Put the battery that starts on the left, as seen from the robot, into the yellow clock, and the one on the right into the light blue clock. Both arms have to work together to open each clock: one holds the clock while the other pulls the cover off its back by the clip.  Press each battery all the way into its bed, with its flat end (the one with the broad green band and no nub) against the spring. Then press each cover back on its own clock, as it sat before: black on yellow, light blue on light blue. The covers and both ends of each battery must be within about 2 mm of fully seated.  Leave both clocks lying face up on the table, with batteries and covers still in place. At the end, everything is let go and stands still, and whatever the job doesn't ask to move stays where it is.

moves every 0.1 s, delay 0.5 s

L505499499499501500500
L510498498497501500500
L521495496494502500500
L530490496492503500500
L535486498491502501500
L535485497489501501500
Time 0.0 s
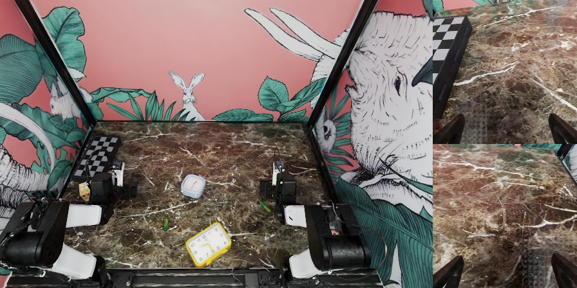C550 R566707369510558581599489495094 L410707370498558582599509495094

L535489493486500501500
L534492490485500502500
L521495491488498502500
L521495490488498502500
L524494490487498502500
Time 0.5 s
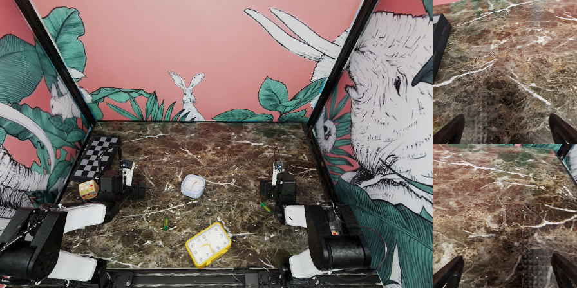C550 R566707369510558581599489495094 L421705368504564577599509487094

L521493494489498502500
L528493493488500502500
L528497490486500503500
L525497491487499503500
L530496490487500503500
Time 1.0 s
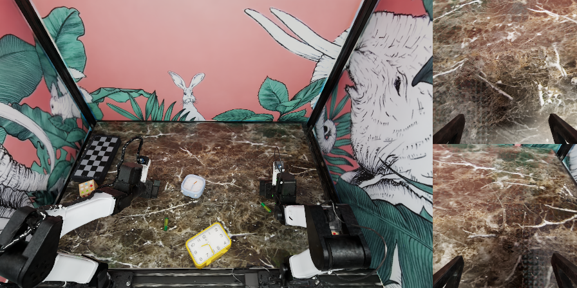C550 R566707369510558581599489495094 L435702366507574566598508481094

L530497489486500503500
L528498490487500504500
L530500489486501503500
L529501488485501503500
L528502488486501503500
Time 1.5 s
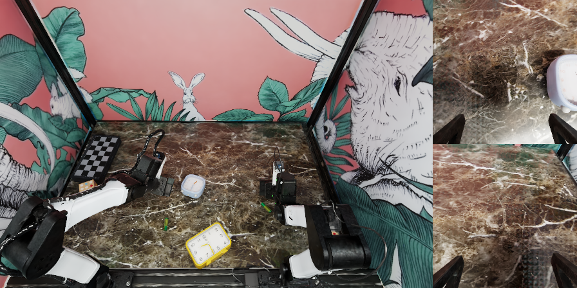C550 R566707369510558581599489495094 L449698364510582556597505475094

L526501488487501502500
L521502488488501502500
L518501490490500502500
L515501491491500502500
L512501491492500502500
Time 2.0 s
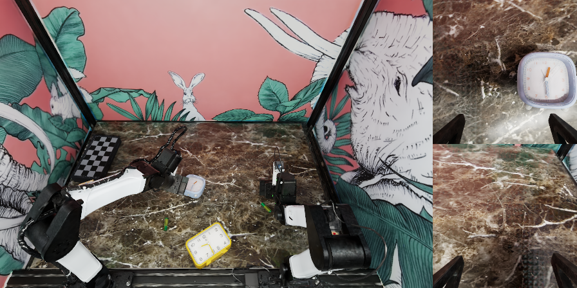C550 R566707369510558581599489495094 L463697362510589543595503470094

L509501493493500502500
L508501494494500501500
L508501494495500501500
L509500495495500501500
L511500495495500501500
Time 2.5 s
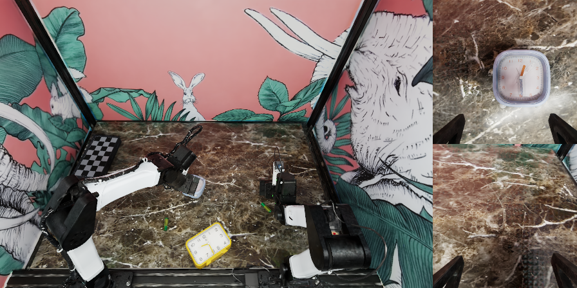C550 R566707369510558581599489495094 L472697360510594534595501467094

L508500496496500501500
L504500496496500501500
L501500496497500501500
L501500498497499501500
hold
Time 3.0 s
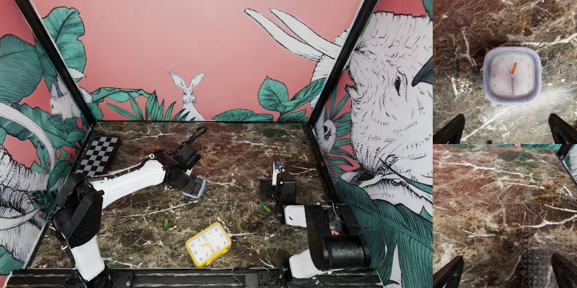C550 R566707369510558581599489495094 L475698359510595529594500467094

hold
hold
hold
hold
hold
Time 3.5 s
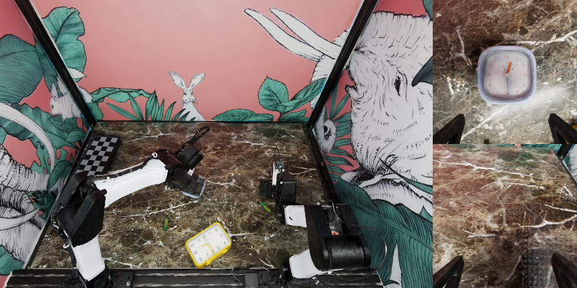C550 R566707369510558581599489495094 L477698358510596528594500466094

hold
hold
L501503500
L501507500499501501500
L500515499
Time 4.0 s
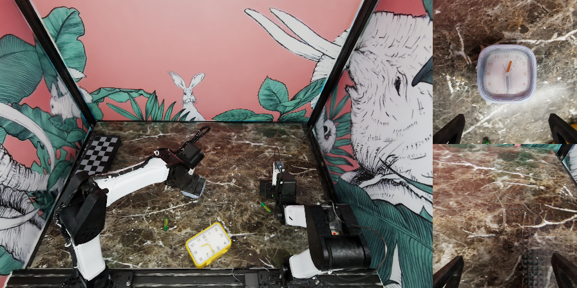C550 R566707369510558581599489495094 L477698358509596526594500467094

L500520499499501502500
L500518499
L498519497
L497519496
L496518497
L497516498
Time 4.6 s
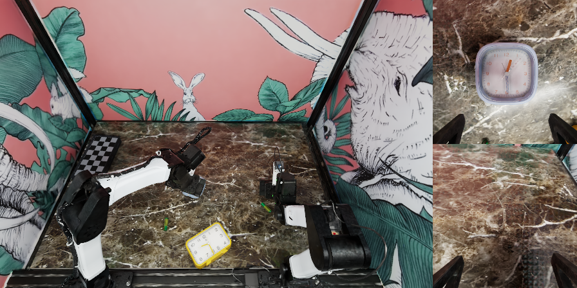C550 R566707369510558581599489495094 L477700358508597525594500467094

L497515498
L497515498
L496516497
L496514497
L497511497
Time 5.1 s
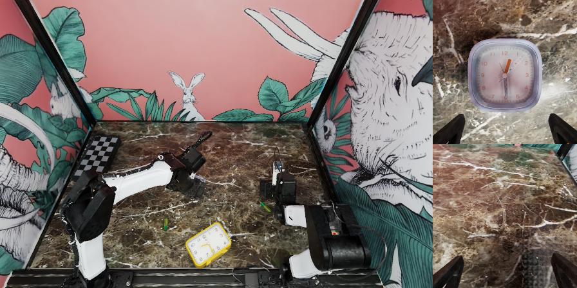C550 R566707369510558581599489495094 L477705357508597524594501466094

L497508498
L497507498
L496507498
L496507497
L496506498
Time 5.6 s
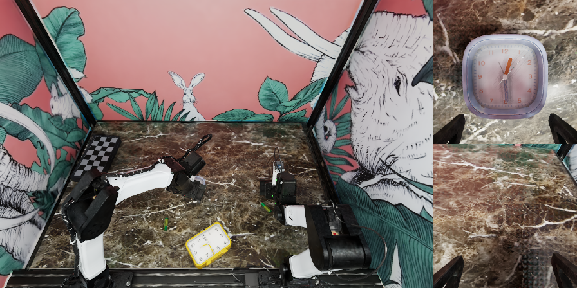C550 R566707369510558581599489495094 L477708357508597524594500466094

L497503500
L499501501
hold
hold
hold
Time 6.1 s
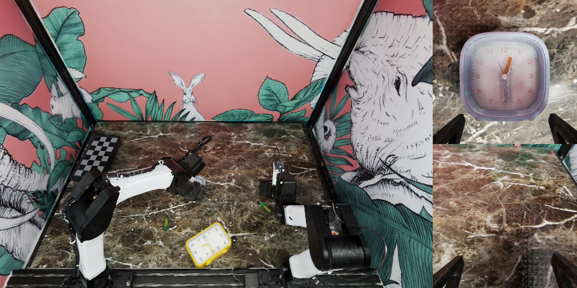C550 R566707369510558581599489495094 L477709356508597524594501466094

hold
L498501503
L498502505
L499503509
L502503513
L504501516
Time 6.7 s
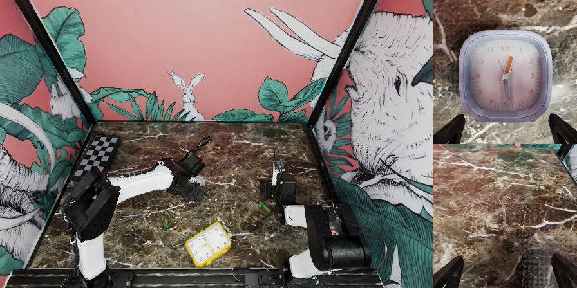C550 R566707369510558581599489495094 L477709356508597524594501466094

L506497519
L506493517502500497500
L506492515502500497500
L505493515
L505494513
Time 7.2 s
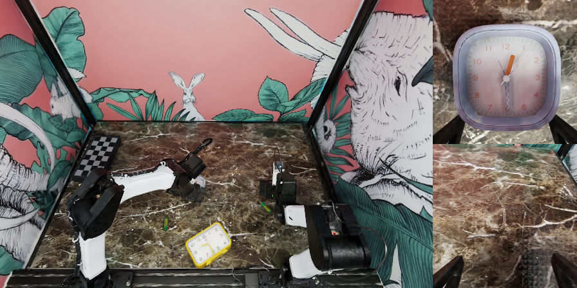C550 R566707369510558581599489495094 L476713357506597522594502465094

L505495514
L505495513
L505494512
L504494511
L504493510
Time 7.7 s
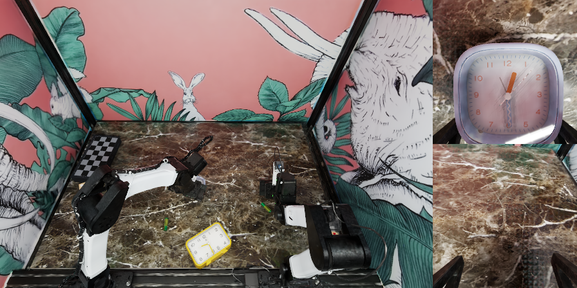C550 R566707369510558581599489495094 L477713360506597523594502466094

L503493509
L503494507
L502494506
L502494506
L502494506
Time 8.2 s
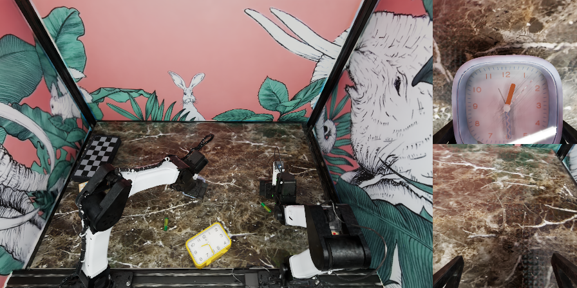C550 R566707369510558581599489495094 L478714362506597524594502465094

L502494504
L501497501
hold
L500500499499500500460
L500499499499500500460
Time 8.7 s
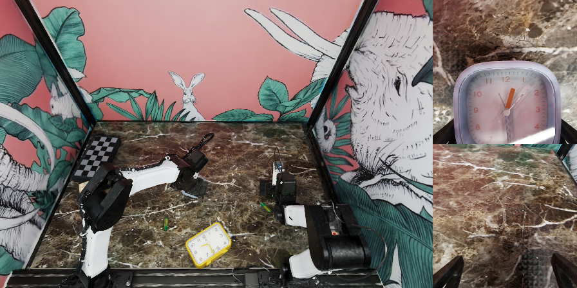C550 R566707369510558581599489495094 L479713364507597524594502466094

L500499500500500500460
L500499500500500500460
L500500501500500500460
L500500501
L500500501
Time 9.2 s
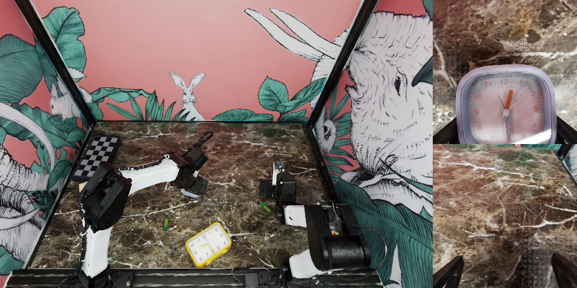C550 R566707369510558581599489495094 L479712365508597524594501466093

L501500500
L501500501
L501497501
L500494500
L501488499501501500490
L503483498503502500490
L503479498508506501490
L502476498512510501490
R495498499499499503500 L500472498518514502490
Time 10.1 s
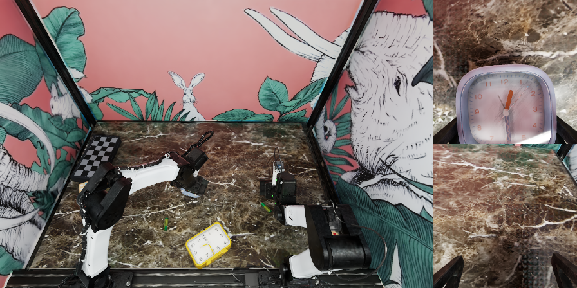C550 R566707369510558581599489495094 L479712365507597523594501466092

R491496498498498505500 L500472497522517502490
R481492496495495511500 L501473500525518502490
R473487495494493517500 L502474503526519502490
R464483495492491522500 L503473506527518502490
R459484492490490525500 L504472507528519501490
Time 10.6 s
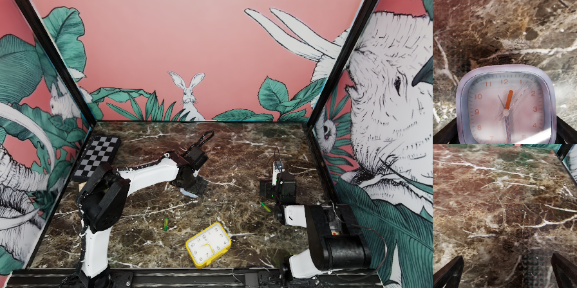C550 R566707369510558581599489495094 L478710364507597525592504461092

R456487488487489527500 L505470508529519501490
R455488486486488528500 L505469508529519500490
R455488485486488528500 L506468508529518500490
R454486485486488528500 L506467508529518500490
R453483485487488528500 L506466508529518500490
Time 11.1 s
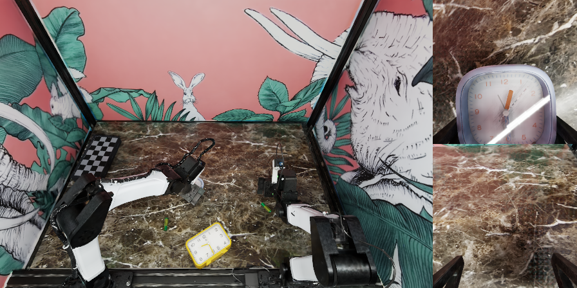C550 R560703368497561579600503501094 L477706360510590543580518443092

R453480486487488528500 L505466509529518499490
R454478486488488528500 L505465509529518499490
R454477486488488528500 L506463508529519498490
R455477486488488529500 L507462507529519498490
R455478486487488529500 L507461506529520497490
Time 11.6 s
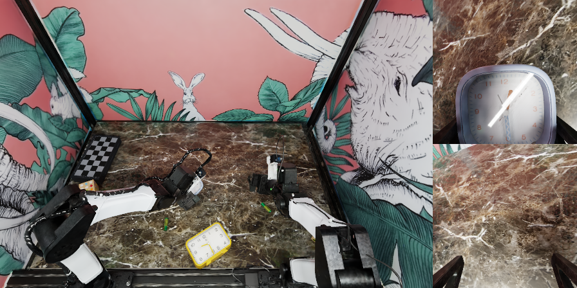C550 R545698365468566568593535510094 L476702359519578560563537432092

R455478487487488529500 L508460506529520496490
R455476488488487528500 L508460505529521496490
R456473490490487528500 L509459504529521496490
R457470492491488528500 L509457502530522496490
R459470492491489527500 L510456500530522495490
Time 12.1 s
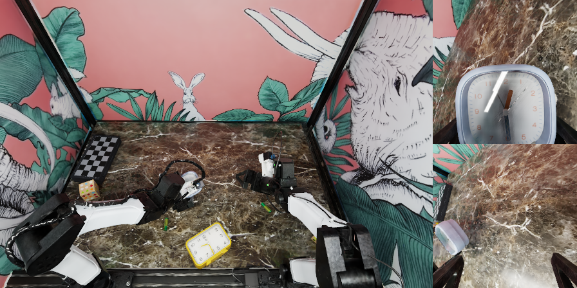C550 R531691361440558555576564514094 L475698359531563571543557430092

R461471492492489526500 L510455499530522495490
R466475492492490524500 L510454498530523495490
R470479491492490522500 L509455497530523496490
R473482491493491519500 L508457495530524497490
R475482491494491518500 L508460493529524498490
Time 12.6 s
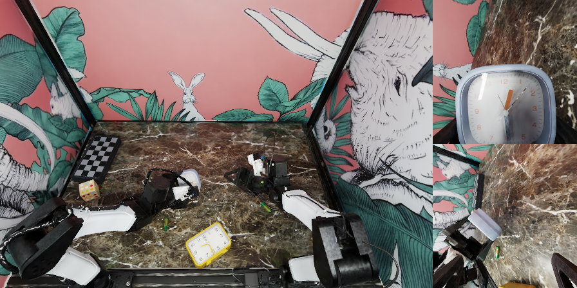C550 R516685356418543538550586511094 L474694360546548575524574437092

R477482491495492517500 L509463491529524498490
R479484492495493516500 L509467489527524499490
R485487493497494511500 L508473488522519498490
R487487494498495510500 L507474487521518498490
R488488494499495509500 L506475488520517498490
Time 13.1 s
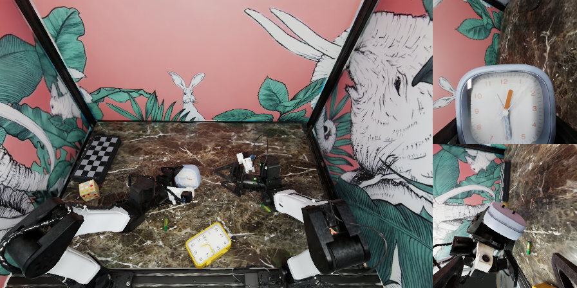C550 R505678355406523527525597505094 L474686361563530571510588454092

R487492494498495508500 L505476489519516499490
R490496494498496506500 L504478490516512498490
R493496495498497505500 L505476490517513498490
R494496495499497504500 L505474492518514498490
R494498495499497503500 L504474494518514498490
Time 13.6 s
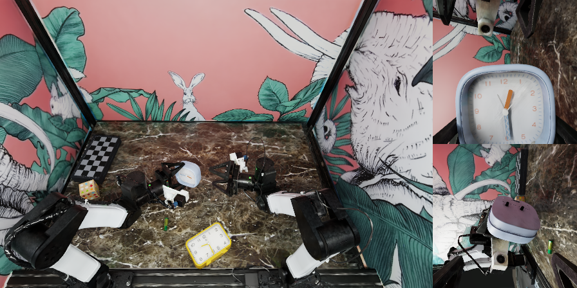C550 R499674353403509521509600501094 L475680361577517561500596473092

R494500495499497502500 L504473494517513498490
R496502496499498501500 L505475492516512498490
R497503497 L504479492513509498490
R497504497 L504482493510506497490
R497504497 L503484494508504497490
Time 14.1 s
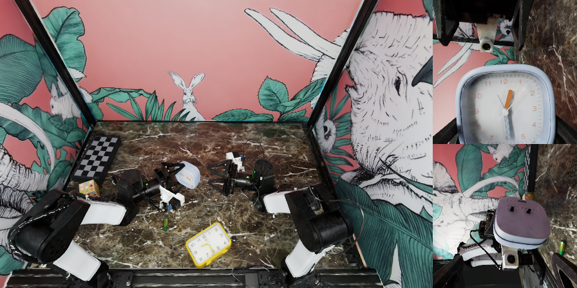C550 R496672353402502518502600500094 L475678360585512552495599485092

R498504497 L502485496507503497490
R499503498 L502485496507503497490
L502485497507502497490
L501487497506502497490
L500490498504501498490
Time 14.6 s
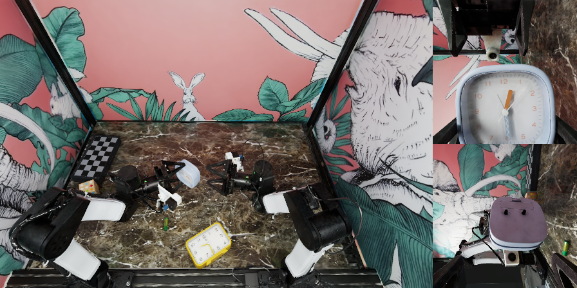C550 R495671352402501518501600500094 L476675359589508545494600495092

L500494499
L500497499
hold
hold
hold
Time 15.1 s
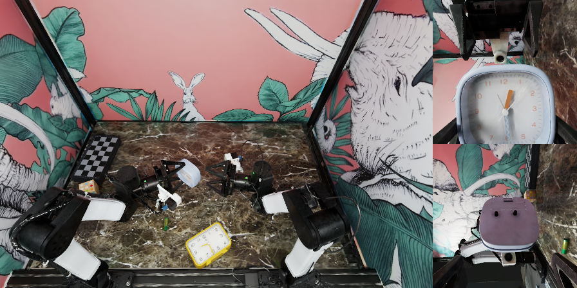C550 R495672352401501517501600499094 L476673358590504543496600500092

R494500499
R488501498500499501500
R479501498
R476500501
R481496505 L500502500
R484491510503503502500 L500502500
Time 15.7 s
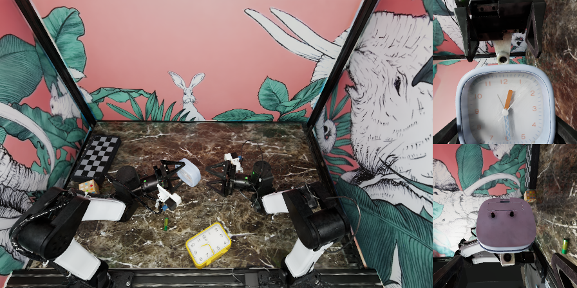C550 R495672351401501516501600499094 L476672358590503543496600502092

R486491513503504502500 L500502500
R489492512502503502500 L500503500
R488493510502503501500 L500502499
R488494508 L502502498
R488494507 L502502497
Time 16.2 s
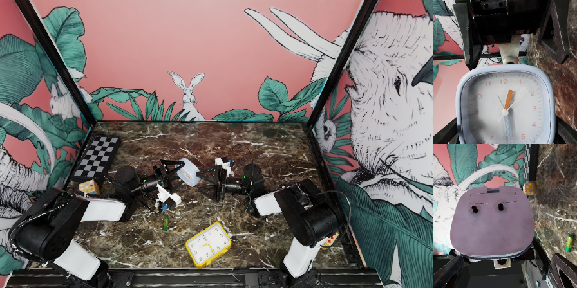C550 R487674348401502511502600497094 L476671358590502543497600502092

R487496506 L503502497
R486497505 L503501496
R488498506 L502500497
R493499509
R494499509
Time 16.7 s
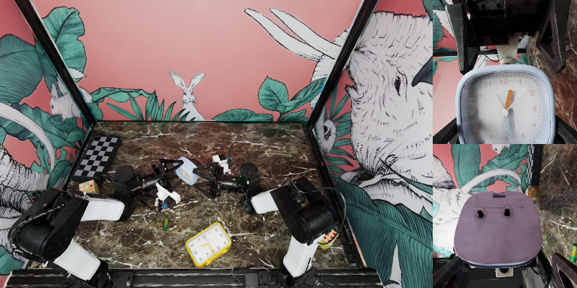C550 R484673350401500515500600499094 L475671359589502545497600501092

R496499509
R497499508
R498499508
R498500508
R498499508
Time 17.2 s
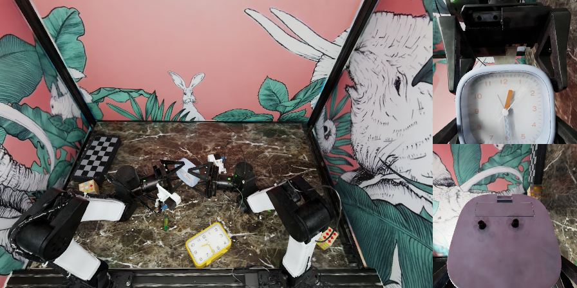C550 R480672350401500513500600499094 L476672358590503543496600500092

R498499508
R499500506
R499500504
R500500502500501500460
R500500501500500500460
R500501501500500500460
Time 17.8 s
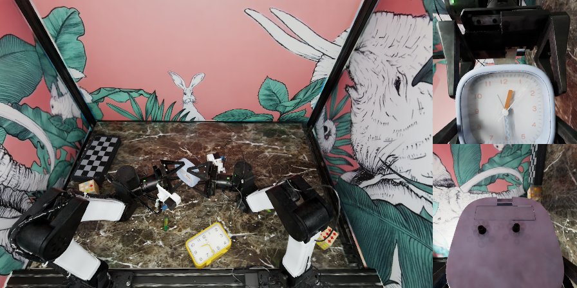C550 R479672351401500513500600499094 L476672358590503543496600501092

R500501501500500500460
R500501500500500500460
hold
hold
hold
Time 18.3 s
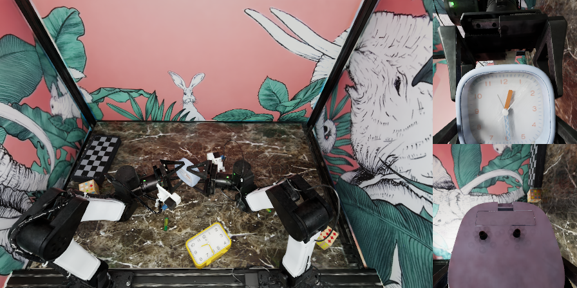C550 R479672352401500514500600499092 L476672358590503543496600501092

hold
L500500500500500500514
hold
hold
hold
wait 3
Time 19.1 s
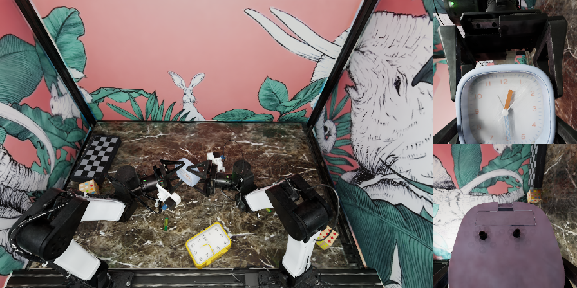C550 R479672352401500514500600499092 L476672358590503544496600501093

hold
L498500501
L496500503
L489499506
L483499509
L474499504
L471499496
L474501484497501500500
L478505474495501500500
R503498501504499499490 L487511478487498498492
R504500503507499498490 L494516487480495497492
R506506503513498494490 L499518498474491495487
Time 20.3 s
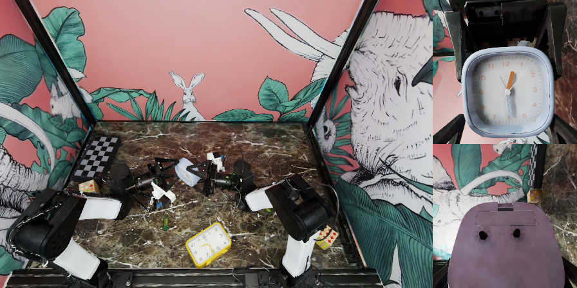C550 R479673352401500515500600499092 L470671360589502545497600503094

R507511503518497491490 L499522505469487495491
R509515503522496489490 L499526508466484494487
R508515503525495488490 L497528510465482495492
R508514502527493487490 L496531511464481495488
R508513503529493487490 L495531511464481495492
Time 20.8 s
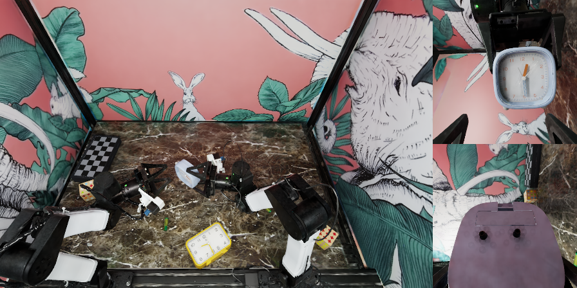C550 R479675352401503515503600500092 L463667353588499547500600502084

R508512504529492487490 L495531511464481495488
R508510504530492487490 L495529511464481495492
R507509504530492487490 L495525511466481495492
R507509505530492487490 L495521512467481495500
R508509506530493487490 L495521511468481495500
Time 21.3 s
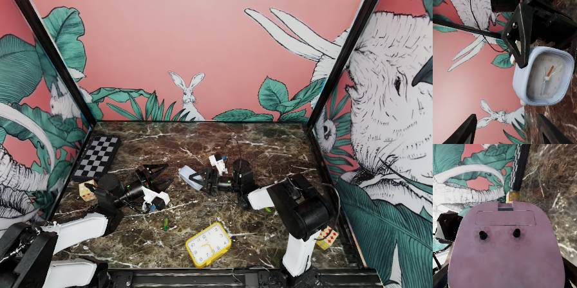C550 R483685353402516514519596521092 L464668354581506559511596475065

R509508508530494487490 L495522510468481495500
R509508510530494487490 L496523508468481495500
R509508510530494487490 L496523507468481495500
R509508511529494487490 L495520505475486498500
R508509511529494487490 L494518503482490500500
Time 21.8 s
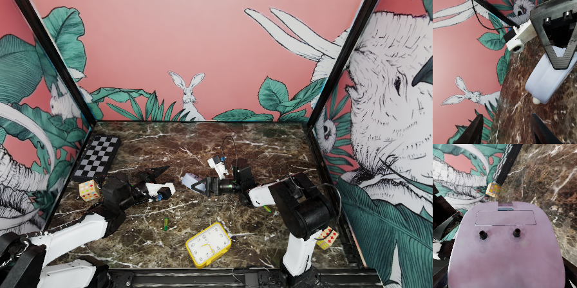C550 R486695353406531512532580550092 L464672357570521568526582449052

R508510510528494487490 L494518501488494502500
R507512508528494487490 L496516500491496502500
R508515507527494486490 L502517501486493500492
R509518506526494486490 L507521503480489499492
R508518507524494487490 L511523504476487497488
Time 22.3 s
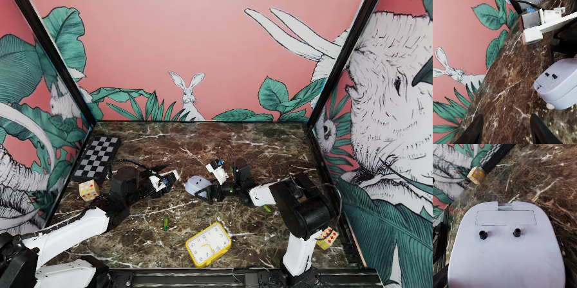C550 R490702354411543517540554574092 L464675360560535572543562434052

R506516507523495489490 L511525505474484496492
R503515506518496493490 L509527504473483496488
R500514505514496496490 L509529503472482496492
R497512504509497499490 L509529503472482496487
R496510503506498501490 L509529502472482496491
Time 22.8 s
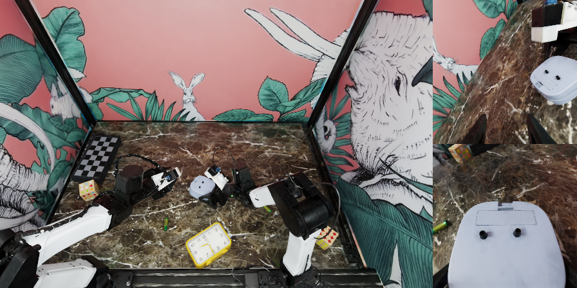C550 R494709357419552526542521588092 L466678360556543571548552430043

R496507500504498501490 L509529501472482496488
R497507497501499500490 L510529500472482496492
R498506495 L510529499472482496491
R499506495 L510529498472483496495
R499506494497499500490 L509529497472483497500
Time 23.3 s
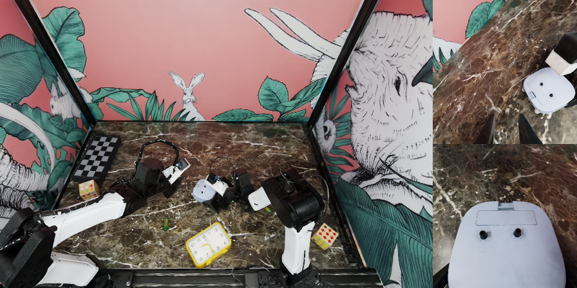C550 R497718359423555532540502592092 L472684363548559565564527428024

R499506494497499500490 L508528495474485498500
R499505494497499500490 L506525494478488499500
R499506494496499500490 L504523491480491499500
R499506494496499500490 L504521491482493499500
R499506494496499500490 L504519492484494499500
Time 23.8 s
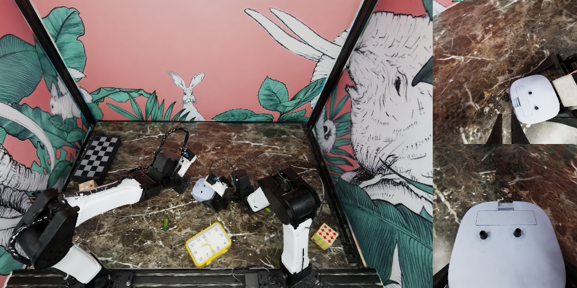C550 R496718360423553534540498592092 L478691366542572555579500439010

R500505494496499500490 L505518493485494500500
R500505494496499499490 L503516493487496501500
R500505494496500499490 L502516495487495501500
R500505495497500499490 L501516495487495500500
R501505495497500499490 L500516495489497501500
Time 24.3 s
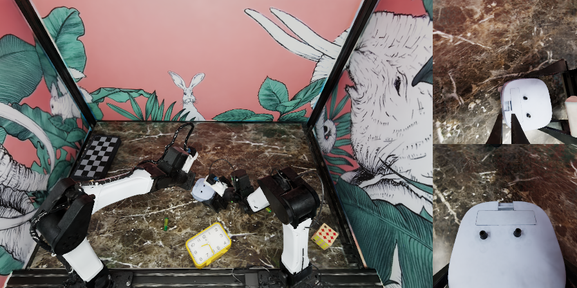C550 R496718360422553534539498592092 L481696367539580545587485453010

R501505496 L498514494491498502500
R501504497 L497512493493500503500
R501504497 L497510494494500503500
R501503497 L497510495495501503500
R501503497 L497510495495501503500
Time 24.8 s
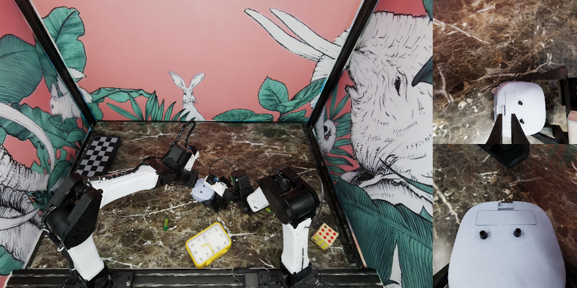C550 R496718360422553534539498592092 L483698367539583540589477461010

R502503498 L497509496495501503500
R502503498 L498507496497501502500
R502503498 L499503498
R502503498
R501503498
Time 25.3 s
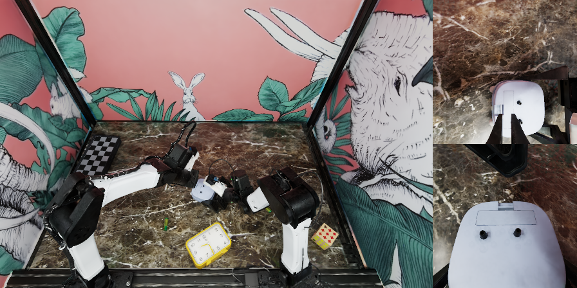C550 R495718360422553534539499592092 L483700367538585537590476463010

R501503498
R502503498
R502503499 L500505501
R503503499 L501508501500500498500
R503503500 L501511502
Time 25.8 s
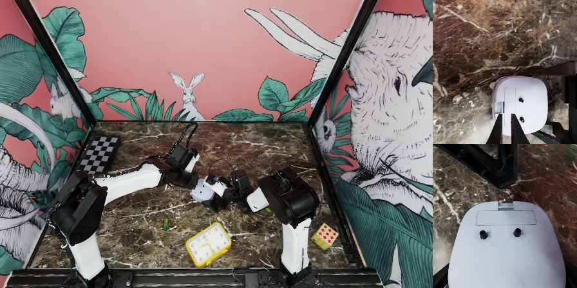C550 R495718360422553534539499592092 L483702365537587534590476463010

R503503500 L500510501
R503503500 L499512501500501498500
R503502500 L498513501
R503502500 L499515501
R503503500 L499515501500501498500
R503502500 L499511500
R503503500 L498508500
R502503499 L498505501
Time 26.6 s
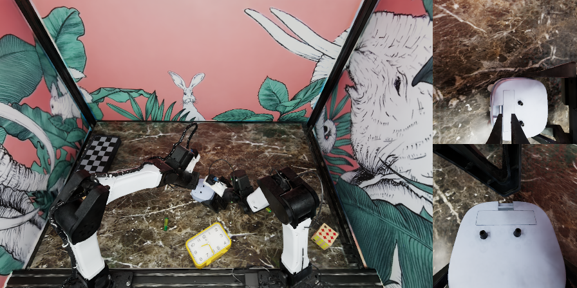C550 R495718360422553534539499592092 L484703366539586533589474463010

R501503499 L498505500
R501503499 L497506499
R502503499 L497506499
R502502500 L497505499
R501502499 L499502501
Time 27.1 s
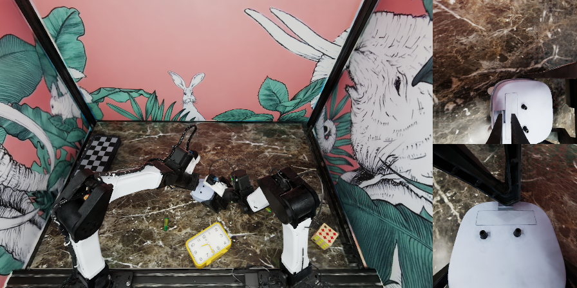C550 R495718360422553533538499592092 L484706366541585533588472462010

R501502499
R501503499
R502503500
R502502500
R502502500
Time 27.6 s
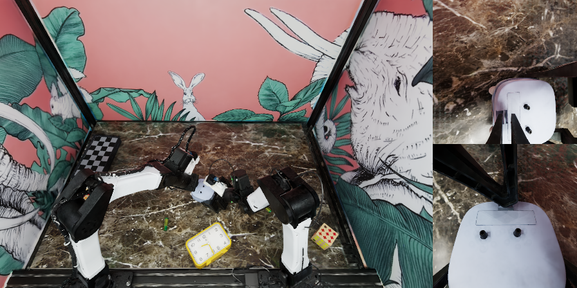C550 R495718360422553533538499592092 L483707366541585533588472462009

R501501500 L500501499
R500500500500500500490 L500502499499500501500
L500504499
L500506499498499501500
L500506498
L499506498498499501500
L499506498
L499507497498499501500
L499507495
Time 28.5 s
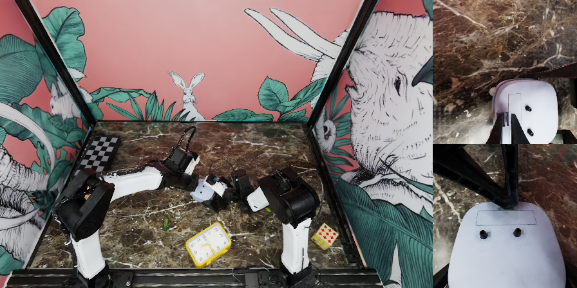C550 R495718360422553533538499593092 L484708366541585532588472462009

L500509493497500502500
L499510493497500502500
L499510493497500502500
L498510494497500502500
L498510494497500502500
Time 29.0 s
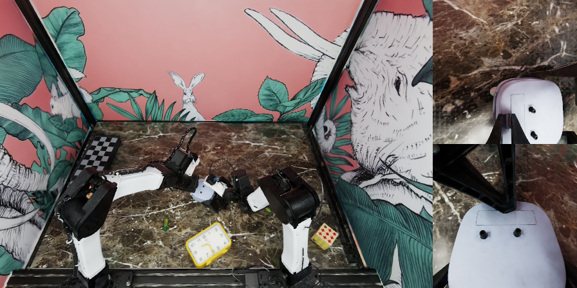C550 R495718360422553533538499593092 L483710366540586532588473462009

L498510493497500502500
L499510493497500502500
L499510493497500502500
L497510494497499502500
L497510495497499502500
L497509495497499502500
L497509495497499502491
L497509495497499502491
L495510495497499503500
L496510495497499503500
L495510495497499503500
L496510495497499503500
L496510495497499503500
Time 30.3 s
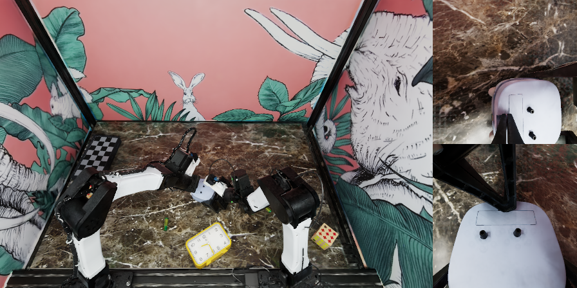C550 R496718360422553533538499593092 L484709366541585532588472462002

L496510495497500503500
L496510495497500503500
L496510495497500503500
L496510495497499503500
L496510495497499503500
L496510495497499503500
L496510495497500503500
L496510495497500503500
L496510495497500503500
L496510495497500503500
L496510495497500503500
L496510495497499503500
R501502499499501499490 L495508495497499503500
R502504498 L495507496497499503500
R503506497498501498490 L495504496498500503500
R504509496497501498490 L496502496498500502500
R504509496497501498490 L496499497
R503508496497501498490 L496496497
R503508497497501498490 L497493498
R503508497497501498490 L498490498499500501500
R503506497 L497487500
R501503498498500499490 L497484501
R500501499499500499490 L498481501
R500498501500500500490 L499478501501500500500
L500475501
L500473502
L500470502
L500469502
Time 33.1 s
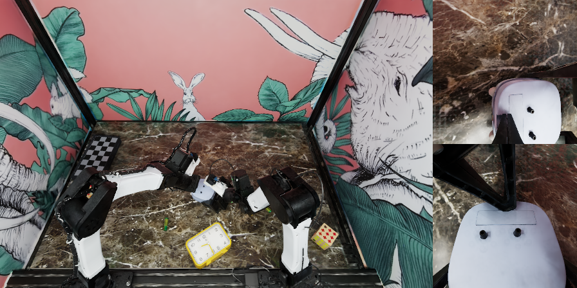C550 R496718359421552533538500592092 L484709366541586531588471462001

R501499502 L500469502
R501500502 L500469503503500499500
R501500502 L500470503503500498500
L500471503504500498500
R500499502 L500472502504500498500
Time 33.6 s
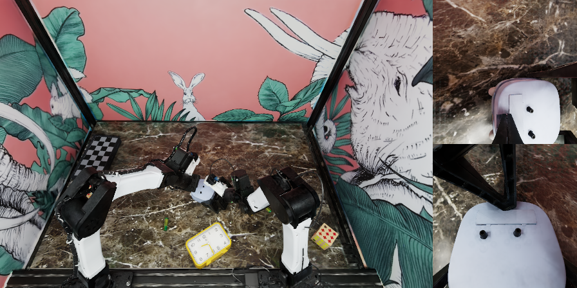C550 R495718359421552532538502593092 L484709365540587530588472463001

R501499502 L500472502504500498500
R501499502 L501474503504500498500
R501499503 L503480506504500498500
R500499502 L505488508504500498500
R500499502 L504495506
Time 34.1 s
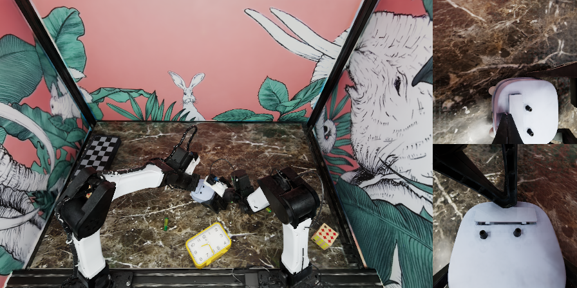C550 R495718359421552531538501593092 L484708365540587529589472463001

R500499502 L502499504
R500499503 L502499503
R500499503 L502499503
R500499503 L502499503
R500499503 L501499503
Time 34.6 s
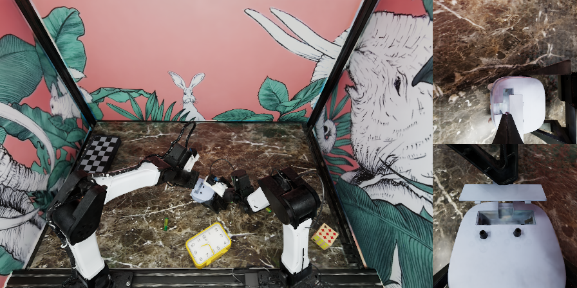C550 R495718359421553531537501593092 L483701365541586530588471463001

R500499502
R500499502
R500499502
R500499502
R500499502
R500500501501500500514 L496500498
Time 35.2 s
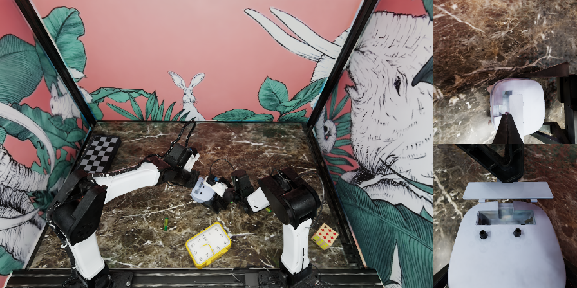C550 R495718359421553531537501593092 L484701366541586531588471462001

L492499496500500502500
R500500500 L482498491501500504500
R498496501501499502500 L471497486502500506500
R500495500 L459501481502499509500
R502494499 L453506479502499511500
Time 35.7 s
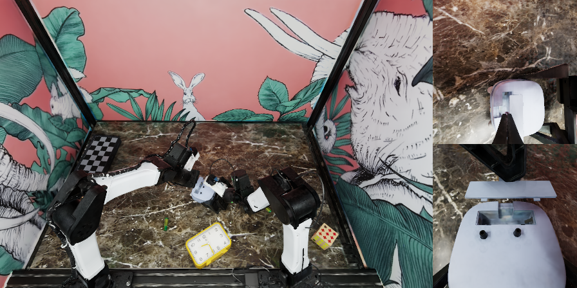C550 R495718359421553531537501593092 L484701366541585532588472462001

R502494498 L461510482500499510500
R506491496 L461516481500499511500
R511488494501499502500 L460520480500499511500
R511487494501498503500 L462520481500499510500
R513481494502498504500 L461520483502499510500
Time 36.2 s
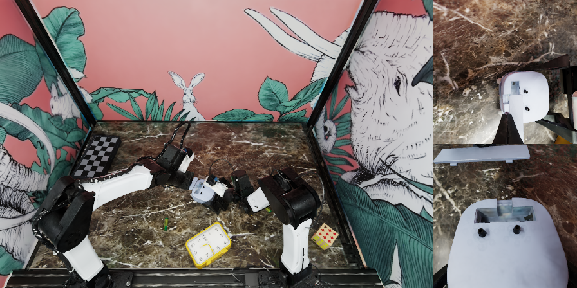C550 R496719358422554531538501592093 L477698363538585536589477461001

R514475494503497505500 L462519485503500509500
R512473494504496505500 L465519486503500509500
R508464497506495506500 L464520486503500509500
R504456498508494507500 L464521487503500509500
R498455501510493508500 L471518488502500507500
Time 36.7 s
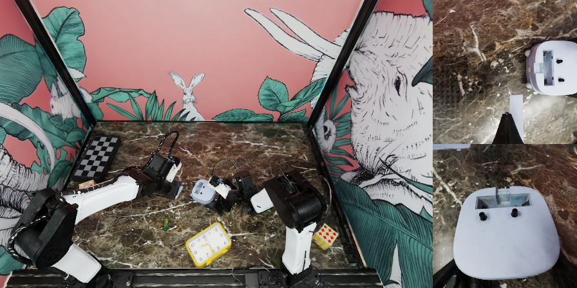C550 R501719357425557532541502591093 L463702356528588537591488461001

R494449506512493508500 L478520491502500506500
R492446510513493508500 L485521494502500504500
R496447513512494505491 L489523495501500503500
R500447518512496503491 L491522496
R505455518510498499485 L494518497
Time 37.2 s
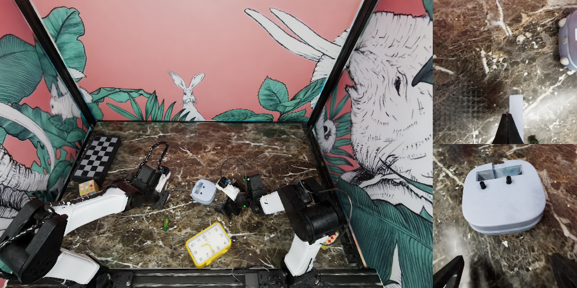C550 R510717351430565529545509589093 L450709351519589541592498461001

R510463516507500496490 L494517496498499502500
R515469515505501494484 L494514494497499502500
R518472516504502492489 L494513494497499502500
R521473517503502490482 L493512493496499502500
R522474517503503489488 L493513493496499502500
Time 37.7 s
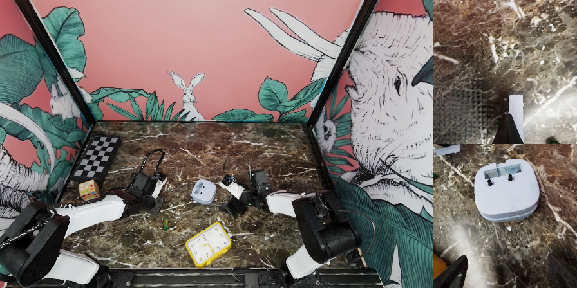C550 R515711348434571526547512587082 L446714349516588544592503460001

R523476518502503489482 L493513492496499502500
R524478518502504488488 L493513492496499502500
R525480520502504488485 L494511492496499502514
R525483521501505487491 L496506495497499501510
R526487520499505487495 L499502498499499501507
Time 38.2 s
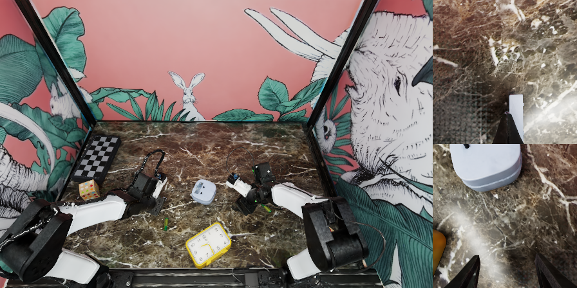C550 R527711345453586518557515581056 L447714350517588545592503460001

R524489521500505488500 L499502498
R514488523504503493500 L499501498
R509491525506503496500 L501499498
R505492527507503498500 L502498498
R504494530508503499500 L502497498499500500500
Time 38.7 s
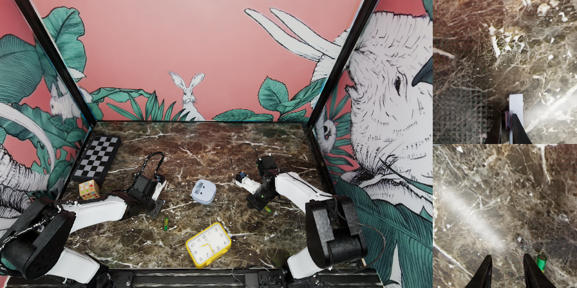C550 R541709343478597507568510573032 L445717349515589543592503461012

R501494531509503501500 L502496498
R498493532511502502500 L503495498
R496494533512502503500 L503493498500500500505
R494495534512502504500 L504491498500501500505
R494496534512502505500 L505490499
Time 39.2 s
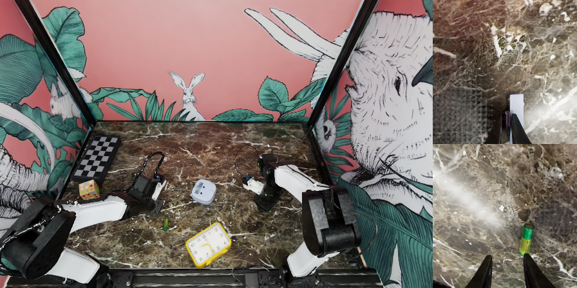C550 R551710340498600494573506568032 L445717349514589543592504461011

R493497535512501505500 L505489500
R491495535513501506500 L506488502
R488493536514500507500 L506488503
R487492536515500508500 L506488504502500498500
R486492536515500509500 L507488505503500497500
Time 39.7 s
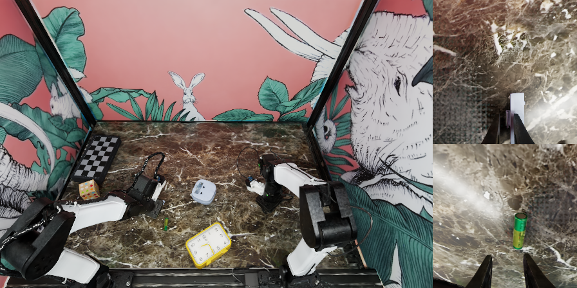C550 R556712338506599488575503566032 L444717348514590542592504461015

R485492535515500509500 L507488505503500497500
R485492535515500509500 L506489506503500498500
R486493534514500509500 L505492505
R488495528512499508500 L503497502
R491496521510499506500
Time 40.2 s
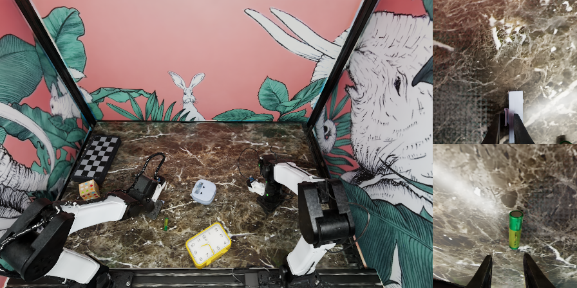C550 R557713338509599486576502565032 L444717347513591540592504461015

R494498514507499503500
R497498509505499502500
R499498505503499501500
R500498502
hold
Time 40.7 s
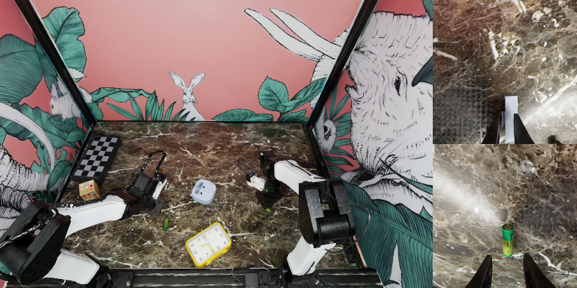C550 R555711344504600494577501564032 L446714348515589543592504461016

hold
hold
R501500498
hold
hold
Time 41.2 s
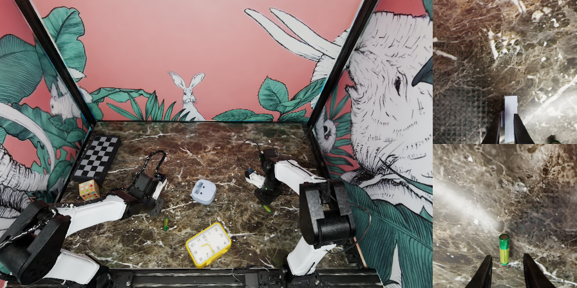C550 R554711347501600499576500565032 L446714348515589543592504461016

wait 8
R501503499
R501506499
R501511497
R501515496
R501516497
R500515500
R500515501
R500516501
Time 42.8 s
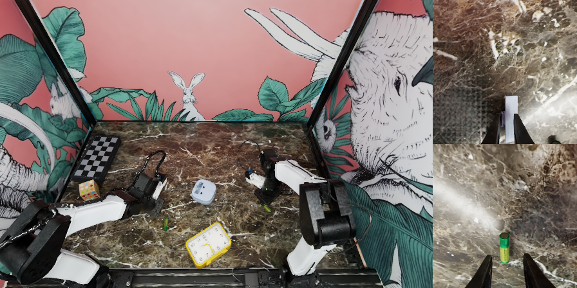C550 R554711347501600499576500565032 L446714348514589543592504461016

R500516499
R500516499
R500517498
R500515498
R500513497
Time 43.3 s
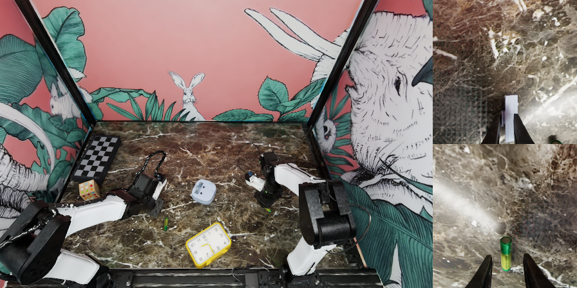C550 R554714346501600500576499565032 L446714348514589543592504461016

R500511497
R500511497
R500511496
R501510496
R500509496
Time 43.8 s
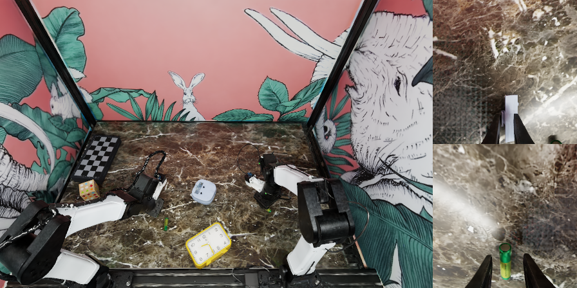C550 R554716347501600501576499565032 L446714348514589543592504461016

R500505499
R500502500500499499467
R500500500500499500467
R500500500500499500487
R500500499500499500488
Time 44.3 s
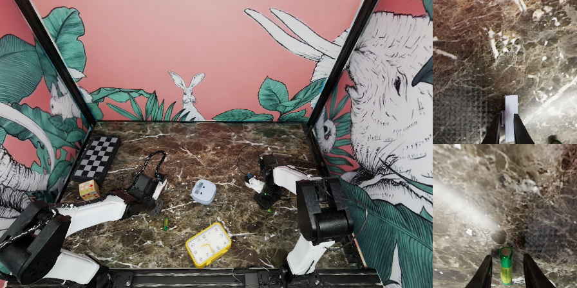C550 R554718346501600500576500565032 L446714348514589543592504461016

R499500499500499500488
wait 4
R500497500
R500494500
R494489501501502500490
R489483502501504500490
R479477506503509500490
R470472513506514501490
R463470518509519501490
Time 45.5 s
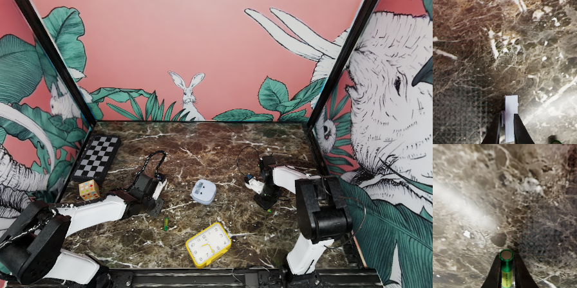C550 R554719346501600499576499565013 L446714348514589543592504461016

R460471518510523501490
R470477514508520501490
R470477514508522501490
R469477516508524501490
R471479516508521501490
R467480516508522501490
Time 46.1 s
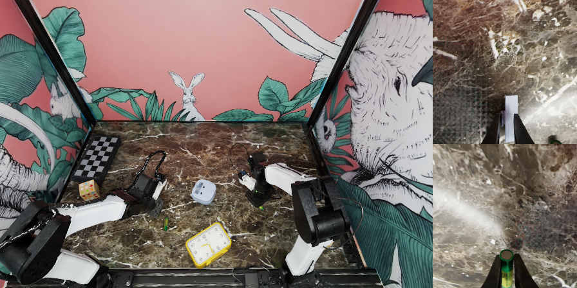C550 R545714347501600502581498558012 L446714348514589543592504461016

R467483515507524501490
R471485514506521500490
R468483515507522501490
R467482516508524500490
R471483515507522500490
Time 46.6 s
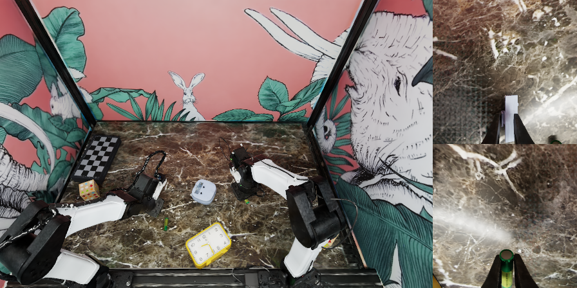C550 R531708351501599511592495540012 L446714348514589543592504461016

R468483515508522500490
R468482515508524500490
R474484513507521500490
R470485514508522500490
R470487513508523500490
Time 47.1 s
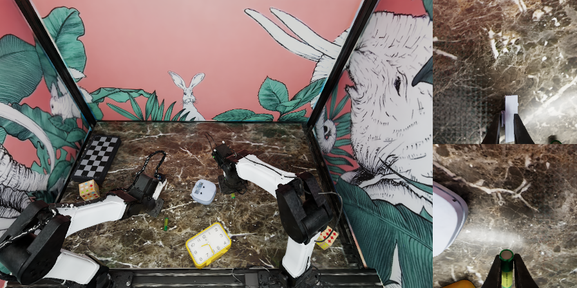C550 R518703356503599517598494518012 L446714348514589543592504461016

R476490512507519500490
R477493510507519500490
R481495509506518499490
R480495512507517499490
R481498510507515499490
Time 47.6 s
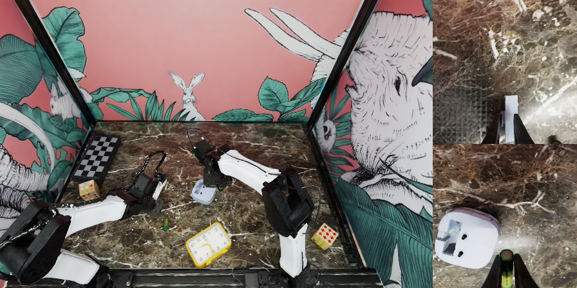C550 R505699360506597523600494496012 L446714348514589543592504461016

R486500507506513499490
R489501507506511499490
R491500507505509499490
R491499507505508499490
R493497506505507500490
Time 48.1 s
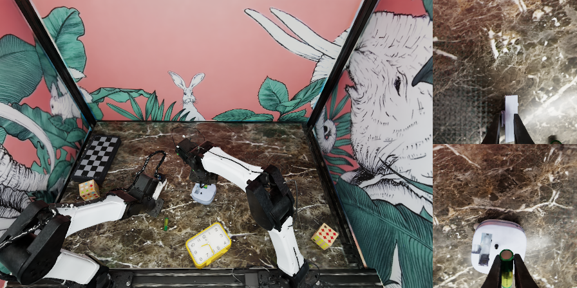C550 R494699363510596526597496478012 L446714348514589543592504461016

R493498506505506500490
R493499505505506499490
R492500506505505499490
R493499506504504499490
R495497505504503499490
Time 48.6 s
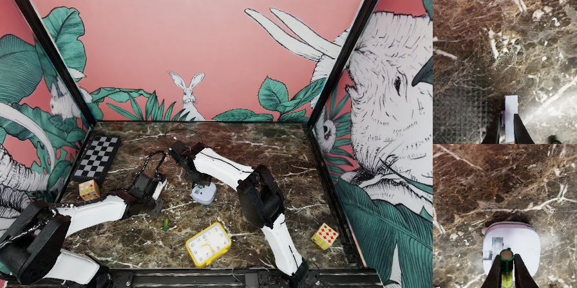C550 R490701365513595527595496468012 L446714348514589543592504461016

R497494505504503500490
R497494505504502499490
R497494504504502499490
R497494504503502499490
R498495503503502500490
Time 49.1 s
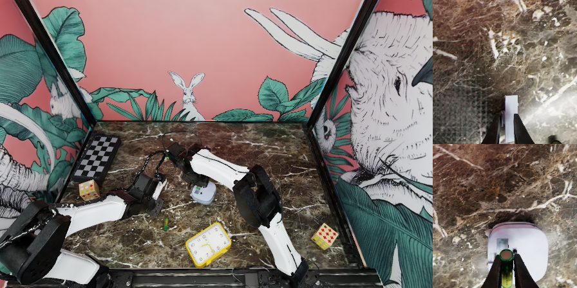C550 R489703365514595528593496465012 L446714348514589543592504461016

R499498502
hold
hold
hold
hold
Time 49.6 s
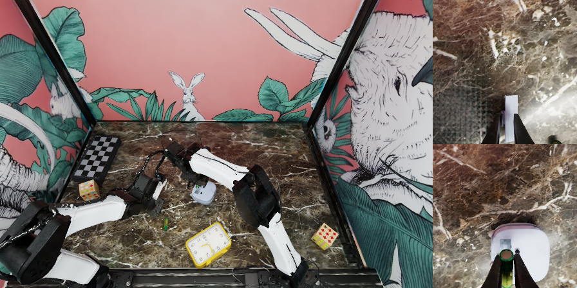C550 R488701366515594530593497463012 L446714348514589543592504461016

R500504499499499499490
R500506499
R500511498
R500515498499498499490
R500517497
R500519497
R499516496
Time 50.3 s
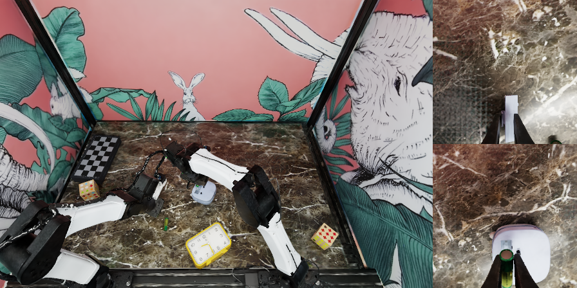C550 R488701366516594531592497462012 L446714348514589543592504461016

R498513496
R498510495
R498508495
R499506496
R499504497
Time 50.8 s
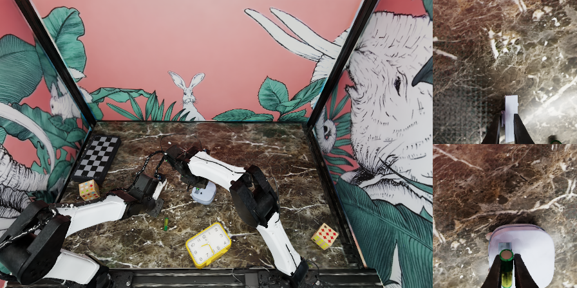C550 R488706365517594530593496463012 L446714348514589543592504461016

R500502498
R501502499
R501502499
hold
R501502499
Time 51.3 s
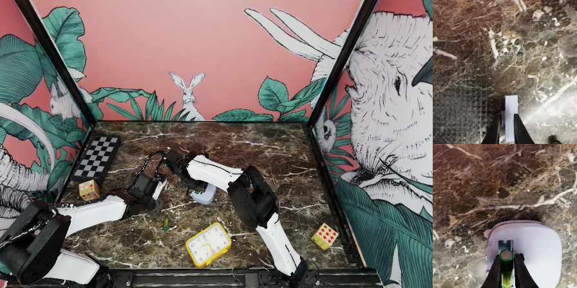C550 R487709363516594530593495464012 L446714348514589543592504461016

hold
R500499500500500501514
R500498500500500501509
R500499500500500501507
R501498499
hold
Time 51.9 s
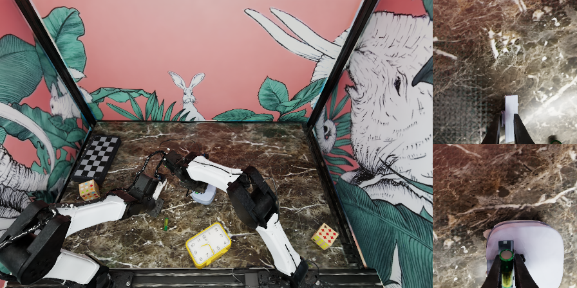C550 R487710363517594530593495464012 L446714348514589543592504461016

hold
hold
R501497500498500501500
R503496502496501501500
R503493502492501503500
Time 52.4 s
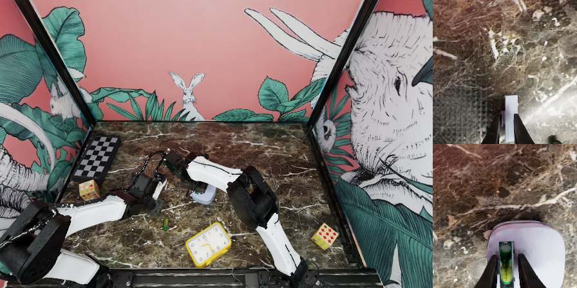C550 R487710363516594531593496464021 L446714348514589543592504461016

R501490501488500505500
R501489505484500506500
R502494504481500507500
R503502501477499506500
R505509495474498506500
R503510493477498504500
R503509491481498503500
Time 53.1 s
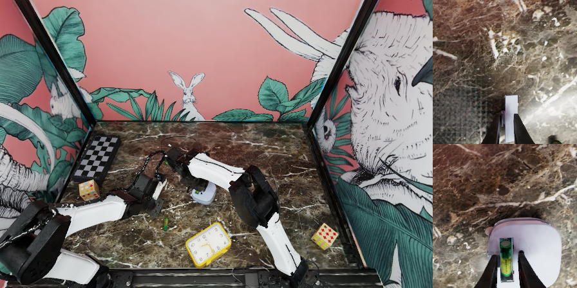C550 R487707364513596525593497463021 L446714348514589543592504461016

R501506490487497502500
R501505492491498501500
R500505494494498500500
R500505497496498500500
R500505499497498500500
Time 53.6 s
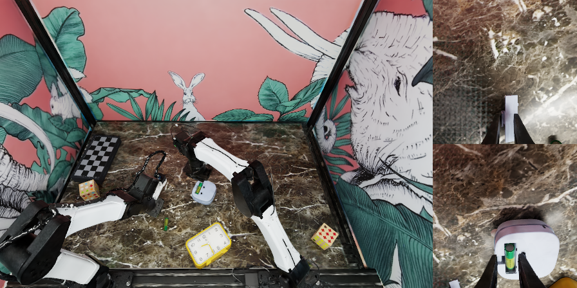C550 R487704367503600504592499461021 L446714348514589543592504461016

R500505500
R501504501
R501502501
hold
hold
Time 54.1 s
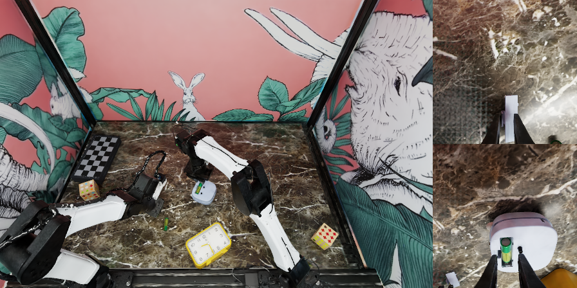C550 R487705365502600497593497463021 L446714348514589543592504461016

hold
hold
R500499500500501500479
R500499500500501500478
R500499500500501500493
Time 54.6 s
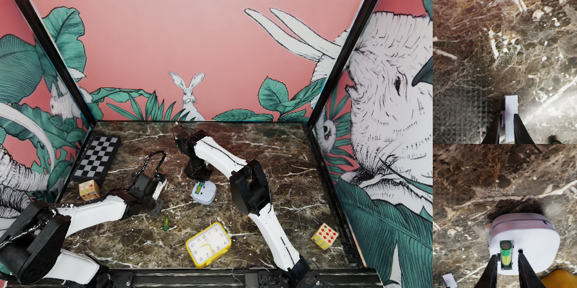C550 R488706365502600495593496464021 L446714348514589543592504461016

hold
hold
hold
R500500501
R500502501
R500504501501500500500
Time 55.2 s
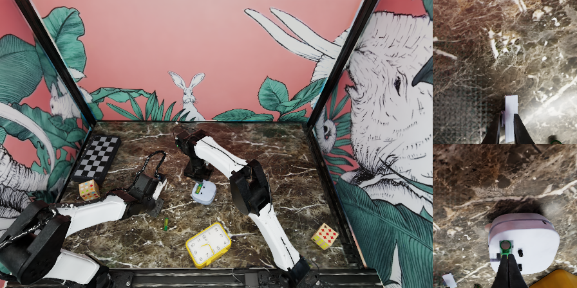C550 R488706365502600495593496464000 L446714348514589543592504461016

R500507500502500501500
R500509500
R501509500503500501500
R500506500503499502500
R500508499
R501510497501499500500
R501512496499499499500
R501514494
R500516492498498498500
R500516491498498498500
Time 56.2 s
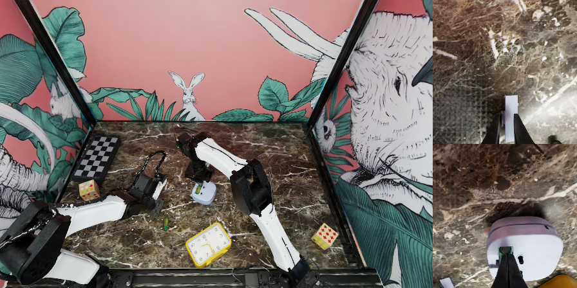C550 R488708365501600496593497464000 L446714348514589543592504461016

R501516492497499498500
R502517492497499498500
R502517492497499498500
R502517492497499498500
R502516492497499498500
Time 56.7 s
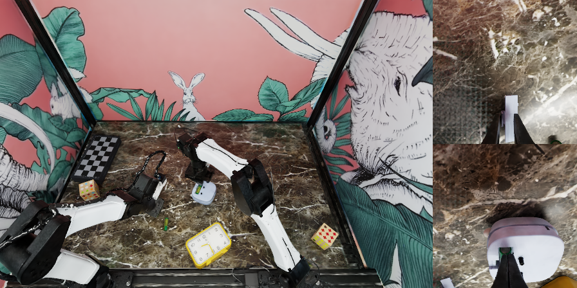C550 R488708365501600497593498464000 L446714348514589543592504461016

R502516492497499498500
R502516492497499498500
R502516492497499498500
R502516492497499498500
R502516492497499498500
R502516492497499498500
R502516492497499498500
R502516492497499498500
R502516492497499498500
R502516492497499498500
R502516492497499498500
R502516492497499498500
R504515492497499498500
R505514492497499498500
R504514491497498498500
R502513488497497497500
R502513488496498497500
R503513489496498497500
R501513490496498497500
R500514491496498497500
R498514491496498497500
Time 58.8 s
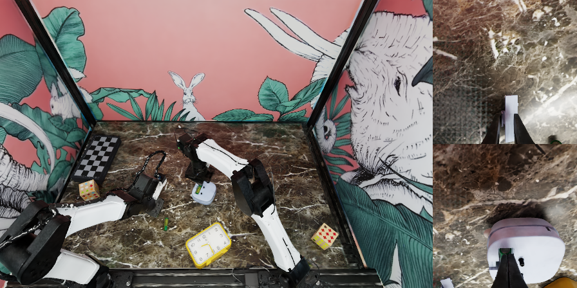C550 R488709365500600498593499464000 L446714348514589543592504461016

R496515492496498497500
R496515492497498497500
R496515492497498498500
R498515493497498498500
R501516494497499498500
R502516493498499498500
R502517492497499498500
R502517493497499498500
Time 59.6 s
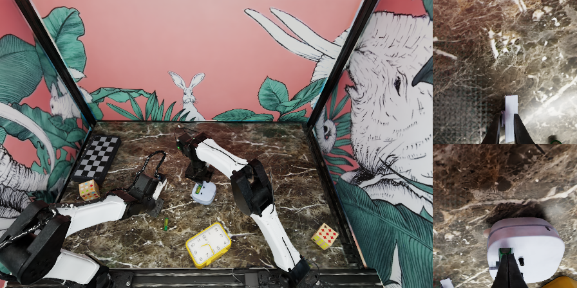C550 R488708365501600497593498464000 L446714348514589543592504461016

R502516493497499498500
R502516492497499498500
R502516492497499498500
R502517493497499498500
R502516492497499498500
R502516492497499498500
R502516492497499498500
R502517492497499498500
R502516493497499498500
R502516493497499498500
R502516493497499498500
R502516492497499498500
R501514492498498498500
R499513492498498498500
R500508495498499499500
R500503498499500499500
R500498499
R500494500500500500500
R500493499500500500514
R500494498500499499510
R499493497500499500518
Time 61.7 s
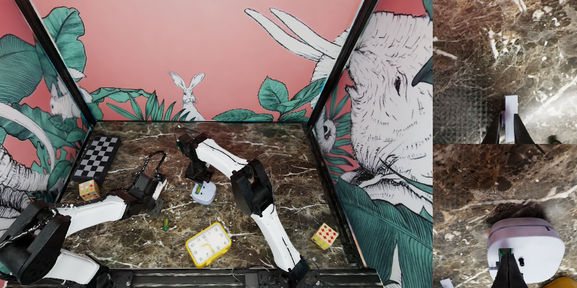C550 R488709365501600497593498464000 L446714348514589543592504461016

R498494498501498500509
R499497498501499500506
R499497498
R500497499
R500497499
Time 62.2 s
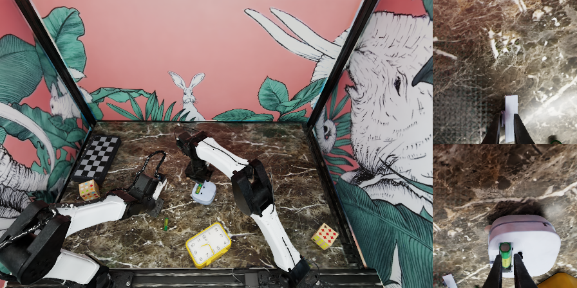C550 R488706365501600497593498464013 L446714348514589543592504461016

R499497498
R500497499
R500498499
R500497500
R499496501
R499495502
R499495502
R499495501
R499497500
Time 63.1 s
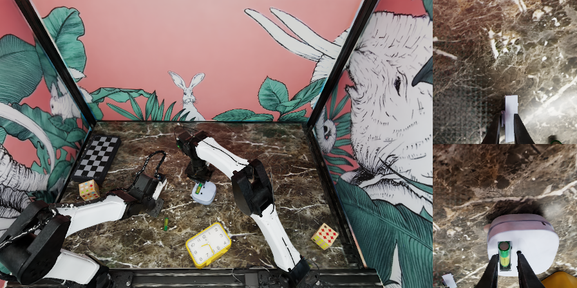C550 R488706364501600496593498464020 L446714348514589543592504461016

hold
hold
hold
hold
R498501498499499499479
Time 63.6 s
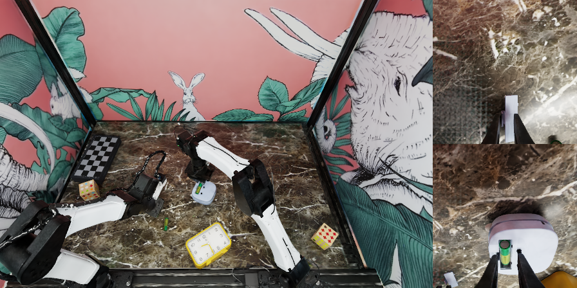C550 R488705365500600498593499464020 L446714348514589543592504461016

R497501497500498499479
R497502497500499499494
R498503498
R499506500
R500508501
R500511501
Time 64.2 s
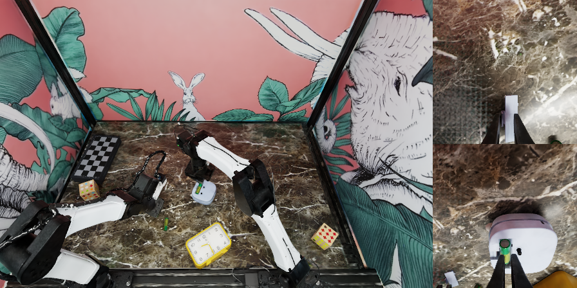C550 R488705365500600498593499464003 L446714348514589543592504461016

R500513500
R501513500
R501513499499500500500
R500512498498500500500
R501513497
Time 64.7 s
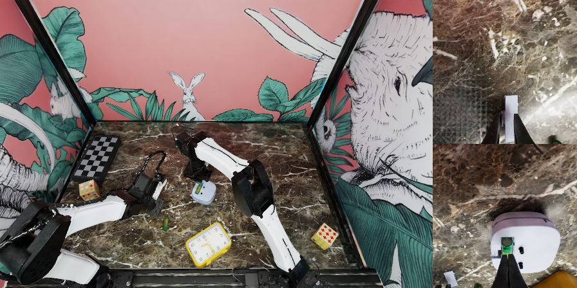C550 R487705364501600498594499465000 L446714348514589543592504461016

R501512497
R501514496497500499500
R502516495495500498500
R502517494495500498500
R502518493495500498500
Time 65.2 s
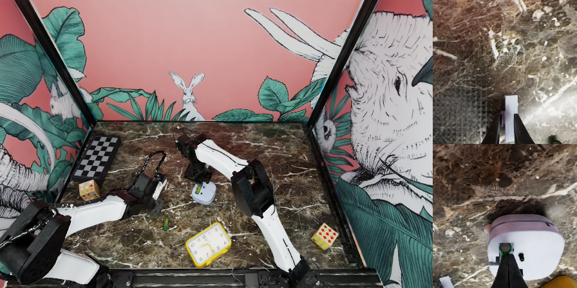C550 R487708364501600498594499465000 L446714348514589543592504461016

R502518494495500498500
R502518494495500498500
R502517494495500498500
R502518493495500498500
R502518493495500498500
R502517494495500498500
R502516494495500498500
R502516494495500498500
R502515494495500497500
R503514494496500497500
R503514495496500497500
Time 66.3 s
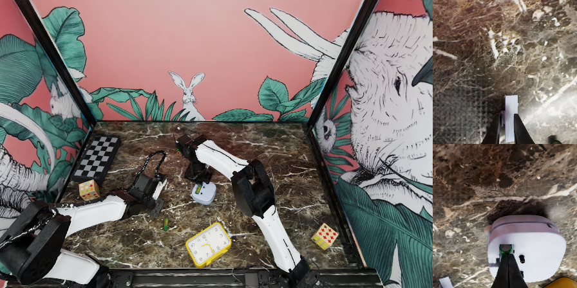C550 R487708364500600499594499465000 L446714348514589543592504461016

R503514494496500497500
R503514494496500497500
R503514494496500497500
R503514494496500498500
R503514494496500498500
R503514494496500497500
R503513494496500497500
R503513494496500497500
R505514494495500497500
R507515495495501497500
R508516494494501497500
R509517493494501497500
R510517492493501497500
R510518491493501497500
R507511495495501498500
R507512495495501497500
R504512494495500497500
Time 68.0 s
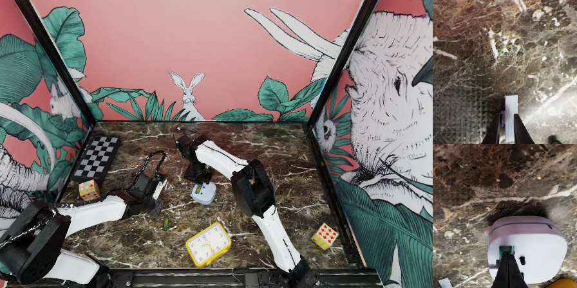C550 R487709364500600499594499465000 L446714348514589543592504461016

R501512494495500497500
R501512495495500497500
R501513497495500497500
R499513497496500498500
R499513497496500498500
R499513498497500499500
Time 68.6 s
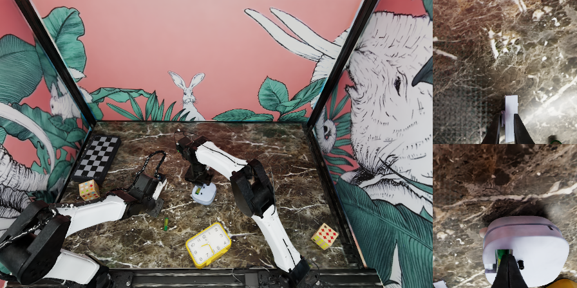C550 R488710363501600497594498465000 L446714348514589543592504461016

R502514498497501499500
R504514499497501499500
R505514498497501499500
R505515498497501499500
R505515498497501499500
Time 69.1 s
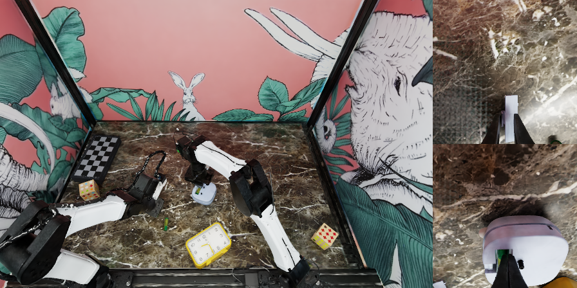C550 R488710363502600495594496465000 L446714348514589543592504461016

R505514498497501498500
R504515497496501498500
R504515497496501498500
R505514498496501498500
R505515498496501498500
R505515497496501498500
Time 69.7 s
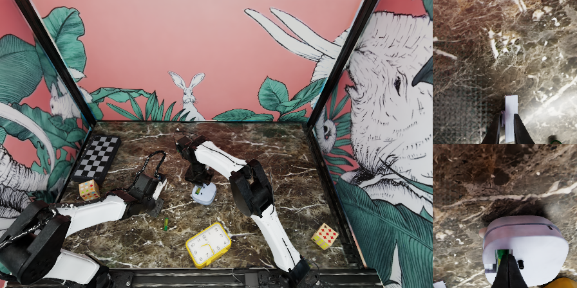C550 R488710363502600496594497465000 L446714348514589543592504461016

R504515497496501498500
R504514497496501498500
R505514497496501498500
R505514498496501498500
R505515498496501498500
R504514497496501498500
R504510497497501498500 L499500501
R504506498497501499500 L497500501
R504496499 L498500501
R504486500498501499500
R503476500499501499500
R502467502
R500465504502500501500
R499467503503500502500
R501475500
R501475501
R500475503505498503514
R500476504507495504507
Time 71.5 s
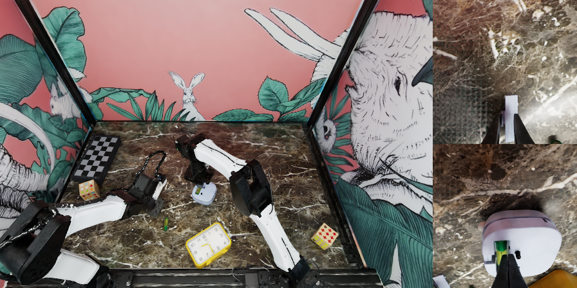C550 R488707362503600493594495465000 L446714348514589543592504461016

R502478503510492505508 L499500500
R502475504513489508500 L498501500
R500470508517486510511 L497503500
R497468513520484512508 L496504499
R497470516522483512514 L496506498
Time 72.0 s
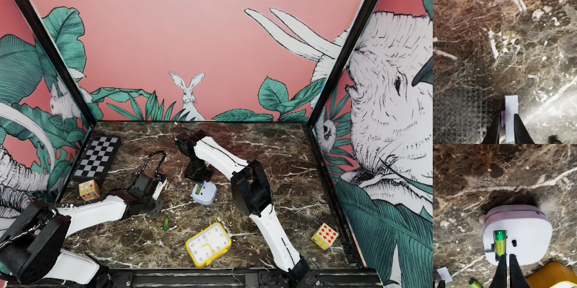C550 R489705361504600492594493466006 L446714348514589543592504461016

R499474517523483512510 L497507498500500501500
R499475518524482513515 L498508498
R498473519525481513510 L498508498
R497471521526479514516 L498508498499500501500
R496470521526479515511 L498508498
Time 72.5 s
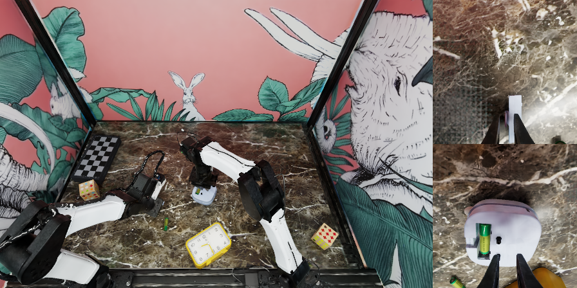C550 R493705357501600497598498478020 L445715348514589543592504461016

R496471521527478515517 L499506499
R497471521527478515511 L499505499
R495470521527477516517 L499505498
R494468521527477517512 L499505498
R493467521527476517518 L499505498
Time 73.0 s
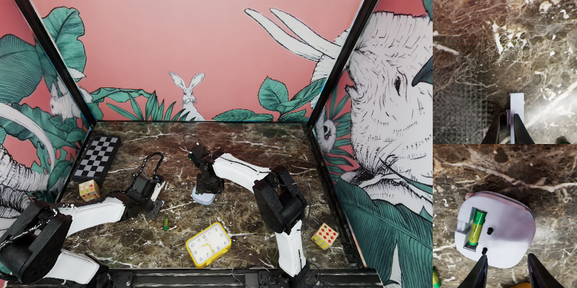C550 R497706354490599511600509502045 L444717348514589543592504461016

R493467520528476517512 L499503499
R492468519528476517515 L499503498
R492468518528475517510 L498503497
R491468518528475517508 L498503497498500501484
R492467518529475517500 L498502497498500501484
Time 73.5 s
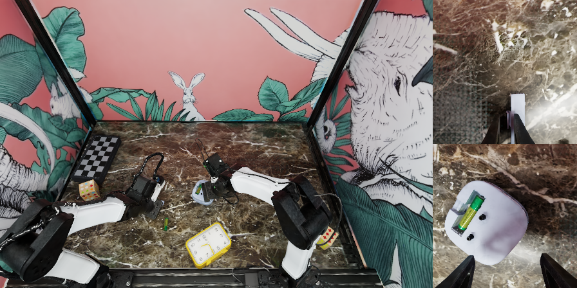C550 R502708352475594524594517530072 L444717348514589543592504461016

R492467516529475517500 L498503497
R492466516530475517500 L498503495
R492467515530474517500 L498503495
R492467515530474517500 L498503495
R492470514528476516500 L498504495497500501500
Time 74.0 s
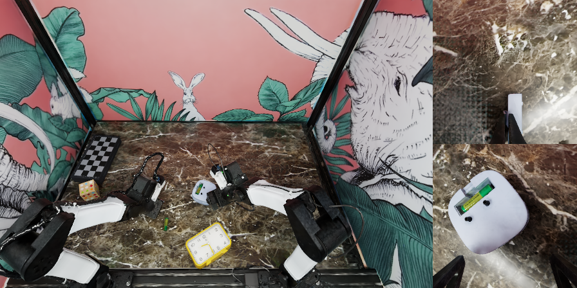C550 R506710351456585530579521557092 L444717348514589544592505461003

R491475513526480514500 L498504495497500501500
R492480511522483512500 L498504495497500501500
R493483511519486510500 L498503495
R494479513517489509500 L498503496
R494480513516491508500 L499503497
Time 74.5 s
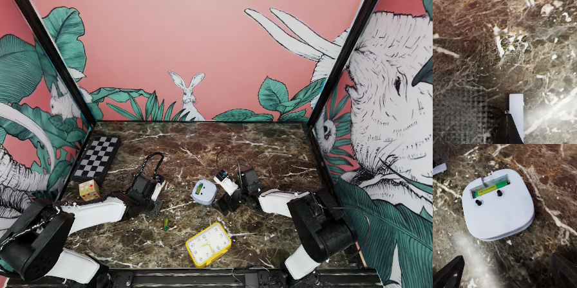C550 R509711351437571531559517579093 L444717349514589544592505461001

R495483512514492507500 L498503497
R496486511513493507500 L499503497
R497485511512494506500 L499503497
R496482511511496506500 L498502497
R496479512510497505500 L498502497
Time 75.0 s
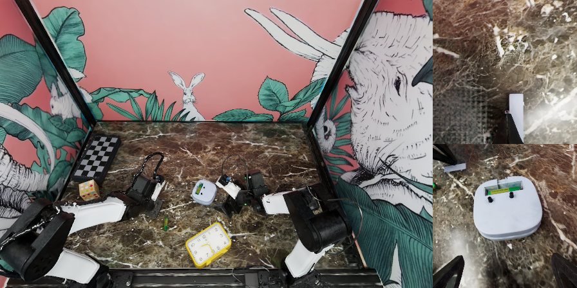C550 R509712351426561529544510589093 L444717349514589544592505461001

R496480512509498505500 L498502497
R497481512508499504500 L499502497
R497481512508499504500 L499502497
R497483511507499504500 L499502497
R497484510506499503500 L499502497
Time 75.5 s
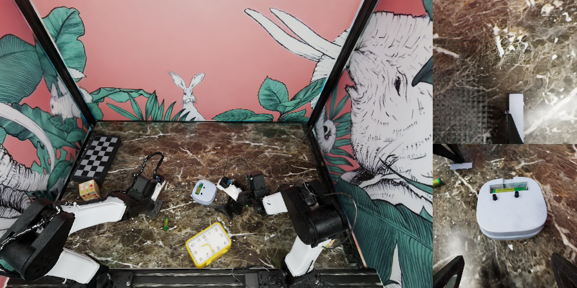C550 R509714351423558527538507592093 L444717349514589544592505461001

R497487508505500502500 L499502497
R498489507504500501500 L499502497
R499494504 L499502497
R500498502 L499502497
L499502497
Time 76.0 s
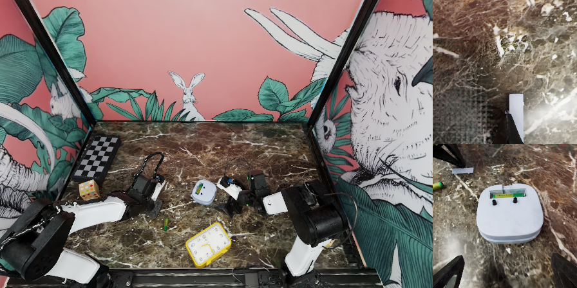C550 R508712352421555528537505593093 L444717349514589544592505461001

L499502497
L499502497
R495505500 L499500497
R490508500500499499500 L499497497
R482515504501500499500 L499492497
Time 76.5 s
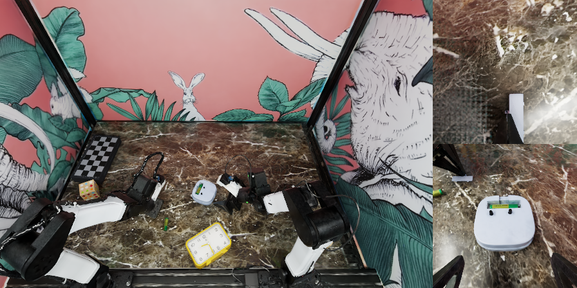C550 R508709354420552530536501593093 L444717349514589544592505461001

R477522506501500499500 L499486497
R478524507 L500480499
R482518509 L503473503
R485511510501503499500 L507463509505501497500
R487509509501503499500 L512453516508501495500
R488511506500503499500 L526447527511500491500
R489514504498503499500 L538443537514500488500
R492513503498503499500 L549448541514499486500
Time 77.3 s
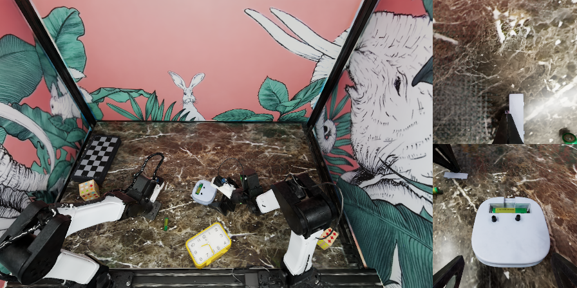C550 R501714355420552529534500594093 L442717345510592537592506461001

R494512502498503499500 L554455541512498484500
R496510501498502499500 L549464538511497485500
R497510500498502498500 L551464538511497484500
R498510500498502498500 L554461540512497483500
R498510499498502498500 L553460540513497483500
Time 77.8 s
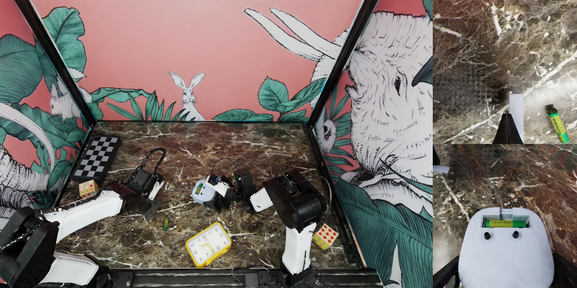C550 R497715358420551531534497594093 L444709343509595531592504460001

R498510499497502498500 L556460542513497482500
R499510499497502498500 L556462540513497482500
R499510498497501498500 L555464539512497483500
R501508498 L552467537513497483500
R501507497 L547470536513497483500
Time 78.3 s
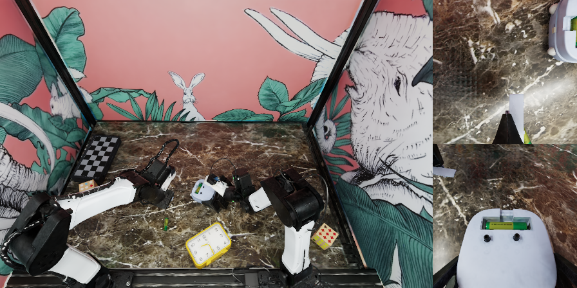C550 R496715359420551532535497594093 L457705348515595528592497462001

R501505498 L544471535513498484500
R501503498 L542470535514498484500
R501502498 L541468535515499484500
R501501498 L538466534516499484500
L536467533516499484500
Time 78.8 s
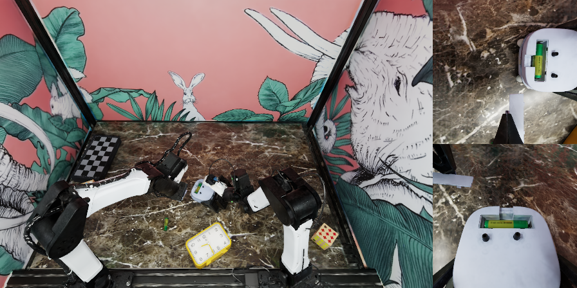C550 R495717359421552532536497593093 L469703353521594527593490465001

L536468533516499485500
L536469533515499485500
L536470533515500485500
L535469533515500485500
R499498500501500501460 L533467532516500486500
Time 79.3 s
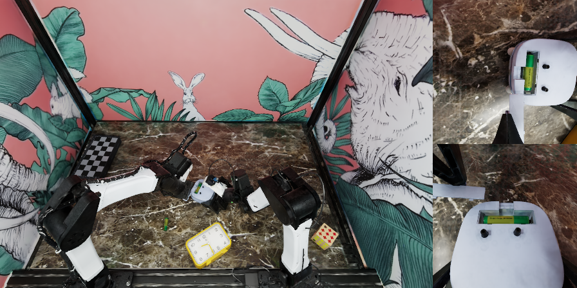C550 R495718359421553531536499593093 L474705355523594526593486467001

R499499500501500501460 L531465531516500486500
R499499500501500501460 L530464530516500486500
R500499500501500501460 L529464530516500486500
R499499500501500501460 L529464530516500487500
L528464530516500487500
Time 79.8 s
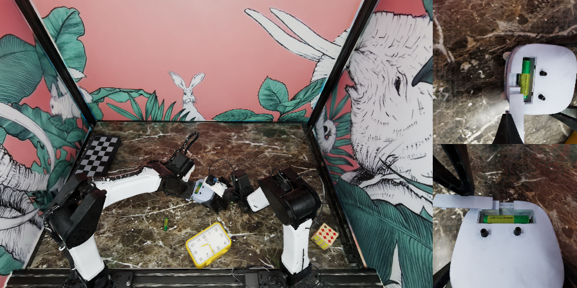C550 R495718359421553531536499593093 L476708356524594525593485468001

L527466528515500487500
L523471524513500489500
L515479517510500492500
L510484512507500494500
L507487509506500495500
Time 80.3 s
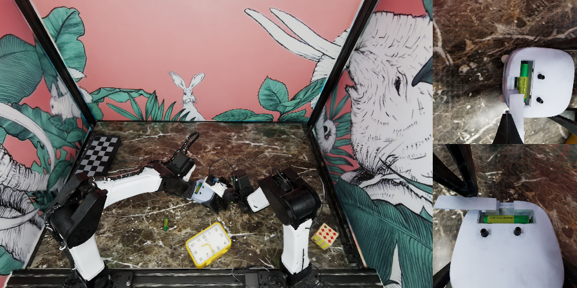C550 R495718359421553531536499593092 L477707357526593527593484467001

L504491506504500497500
L502495503
hold
L499502499
L499502499
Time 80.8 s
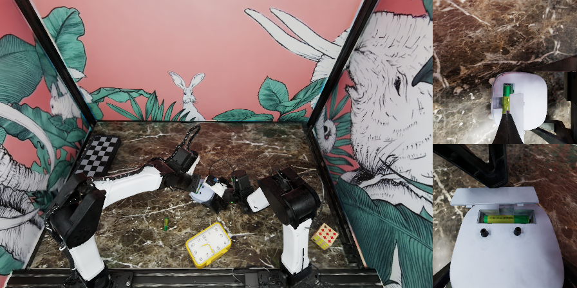C550 R495718359421553532537498593092 L483701363533587536592479465001

L499502499
L499502499
L499502499
L499502499
L499502499
L499502499
L499502499
L497507500
L496511501
L495514502499500500500
L495514502
L495518500
L494520500498501501500
L493523500
L493524501497502501500
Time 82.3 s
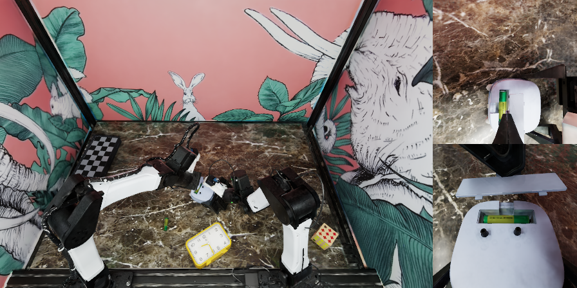C550 R495718359421553532537498593092 L484698364536585539591478465000

L493524500497502501500
L494521500498501502500
L495519499
L496517499
L495517498498501502500
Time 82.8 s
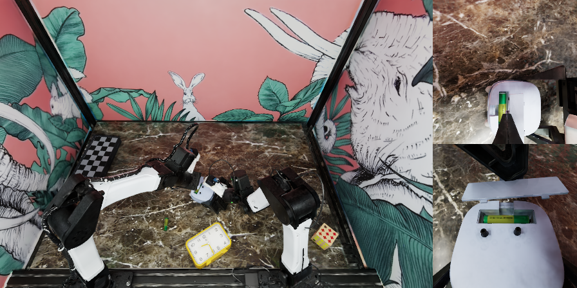C550 R495718359421553532537498593092 L484699365537584539590476464000

L495517497498501502500
L495517497497501502500
L495515498497500502500
L497509500
L498503500
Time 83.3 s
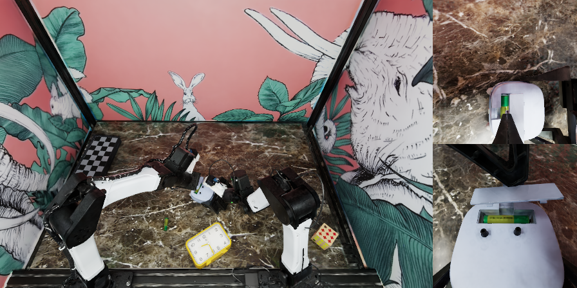C550 R495718359421553532537498593092 L484701365538584539590476463000

hold
hold
hold
hold
hold
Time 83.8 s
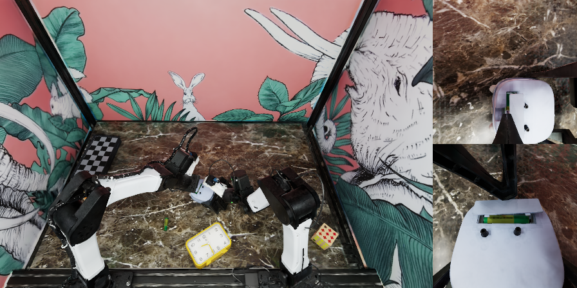C550 R495718359421553532537498593092 L483705365537586536590477464000

L500500500500501501500
L501502500
L501504500499501501500
L501506501
L501507501
L501506501
L501505501
L501506500
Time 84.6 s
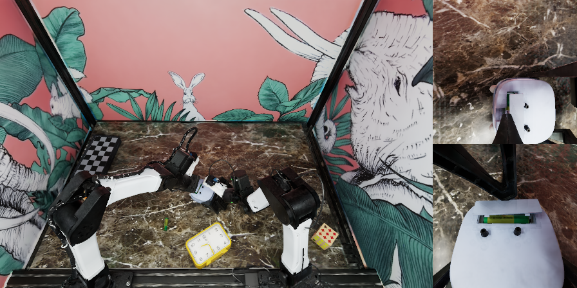C550 R495718359421553532537498593092 L483706365537586536590477463000

L500507499499501501500
L499509498
L499510497498501502500
L498509497498500502500
L498510496497500502500
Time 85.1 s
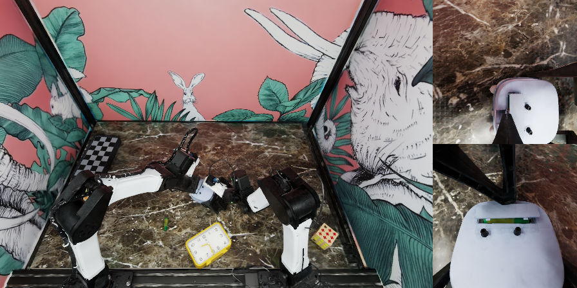C550 R495718359421553532536498593092 L483707365537586536590477463000

L497511495497500502500
L496512495497500503500
L496512494497500503500
L496512494496500503500
L496512494496500503500
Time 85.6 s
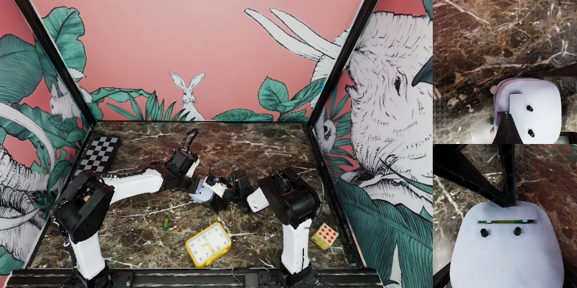C550 R495718359421553532537499593092 L483708365536586535590477463000

L496511494496500503500
L496511494496500503500
L496511494496500503500
L496511494497500503500
L496509495497500502500
L496508495497499502500
L496508495497499502500
L496508495497500502500
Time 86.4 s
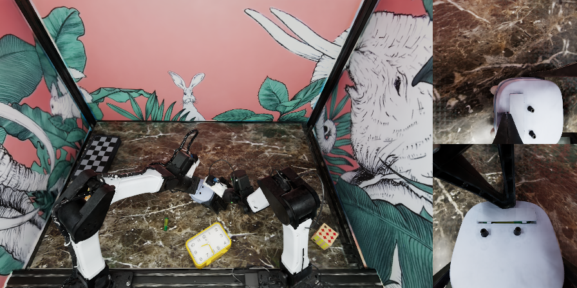C550 R495718359421553532537499593092 L483709365536586535590477462000

L496507495497500502500
L497507495497500502500
L497507496
L497507496
L497507496
L497507496
L497507496
L497507496
L497507496
L497507496
L497507496
L497507496498500502514
L497507496498500502511
L497507496498499502508
L499505495
L498505495
L498505495
L499503496
L500502497499501501500
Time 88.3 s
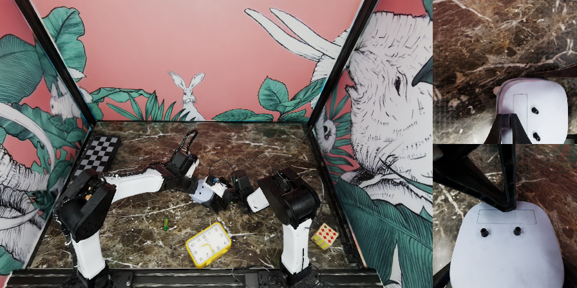C550 R495718358421553532537499593092 L482710365536587535590478463012

L500495498500501500500
L501489499
L501481500
L501474499
L501471500
L503469502503501498500
R502501503 L504470504505501497500
R502501503 L506470506506501496500
R502501502 L506469507506501496500
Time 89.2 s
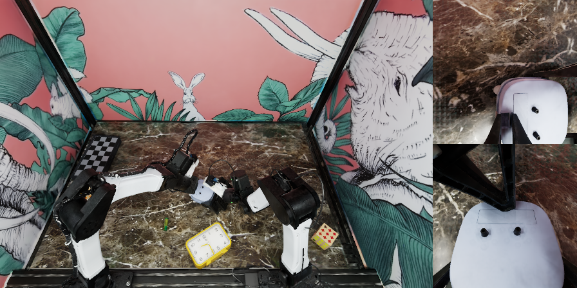C550 R495718358421553531536499593092 L482710365535588533590478464012

R501501502 L506469507506501496500
R501501502 L507469507507501495500
R501501502 L508470507507501495500
R502502502 L508471507507501495500
R503504501 L508475507506501495500
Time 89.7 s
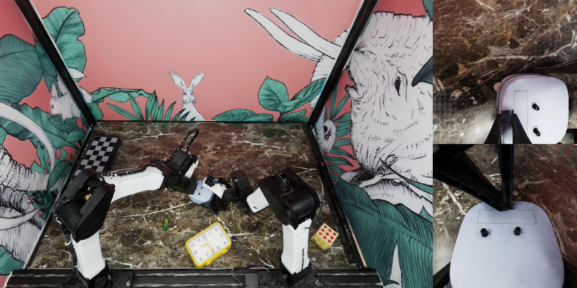C550 R494718358420552530535499594092 L481709363533590530591479464012

R504507499497502497490 L508480507505501495500
R505509498496502496490 L509484507504501495500
R501505496496500499490 L507492506503500497500
R499501496 L503502503
R498500496 L501507501
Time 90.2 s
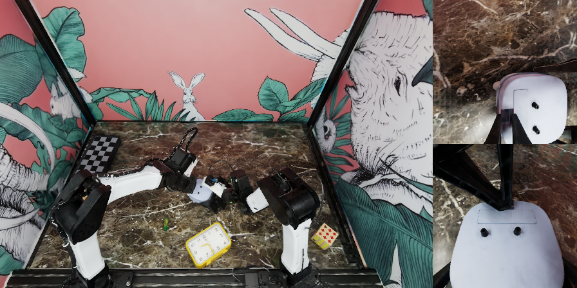C550 R493716358418549531534497594092 L479707363532590531591480465012

R498500496 L501507501
R498500496 L500507501
R498500496 L499508500
R499500498 L498508499
L498508499
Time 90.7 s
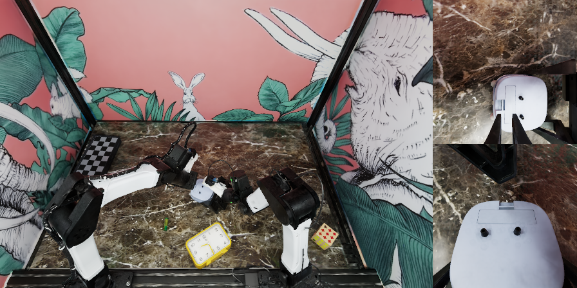C550 R495718359422553533538497593092 L482700365536587534590477463012

L498506498
L498504498
L498503498
L498502499
L498502498
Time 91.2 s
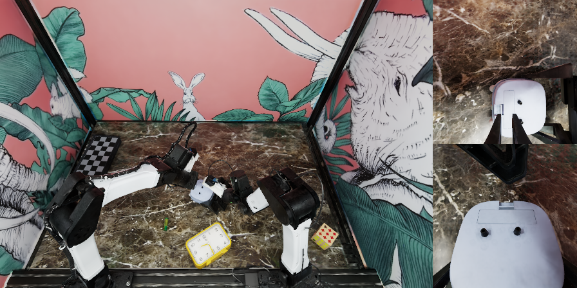C550 R495718358421553532537499593092 L482701365537586535590477463012

L499502499
L499502499
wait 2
L497499499503502501500
L495496499505504501500
L490489499512508502509
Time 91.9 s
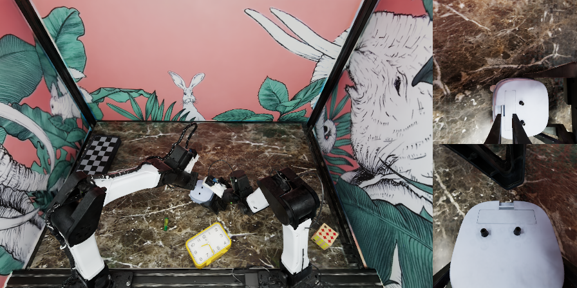C550 R494718358421553531536499593092 L482702365536587534590477463012

L488478502519512502509
R500497500 L486466506525514501513
R500494500 L486459510529516501508
R500488500 L486460511530517501512
R500481500 L484462512530517502508
R501475501499501501490 L484464511530517502512
R502469502497502503490 L485462511530517502508
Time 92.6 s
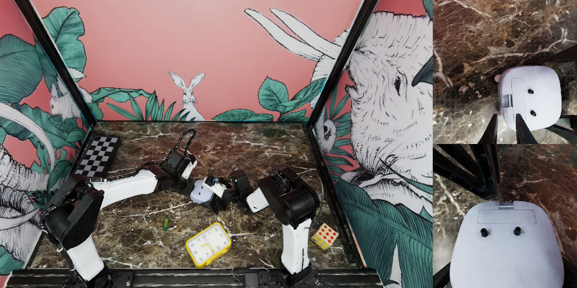C550 R494718358421553531536499593092 L478704361535587535588483455022

R501467503493504508490 L486461510530517502512
R500468501488505512490 L487460509531518502508
R498469497483506515490 L488460507531519502507
R497469495480506517490 L489461505530520502500
R496466495480506519490 L489460505530520501500
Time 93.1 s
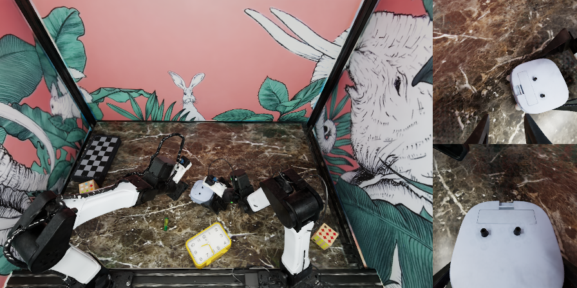C550 R495716357421554530536501593092 L471696360541576551577501436040

R496464496480506520490 L490459503530521501500
R496464495479506520490 L492460502531521501500
R497463495480506520490 L495461500531522502500
R497463494480506520490 L503465499531522502508
R498464493480506520490 L509469498531522502508
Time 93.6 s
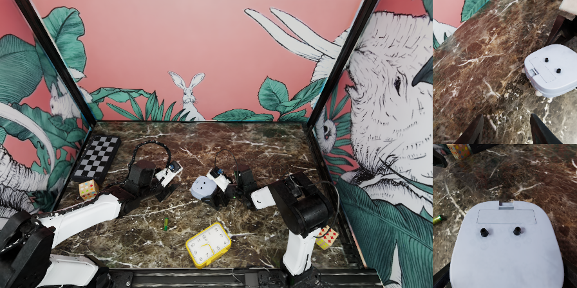C550 R496709357417549527542522588092 L464689361548561563563526427052

R498464493480506519490 L515472497531522502512
R498463494481506519490 L516473498532521502508
R498461495481507520490 L517475499532521502512
R499461495482507520490 L516476498531520502508
R499461496482507520490 L516475498532520502512
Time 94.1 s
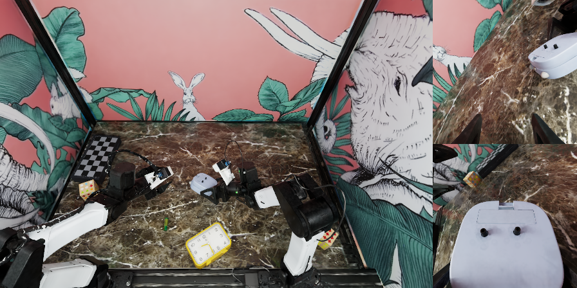C550 R495701356411538523542554573092 L459682361560545566546549426058

R500460497482507520490 L515475497532520502508
R499458496482507520490 L515476496532520502512
R498458495482507520490 L514477495532519502508
R499458495483507520490 L514478494532519502508
R499459496484507519490 L513479493531519502500
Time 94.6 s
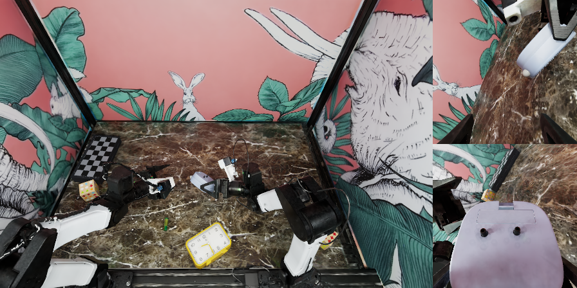C550 R494694354406526522534580550092 L464680360573530561526571435076

R500465498489506515490 L509480495525515501500
R500467498491506513490 L508479495523513500500
R499469498492506512490 L508478497522512500500
R499472497493506511490 L508479499521512500500
R499474497496505510490 L506481500518510500500
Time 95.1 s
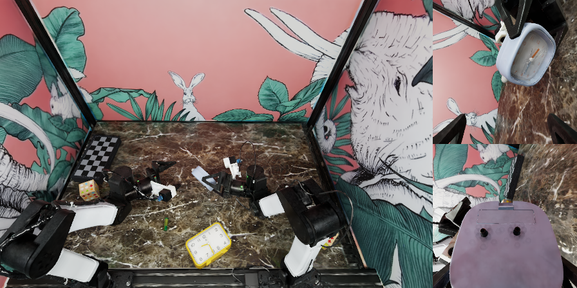C550 R494685353404514525520596522092 L469678359585516551511588455092

R500477498497505509490 L506481500520510500500
R501477498498505508490 L507482499521512501500
R500478497500504507490 L507483500520511501500
R500479497502503506490 L506483501518510501500
R500481497504503505490 L504485500516509500500
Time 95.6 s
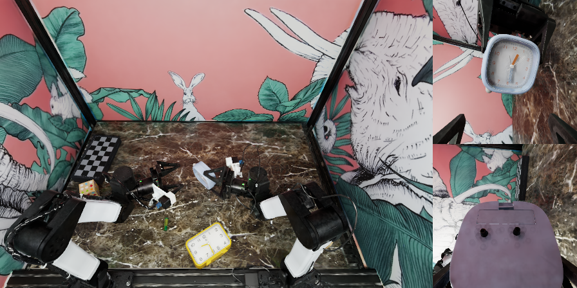C550 R494678353404506528508600504092 L472676357591509541503596472093

R500484497504503504490 L502487500512507500500
R500484497505503503490 L501489501509504499500
R500485497505502503490 L500489502507503499500
R500486498505502502490 L499489503506502499500
R500491500504501502490 L499490503505502499500
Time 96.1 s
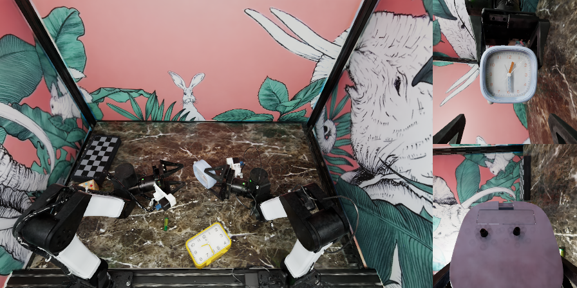C550 R494676353405504530503600496092 L475674356595504531499599488093

R500496500 L499490503505501499500
L499491503504501499500
R500502500 L499495502
R500503500 L500497501
R500502500
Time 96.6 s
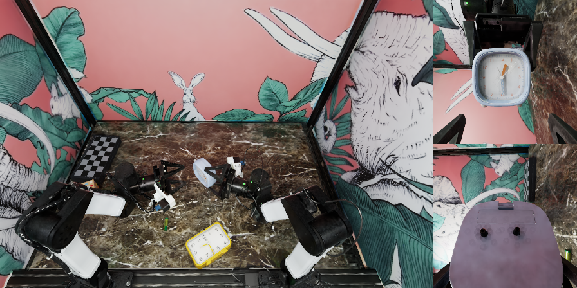C550 R494672352405500532500600500092 L476674355596503528499600494093

R500502500
R500502500
R500502500
R500502500
R500502500
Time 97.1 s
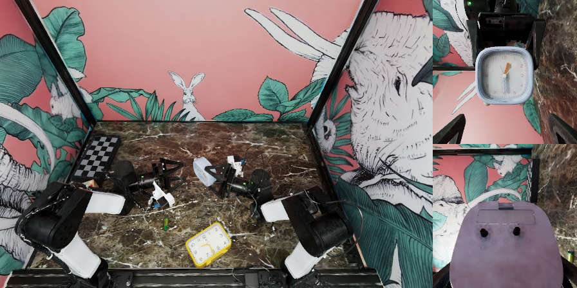C550 R494671352405499532499600501092 L476671356596501527499600498093

R500502500
R500502500 L504500501
R500502500 L507499503
R500502500 L513499509
R500502501 L516500513500499500500
R500502501 L514502512
R500502500 L512503511498497501500
L510504510498497501500
L510504510498498501500
L509505510498498501500
L507506508497498501500
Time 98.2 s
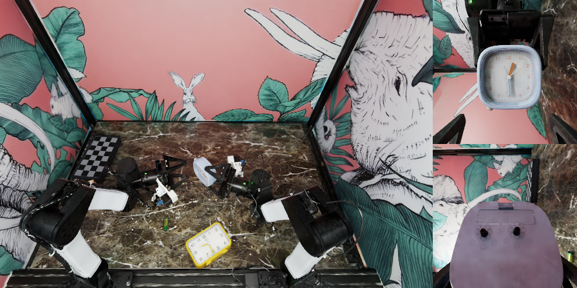C550 R494671352405499532499600501092 L479670359597500525500600500093

L508505507498498501500
L508505507498498501500
L508505507498498501500
L505505505498498501500
L503505503497498501500
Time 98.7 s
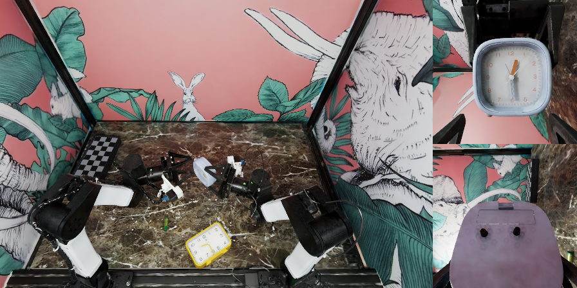C550 R494672352405499532499600501092 L482670362597500526500600501093

L502505502497498501500
L502505502498499501500
L502504501
L502504501
L502504501
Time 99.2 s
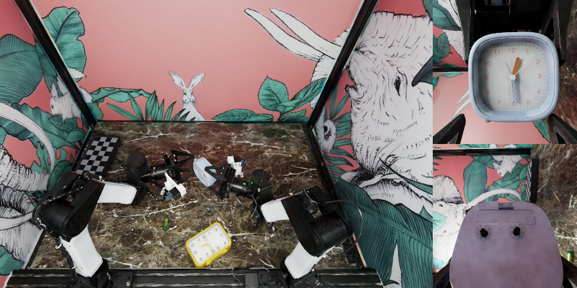C550 R494672352405499532499600501092 L484670364596500527500600501093

L501503501
L500502501
hold
hold
hold
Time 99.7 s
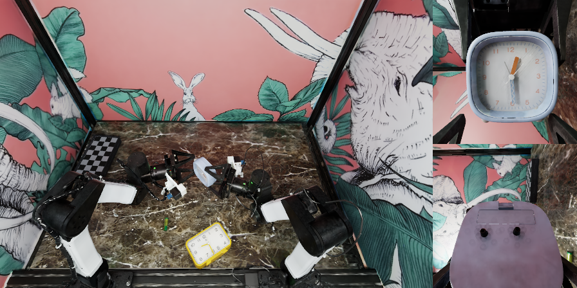C550 R494672352405499532499600501092 L485670364596500527500600500093

L501500499
L502500498
L505501495
L508501493
L509502492
L508502492
L504502494
L503502493
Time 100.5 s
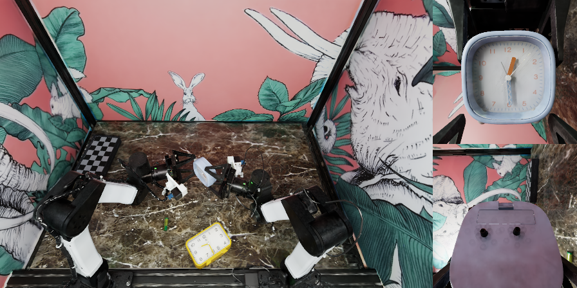C550 R494672352405499532499600501092 L485671364596501528499600499093

L504502490
L504502490
L504501489
L503500491
L501500491
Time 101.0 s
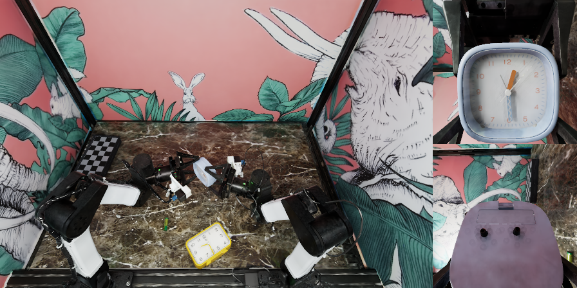C550 R494672352405499533499600501092 L489671363596501528499600499093

L501499492
L500499492
L499498492
L499498492
L499498492
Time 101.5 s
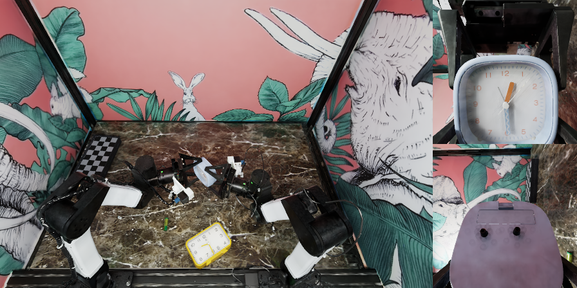C550 R494672352405499533499600501092 L491672361596502527499600499093

L499498492
L499498493
R500498501 L500497494
R500498502 L500497496
R500498503 L501497497500501499460
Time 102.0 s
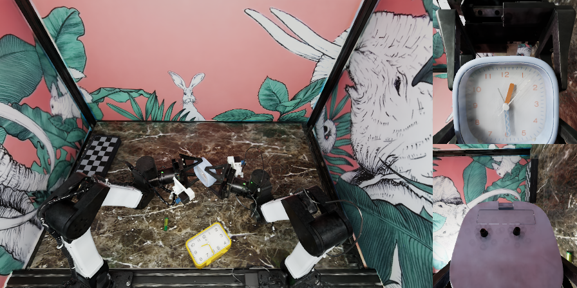C550 R494672352406500533500600500092 L491672361596502529499600499093

R501498503 L501497497500502499460
R501498503 L501497498500502499460
R501498503 L501498498500501499460
R501498503 L501498498500501499460
R501498503 L501498498
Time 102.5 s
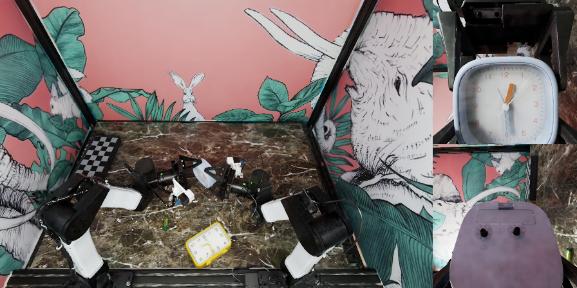C550 R494672351405500531500600500092 L491672360596502529499600499092

R500498503 L501498498
R500498503 L501498498
R501498502 L501498498
R500498502 L501498498
R500498502 L501498498
R500498502 L501498498
R501498503 L501498498
R501498503 L501498499
R501498502 L501498499
R500498502 L501498499
R500498502 L501498499
R500498502 L501498499
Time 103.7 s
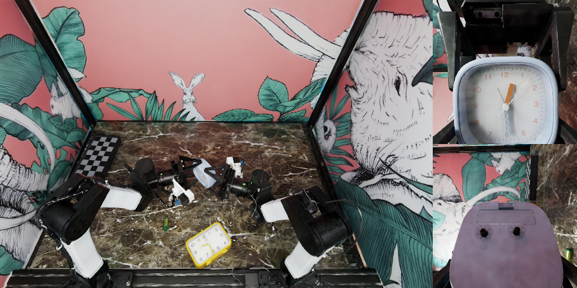C550 R494672351405500531500600500092 L491672360596502529499600499092

R500499501500501500514 L499498500
R500500500 L498498501
L498498501
R500503498499499499500 L498500502
R503505497497498499500 L498502502
R506506496497498498500 L498503503
R512506492497498498500 L498503503
R518507489497498498500 L498503503
R529507486497498498500 L498504503
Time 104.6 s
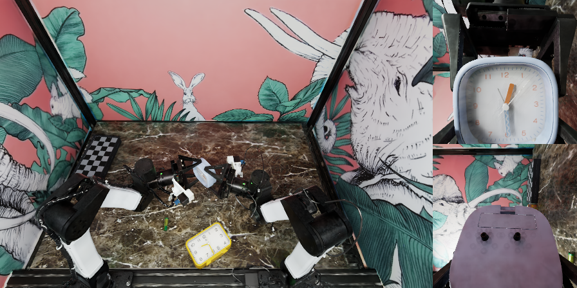C550 R494671352406498533499600502093 L491671360596500528501600497092

R537508485497498498500 L496505506501497502490
R532510478497494497500 L495507511498494503490
R522514469496489495500 L495508513496492504490
R508518464496486492500 L495512516490489506490
R500521462496485489500 L495513519485486508490
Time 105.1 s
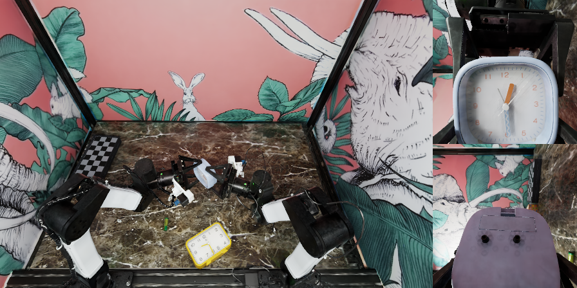C550 R496671352406497534498600503094 L491670358597499525502600498092

R494526462495485487500 L493515522482483509490
R494530463494486486500 L492518526479481510490
R495533464493487485500 L492520528477480511490
R495534464493487485500 L492521527476480512490
R494532463493487486500 L492521525475480512490
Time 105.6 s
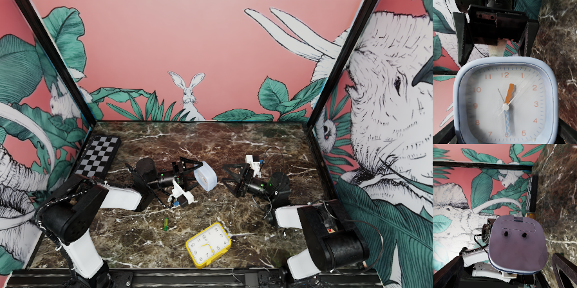C550 R509668352409497540501600508094 L491673358597505526497600492092

R493530463494487486500 L491521524475481512490
R494528464495487486500 L490522523475481512490
R495526464496488485500 L489522522476481512490
R495525463496488484500 L489524521475481512490
R495526461496488483500 L490527520475481513490
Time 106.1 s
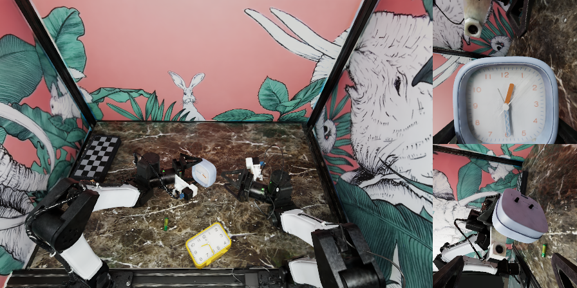C550 R509671347408510537515598512094 L489679365589524538489594467092

R496528458496487482500 L490530520474481514490
R497530457496488480500 L489534519473481514490
R498531453497487478500 L488535517473481515490
R499532451497487476500 L487534516473481515490
R500532451498488475500 L486533516473481515490
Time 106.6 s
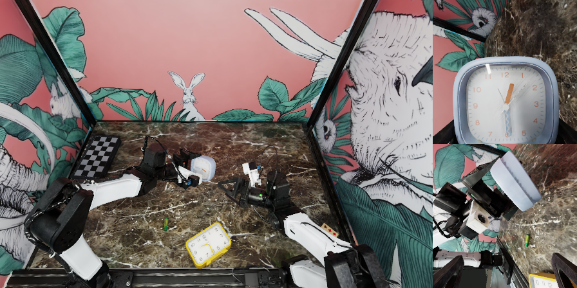C550 R508676341409525535532593517094 L488683372578545543486580441092

R502534451498489473500 L484532516473481514490
R504534451498490473500 L483532514474482514490
R506534453498490472500 L483532512474483514490
R508533456498491472500 L484531510475484514490
R509532458499492473500 L483530509476484514490
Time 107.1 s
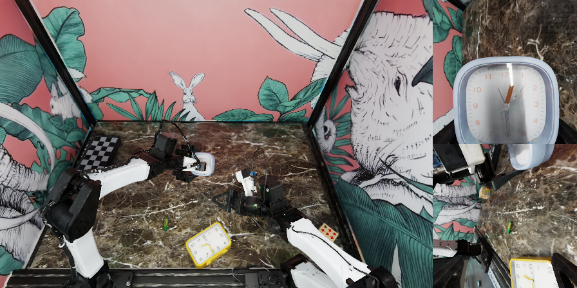C550 R507681331416545531553581527094 L486689379563566540490558419092

R511531459499493473500 L482529508478485514490
R513530461499494473500 L481528506478486514490
R514529464499496474500 L481527505480487513490
R515530465499497473500 L481525504481487513490
R516531465499497472500 L481524502482488512490
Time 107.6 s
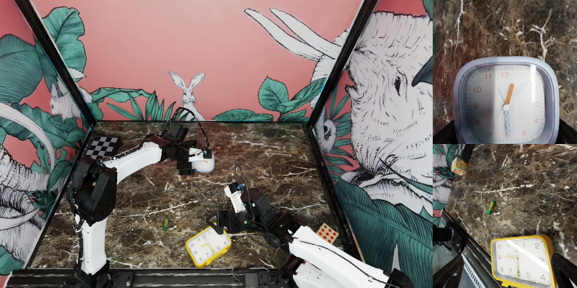C550 R505687318430566529571559538094 L487695386550582528499533406092

R517530465500497472500 L482523501483489512490
R519528467501497472500 L482524500484491511490
R521527469501498472500 L482525499485492511490
R523522477499500477500 L482523497488493510490
R524519482498501480500 L482526495490495509490
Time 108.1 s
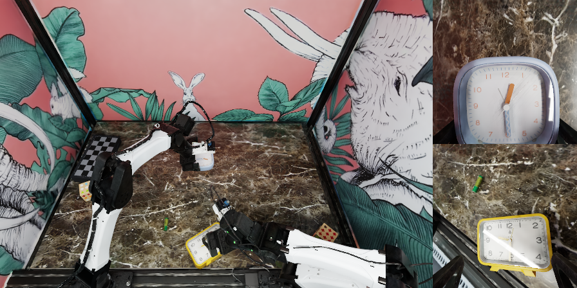C550 R503693307448580531580533549094 L486700391539590517509514401092

R525517485497501483500 L483527495492496508490
R523516485496499485500 L486526498494497507490
R523515486495499487500 L487527499495497507490
R523513488495499488500 L487527499495497507490
R522512488494499489500 L487526499496497506490
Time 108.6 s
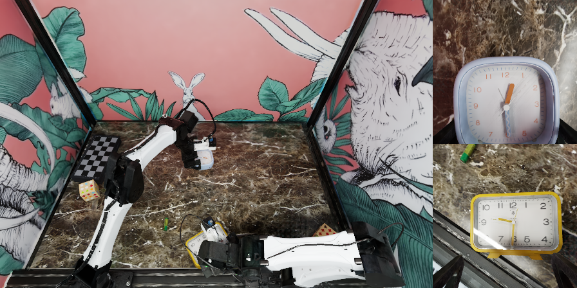C550 R502699298467587536583509555094 L485703393533594508516503401092

R521512489494499489500 L487527499496498506490
R521513489494498490500 L487526499496498506490
R519512489494498490500 L487525499496498506490
R516510490495498492500 L487526499496498506490
R513508493496499494500 L487526498496498507490
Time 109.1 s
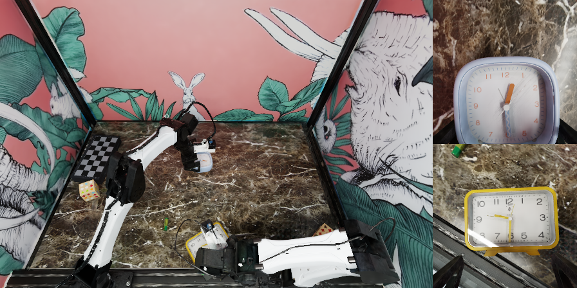C550 R503700297472588538584504553094 L484706392532595505518499402092

R509506496497499496500 L487526498496498507490
R506504498 L487524498496498507490
R504503500 L487523498496498506490
R503502501 L487523497496498506490
R501501502 L487523497496498506490
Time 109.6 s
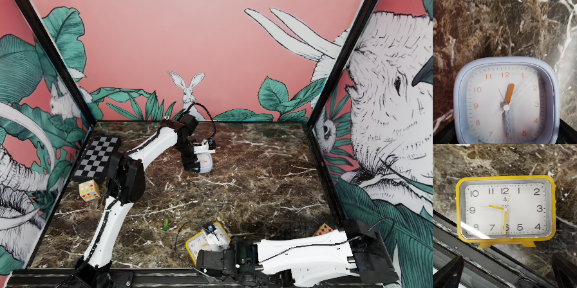C550 R506701295477591535584501554094 L484708392532595505518499402092

L488520498496498506490
L491513499498499504490
L495504499
L496503499
L496503499
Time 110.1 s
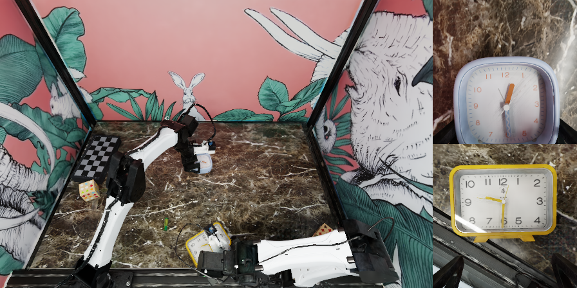C550 R508703294479592533584500555094 L483710392530595504518499402092

L497503498
L497503499
L498503499
L498502499
L498502499
L498502499
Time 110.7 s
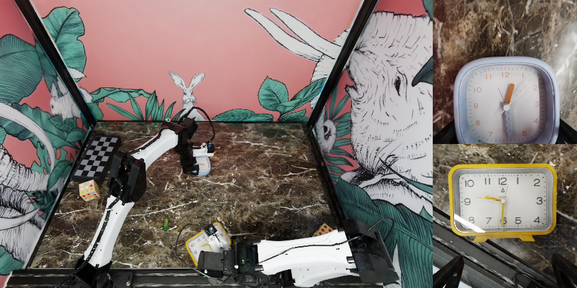C550 R508703294479592533583499555094 L482713392528596503519498402092

L498502499
L498502499
L498502499
L498502499
L498502499
L498502499
L498502499
R498511501 L499501500500500501514
R496521502500501499500 L500501500
R496519502 L500500500
R494512501 L503498499500500498500
R493503500 L504494499500501497500
R494501500 L503491499500501496500
R497501500 L498485501502501495500
R498502500 L493482499502501495500
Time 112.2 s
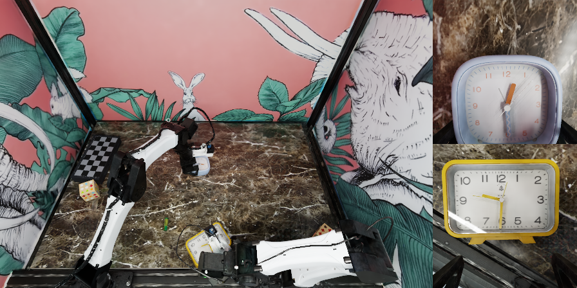C550 R508706294481593533584498555094 L480714392525597504520499402093

R498502500 L492471499503502494500
R500500500 L500500500500500500500
R500500500 L500500500
L505499502
L507498501
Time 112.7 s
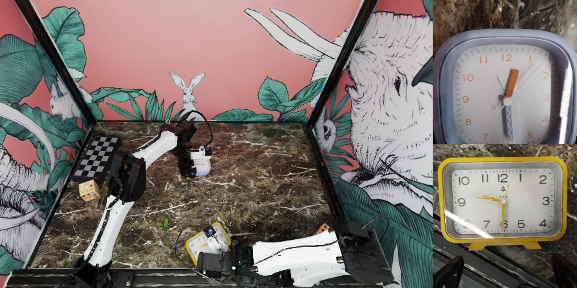C550 R507708294480592533584499555094 L477718391522597501521496402093

L508498500
L508498500
L508498500
L508498500
L508498500
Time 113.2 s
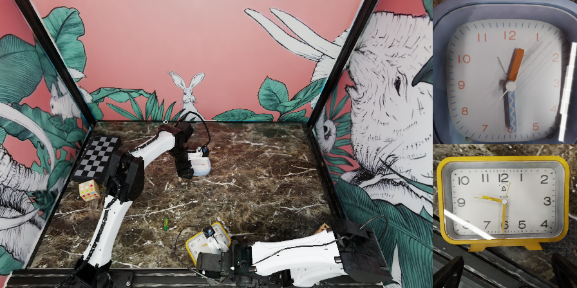C550 R507708294480592533584499555094 L474719391520598501521497402093

L507498500
L505498500
L505498499
L504498499
L504495499
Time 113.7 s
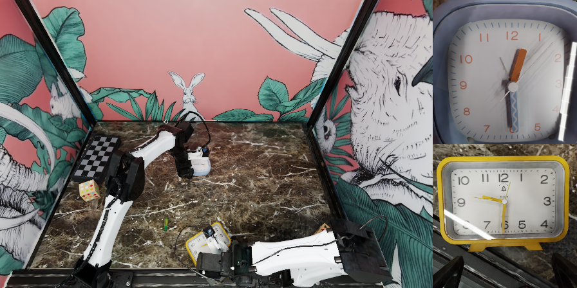C550 R507708294480592533584499555094 L474719391520598501522496402093

L504492499
L504485499
L504478499
L503471500
L503468499
L499468496
L496469493
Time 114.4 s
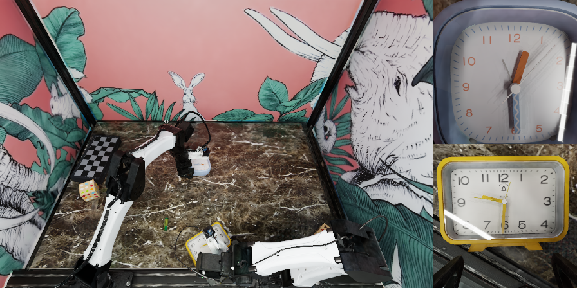C550 R507708294480592533584499555094 L474719391520598501522496403093

L491468490
L488465491
L489463494502501498500
L490459495504501497500
L489459495505501497500
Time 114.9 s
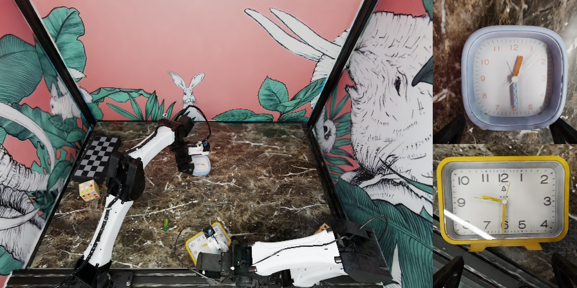C550 R507708294480592533584499555094 L475711392521598501522496403093

L488462495504501498500
L489466496504501498500
L490469497504502498500
L492472498504502498500
L492470497504502498500
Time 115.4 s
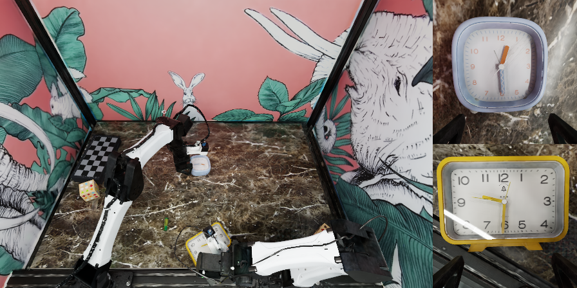C550 R507708294480592533584499555094 L473708389520598498522493403093

L492469497504501498500
L491469497504501498500
L492470497504501498500
L493473497504501498500
L494476497503502498500
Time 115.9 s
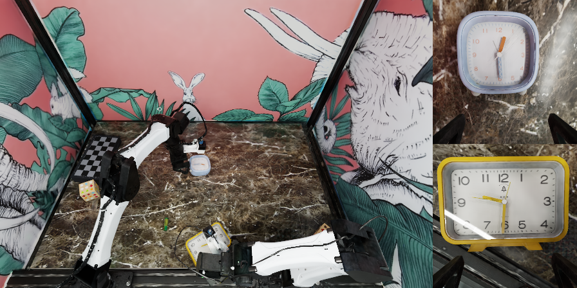C550 R507708294480592533584499555094 L471704388520598498522493403093

L495477498503502498500
L496476499504502498500
L496476500504501498500
L497477500504501498500
L497483500503501498500
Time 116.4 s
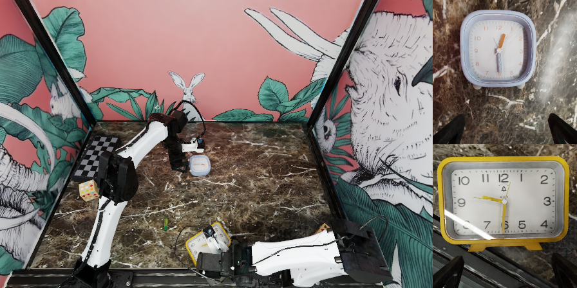C550 R507708294480592533584499555094 L470702388520598498523493403093

L499492499
hold
L500506499
L500505500
L501505500
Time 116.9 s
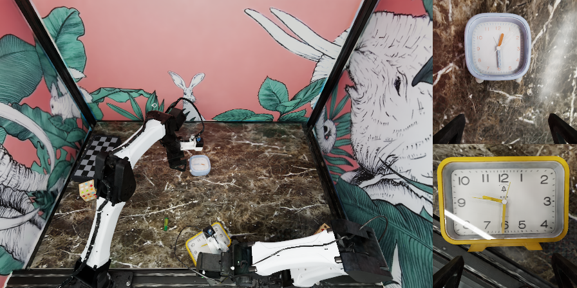C550 R507708294480592533584499555094 L469697387522598500521496402093

L501504500
L501504500
L501504500
L501504500
L500504500
L501504500
L501504500
R500502500 L501504500
R500504500 L500504501
R500507500 L500504501
R501510500 L500503501
R502513500
R504516500
R505519500 L501498501
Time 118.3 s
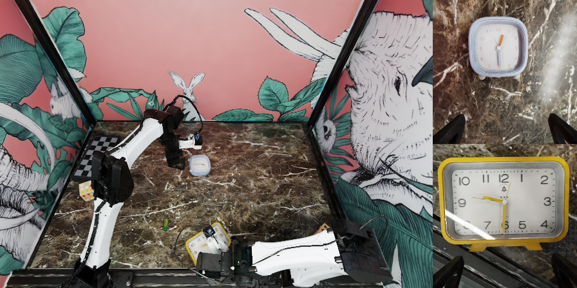C550 R507708294480592533584499555094 L468695387523597501521496402093

R504518502 L500498501
R503517503 L500498501
R504518503 L500498501
R505519502498500497500 L500498501
R506520501497499496500 L501498501
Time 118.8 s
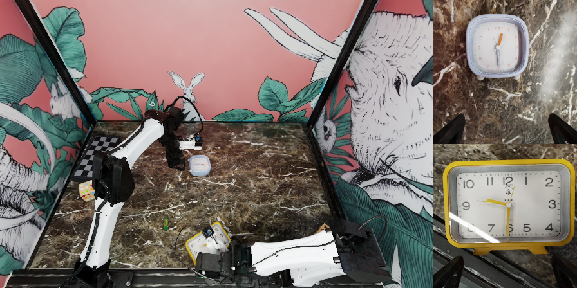C550 R505709294478592533584501555094 L468696387522598500521495402093

R508519498497499496500 L501498501
R510519496496499495500 L500498501
R512519494496499495500
R512519494495499494500 L501498501
R512519494495499494500
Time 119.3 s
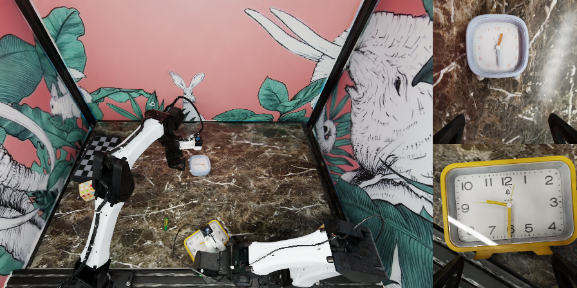C550 R503710296476590536584501554094 L468696387522598500521495402093

R512519494495499494500
R512518493495499494500
R513518493495499494500
R513518493495499494460
R513518493495500494460
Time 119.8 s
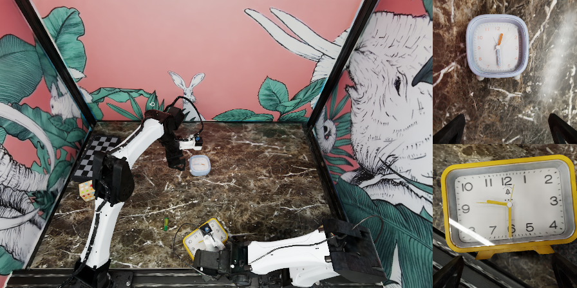C550 R503710298475589537584501554094 L468696387522598500521495402093

R510513494496500495460
R504504498498500499460
R499498500499501501460
R499498501500501501475
R499497501501500501492
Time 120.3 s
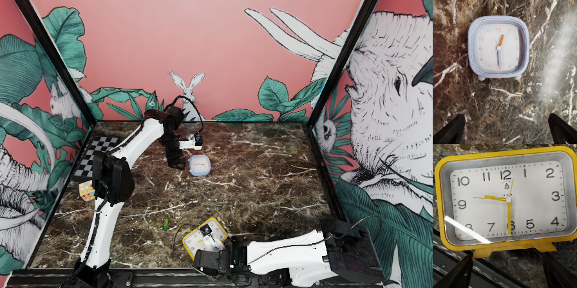C550 R504713297477591535584500555064 L469696387522597501521496402093

R499497501
R499497501
R499497501
R499498501
R499498501
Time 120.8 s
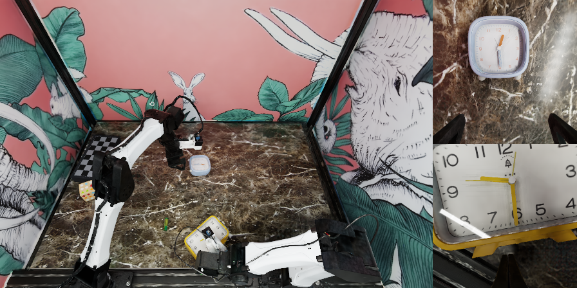C550 R506715295481593532583499555000 L469696388522597501521496402093

hold
hold
R499499502
hold
R501499503501498500530
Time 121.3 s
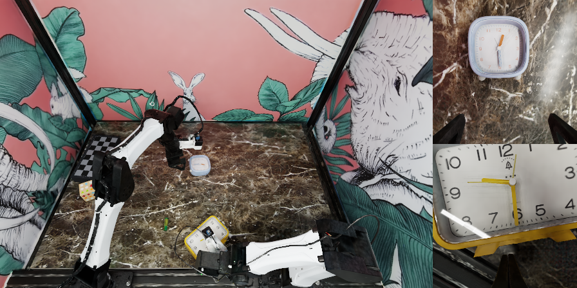C550 R506715296480593532583499555000 L469696388522597501521496402093

R503498504500495500530
R505498506500492500540
R507500506500490499531
R508503503499488498540
R506503502498488499539
R504503500498489499524
R502503499498490500508
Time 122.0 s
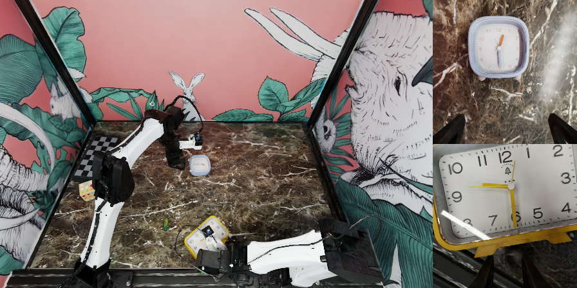C550 R506714297478592533583499556034 L469696388522597501521496402093

R500504497498492500500
R499504496498494500500
R498504496498496500500
R498504496497497500500
R498504496497498500500
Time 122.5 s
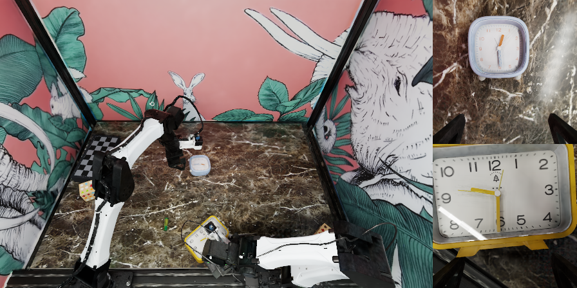C550 R509713300476592532578498563092 L469696388522597501521496402093

R499503497
R500503498
R501503499
R501503499
R501502500
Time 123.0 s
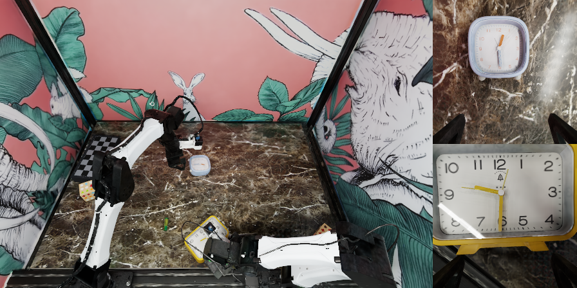C550 R509713300475592531575498567093 L469696388522597501521496402093

hold
hold
hold
R499500502
R498500503
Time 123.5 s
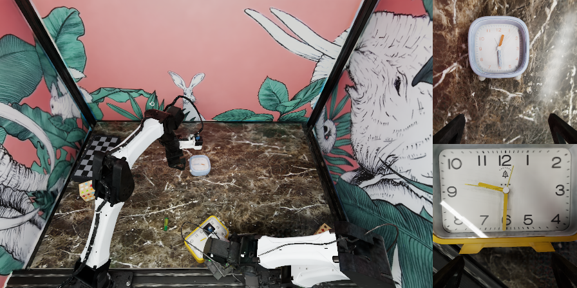C550 R509714299475592529574499568093 L469696388522597501521496402093

R496501505
R493500506
R492499506
R490497506
R488496506501499503500
R487495506501499503500
R487494505501499504500
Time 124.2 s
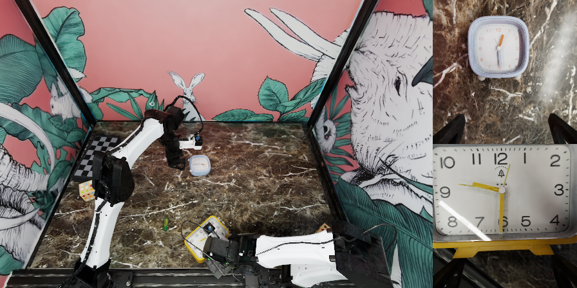C550 R509715300476593529574498567093 L469696387522597501521496402093

R488493504501499504500
R489492504501499504500
R490492503501499503500
R491492503501499503500
R491492503
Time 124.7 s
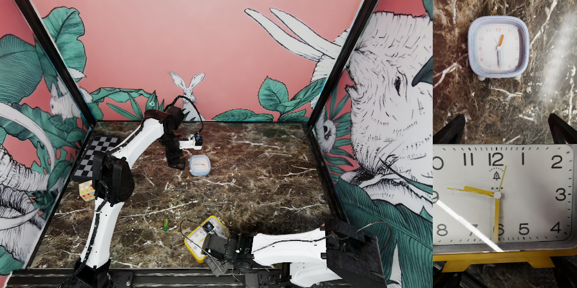C550 R509717302478593528574497567093 L469696387522597501521496402093

R492493502
R495496501
R497498501
hold
hold
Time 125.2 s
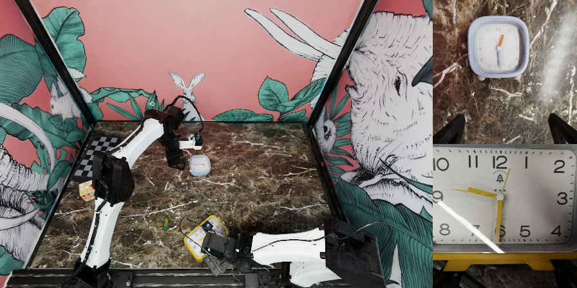C550 R507716302476593528574498568093 L469696387522597501521496402093

hold
R498499498
R497499495
R496499494
R497500494
R499501495
R501502497
R502502498
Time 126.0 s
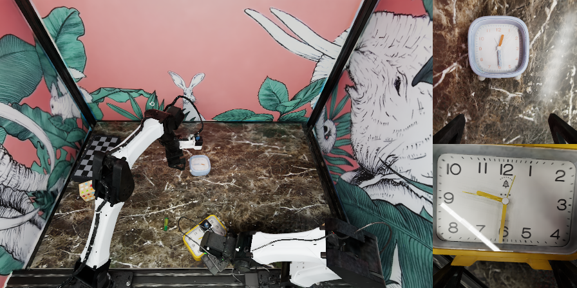C550 R506715303474592529573499568093 L469696387522597501521496402093

R503502498
R503502498
R503502498
R503503499
R503502499
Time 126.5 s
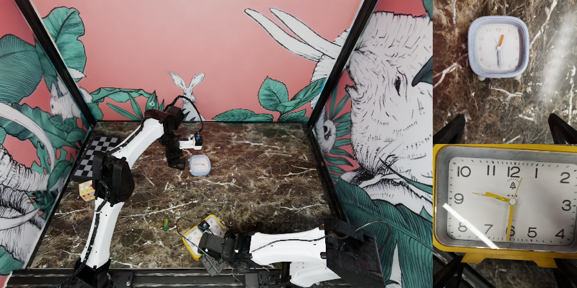C550 R504714302473592529573501568093 L469696387522597501521496402093

R502502502500502499500
R501501504500503499500
R500501505500504499500
R500500505500505500500
R500500506500505500500
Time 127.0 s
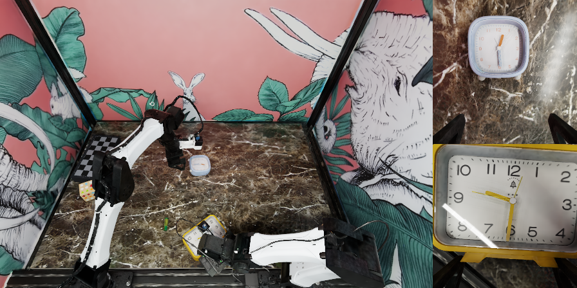C550 R504714302473592529574500568093 L469696387522597501521496402093

R500500506500505500500
R500500505500504500500
R501500504501503500500
R501500504
R501500504
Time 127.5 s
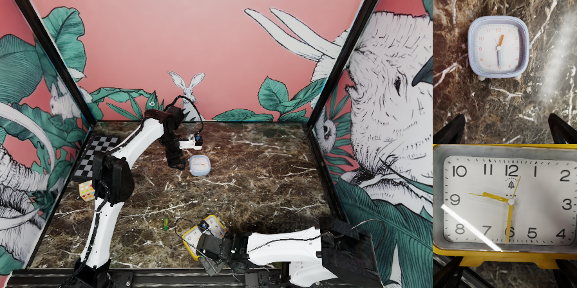C550 R504715302475592529575500566093 L469696387522597501521496402093

R501500504
R501500503
R500500502
R500499502
hold
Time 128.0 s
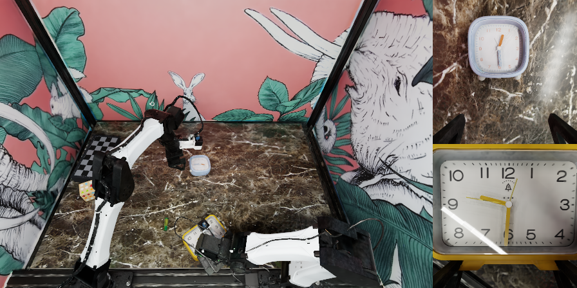C550 R503715302476592530577500563093 L469696387522597501521496402093

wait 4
R499500499500499500460
R499500498499499500460
R499500498499499500460
R499500498500499500460
R499500498500499500460
hold
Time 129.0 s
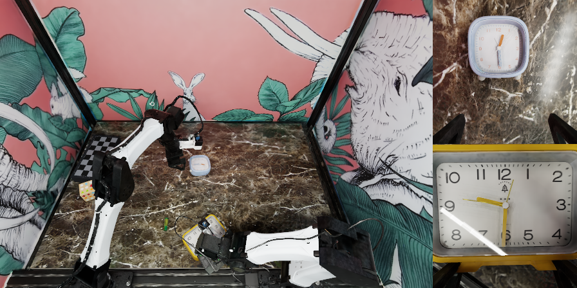C550 R504715303476592531578499563090 L469696387522597501521496402093

hold
R500497499 L500499497498498499500
R500494499 L500498494497497497500
R500488500501499500490 L501495487492493492490
R500482501502498500490 L501493481488490488490
R500477505507494501490 L501488476486487484486
R499473509513490502490 L501480475486485482491
R499473514519486502490 L505472476487484480487
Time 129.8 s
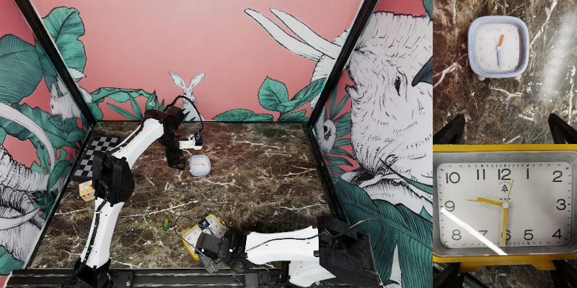C550 R504714303477592531578499563087 L469696387523597500521496402093

R499475516522483502490 L508469478488484479491
R501478518524482501490 L509472478487484478487
R502481520525482500490 L508475477487485478491
R500481521526482500490 L508476477487485478487
R497479522527482502490 L508474478487485478491
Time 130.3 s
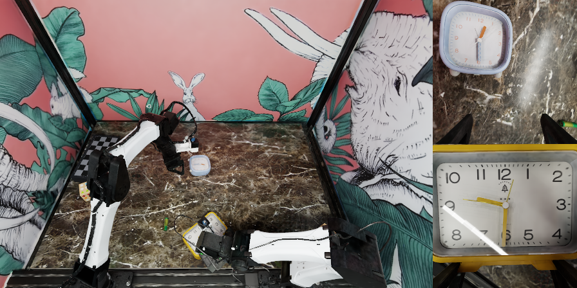C550 R504709304476591534575495566087 L468698380535593487532475409074

R495476523527481503490 L509473479487484478487
R493473524527481504490 L509472480488484478491
R492471526527482504490 L508473480487484478487
R490470525527481504490 L508473481488485478491
R489469524527481505490 L507473482488485478487
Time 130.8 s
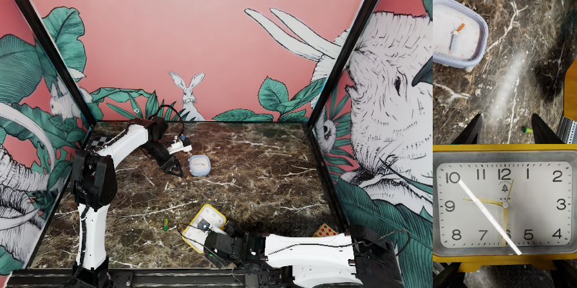C550 R506703309468581549559477578087 L468694370557579478541450424054

R487468522527480505490 L507473482488485478491
R485465520527478506490 L506473484489485479491
R483463518527477507490 L506474486490486480500
R482460517527476507490 L505475489492488481500
R480458516528475508490 L504477491493489482500
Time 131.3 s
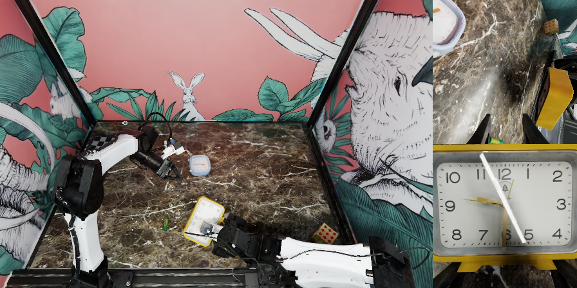C550 R508698318457566561540454579087 L470689361576561478542427445033

R479456515528474508490 L504478493494491484500
R479455514529474508490 L503479494496492486500
R478454512529473508490 L504480495497493487500
R478453510530473508490 L504481493498494488500
R479451508530472508490 L503482493499495489500
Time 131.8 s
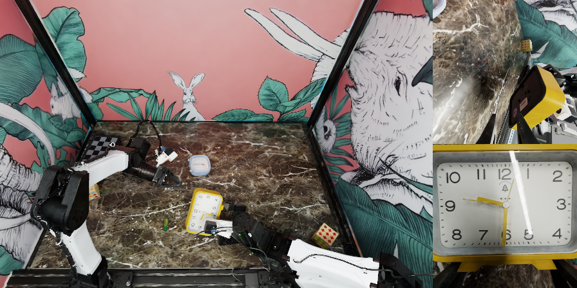C550 R508692327445551566523434571087 L471685352590541484535412468023

R479448508531472508490 L503482494499496490500
R478443507532472508490 L502482495500496490500
R477437508534472509490 L502483495500496491500
R478435506535472509490 L502484494501496491500
R480438505535472509490 L502483495502497491500
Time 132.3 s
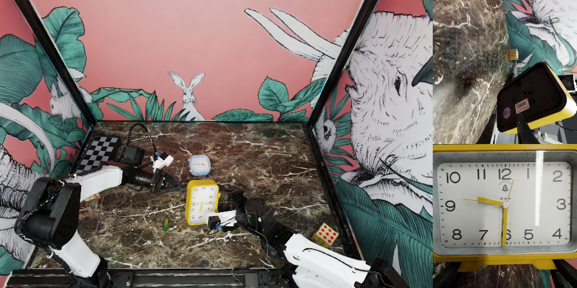C550 R506684337431536563509418557087 L472683348595529491527405482023

R482442502533473507490 L502483495502497492500
R484448499530475506490 L502482495503497492500
R488455495526479506490 L502483495504498493500
R490463493522483505490 L502483494504498493500
R493470493518485504490 L502484493504498493500
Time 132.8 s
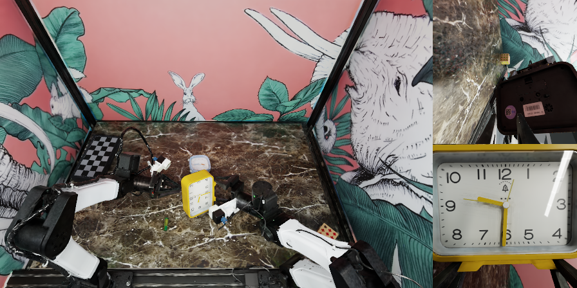C550 R501674345416521551499407536087 L472682346598521496520402491023

R494476493514489503490 L502484491503497493500
R497480493511492503490 L501484490502497493500
R498484493509494503490 L501482491503496492500
R498486494507495503490 L501482492503494492500
R499486495506496503490 L501482493503494492500
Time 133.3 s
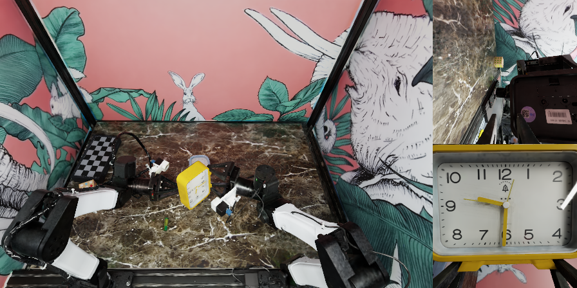C550 R497662349407507535497401512087 L472681345599514500514401497023

R499486495506496503490 L501483494503493492500
R499488496505497503490 L501484497504493493500
R500490497504498502490 L500487498504494494500
R500494498 L500489500504495496500
R500497500 L500492501504496497500
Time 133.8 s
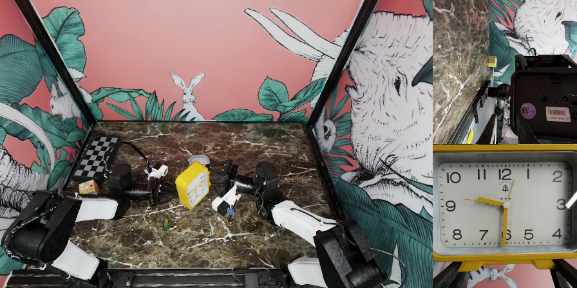C550 R496660348405505530497400506087 L472679341600508503508400505023

L500494500504497498500
L500495499504497498500
L499496499504497499500
L499497499504498499500
L500496500504498499500
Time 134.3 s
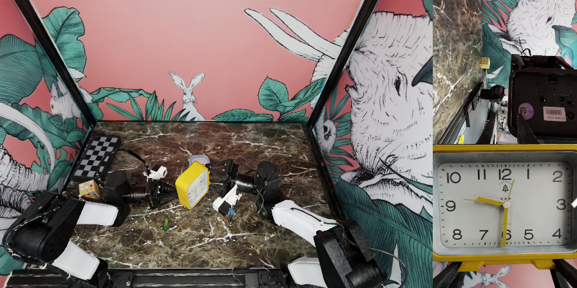C550 R496657347404501527499400501087 L472676340600502506502400507023

L500496500504499499500
L500497500
hold
hold
hold
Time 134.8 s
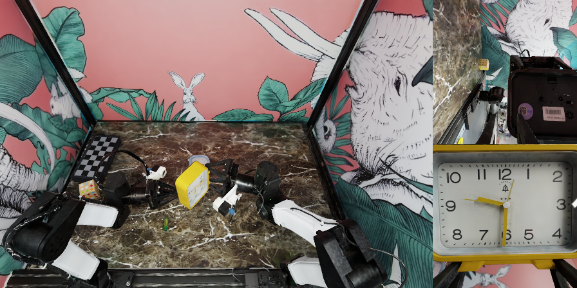C550 R496657347404501527499400500087 L472676340600501508501400505023

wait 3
L507500497
L514500495502500500500
L517500495
L515500496
L511500499
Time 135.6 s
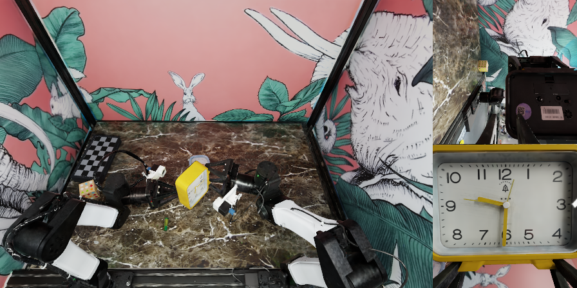C550 R496657347404501527499400500087 L473675340600500509500400503023

L509500499
L507500499
L507500499
L507500498
L507500497
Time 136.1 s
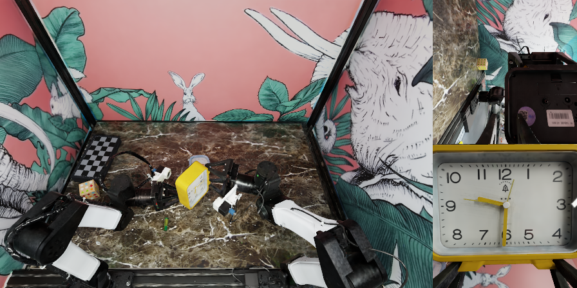C550 R496657347404501527499400501087 L478675337600500507500400502023

L505500498
L504499498
L503499497
L502499497
L502499497
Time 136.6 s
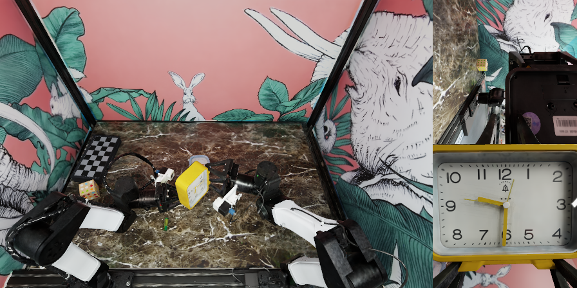C550 R496657347404501527499400501087 L481675336600501509501400502023

L502499496
L502499496
L502499497
L502499497501502500478
L501499497501502500478
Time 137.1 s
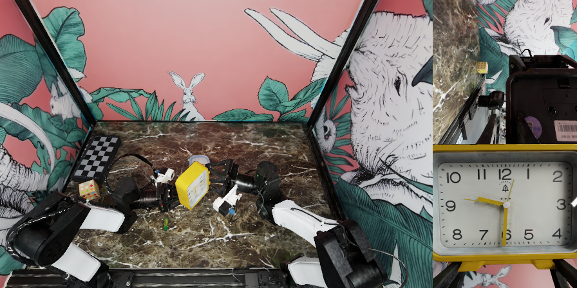C550 R496657347404501527499400501087 L481676337599501511501400502023

L501500497500502500492
L501500497
L501500497
L501500497
L501500497
L501500497
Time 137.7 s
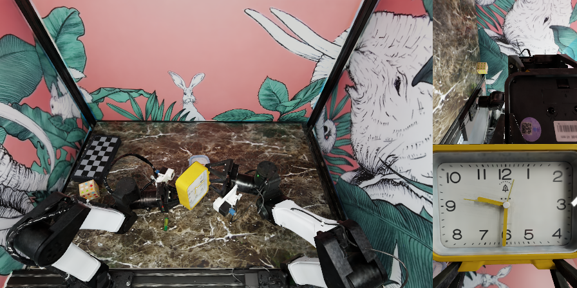C550 R496657347403501526499400501087 L481675337599501511500400501005

L501500497
L501500498
L501500498
L501500498
L501500498
L501500498
L501500498
L501500498
L501500498
L500500498
L500500498
R500500500500500500514
R500499500500500500507 L500500499
R500499500500500500507
R499503497 L497500509500495500496
R502509493496496498500 L495499518500490500496
R504511492495496498500 L495499519500489500496
R513511488495496498500 L496499518500489500496
R521511483495496498500 L496499516500491500496
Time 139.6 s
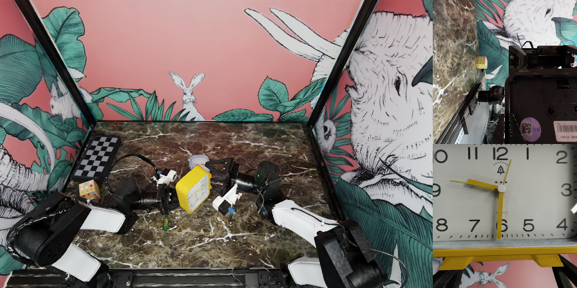C550 R496655348404499529500400499092 L483675333600500503500400501005

R528514477493497497500 L497500513501493501496
R529516473491497497500 L496501511502495502496
R523519478484498497493 L496504510505497505496
R517522485478500497493 L496505510508499507496
R511524493471503497488 L495505511510500509496
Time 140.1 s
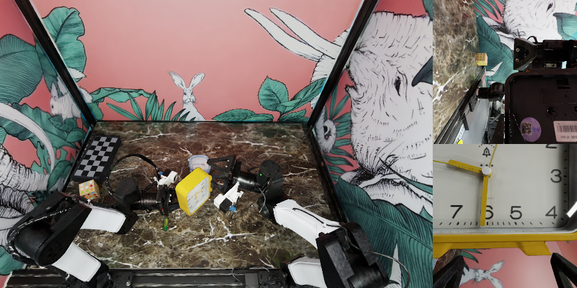C550 R498653348405497530502400496093 L482676333600501504501400501005

R509526498467506497492 L495506510511501510496
R508523502466507497488 L495509509511501511496
R509519506466510497491 L495511507511502512496
R510519507465511497487 L494512507511502513496
R510520505465511497492 L493511508512502513496
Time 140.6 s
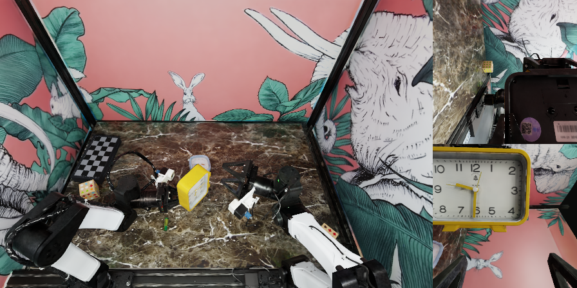C550 R509650343406498534502400500084 L480678338599506510506400498005

R511521504465511498488 L493511508513502514496
R511521504465511498492 L493512508514503515496
R511520503465511498492 L493513509515503517496
R511519502465511498500 L492513511516503519496
R511520502465511498500 L493514511517503520496
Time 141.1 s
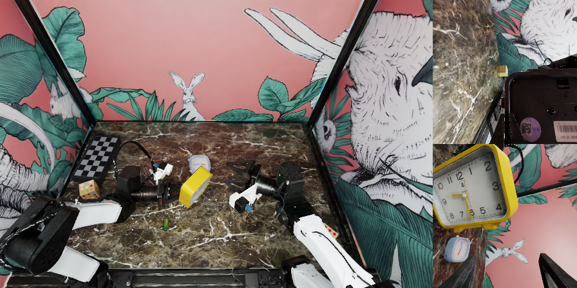C550 R512652345411511544502405530065 L478682343597519512520403486005

R511523501464512498500 L493515510517504521496
R508524499464511498500 L493517509517503522496
R506525498465511498500 L494517509517503522496
R499532497465510499493 L495517509517503522496
R494538497465511499493 L497516509517503522496
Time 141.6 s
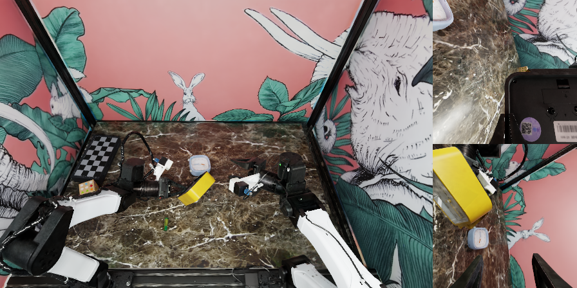C550 R516652349418527551508418557051 L475686349592536516539413469005

R486545496466511499488 L498514510517503522496
R481547497467511499492 L499514511517503522496
R480546498468512499488 L499513511517502522496
R480544500469512499492 L500512512517502522496
R480542501470513499488 L501513511518501522496
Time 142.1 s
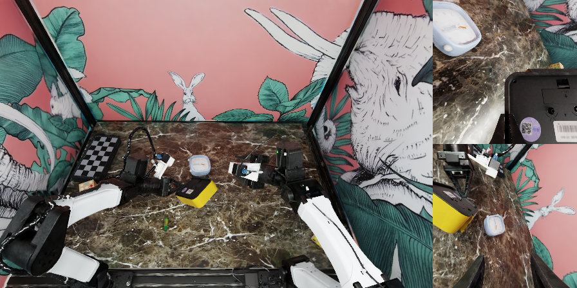C550 R519655352428545552519441578047 L472691354580554526560437451005

R480541500471513499492 L502514512518501522496
R479542499471513499487 L502517512517500520496
R479542498471513499491 L502520513517500517496
R479542498470512499492 L502520512513500511496
R479541497470512499500 L501521508510500507496
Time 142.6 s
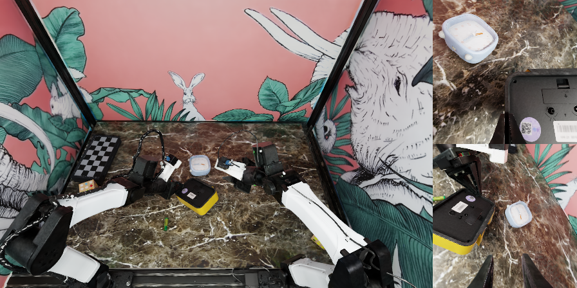C550 R512670354435564542531471591028 L471697358563568538572468438005

R479541495471511499500 L501520503506500503496
R481538492472510499500 L502517500503500501496
R486532490476508499500 L504512499
R488527489479506499500 L505507498
R490524488481505499500 L504507495
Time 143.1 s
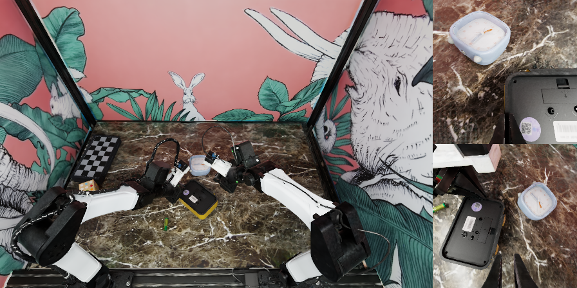C550 R503684357443576531546498589011 L471704361547574549575497434005

R490523487482503499500 L503507494
R491522486483502499500 L503508493
R492520485485501500500 L503508493
R493517484486500500500 L503509493
R493517483487499500500 L503508493
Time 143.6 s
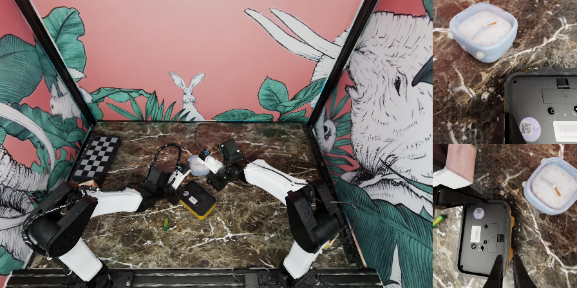C550 R497694359447582521558518579010 L470709363544573552575502434005

R492517484487499500500 L502508492
R492518484486499500500 L502509492
R493516483487498500500 L502508492
R495513483489497500500 L501508493497501500496
R496511482490496500500 L500508493497501501496
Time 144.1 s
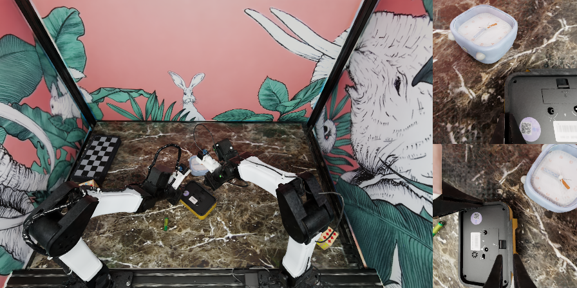C550 R495698361449584516564525573010 L471709363545572553575502434005

R496510482491496501500 L499507494497500501496
R496511482491496501500 L499507495497500501496
R497511482491496500500 L498507495497500501496
R498511484492496500500 L498507495497500501496
R500508488494497500500 L498507495497500501496
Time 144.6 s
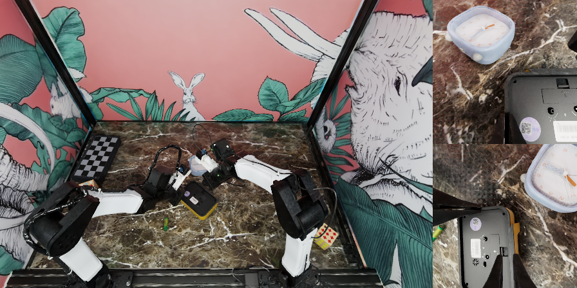C550 R493700361449585514566528570010 L471709362546571553575502434005

R500503494497499500500 L498507495497500502496
R500501497 L498507495497500502496
L498507496497500502496
L498506496497500501496
L498506496497500501496
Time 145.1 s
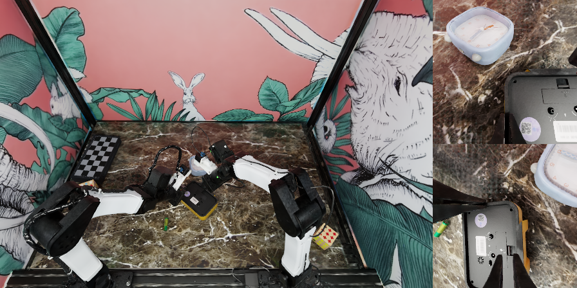C550 R492702358449585507564533569010 L472709362546571554575501434005

L498506496497500502496
L498506496497500502496
L498506496497500502496
R500504501501499499500 L498506496
R500508501 L498505496
R500511502 L498504497498500501496
R500513502501498499500 L498504497
R500514502 L499503498
R499513502502498499500 L499503497
R499510502 L499503498
R499507503 L499503498
R500505503 L499503498
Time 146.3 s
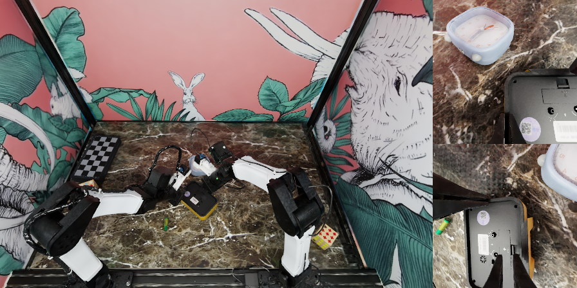C550 R492704356448586505563534569010 L472709362546571554575501434005

R501504503 L499503498
R501504502 L499503498
R501504502 L499502498
R502504502 L499502498
R502503501 L499502499
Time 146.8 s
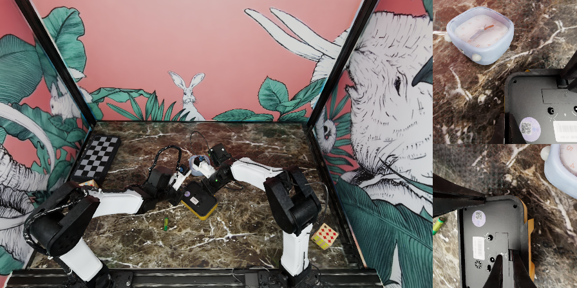C550 R492707356449586504562534570010 L472709362546571554575501434005

R501502501 L499502499
L499502498
L499502498
L499502498
L499502499
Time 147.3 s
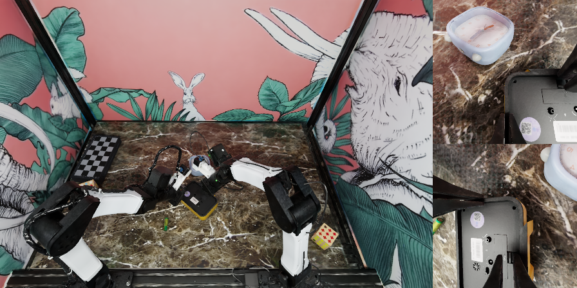C550 R491708357449586505562533571010 L472709362546571554575501434005

L499502498
L499502498
L499501499
R500501500 L499500500
R500503500
R500505501
R500506500
R501507499499500499500
R502507498
R502507499
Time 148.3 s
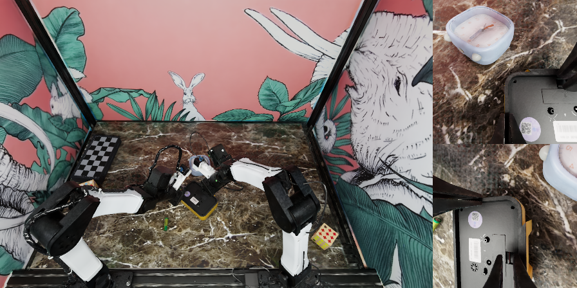C550 R492708357449586505562533571010 L472709362546571553575501434005

R503507498499500499500
R504508498
R504508498
R505509498499501497500
R505508499499501497500
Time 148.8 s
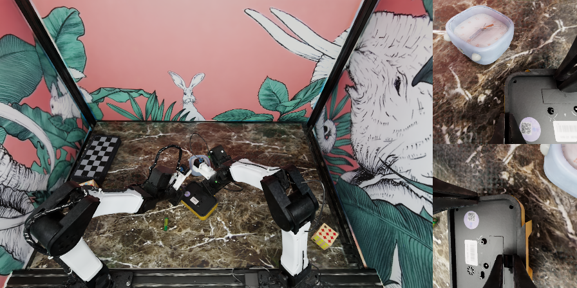C550 R492710357449586504562533571010 L472709362546572553575501434005

R505508499499501497500
R505508499499501497500
R505508499499501497500
R505508499498501497500
R504507498498501497500
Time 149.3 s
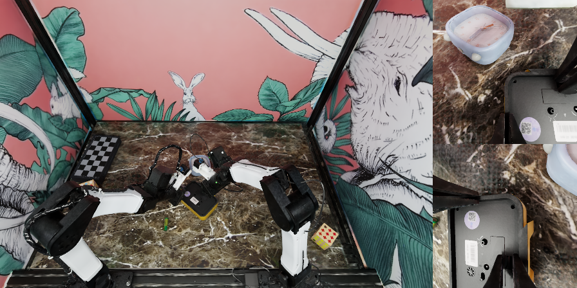C550 R491711356449586504562534571010 L472709362546572553575501434005

R504507498498501497500
R504507498
R504507498499501498490
R504507498499501498490
R504507498499501497500
R504507497498500497500
R504507497498500497500
R504507497498500497500
R504507497498500497500
R503507497498500497500
R504507497498500497500
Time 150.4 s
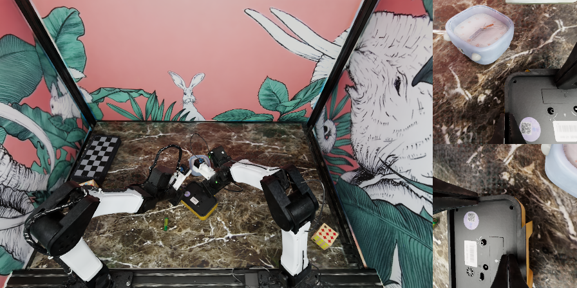C550 R491710357448585504562534571001 L472709362546572553575501434005

R503507497498500497500
R503507498498500497500
R503507498
R503507498
R504507497
R504507497
R504507497
R504507497
R504507497
R504507497
R504506498 L499502498499499501496
R505505499499501498500 L498504497
R504502499 L496506496497499502496
R504500499 L495508495497500503496
R504497499 L496508495497500503496
R503494499 L496508494497499502496
R502491500500500499500 L496508494497499502496
R502488501 L495508495497499503496
R502486501 L496506496497500502496
R501483501 L497503497498500501496
R500480502501500500500 L498501499499499501496
R499477502 L499498501501499501496
R499475503503500502500 L499498502
R498472504503499502500 L498498502
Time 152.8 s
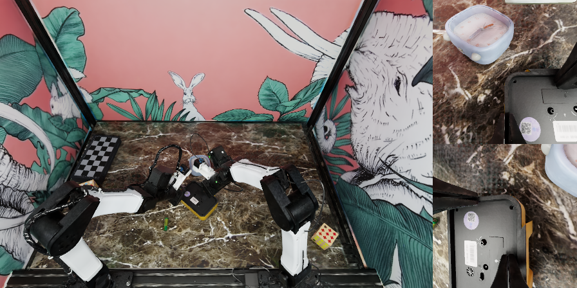C550 R492710357449586504562534571001 L472709362546572552575500434005

R498471504503499503500 L498499503
R498469504503499503500 L497499503
R497469504504499503500 L497499503
R497470504504499503500 L497499503
R497472504504499504500 L497499503
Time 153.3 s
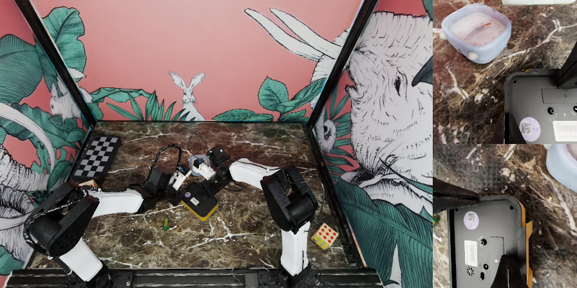C550 R492710356451587503563533570001 L472709362547572551575499434005

R497472505504499504500 L498499503
R496472505505499504500 L497499503
R496472505505499504500 L497499503
R496473505505500504500 L497499504
R496480504504500504500 L497499503
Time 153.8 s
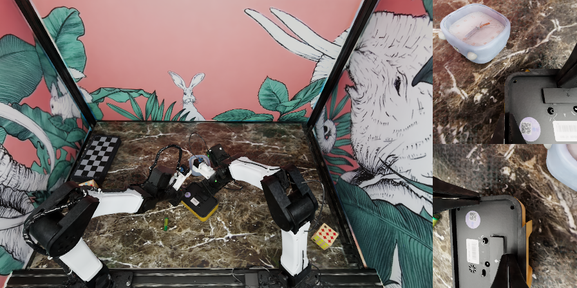C550 R492709356452588501563533570001 L473709361547572551574499433005

R496489504502500504500 L498499503
R497498501 L498499503
R497501501 L499499502
R497501500 L499499502
R497501500 L499499502
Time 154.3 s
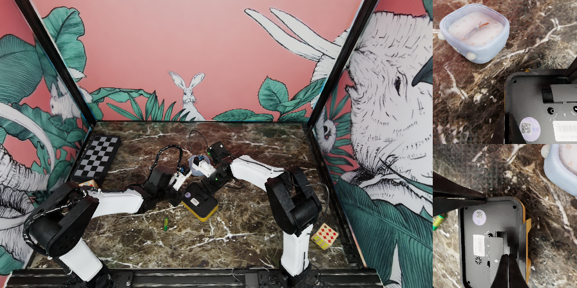C550 R493704356452587503563532571001 L473709361547572551574499433005

R498502501 L499499502
R499502501 L499499502
R500503500 L500499502
R500503500
R500503499
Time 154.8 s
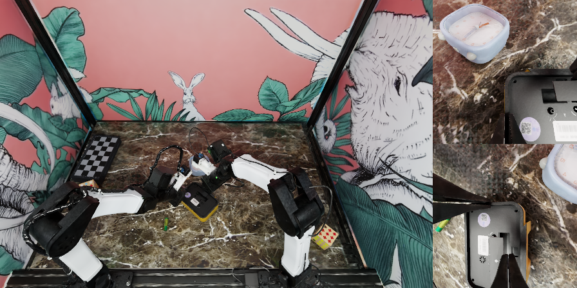C550 R492702356450586505562532572001 L473709361546572551574500433005

R501503499
R501503499
R501503499
R504502503500500498500 L501496502
R508500507501501498500 L503493504502500498496
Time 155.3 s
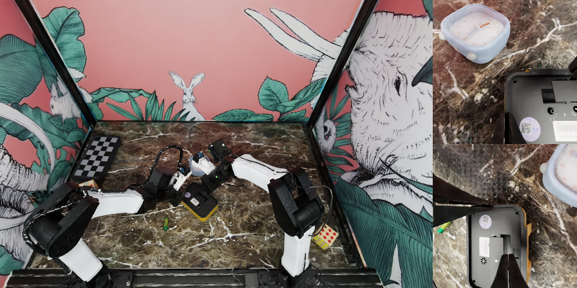C550 R491701357449586505561533572001 L472709361546572552575500433005

R516498516503500496500 L503493504502500498518
R523495523506500494500 L503493503502500498518
R529497530508499492500 L504493503502501498514
R533501532509499490500 L509493500501503496500
R529504526508498490500 L509493499501503496500
R530507526508498490500 L509490499500503496500
R530508527508498490500 L508487499500503496500
R529507527508498490500 L507485499500503497500
R528516527508498491500 L507475499500503497500
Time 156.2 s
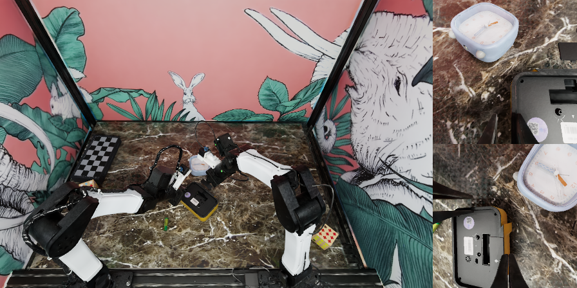C550 R498700365451587510564527572001 L471709362542573554577503436021

R525524525508498491500 L508465499500503497500
R518522519507498493500 L509464502501502496500
R512527513505498494500 L510461501502498494500
R508532508504498495500 L509460499503494494500
R506533503502498496500 L506466490501488494505
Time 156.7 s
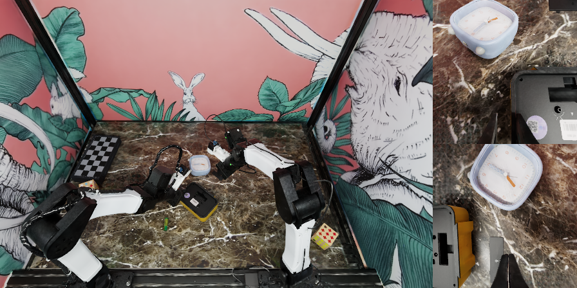C550 R509702376459589518566516574001 L470709361541575552577503436021

R506531501501499497500 L504472484500482494505
R506520500501500497500 L500480479498477495505
R505512501502500497500 L495489475496474496500
R504507501502500497500 L492496473494473497500
R504507499 L491498473494471497500
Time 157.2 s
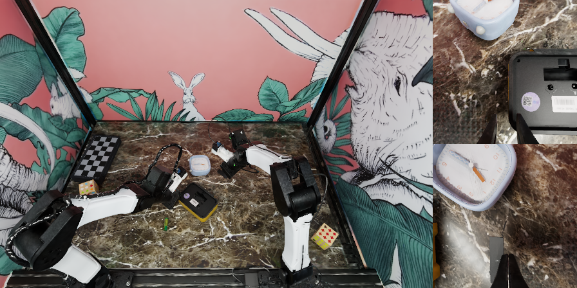C550 R514711382463590523565508575001 L466707355534582546579502439022

R505507498 L491499473494471496500
R505508497 L492499473495471496500
R505508497 L497495484498477495500
R504508496 L499495487499479494500
R504506497 L501495489499481494500
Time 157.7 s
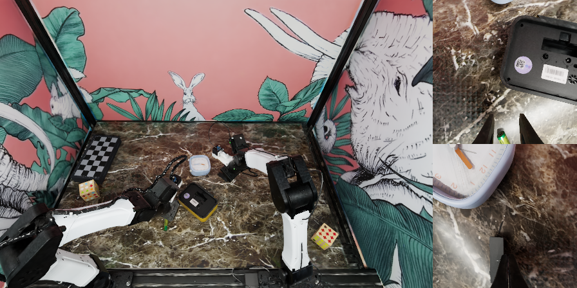C550 R514716382463590523565507575001 L462707341518588545592502460028

R502504498 L503496488499482494500
R501502499 L506495493501487494500
R501502499499500499514 L507495495501488494500
R501502499499500500510 L508496496501490494500
R501502499499500500507 L509496498501492494500
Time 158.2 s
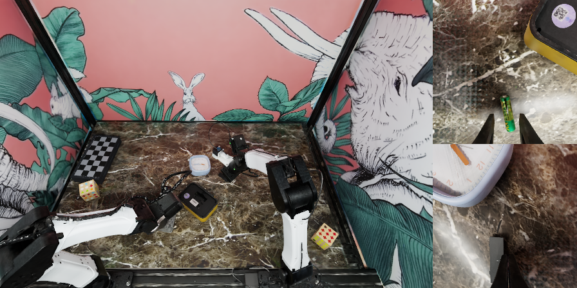C550 R515717382465590524565506575001 L456710329501592538599505486028

R500501498 L511495502502494493500
R500501498 L512495504503496493500
R499499497 L513495506503498493500
R497497497 L514494506503499494500
R495495496499499500500 L515493507503500494500
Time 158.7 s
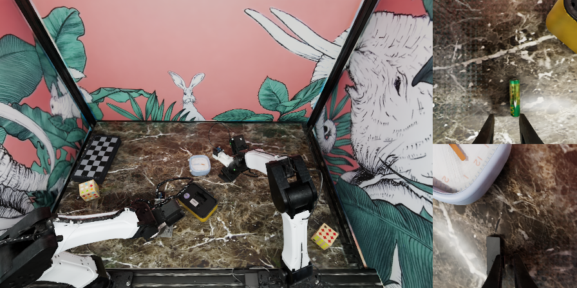C550 R515718382466591524565505575011 L453711324494594534600506501028

R495492496500499500504 L515493507503500493500
R496489497 L515493507503500494500
R496488498 L514493507503500494500
R496488498 L512494505503500495500
R496488498 L509495504502500496500
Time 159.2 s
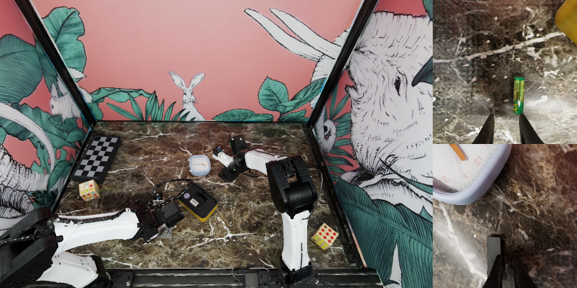C550 R515718382466591524565505576011 L452712323493594533600506505028

R496488499 L505497502
R496488498 L502498501
R496488499
R496489501
R497488505503500502500
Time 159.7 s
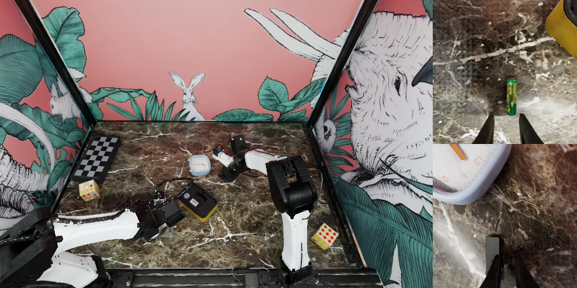C550 R515718382466591524565505575014 L455711324496593535600502505028

R497489508504500502500
R498491507503500502500
R498495506
R499498503
R499500502
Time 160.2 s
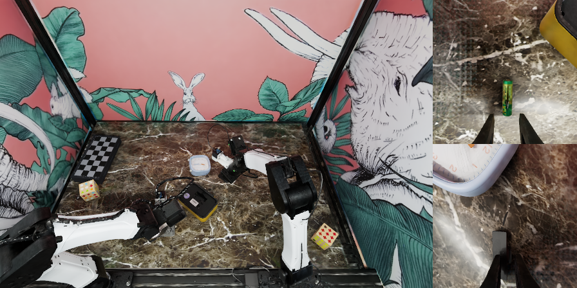C550 R515718379467592520565506576014 L456711324497593536600501505028

hold
hold
hold
hold
hold
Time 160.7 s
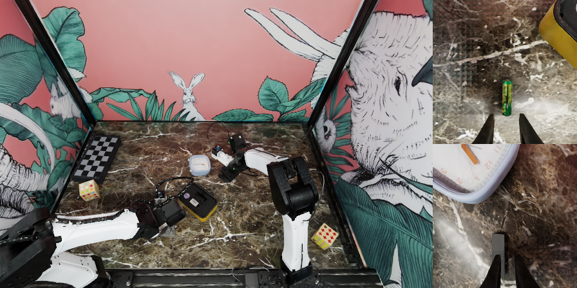C550 R515715381466591523565505576014 L456710324497593536600501505028

hold
hold
hold
L500503499
L500506499500501500500
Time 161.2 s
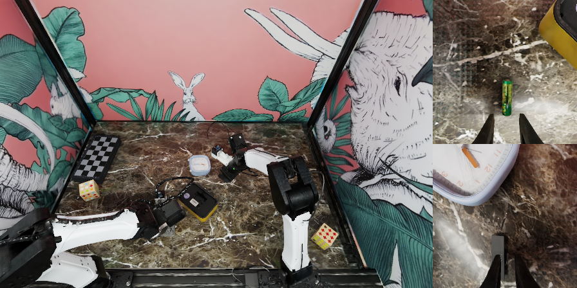C550 R514715381465591523565505576014 L456710324497593536600501505028

L500512498500502500500
L499516496
L497519495499503502500
L496520495498503503500
L496520495498503503500
L496520495498502503500
L495518495498502503500
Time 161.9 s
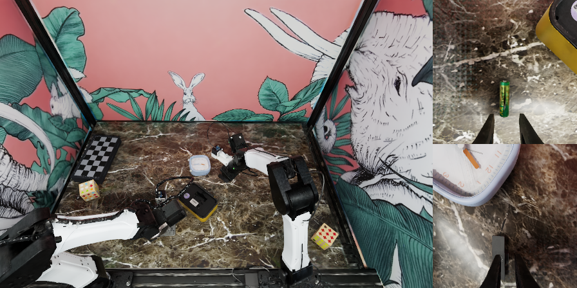C550 R514715381465591523564505576014 L457711325499593537600499505028

L496517496499502503500
L495517496499502503500
L495515495499502503500
L494513495498502503500
L494510495498502503500
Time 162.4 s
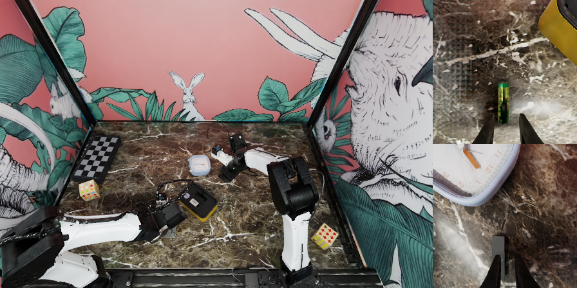C550 R514715381465591523564505576014 L457715325500593537600498504028

L494510495498502504500
L493510495498502504500
L493510495498502504500
L494508496499502503500
L496505497
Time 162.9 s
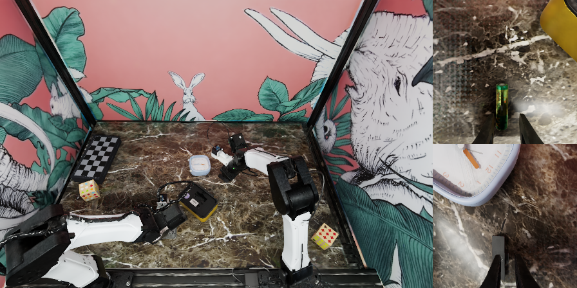C550 R514715381465591523564505576014 L457717325501593538600498504028

L499502499500501501472
L500501500500500501472
L500501499500500500488
L499501499500500500488
L499501499499500500488
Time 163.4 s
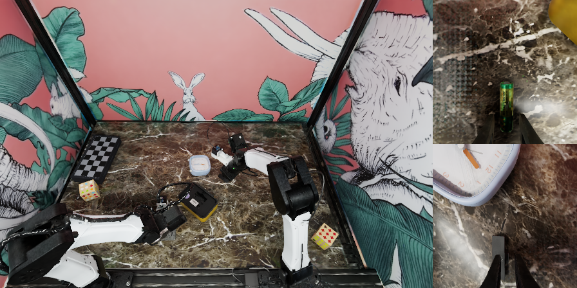C550 R514715381465591523564505576014 L456719324499593536600500503028

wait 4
L499498499
L499495500
L501488502499504501490
L504481506499508502490
L508474509498516503490
L513467515499521503490
L515464519500525502490
L515464518499528503490
L514465517499529504490
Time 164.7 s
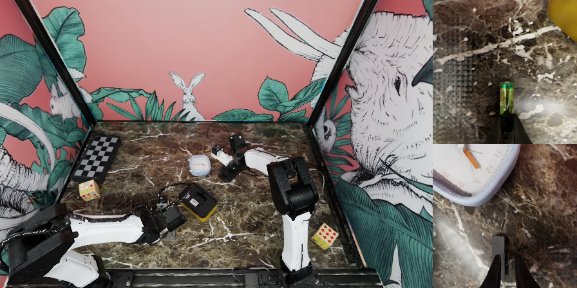C550 R514715381465591523564505576014 L456719323498593536600502500013

L514465516499530505490
L514468516499530505490
L513470516498530505490
L511476515498530506490
L511480514497530506490
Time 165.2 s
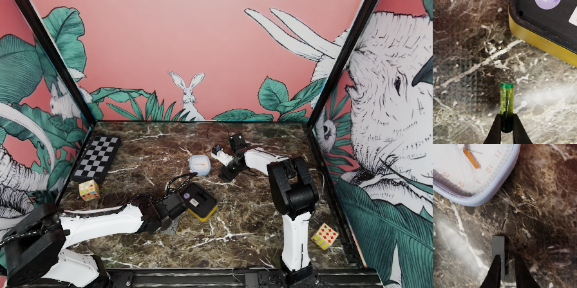C550 R514715381465591523564505576014 L459710328503595532597506475013

L512484514498530506490
L513487515498530505490
L513488516498530505490
L513488516498530504490
L514488517499530504490
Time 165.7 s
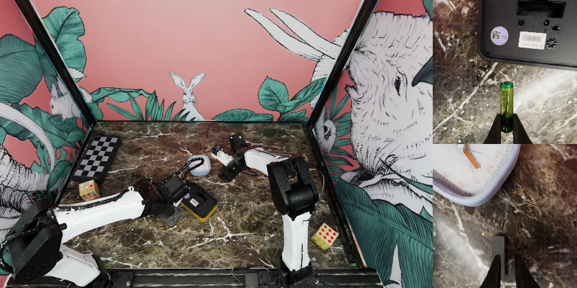C550 R514715381465591523564505576014 L465701334507596527581510442013

L514488517499530503490
L514489516498530503490
L513489516498530503490
L513489516498530504490
L513489515498530504490
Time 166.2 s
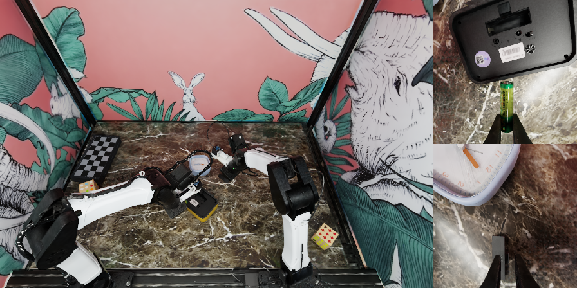C550 R514715381465591523564505576014 L469700339507598519555512417013

L513489515498530504490
L511490515497530504490
L510490514497529504490
L510490514496529504490
L509490513496529504490
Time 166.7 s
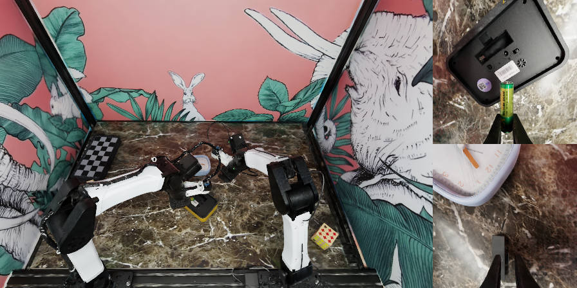C550 R514715381465591523564505576014 L474699344507599513521511403013

L509491513496530504490
L508493512496530505490
L508494511496529505490
L504494506496521503490
L502497503497517503490
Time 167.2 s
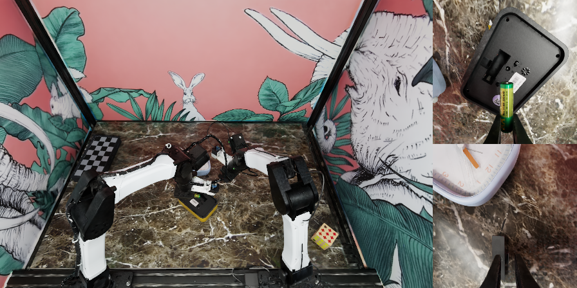C550 R514715381465591523564505576014 L480698350504600508485508402013

L501498501497515503490
L504499504497514502490
L505500505498513502490
L504499503498510501490
L503498503499509501490
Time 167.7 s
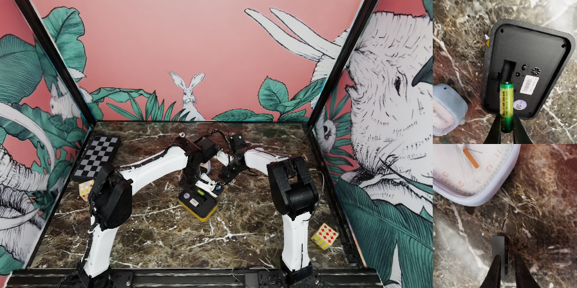C550 R514715381465591523564505576014 L484699355501600503453503412013

L503499504499509501490
L503498504499507501490
L501497503499505501490
L500495502
L499493501
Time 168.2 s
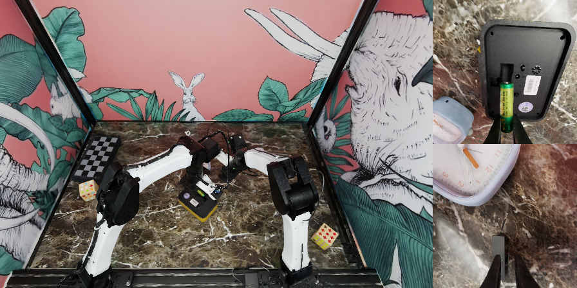C550 R514715381465591523564505576014 L485701356498600501440499420013

L500493502
L499493501
L499495501
L499497500
hold
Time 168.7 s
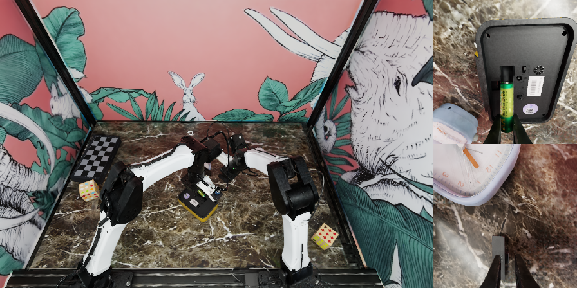C550 R514715381465591523564505576014 L486703357497600500434498424013

hold
hold
hold
hold
hold
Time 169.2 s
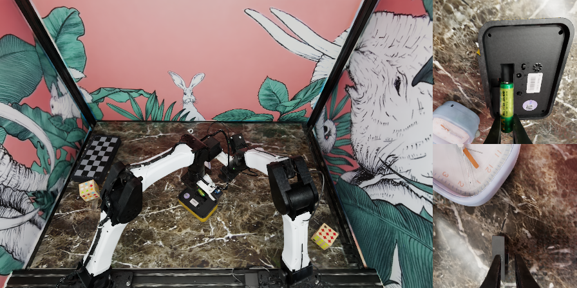C550 R514715381465591523564505576014 L486701357497600500434498425013

hold
L500503500501499499490
L500506499
L499512498502498498490
L499517496502498498490
L500515498503497498490
L504508502505497496490
L503507501504498497490
L503505499503498498490
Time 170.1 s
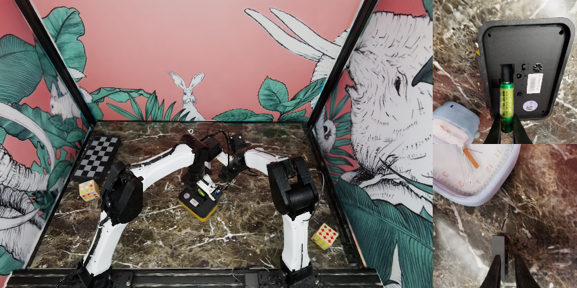C550 R514715381465591523564505576014 L486702357497600500434497425013

L506500498503498498490
L507499497503498498490
L506500495502499498490
L504500495
L502499497
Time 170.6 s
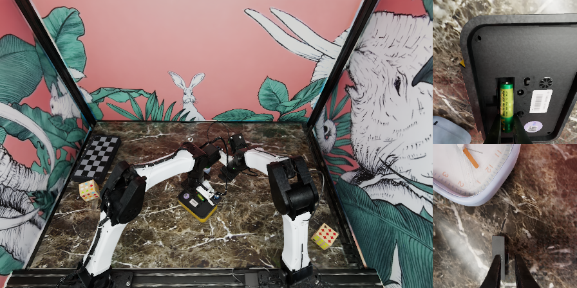C550 R514715381465591523564505576014 L485710356497600499435497424013

L502498498
L502498498
L502498498
L502498498
L502498498
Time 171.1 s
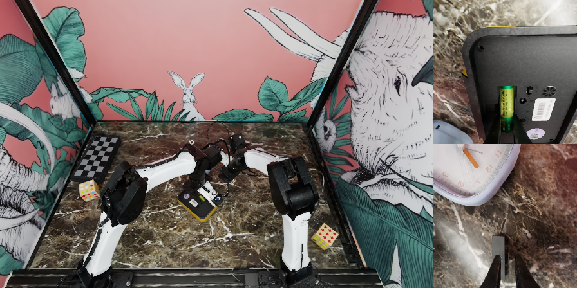C550 R514715381465591523564505576014 L487711355497600500435499424013

L502498499501499499514
L502498499501500499509
L501498499501500500507
L499498500
L499498500
L500498500
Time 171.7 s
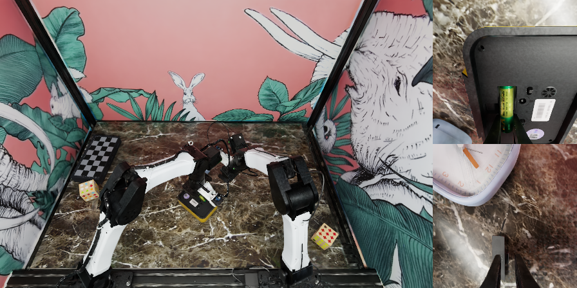C550 R514715381465591523564505576014 L487711355498600501436500423013

L500498500
L498494502
L496489503500499500500
L494487505
L493485507
L496485507
L497486507
L497489507
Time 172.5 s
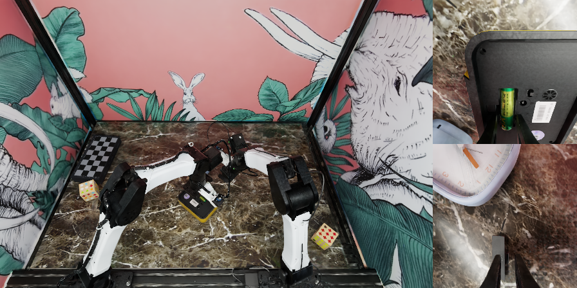C550 R514715381465591523564505576014 L487711355498600502436500423022

L498490506
L498491507
L498491507
L499492506
L499495503
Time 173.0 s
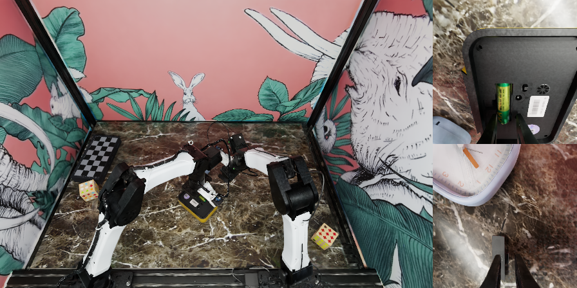C550 R514715381465591523564505576014 L487709354497600501436499423022

L500498500
hold
hold
hold
L500501500500500500479
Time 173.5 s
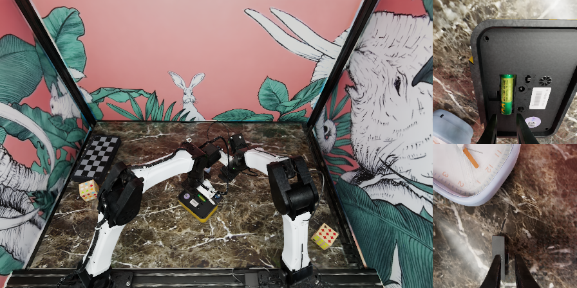C550 R514715381465591523564505576014 L486707356498600502437501422022

L500501500500500500479
L500501500500500500493
hold
hold
hold
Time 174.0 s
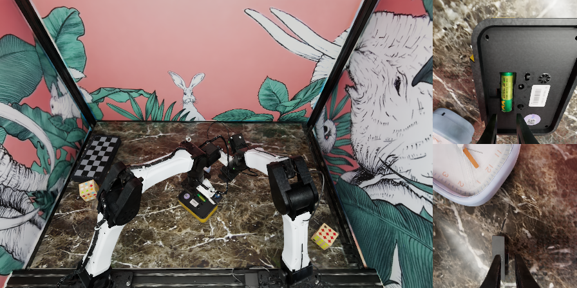C550 R514715381465591523564505576014 L486707356498600502436501423015

L501501499
L501502499
L502505497500501500500
L503507496
L503509495500502500500
L501511495
L502512495
L503512495499502500500
L504512494
L504514493498501500500
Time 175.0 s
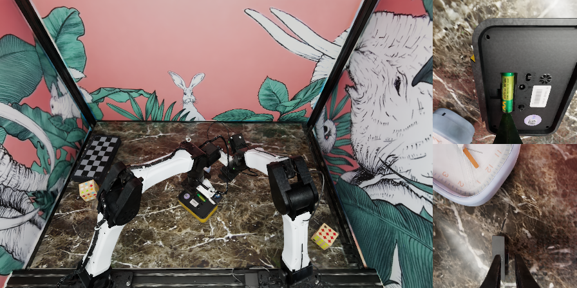C550 R514715381465591523564505576014 L486707356499600502436501423000

L503517492497501501500
L503519491496501501500
L504520491496501501500
L504520491496501501500
L504520491496501501500
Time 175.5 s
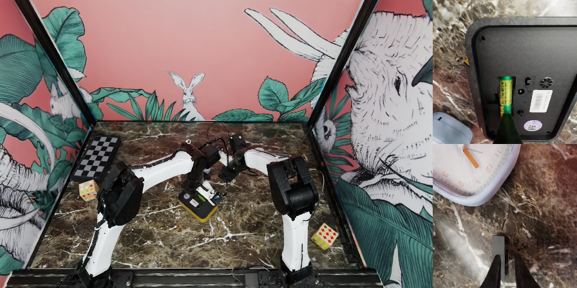C550 R514715381465591523564505576014 L486709356499600503436501423000

L503520491496501501500
L503520491496501501500
L502519491496501502500
L502517491495501502500
L501517491495501502500
L500517491495501502500
L500517492495501502500
L500517492495501502500
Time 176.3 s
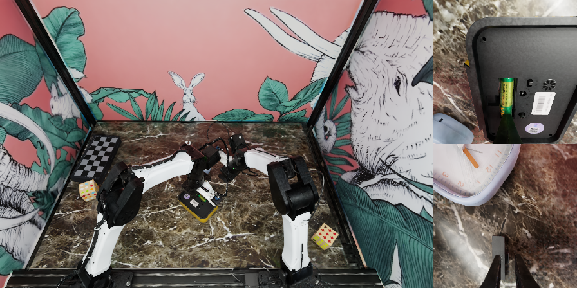C550 R514715381465591523564505576014 L486709356499600503436502423000

L500517491495501502500
L500516492495501502500
L500517492495501502500
L500516492495501502500
L500516492495501502500
L500516492495501502500
L501516492495501502500
L503515491495501502500
L505514491495501502500
L506514491495502503500
L505513492495502503500
L502513492495501502500
L499513492495500502500
L497514492495500502500
L496514490495500502500
L495514489495500502500
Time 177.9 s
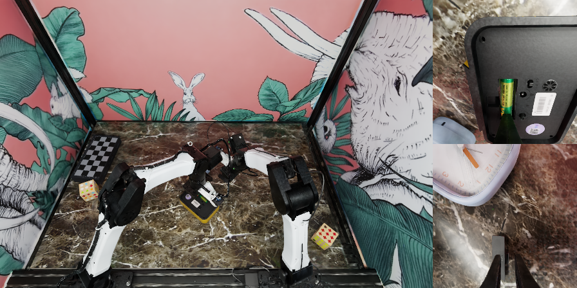C550 R514715381465591523564505576014 L488710355499600503435502424000

L494515488495500502500
L494511490496500502500
L495508493497500502500
L496508493497500502500
L496508493497500502500
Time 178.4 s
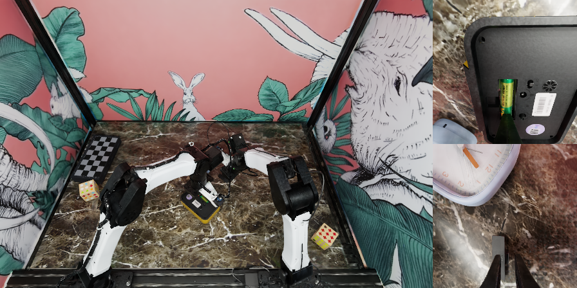C550 R514715381465591523564505576014 L489710355499600502434501425000

L497509494497500502500
L497509495497500502500
L498510496497500502500
L498510496497500502500
L498510496497500502500
L498510496497500502500
L498510496497500502500
L498510496497500502500
L498510496497500502500
L498510496497500502500
L498510496497500502500
L498510496497500502500
L498510496497500502500
L498510496497500502500
L498510496497500502500
L498510496497500502500
L498506496497500502500
L498502496
L498492497498500501500
L499482498499500501500
L499473499
L499465500501500500500
L498465503
L496469503
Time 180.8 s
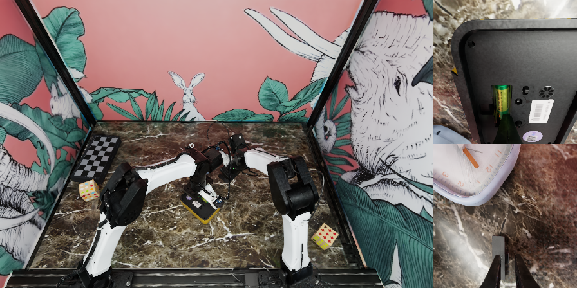C550 R514715381465591523564505576014 L488712354499600501434500425000

L495471504503498499500
R501501500 L495471506503497498500
R501504500500501500500 L494473507504492495514
R501506499 L494472508504488492506
R501508499 L493473507505482488505
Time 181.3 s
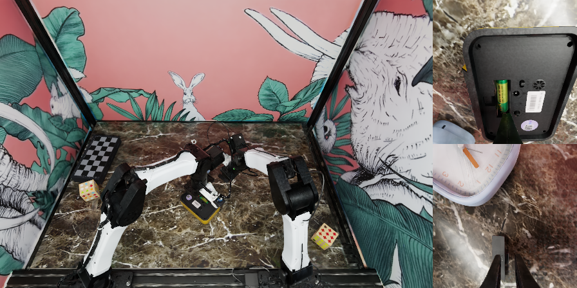C550 R514715381465591523564505576014 L489707353498600499434498425000

R502508501 L492474509506477484500
R503508503500502500500 L492475511507474482505
R504508503 L496476514508473481500
R504507503 L499477516508472480500
R504506503 L500477516508472480500
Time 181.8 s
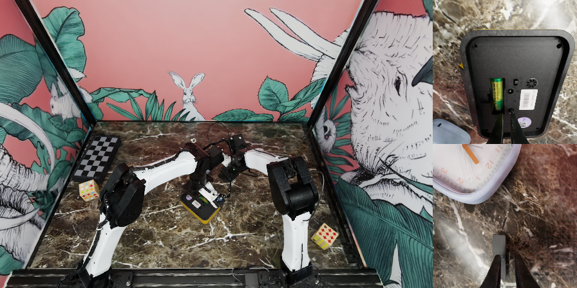C550 R514716380465591522564506576014 L488706351498600497437497423006

R503504504 L500477517508472480506
R502503503 L500476518508472480506
R502503502 L500476518508472479506
R503503502 L500476519509472479500
R502503502 L500475519509471479505
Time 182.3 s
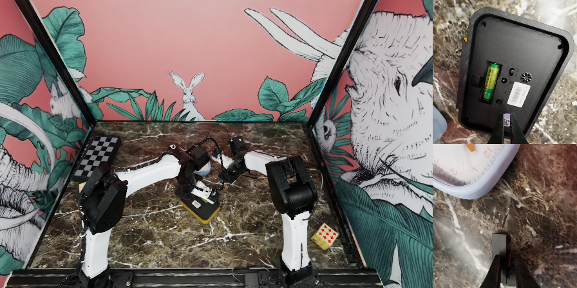C550 R515718380466591522565506576014 L482706350512599500461505408007

R502503502 L500474520509471479500
R502503501 L500473521509471479505
R502503500 L500474522509471479500
R501503499499501499485 L500473523509471479500
R501503499499501499485 L499473523510471479500
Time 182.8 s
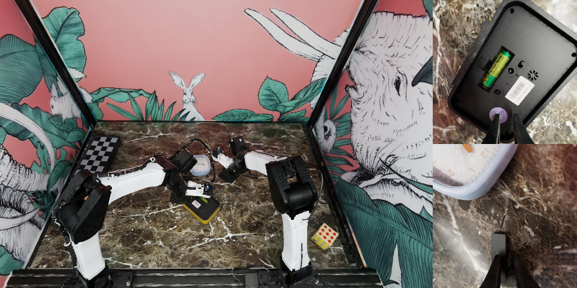C550 R515718380465591523565506576014 L479707349527596507492509401016

R502504497498501498494 L498472524510471479500
R502505495497500498500 L497472524510471479500
R502506494497500498500 L498473524510471480500
R502505495 L497473523510470480500
R501505496 L496473524510470481500
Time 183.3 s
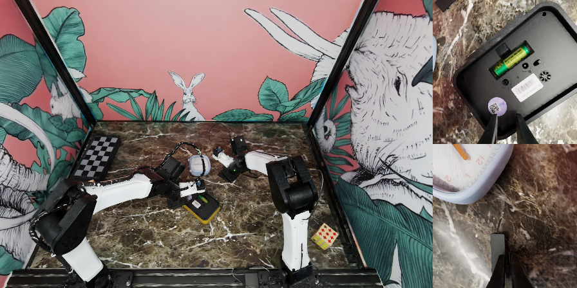C550 R515718382464590525566505575003 L476708349538591519525510404021

R502505496 L494473523510470482500
R502504496 L495474524510474485500
R502504496 L495474523511478487500
R502504496 L497474522510484491500
R502504496 L498473521510488493500
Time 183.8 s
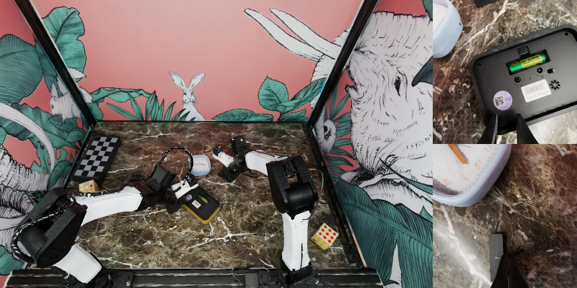C550 R515718382464590525566505575001 L474708349546583533553504415021

R502504496 L498473520510491495500
R502504496 L499474519510493495500
R502504496 L499474519510494496500
R502504496 L499474518510494496500
R502504496 L499477516509495496500
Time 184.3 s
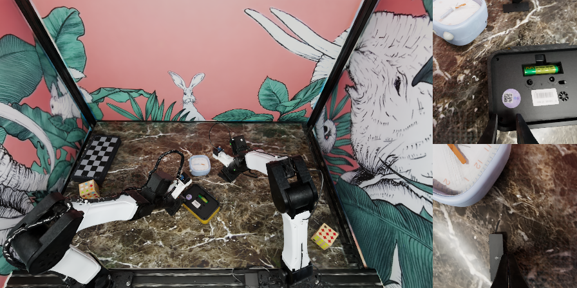C550 R515718382464590525566505575001 L472708350546577543570497429021

R502504496 L500483512507497497500
R502504496 L500492507504498499500
R502504496 L500498503
R502504496
R502504496
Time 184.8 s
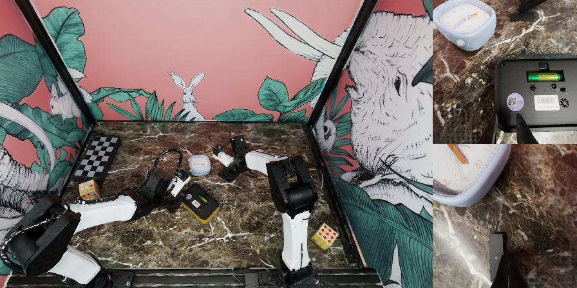C550 R515718382464590525566505575001 L472705353546574549573499432021

R502504496
R502504496
R500502496 L501507506
R499500495 L501515513499501501500
R499495495 L502521514
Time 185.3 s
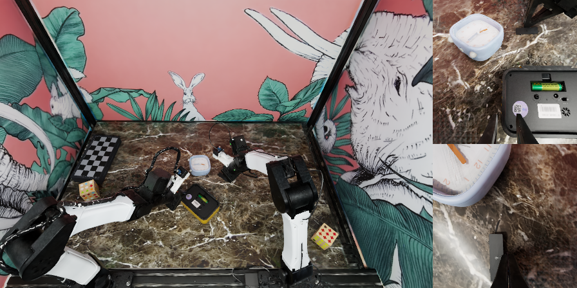C550 R515718382464590525566505575001 L472702355546571553575501434021

R500489495 L502522511
R500484496 L505517507
R500478497 L506513505
R498469499 L504511503
R497460501503499501500 L502508500
R495449505505498502500 L501506498
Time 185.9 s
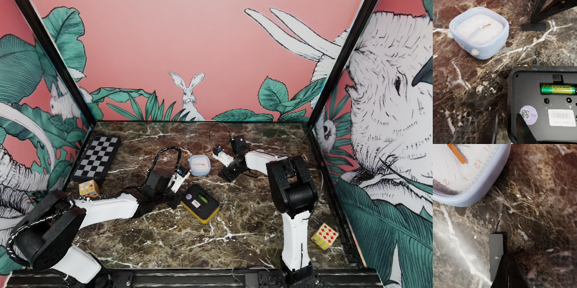C550 R515718382465590524566506575001 L471706358544572553576501435021

R493438509508498504500 L500507497
R488431510510498506500 L500508497498502501500
R484428509511499507500 L499508496498502501500
R475435497509499510500 L499508496498502501500
R466444486507499511500 L499507497
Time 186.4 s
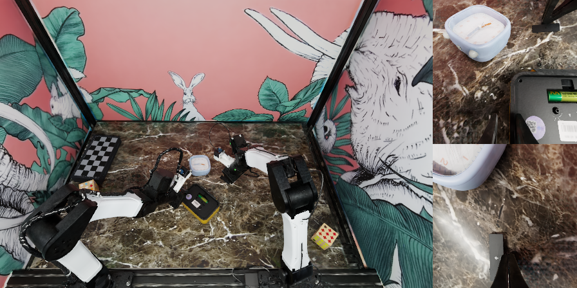C550 R518717378470594516567509573001 L472709360545571555576502435021

R469453488507499511500 L499505497
R468459483505500513500 L498505497499500501479
R467462480504501514500 L498505497498500501479
R469463483505501514500 L498505497498500501493
R463461481505501515500 L497504498
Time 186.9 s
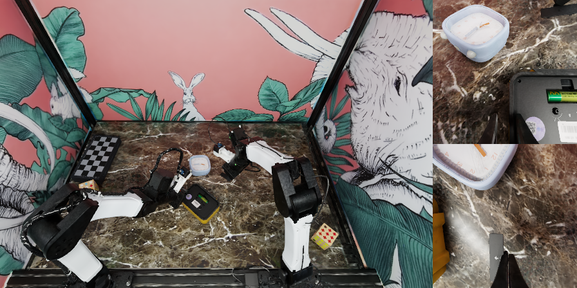C550 R516706376470595514568511573001 L473709360545571554575502434021

R463462482505501516500 L497504498
R464464485506501516500 L497504498
R467468489506501516500 L497504498
R470471495508501515500 L497504498
R472473499508501515500 L497504498
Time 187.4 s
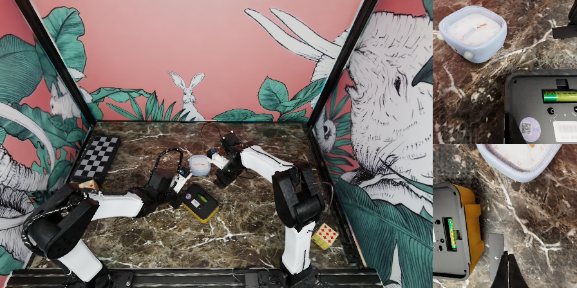C550 R509704364467594507568518571001 L473709360547571553574501433005

R473472501509500514500 L497504498
R474470504510499514500 L498504498
R476468507511499514500 L498504498
R478468508511499514500 L498504498
R478470508511499514500 L498504498
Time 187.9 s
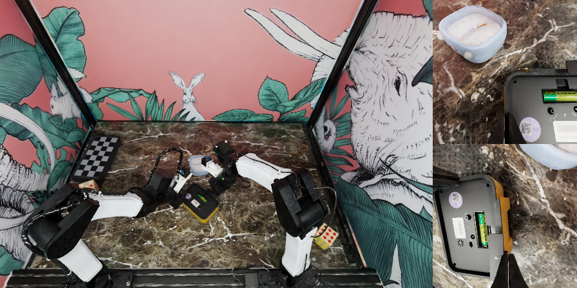C550 R503705354464593503569525568001 L473709360547570553574501433005

R478471508510498513500 L498504498
R478474507510498513500 L498504498
R478472510510498512500 L498503498
R479472509510497512500 L498503498
R479472509510497512500 L499503498
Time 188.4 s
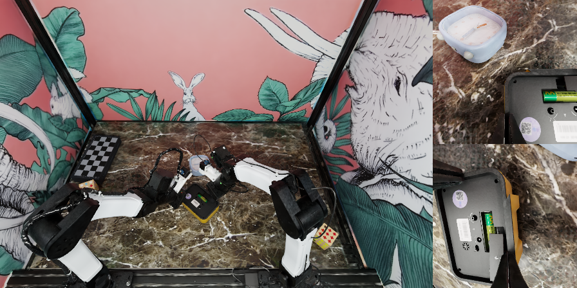C550 R500707351462592502570527566001 L473709360547570553574501433005

R479472509510497512500 L499503498
R479472509510497512500 L499503498
R479472509510497512500 L499502499
R481474509509497511500 L499502499
R488478510508499508500 L499502499
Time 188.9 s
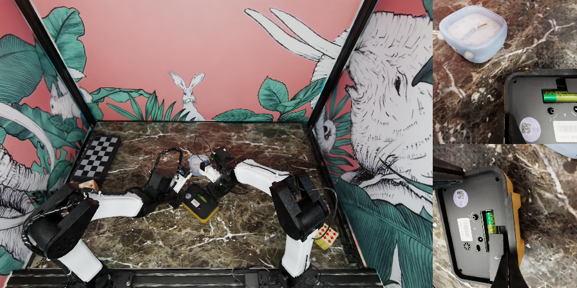C550 R500707351461592503570528565001 L473709360547570553574501433005

R494486508505500505500 L499502499
R498494505503500502500 L499502499
R501499502 L499502499
R502501501 L499502499
R502501500 L499502499
R502501500 L499502499
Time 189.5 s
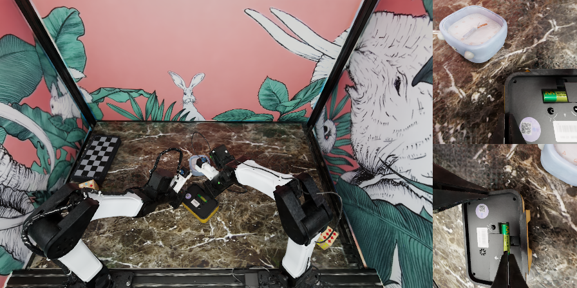C550 R495702352452587508566530569001 L473709360547570553574501433005

R502501500 L499502499
R502501500 L500502499
R502501500 L500502499
R502501500 L499502499
R502501500 L499502499
L499502499
R501506500 L499501499
R500510500
R499513501 L499500499
R499511502
R498511504
R498514504
R498517503
R499520502
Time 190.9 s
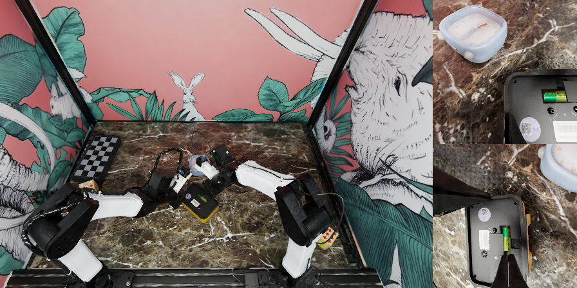C550 R494701353451587509565530570000 L473709360547570553574501433005

R499519501
R499515502
R499512502
R499511502
R499511501
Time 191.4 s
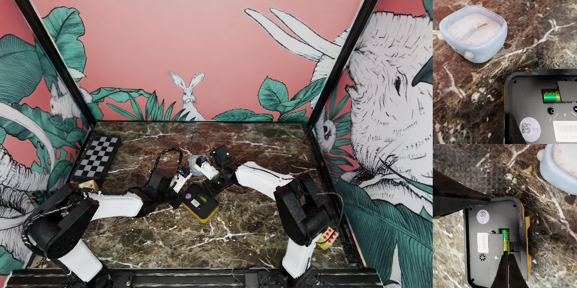C550 R494702353450586510565529570000 L473709360547570553574501433005

R500511501
R500510500
R500506500
R500502500
hold
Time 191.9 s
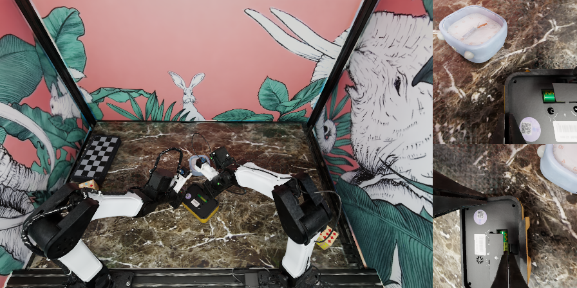C550 R494704354450586510565529570000 L473709360547571553574501433005

hold
hold
R499501499
R499502499
R499504499
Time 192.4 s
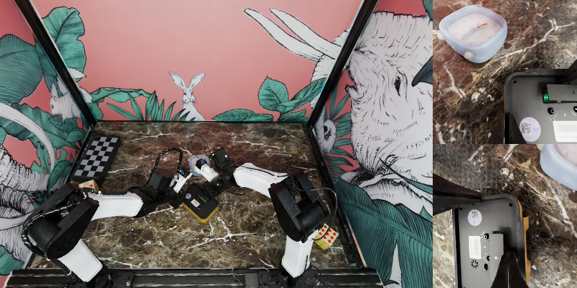C550 R494707354451587510565529570000 L473709360547571553574501433005

R499505498
R499506498
R498505499
R499506499
R500507499
R501507499
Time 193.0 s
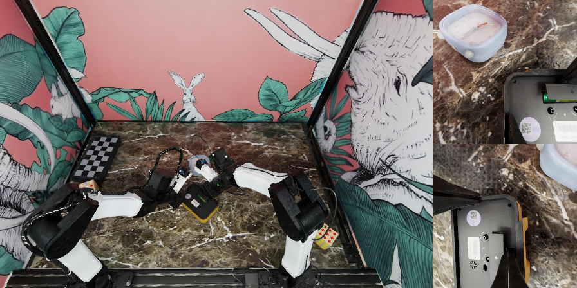C550 R494707354451587510566529570000 L473709360547571553574501433005

R502507499499500499500
R503508498498501498500
R504509497498501498500
R505510497497501497500
R505511496497501497500
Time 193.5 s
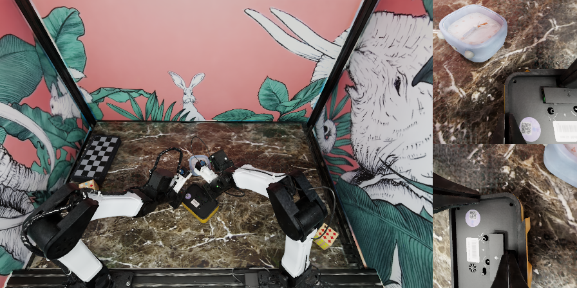C550 R493709353450586510565529570000 L473709360547571553574500433005

R506511496497501497500
R506512496497501497500
R506512496497501497500
R506512496497501497500
R506512496497501497500
R506512496497501497500
R506511496497501497500
R506511496497501497500
R506511496497501497500
R506511496497501497500
R505511495497500497500
R505511495497500497500
R505510495497500497500
R505510495497501497500
R505507496497501497500
R505507495497501497500
R505507496497501497500
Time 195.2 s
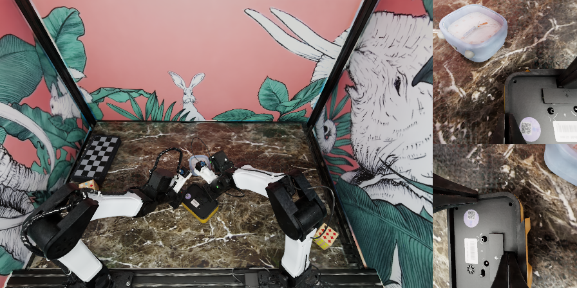C550 R493710353450586510565530570000 L473709360547571553575500433005

R505507496497501497500
R505507495497501497500
R505507495497501497500
R506507495497501497500
R505507495497501497500
R505507495497501497500
R506507496497501497500
R506507496497501497514
R506507496497501497511
R505505497498501497507
R505503498499500497500
R504496499500500498500
R503490500501500499500
R503482500
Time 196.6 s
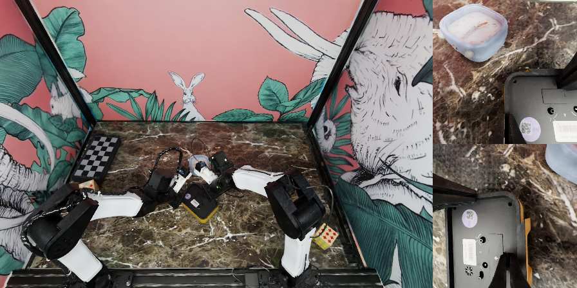C550 R493711354449586509564530570007 L473709360547571553575500433005

R503474500
R503471500
R502469501
R501471501503499501500
R499472502504499502500
R497472504505499503500
R496472506505499504500
R495472507505499504500
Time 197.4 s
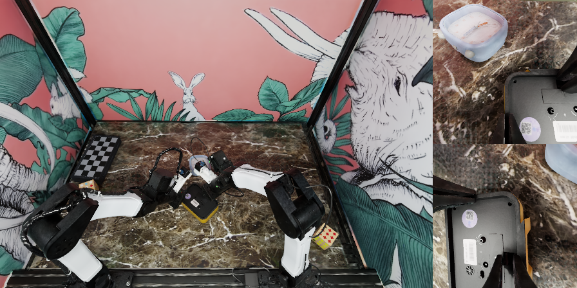C550 R493710353452587508566530569011 L473709360547571553575500433005

R494472508506499505500
R493474508506499505500
R493479508506499505500
R495489505503499503500
R497498502
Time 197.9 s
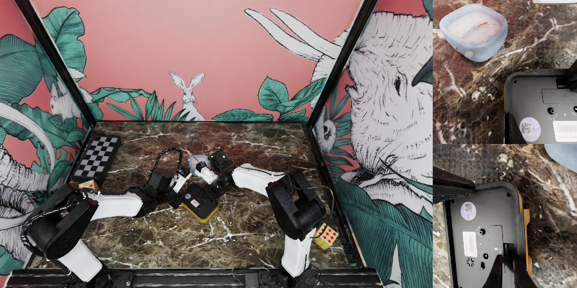C550 R495710352455589506567530568011 L473709360547571553575500433005

R498501500
R498502500
R498502500
R499502500
R499502500
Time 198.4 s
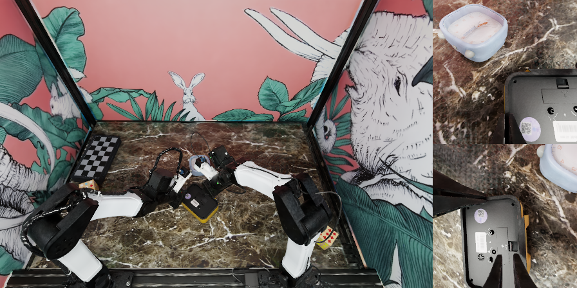C550 R494703353452587510566528570011 L473709360547571553575500433005

R499502500
R499502500
R500503501
R500503501
R500503501
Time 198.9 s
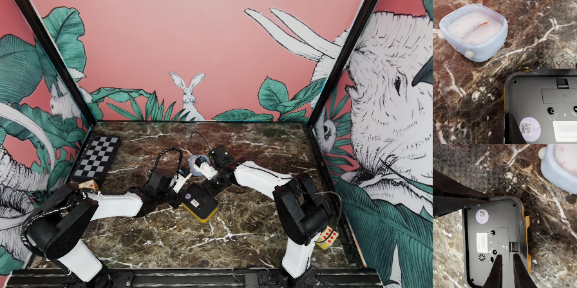C550 R494702353451587510565529570011 L473709360547571553575500433005

R500502500
hold
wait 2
R504497500503499500500
R508494500506498500500
R514487498512494500510
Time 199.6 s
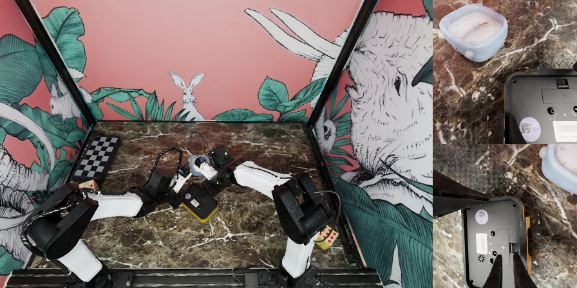C550 R493703353451587510565529570011 L473709360547571553575500433005

R520479495518491501510
R525471495523489501514 L500497501
R525467497527488501509 L500494501
R525469498528488500513 L500487500
R526473497528488499508 L501480500
R526474497528487499512 L501474501498500497496
R526474497528487499508 L503469503497500493496
R524473496528487499511 L506466505494500486496
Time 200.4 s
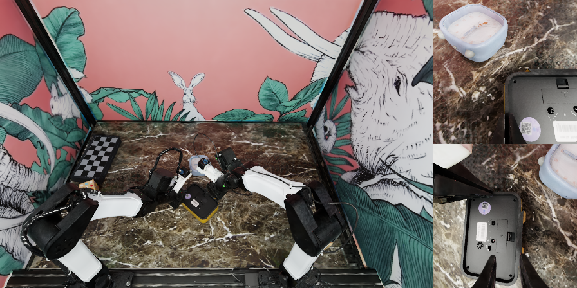C550 R498698352448583518557519580026 L473709360547571553575500433005

R523473494527486500507 L508463506491499479496
R521473493527485500505 L512459506489499473496
R521473492526485500500 L517456505488499469496
R519474490526484500500 L522452504488500466496
R519475489526484501500 L525448504489501465496
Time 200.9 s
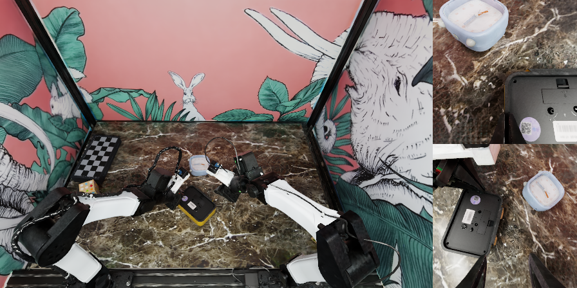C550 R508687351443574536544491589046 L469708357543576548575499434005

R513478488526483501500 L528444504490501463496
R507481488526483501500 L529439507492501462496
R496485487526482500512 L531435509494500461496
R490487486526482501512 L532432510496500460496
R487488487527483501514 L532431508496501460496
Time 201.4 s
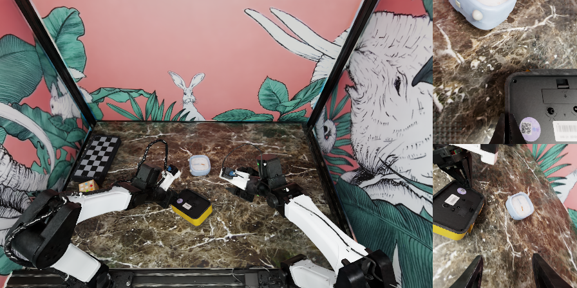C550 R517676350436559549531462587052 L465708353553579532577471443005

R491490491520488501508 L529434513503502466496
R491488492521489501505 L528431515505502466496
R494490494515493502509 L526434518510502471496
R493492492518492502508 L526432515508502468496
R492491491520490502500 L526429512506502466496
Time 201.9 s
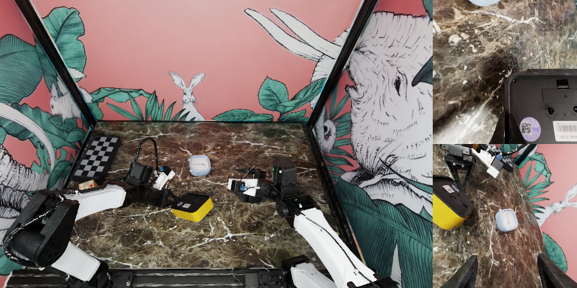C550 R519669348426543551515437576065 L466706346570570515570438464005

R494493492517492501508 L524430515510503469496
R496493493512494501508 L521433518514504474496
R495492492514493501505 L522430516514504472496
R493492490518491502500 L524428510511503469496
R494495491515492501506 L522431510512504472496
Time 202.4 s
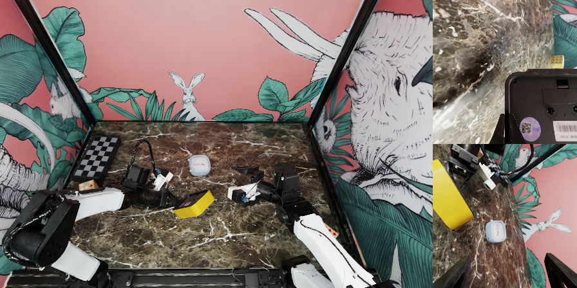C550 R516666347419532550508422562079 L470703343581558509558421481005

R493493491518491502505 L522429509512504472496
R494494493513493501500 L520429514516505475496
R493496491516492501500 L520429509515505473496
R492494490519490501500 L520429506514506473496
R490493488523488501500 L521428502513506472496
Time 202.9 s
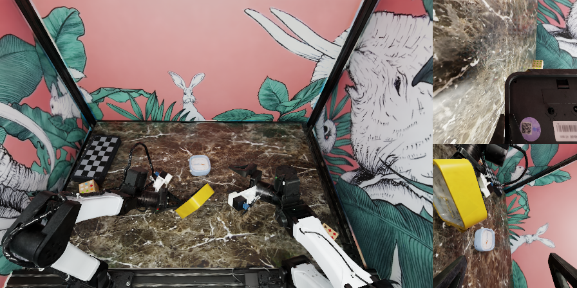C550 R514663345414522547503412548088 L472700340588546508547412495005

R489492488525487501500 L520427502513506472496
R489490487526487502500 L520427501513506472496
R491492488521489502500 L518429502514506474496
R494493489516492502500 L516432502515506476496
R496495490512494501500 L514434501516506477496
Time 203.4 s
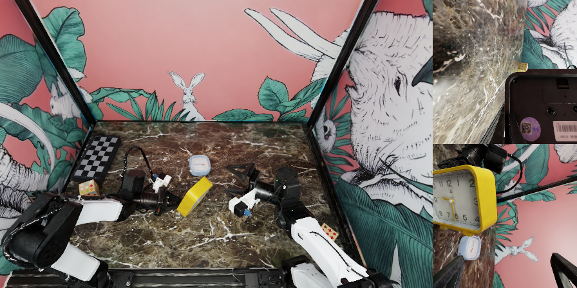C550 R512660344410512541500404529092 L474697339593535510535406507005

R497498491507496501500 L512438501519506480496
R498502493503498500500 L511440500519506481496
R498504494 L511441500520506482496
R499505495 L510444501521506483496
R499505496 L509446501521506485496
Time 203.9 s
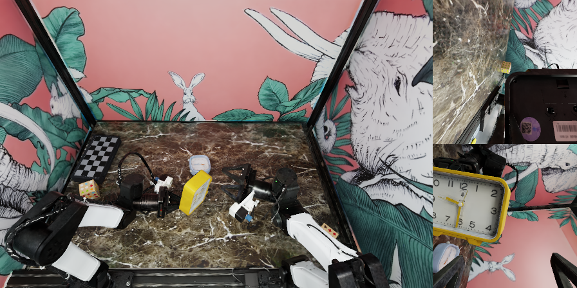C550 R509657342405502530500400505092 L478691338597522511520404518005

R500504497 L508448502522506486496
R500502498 L508448502523506486496
L507449502523506487496
L507449502523506487496
L507452502522506488496
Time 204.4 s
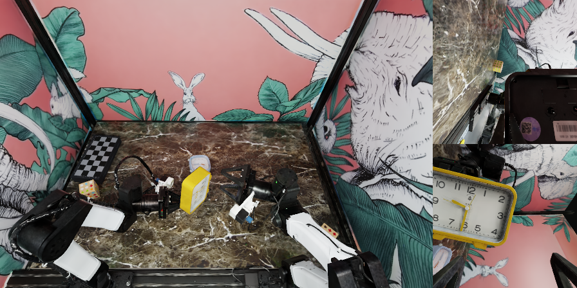C550 R508656341404500527500400500092 L479688337598516511513403522005

L506454504522504488496
L504460504520503490496
L502470503517501492496
L501479503513500494496
L500486503509499496496
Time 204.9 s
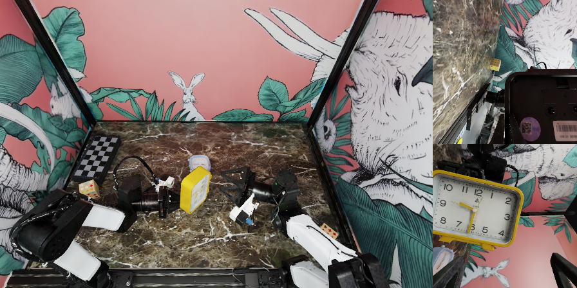C550 R508656340404500527500400500092 L480686337599513509511403521005

L500491503507498497496
L500494503504498498496
L500497503503498499496
L500500503
L500501502
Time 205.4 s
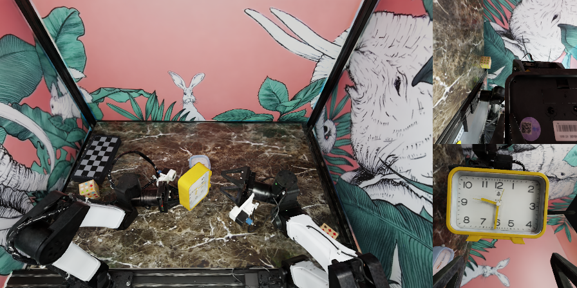C550 R508657340404500528500400500092 L481677337600504506504400507005

L500502502
L500502501
L500502501
L500502501
L499502500
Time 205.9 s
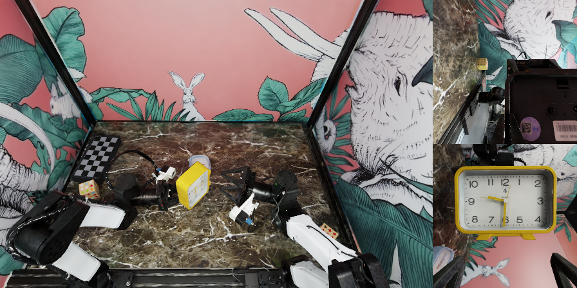C550 R508657340404500528500400500092 L481675337600501506501400501005

hold
L500502499
hold
R496500503
R492500505501500501500
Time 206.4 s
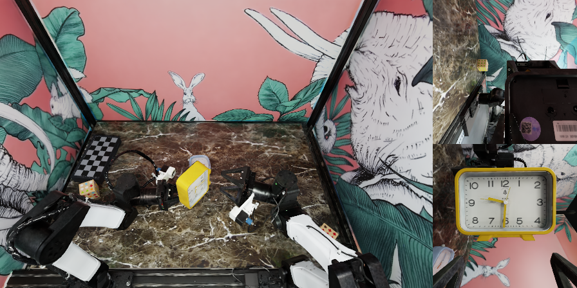C550 R508657340404500528500400500092 L481675338600501507501400501005

R490500507
R491499510
R492497510
R492494510502502501500
R492492511502502502500
R493491511503502502500
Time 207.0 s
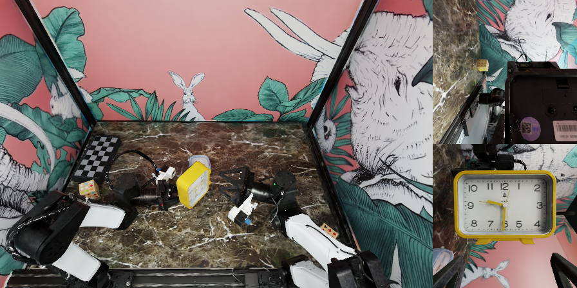C550 R506657340404500527500400500092 L481675338600502507502400502005

R495492510502502502500
R497491508503502501500
R499491507503501501500
R499492506
R499492506
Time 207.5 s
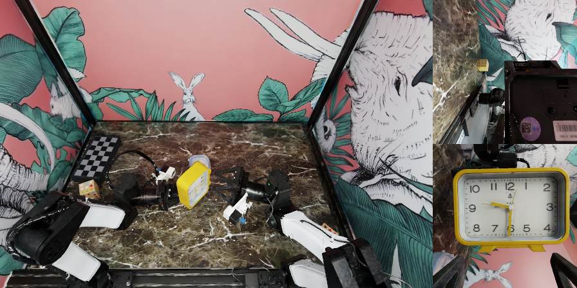C550 R503659341404500527500400502092 L481675338600502507502400502005

R499493506
R499494505
R500497503
hold
hold
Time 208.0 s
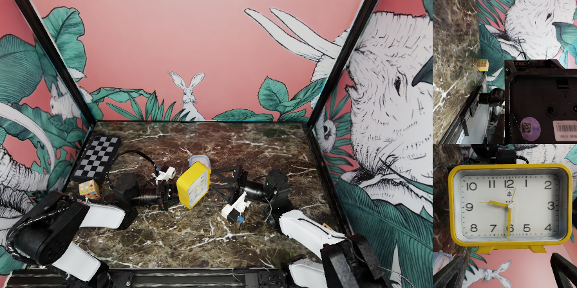C550 R502658342404499528501400501092 L481675338600502507502400502005

hold
R500500501
R499501502
R498501503
R496501505500501500500
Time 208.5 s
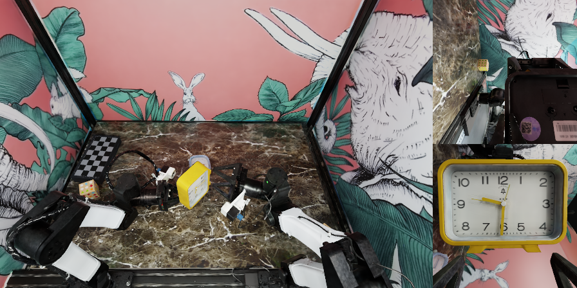C550 R502657344404498528502400499092 L481675338600502507502400502005

R495500505
R493500505
R493500504
R493500504
R493499502500500501500
R493499501
R493499499
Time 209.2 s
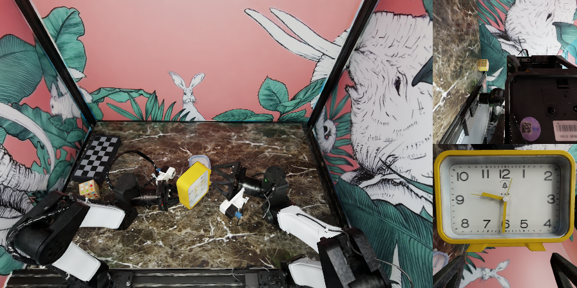C550 R501657346404499529501400500092 L481675338600502507502400502005

R493499499
R493498499
R493498499
R494499499
R495500499
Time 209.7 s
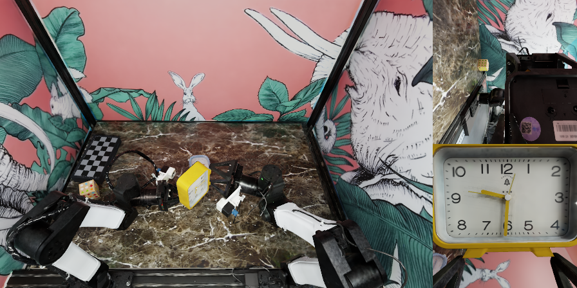C550 R499658347404499529501400500092 L481675338600502507502400502005

R497500499
R498500499
R498499498
R498500498
R498500498
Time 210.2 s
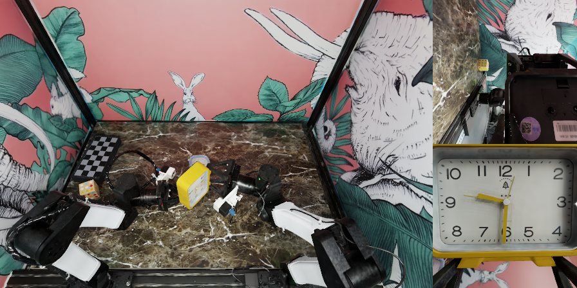C550 R497657347404498529502400499092 L481675338600502507502400502005

hold
hold
hold
hold
R500501500500500500460
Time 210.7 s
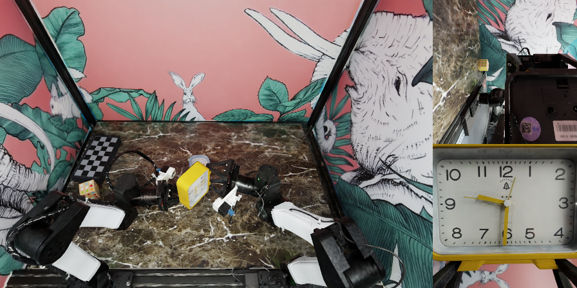C550 R496657347404498529502400500092 L481675338600502507502400502005

R500501500500500500460
R500500500500500500460
R500500500500500500460
R500500500500500500460
hold
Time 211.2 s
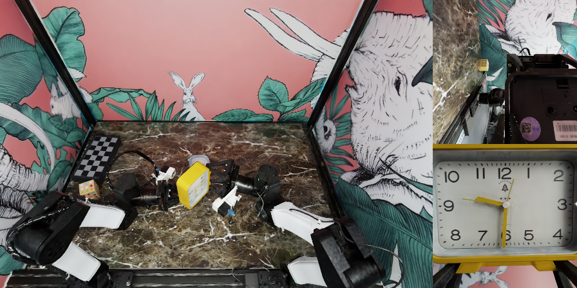C550 R496657347404498529502400500089 L481675338600502507502400502005

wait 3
L499500500500500500518
L499500500500501500518
L499501500500501500514
L499503500
R501498499 L500504499
R501498499 L500504499
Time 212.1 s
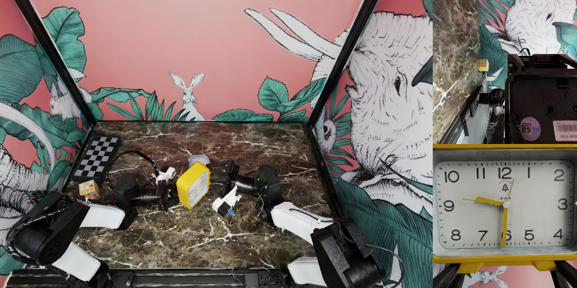C550 R496657347404498529502400500087 L481675338600502507502400502006

R501498499 L497504501
R501498499 L492504504498500501500
R501501499499501499490 L481503507
R501503498497501498490 L471502510
R502509497493503495490 L463497508
R502513495491503494490 L460492502
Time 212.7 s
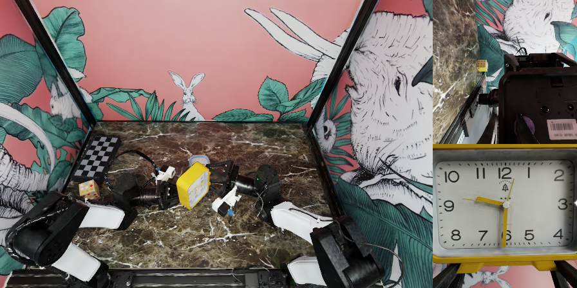C550 R496658347404499529502400501087 L481674337600501507501400500022

R502515495490504493490 L465490496499503501500
R503521495487505491490 L471492493498504501500
R503527494483506489490 L476496493496504501500
R504531493480507488490 L484499495496503501500
R504533493478507487490 L492500496496503500500
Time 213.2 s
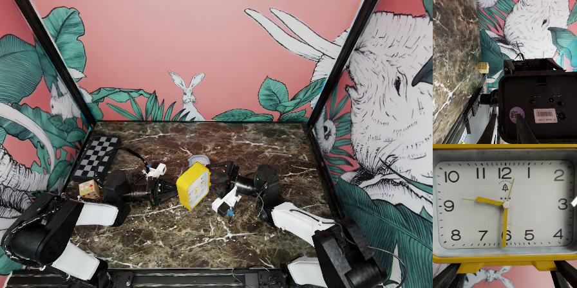C550 R496659347405502531500400505087 L471674342599501510501400501022

R505534493477508486490 L498500498497502500500
R505532493476508486490
R505527493477508487490
R505524493477509487490 L499500502
R504523492477509487490 L499500502
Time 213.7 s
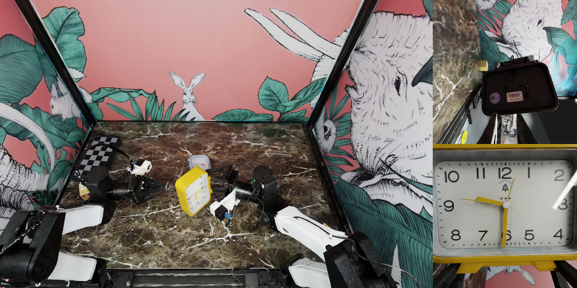C550 R497667345408518536490403522087 L460670341600501509501400500022

R504523491476509488490 L499499502
R504524491476509488490 L499499502
R504527491475509487490
R504528490474509487490
R504527489474509487490
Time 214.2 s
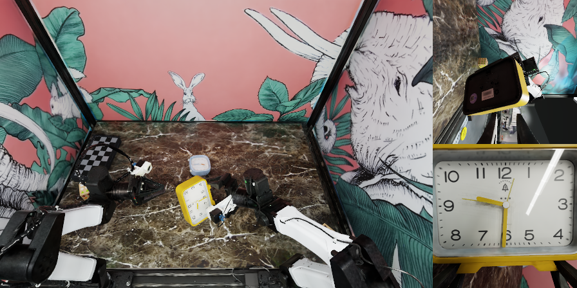C550 R499680342418545536476416549087 L460670340600501507501400501022

R504525488475509488490
R503525487475508488490
R503524487475508488490
R502524487475509488490
R502523486474509488490
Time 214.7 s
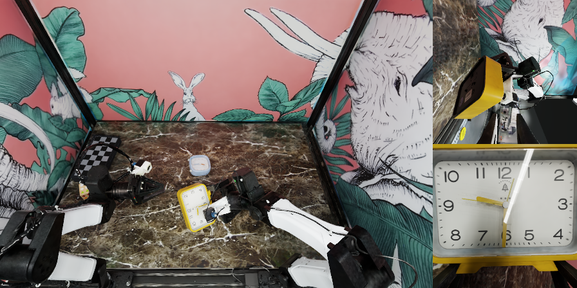C550 R501690339432567529470438573087 L460670340600501507501400502022

R502522485474509488490
R503522485475508488490
R503522484476507489490
R503521485481505492490
R502518486485504495490
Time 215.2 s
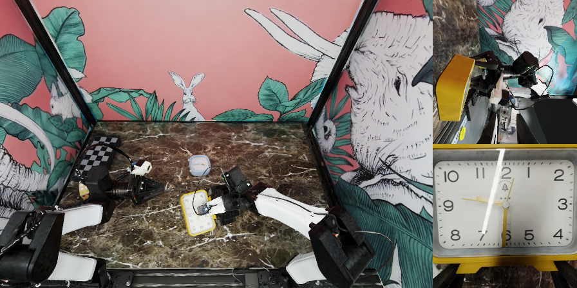C550 R502700336447584516472465589087 L460670340600501507501400503022

R501513487489502497490
R500510490492501499490
R499509490493499500490
R499510491494499500490
R500511491494499500490
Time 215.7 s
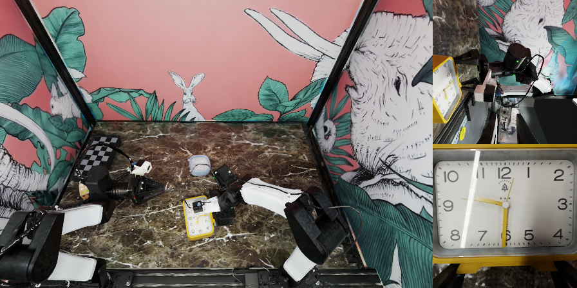C550 R503710334461592500478491597087 L460670340600501507501400503022

R501511490494499500490
R502511489494499500490
R502510488494499500490
R502508488494499500490
R503508488494499499490
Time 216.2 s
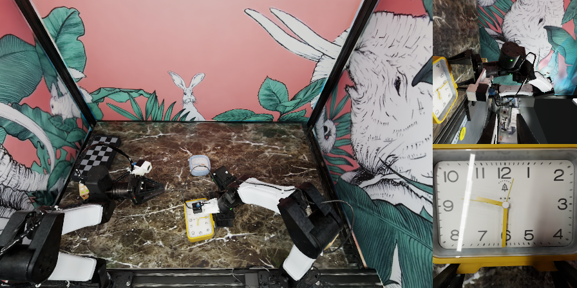C550 R503713334462593497480495598087 L460670340600501507501400503022

R503508488494498499490
R503508488494498499490
R503508488494498499490
R503508488494498499490
R504507489495499499490
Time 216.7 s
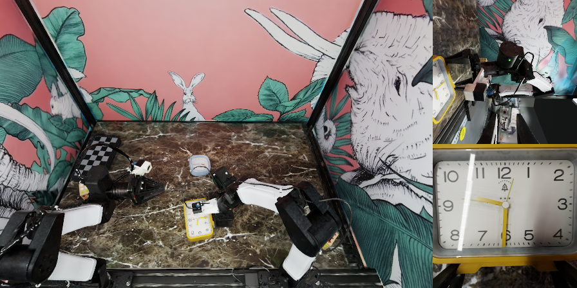C550 R502714334462592498481494598087 L460670340600501507501400503022

R505506491496499498490
R505505494498499497490
R505504496499499497490
R505504497
R505504497
R505504497
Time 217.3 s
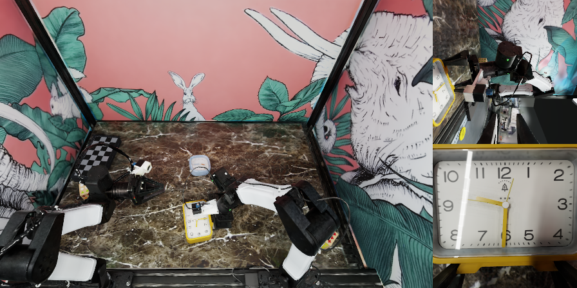C550 R501715332460591495480497598087 L460670340600501507501400503022

R505504497
R505504498
R504503499
R504503499
R504503499
R504503499
R504503499
R504503499
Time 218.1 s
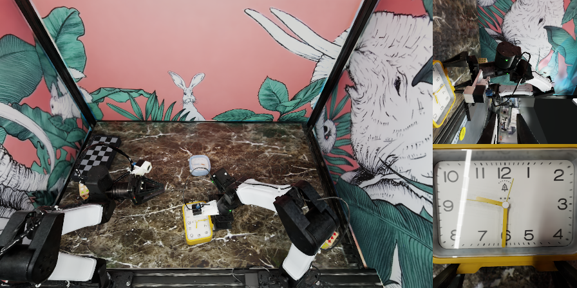C550 R501715332460591493480499598087 L460670340600501507501400503022

R504503499
R504503499
R504503499
R504503499
R503502500500500499514
R502501500500500500507
R502501500500500500507
R495493504501501503500
R491483510503502507500
R491480512503502507500
R493468512503503507500
R495457512503503507500
R494442512503503508500
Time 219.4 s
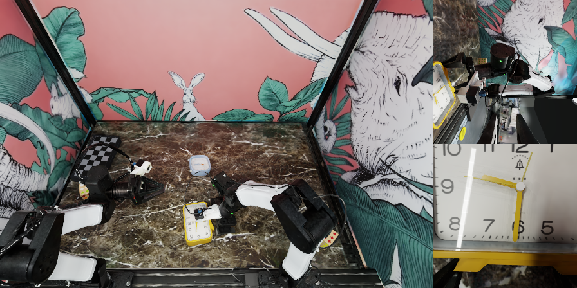C550 R505719329466594490478502597093 L460670340600501507501400502022

R492431516505503509500
R491435516505503509500
R492445511504503508500
R493461508502503507500
R493471507502504507500
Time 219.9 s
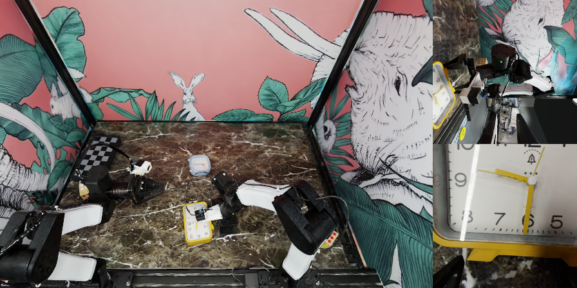C550 R507716328468594488476504597093 L460670340600501507501400502022

R491474510503504508500
R490474512505504509500
R489474514505504510500
R488474515506504510500
R488476513505503509500
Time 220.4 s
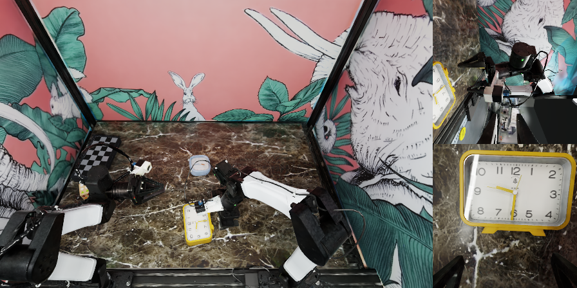C550 R507703329468594489476503597093 L460670340600501507501400502022

R489484508503502507500
R493493504501502505500
R497499501
hold
hold
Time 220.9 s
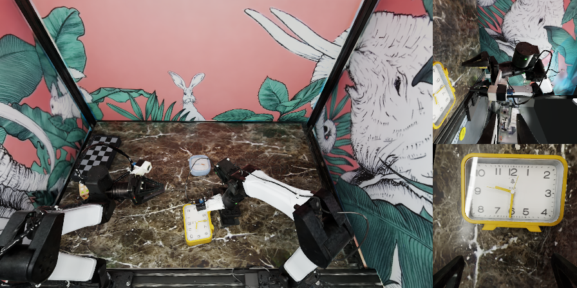C550 R507700330466593491477501597093 L460670340600501507501400502022

R501502499
R501502498
R502502498
R502502498
R501502498
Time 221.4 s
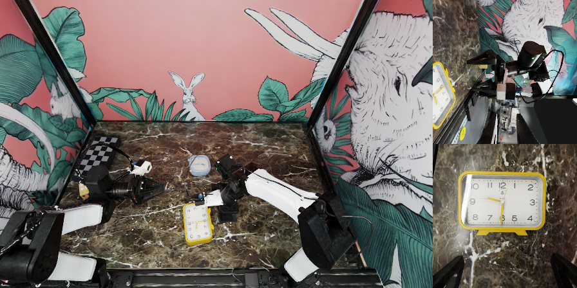C550 R504696332460591494479497598093 L460670340600501507501400502022

R501502499
hold
hold
hold
hold
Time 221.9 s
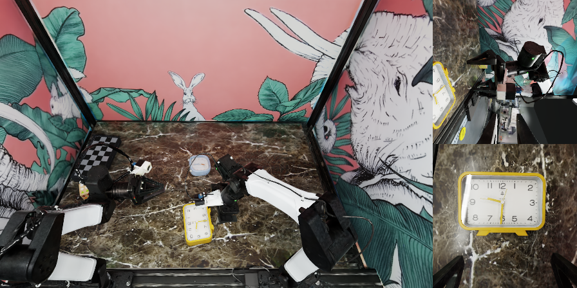C550 R504696332460591494479497598093 L460670340600501507501400502022

hold
hold
hold
hold
hold
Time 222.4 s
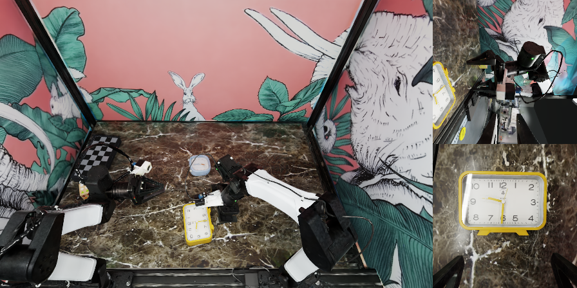C550 R505697332460591494479498598093 L460670340600501507501400502022

hold
hold
hold
hold
hold
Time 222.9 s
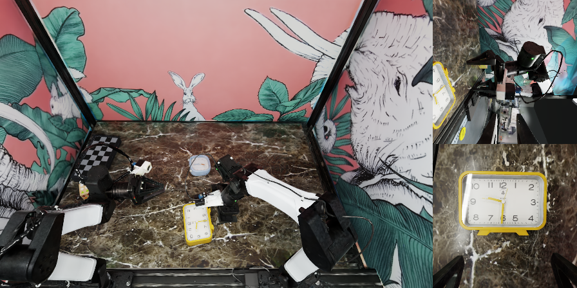C550 R505697332460591494479498598093 L460670340600501507501400502022

done
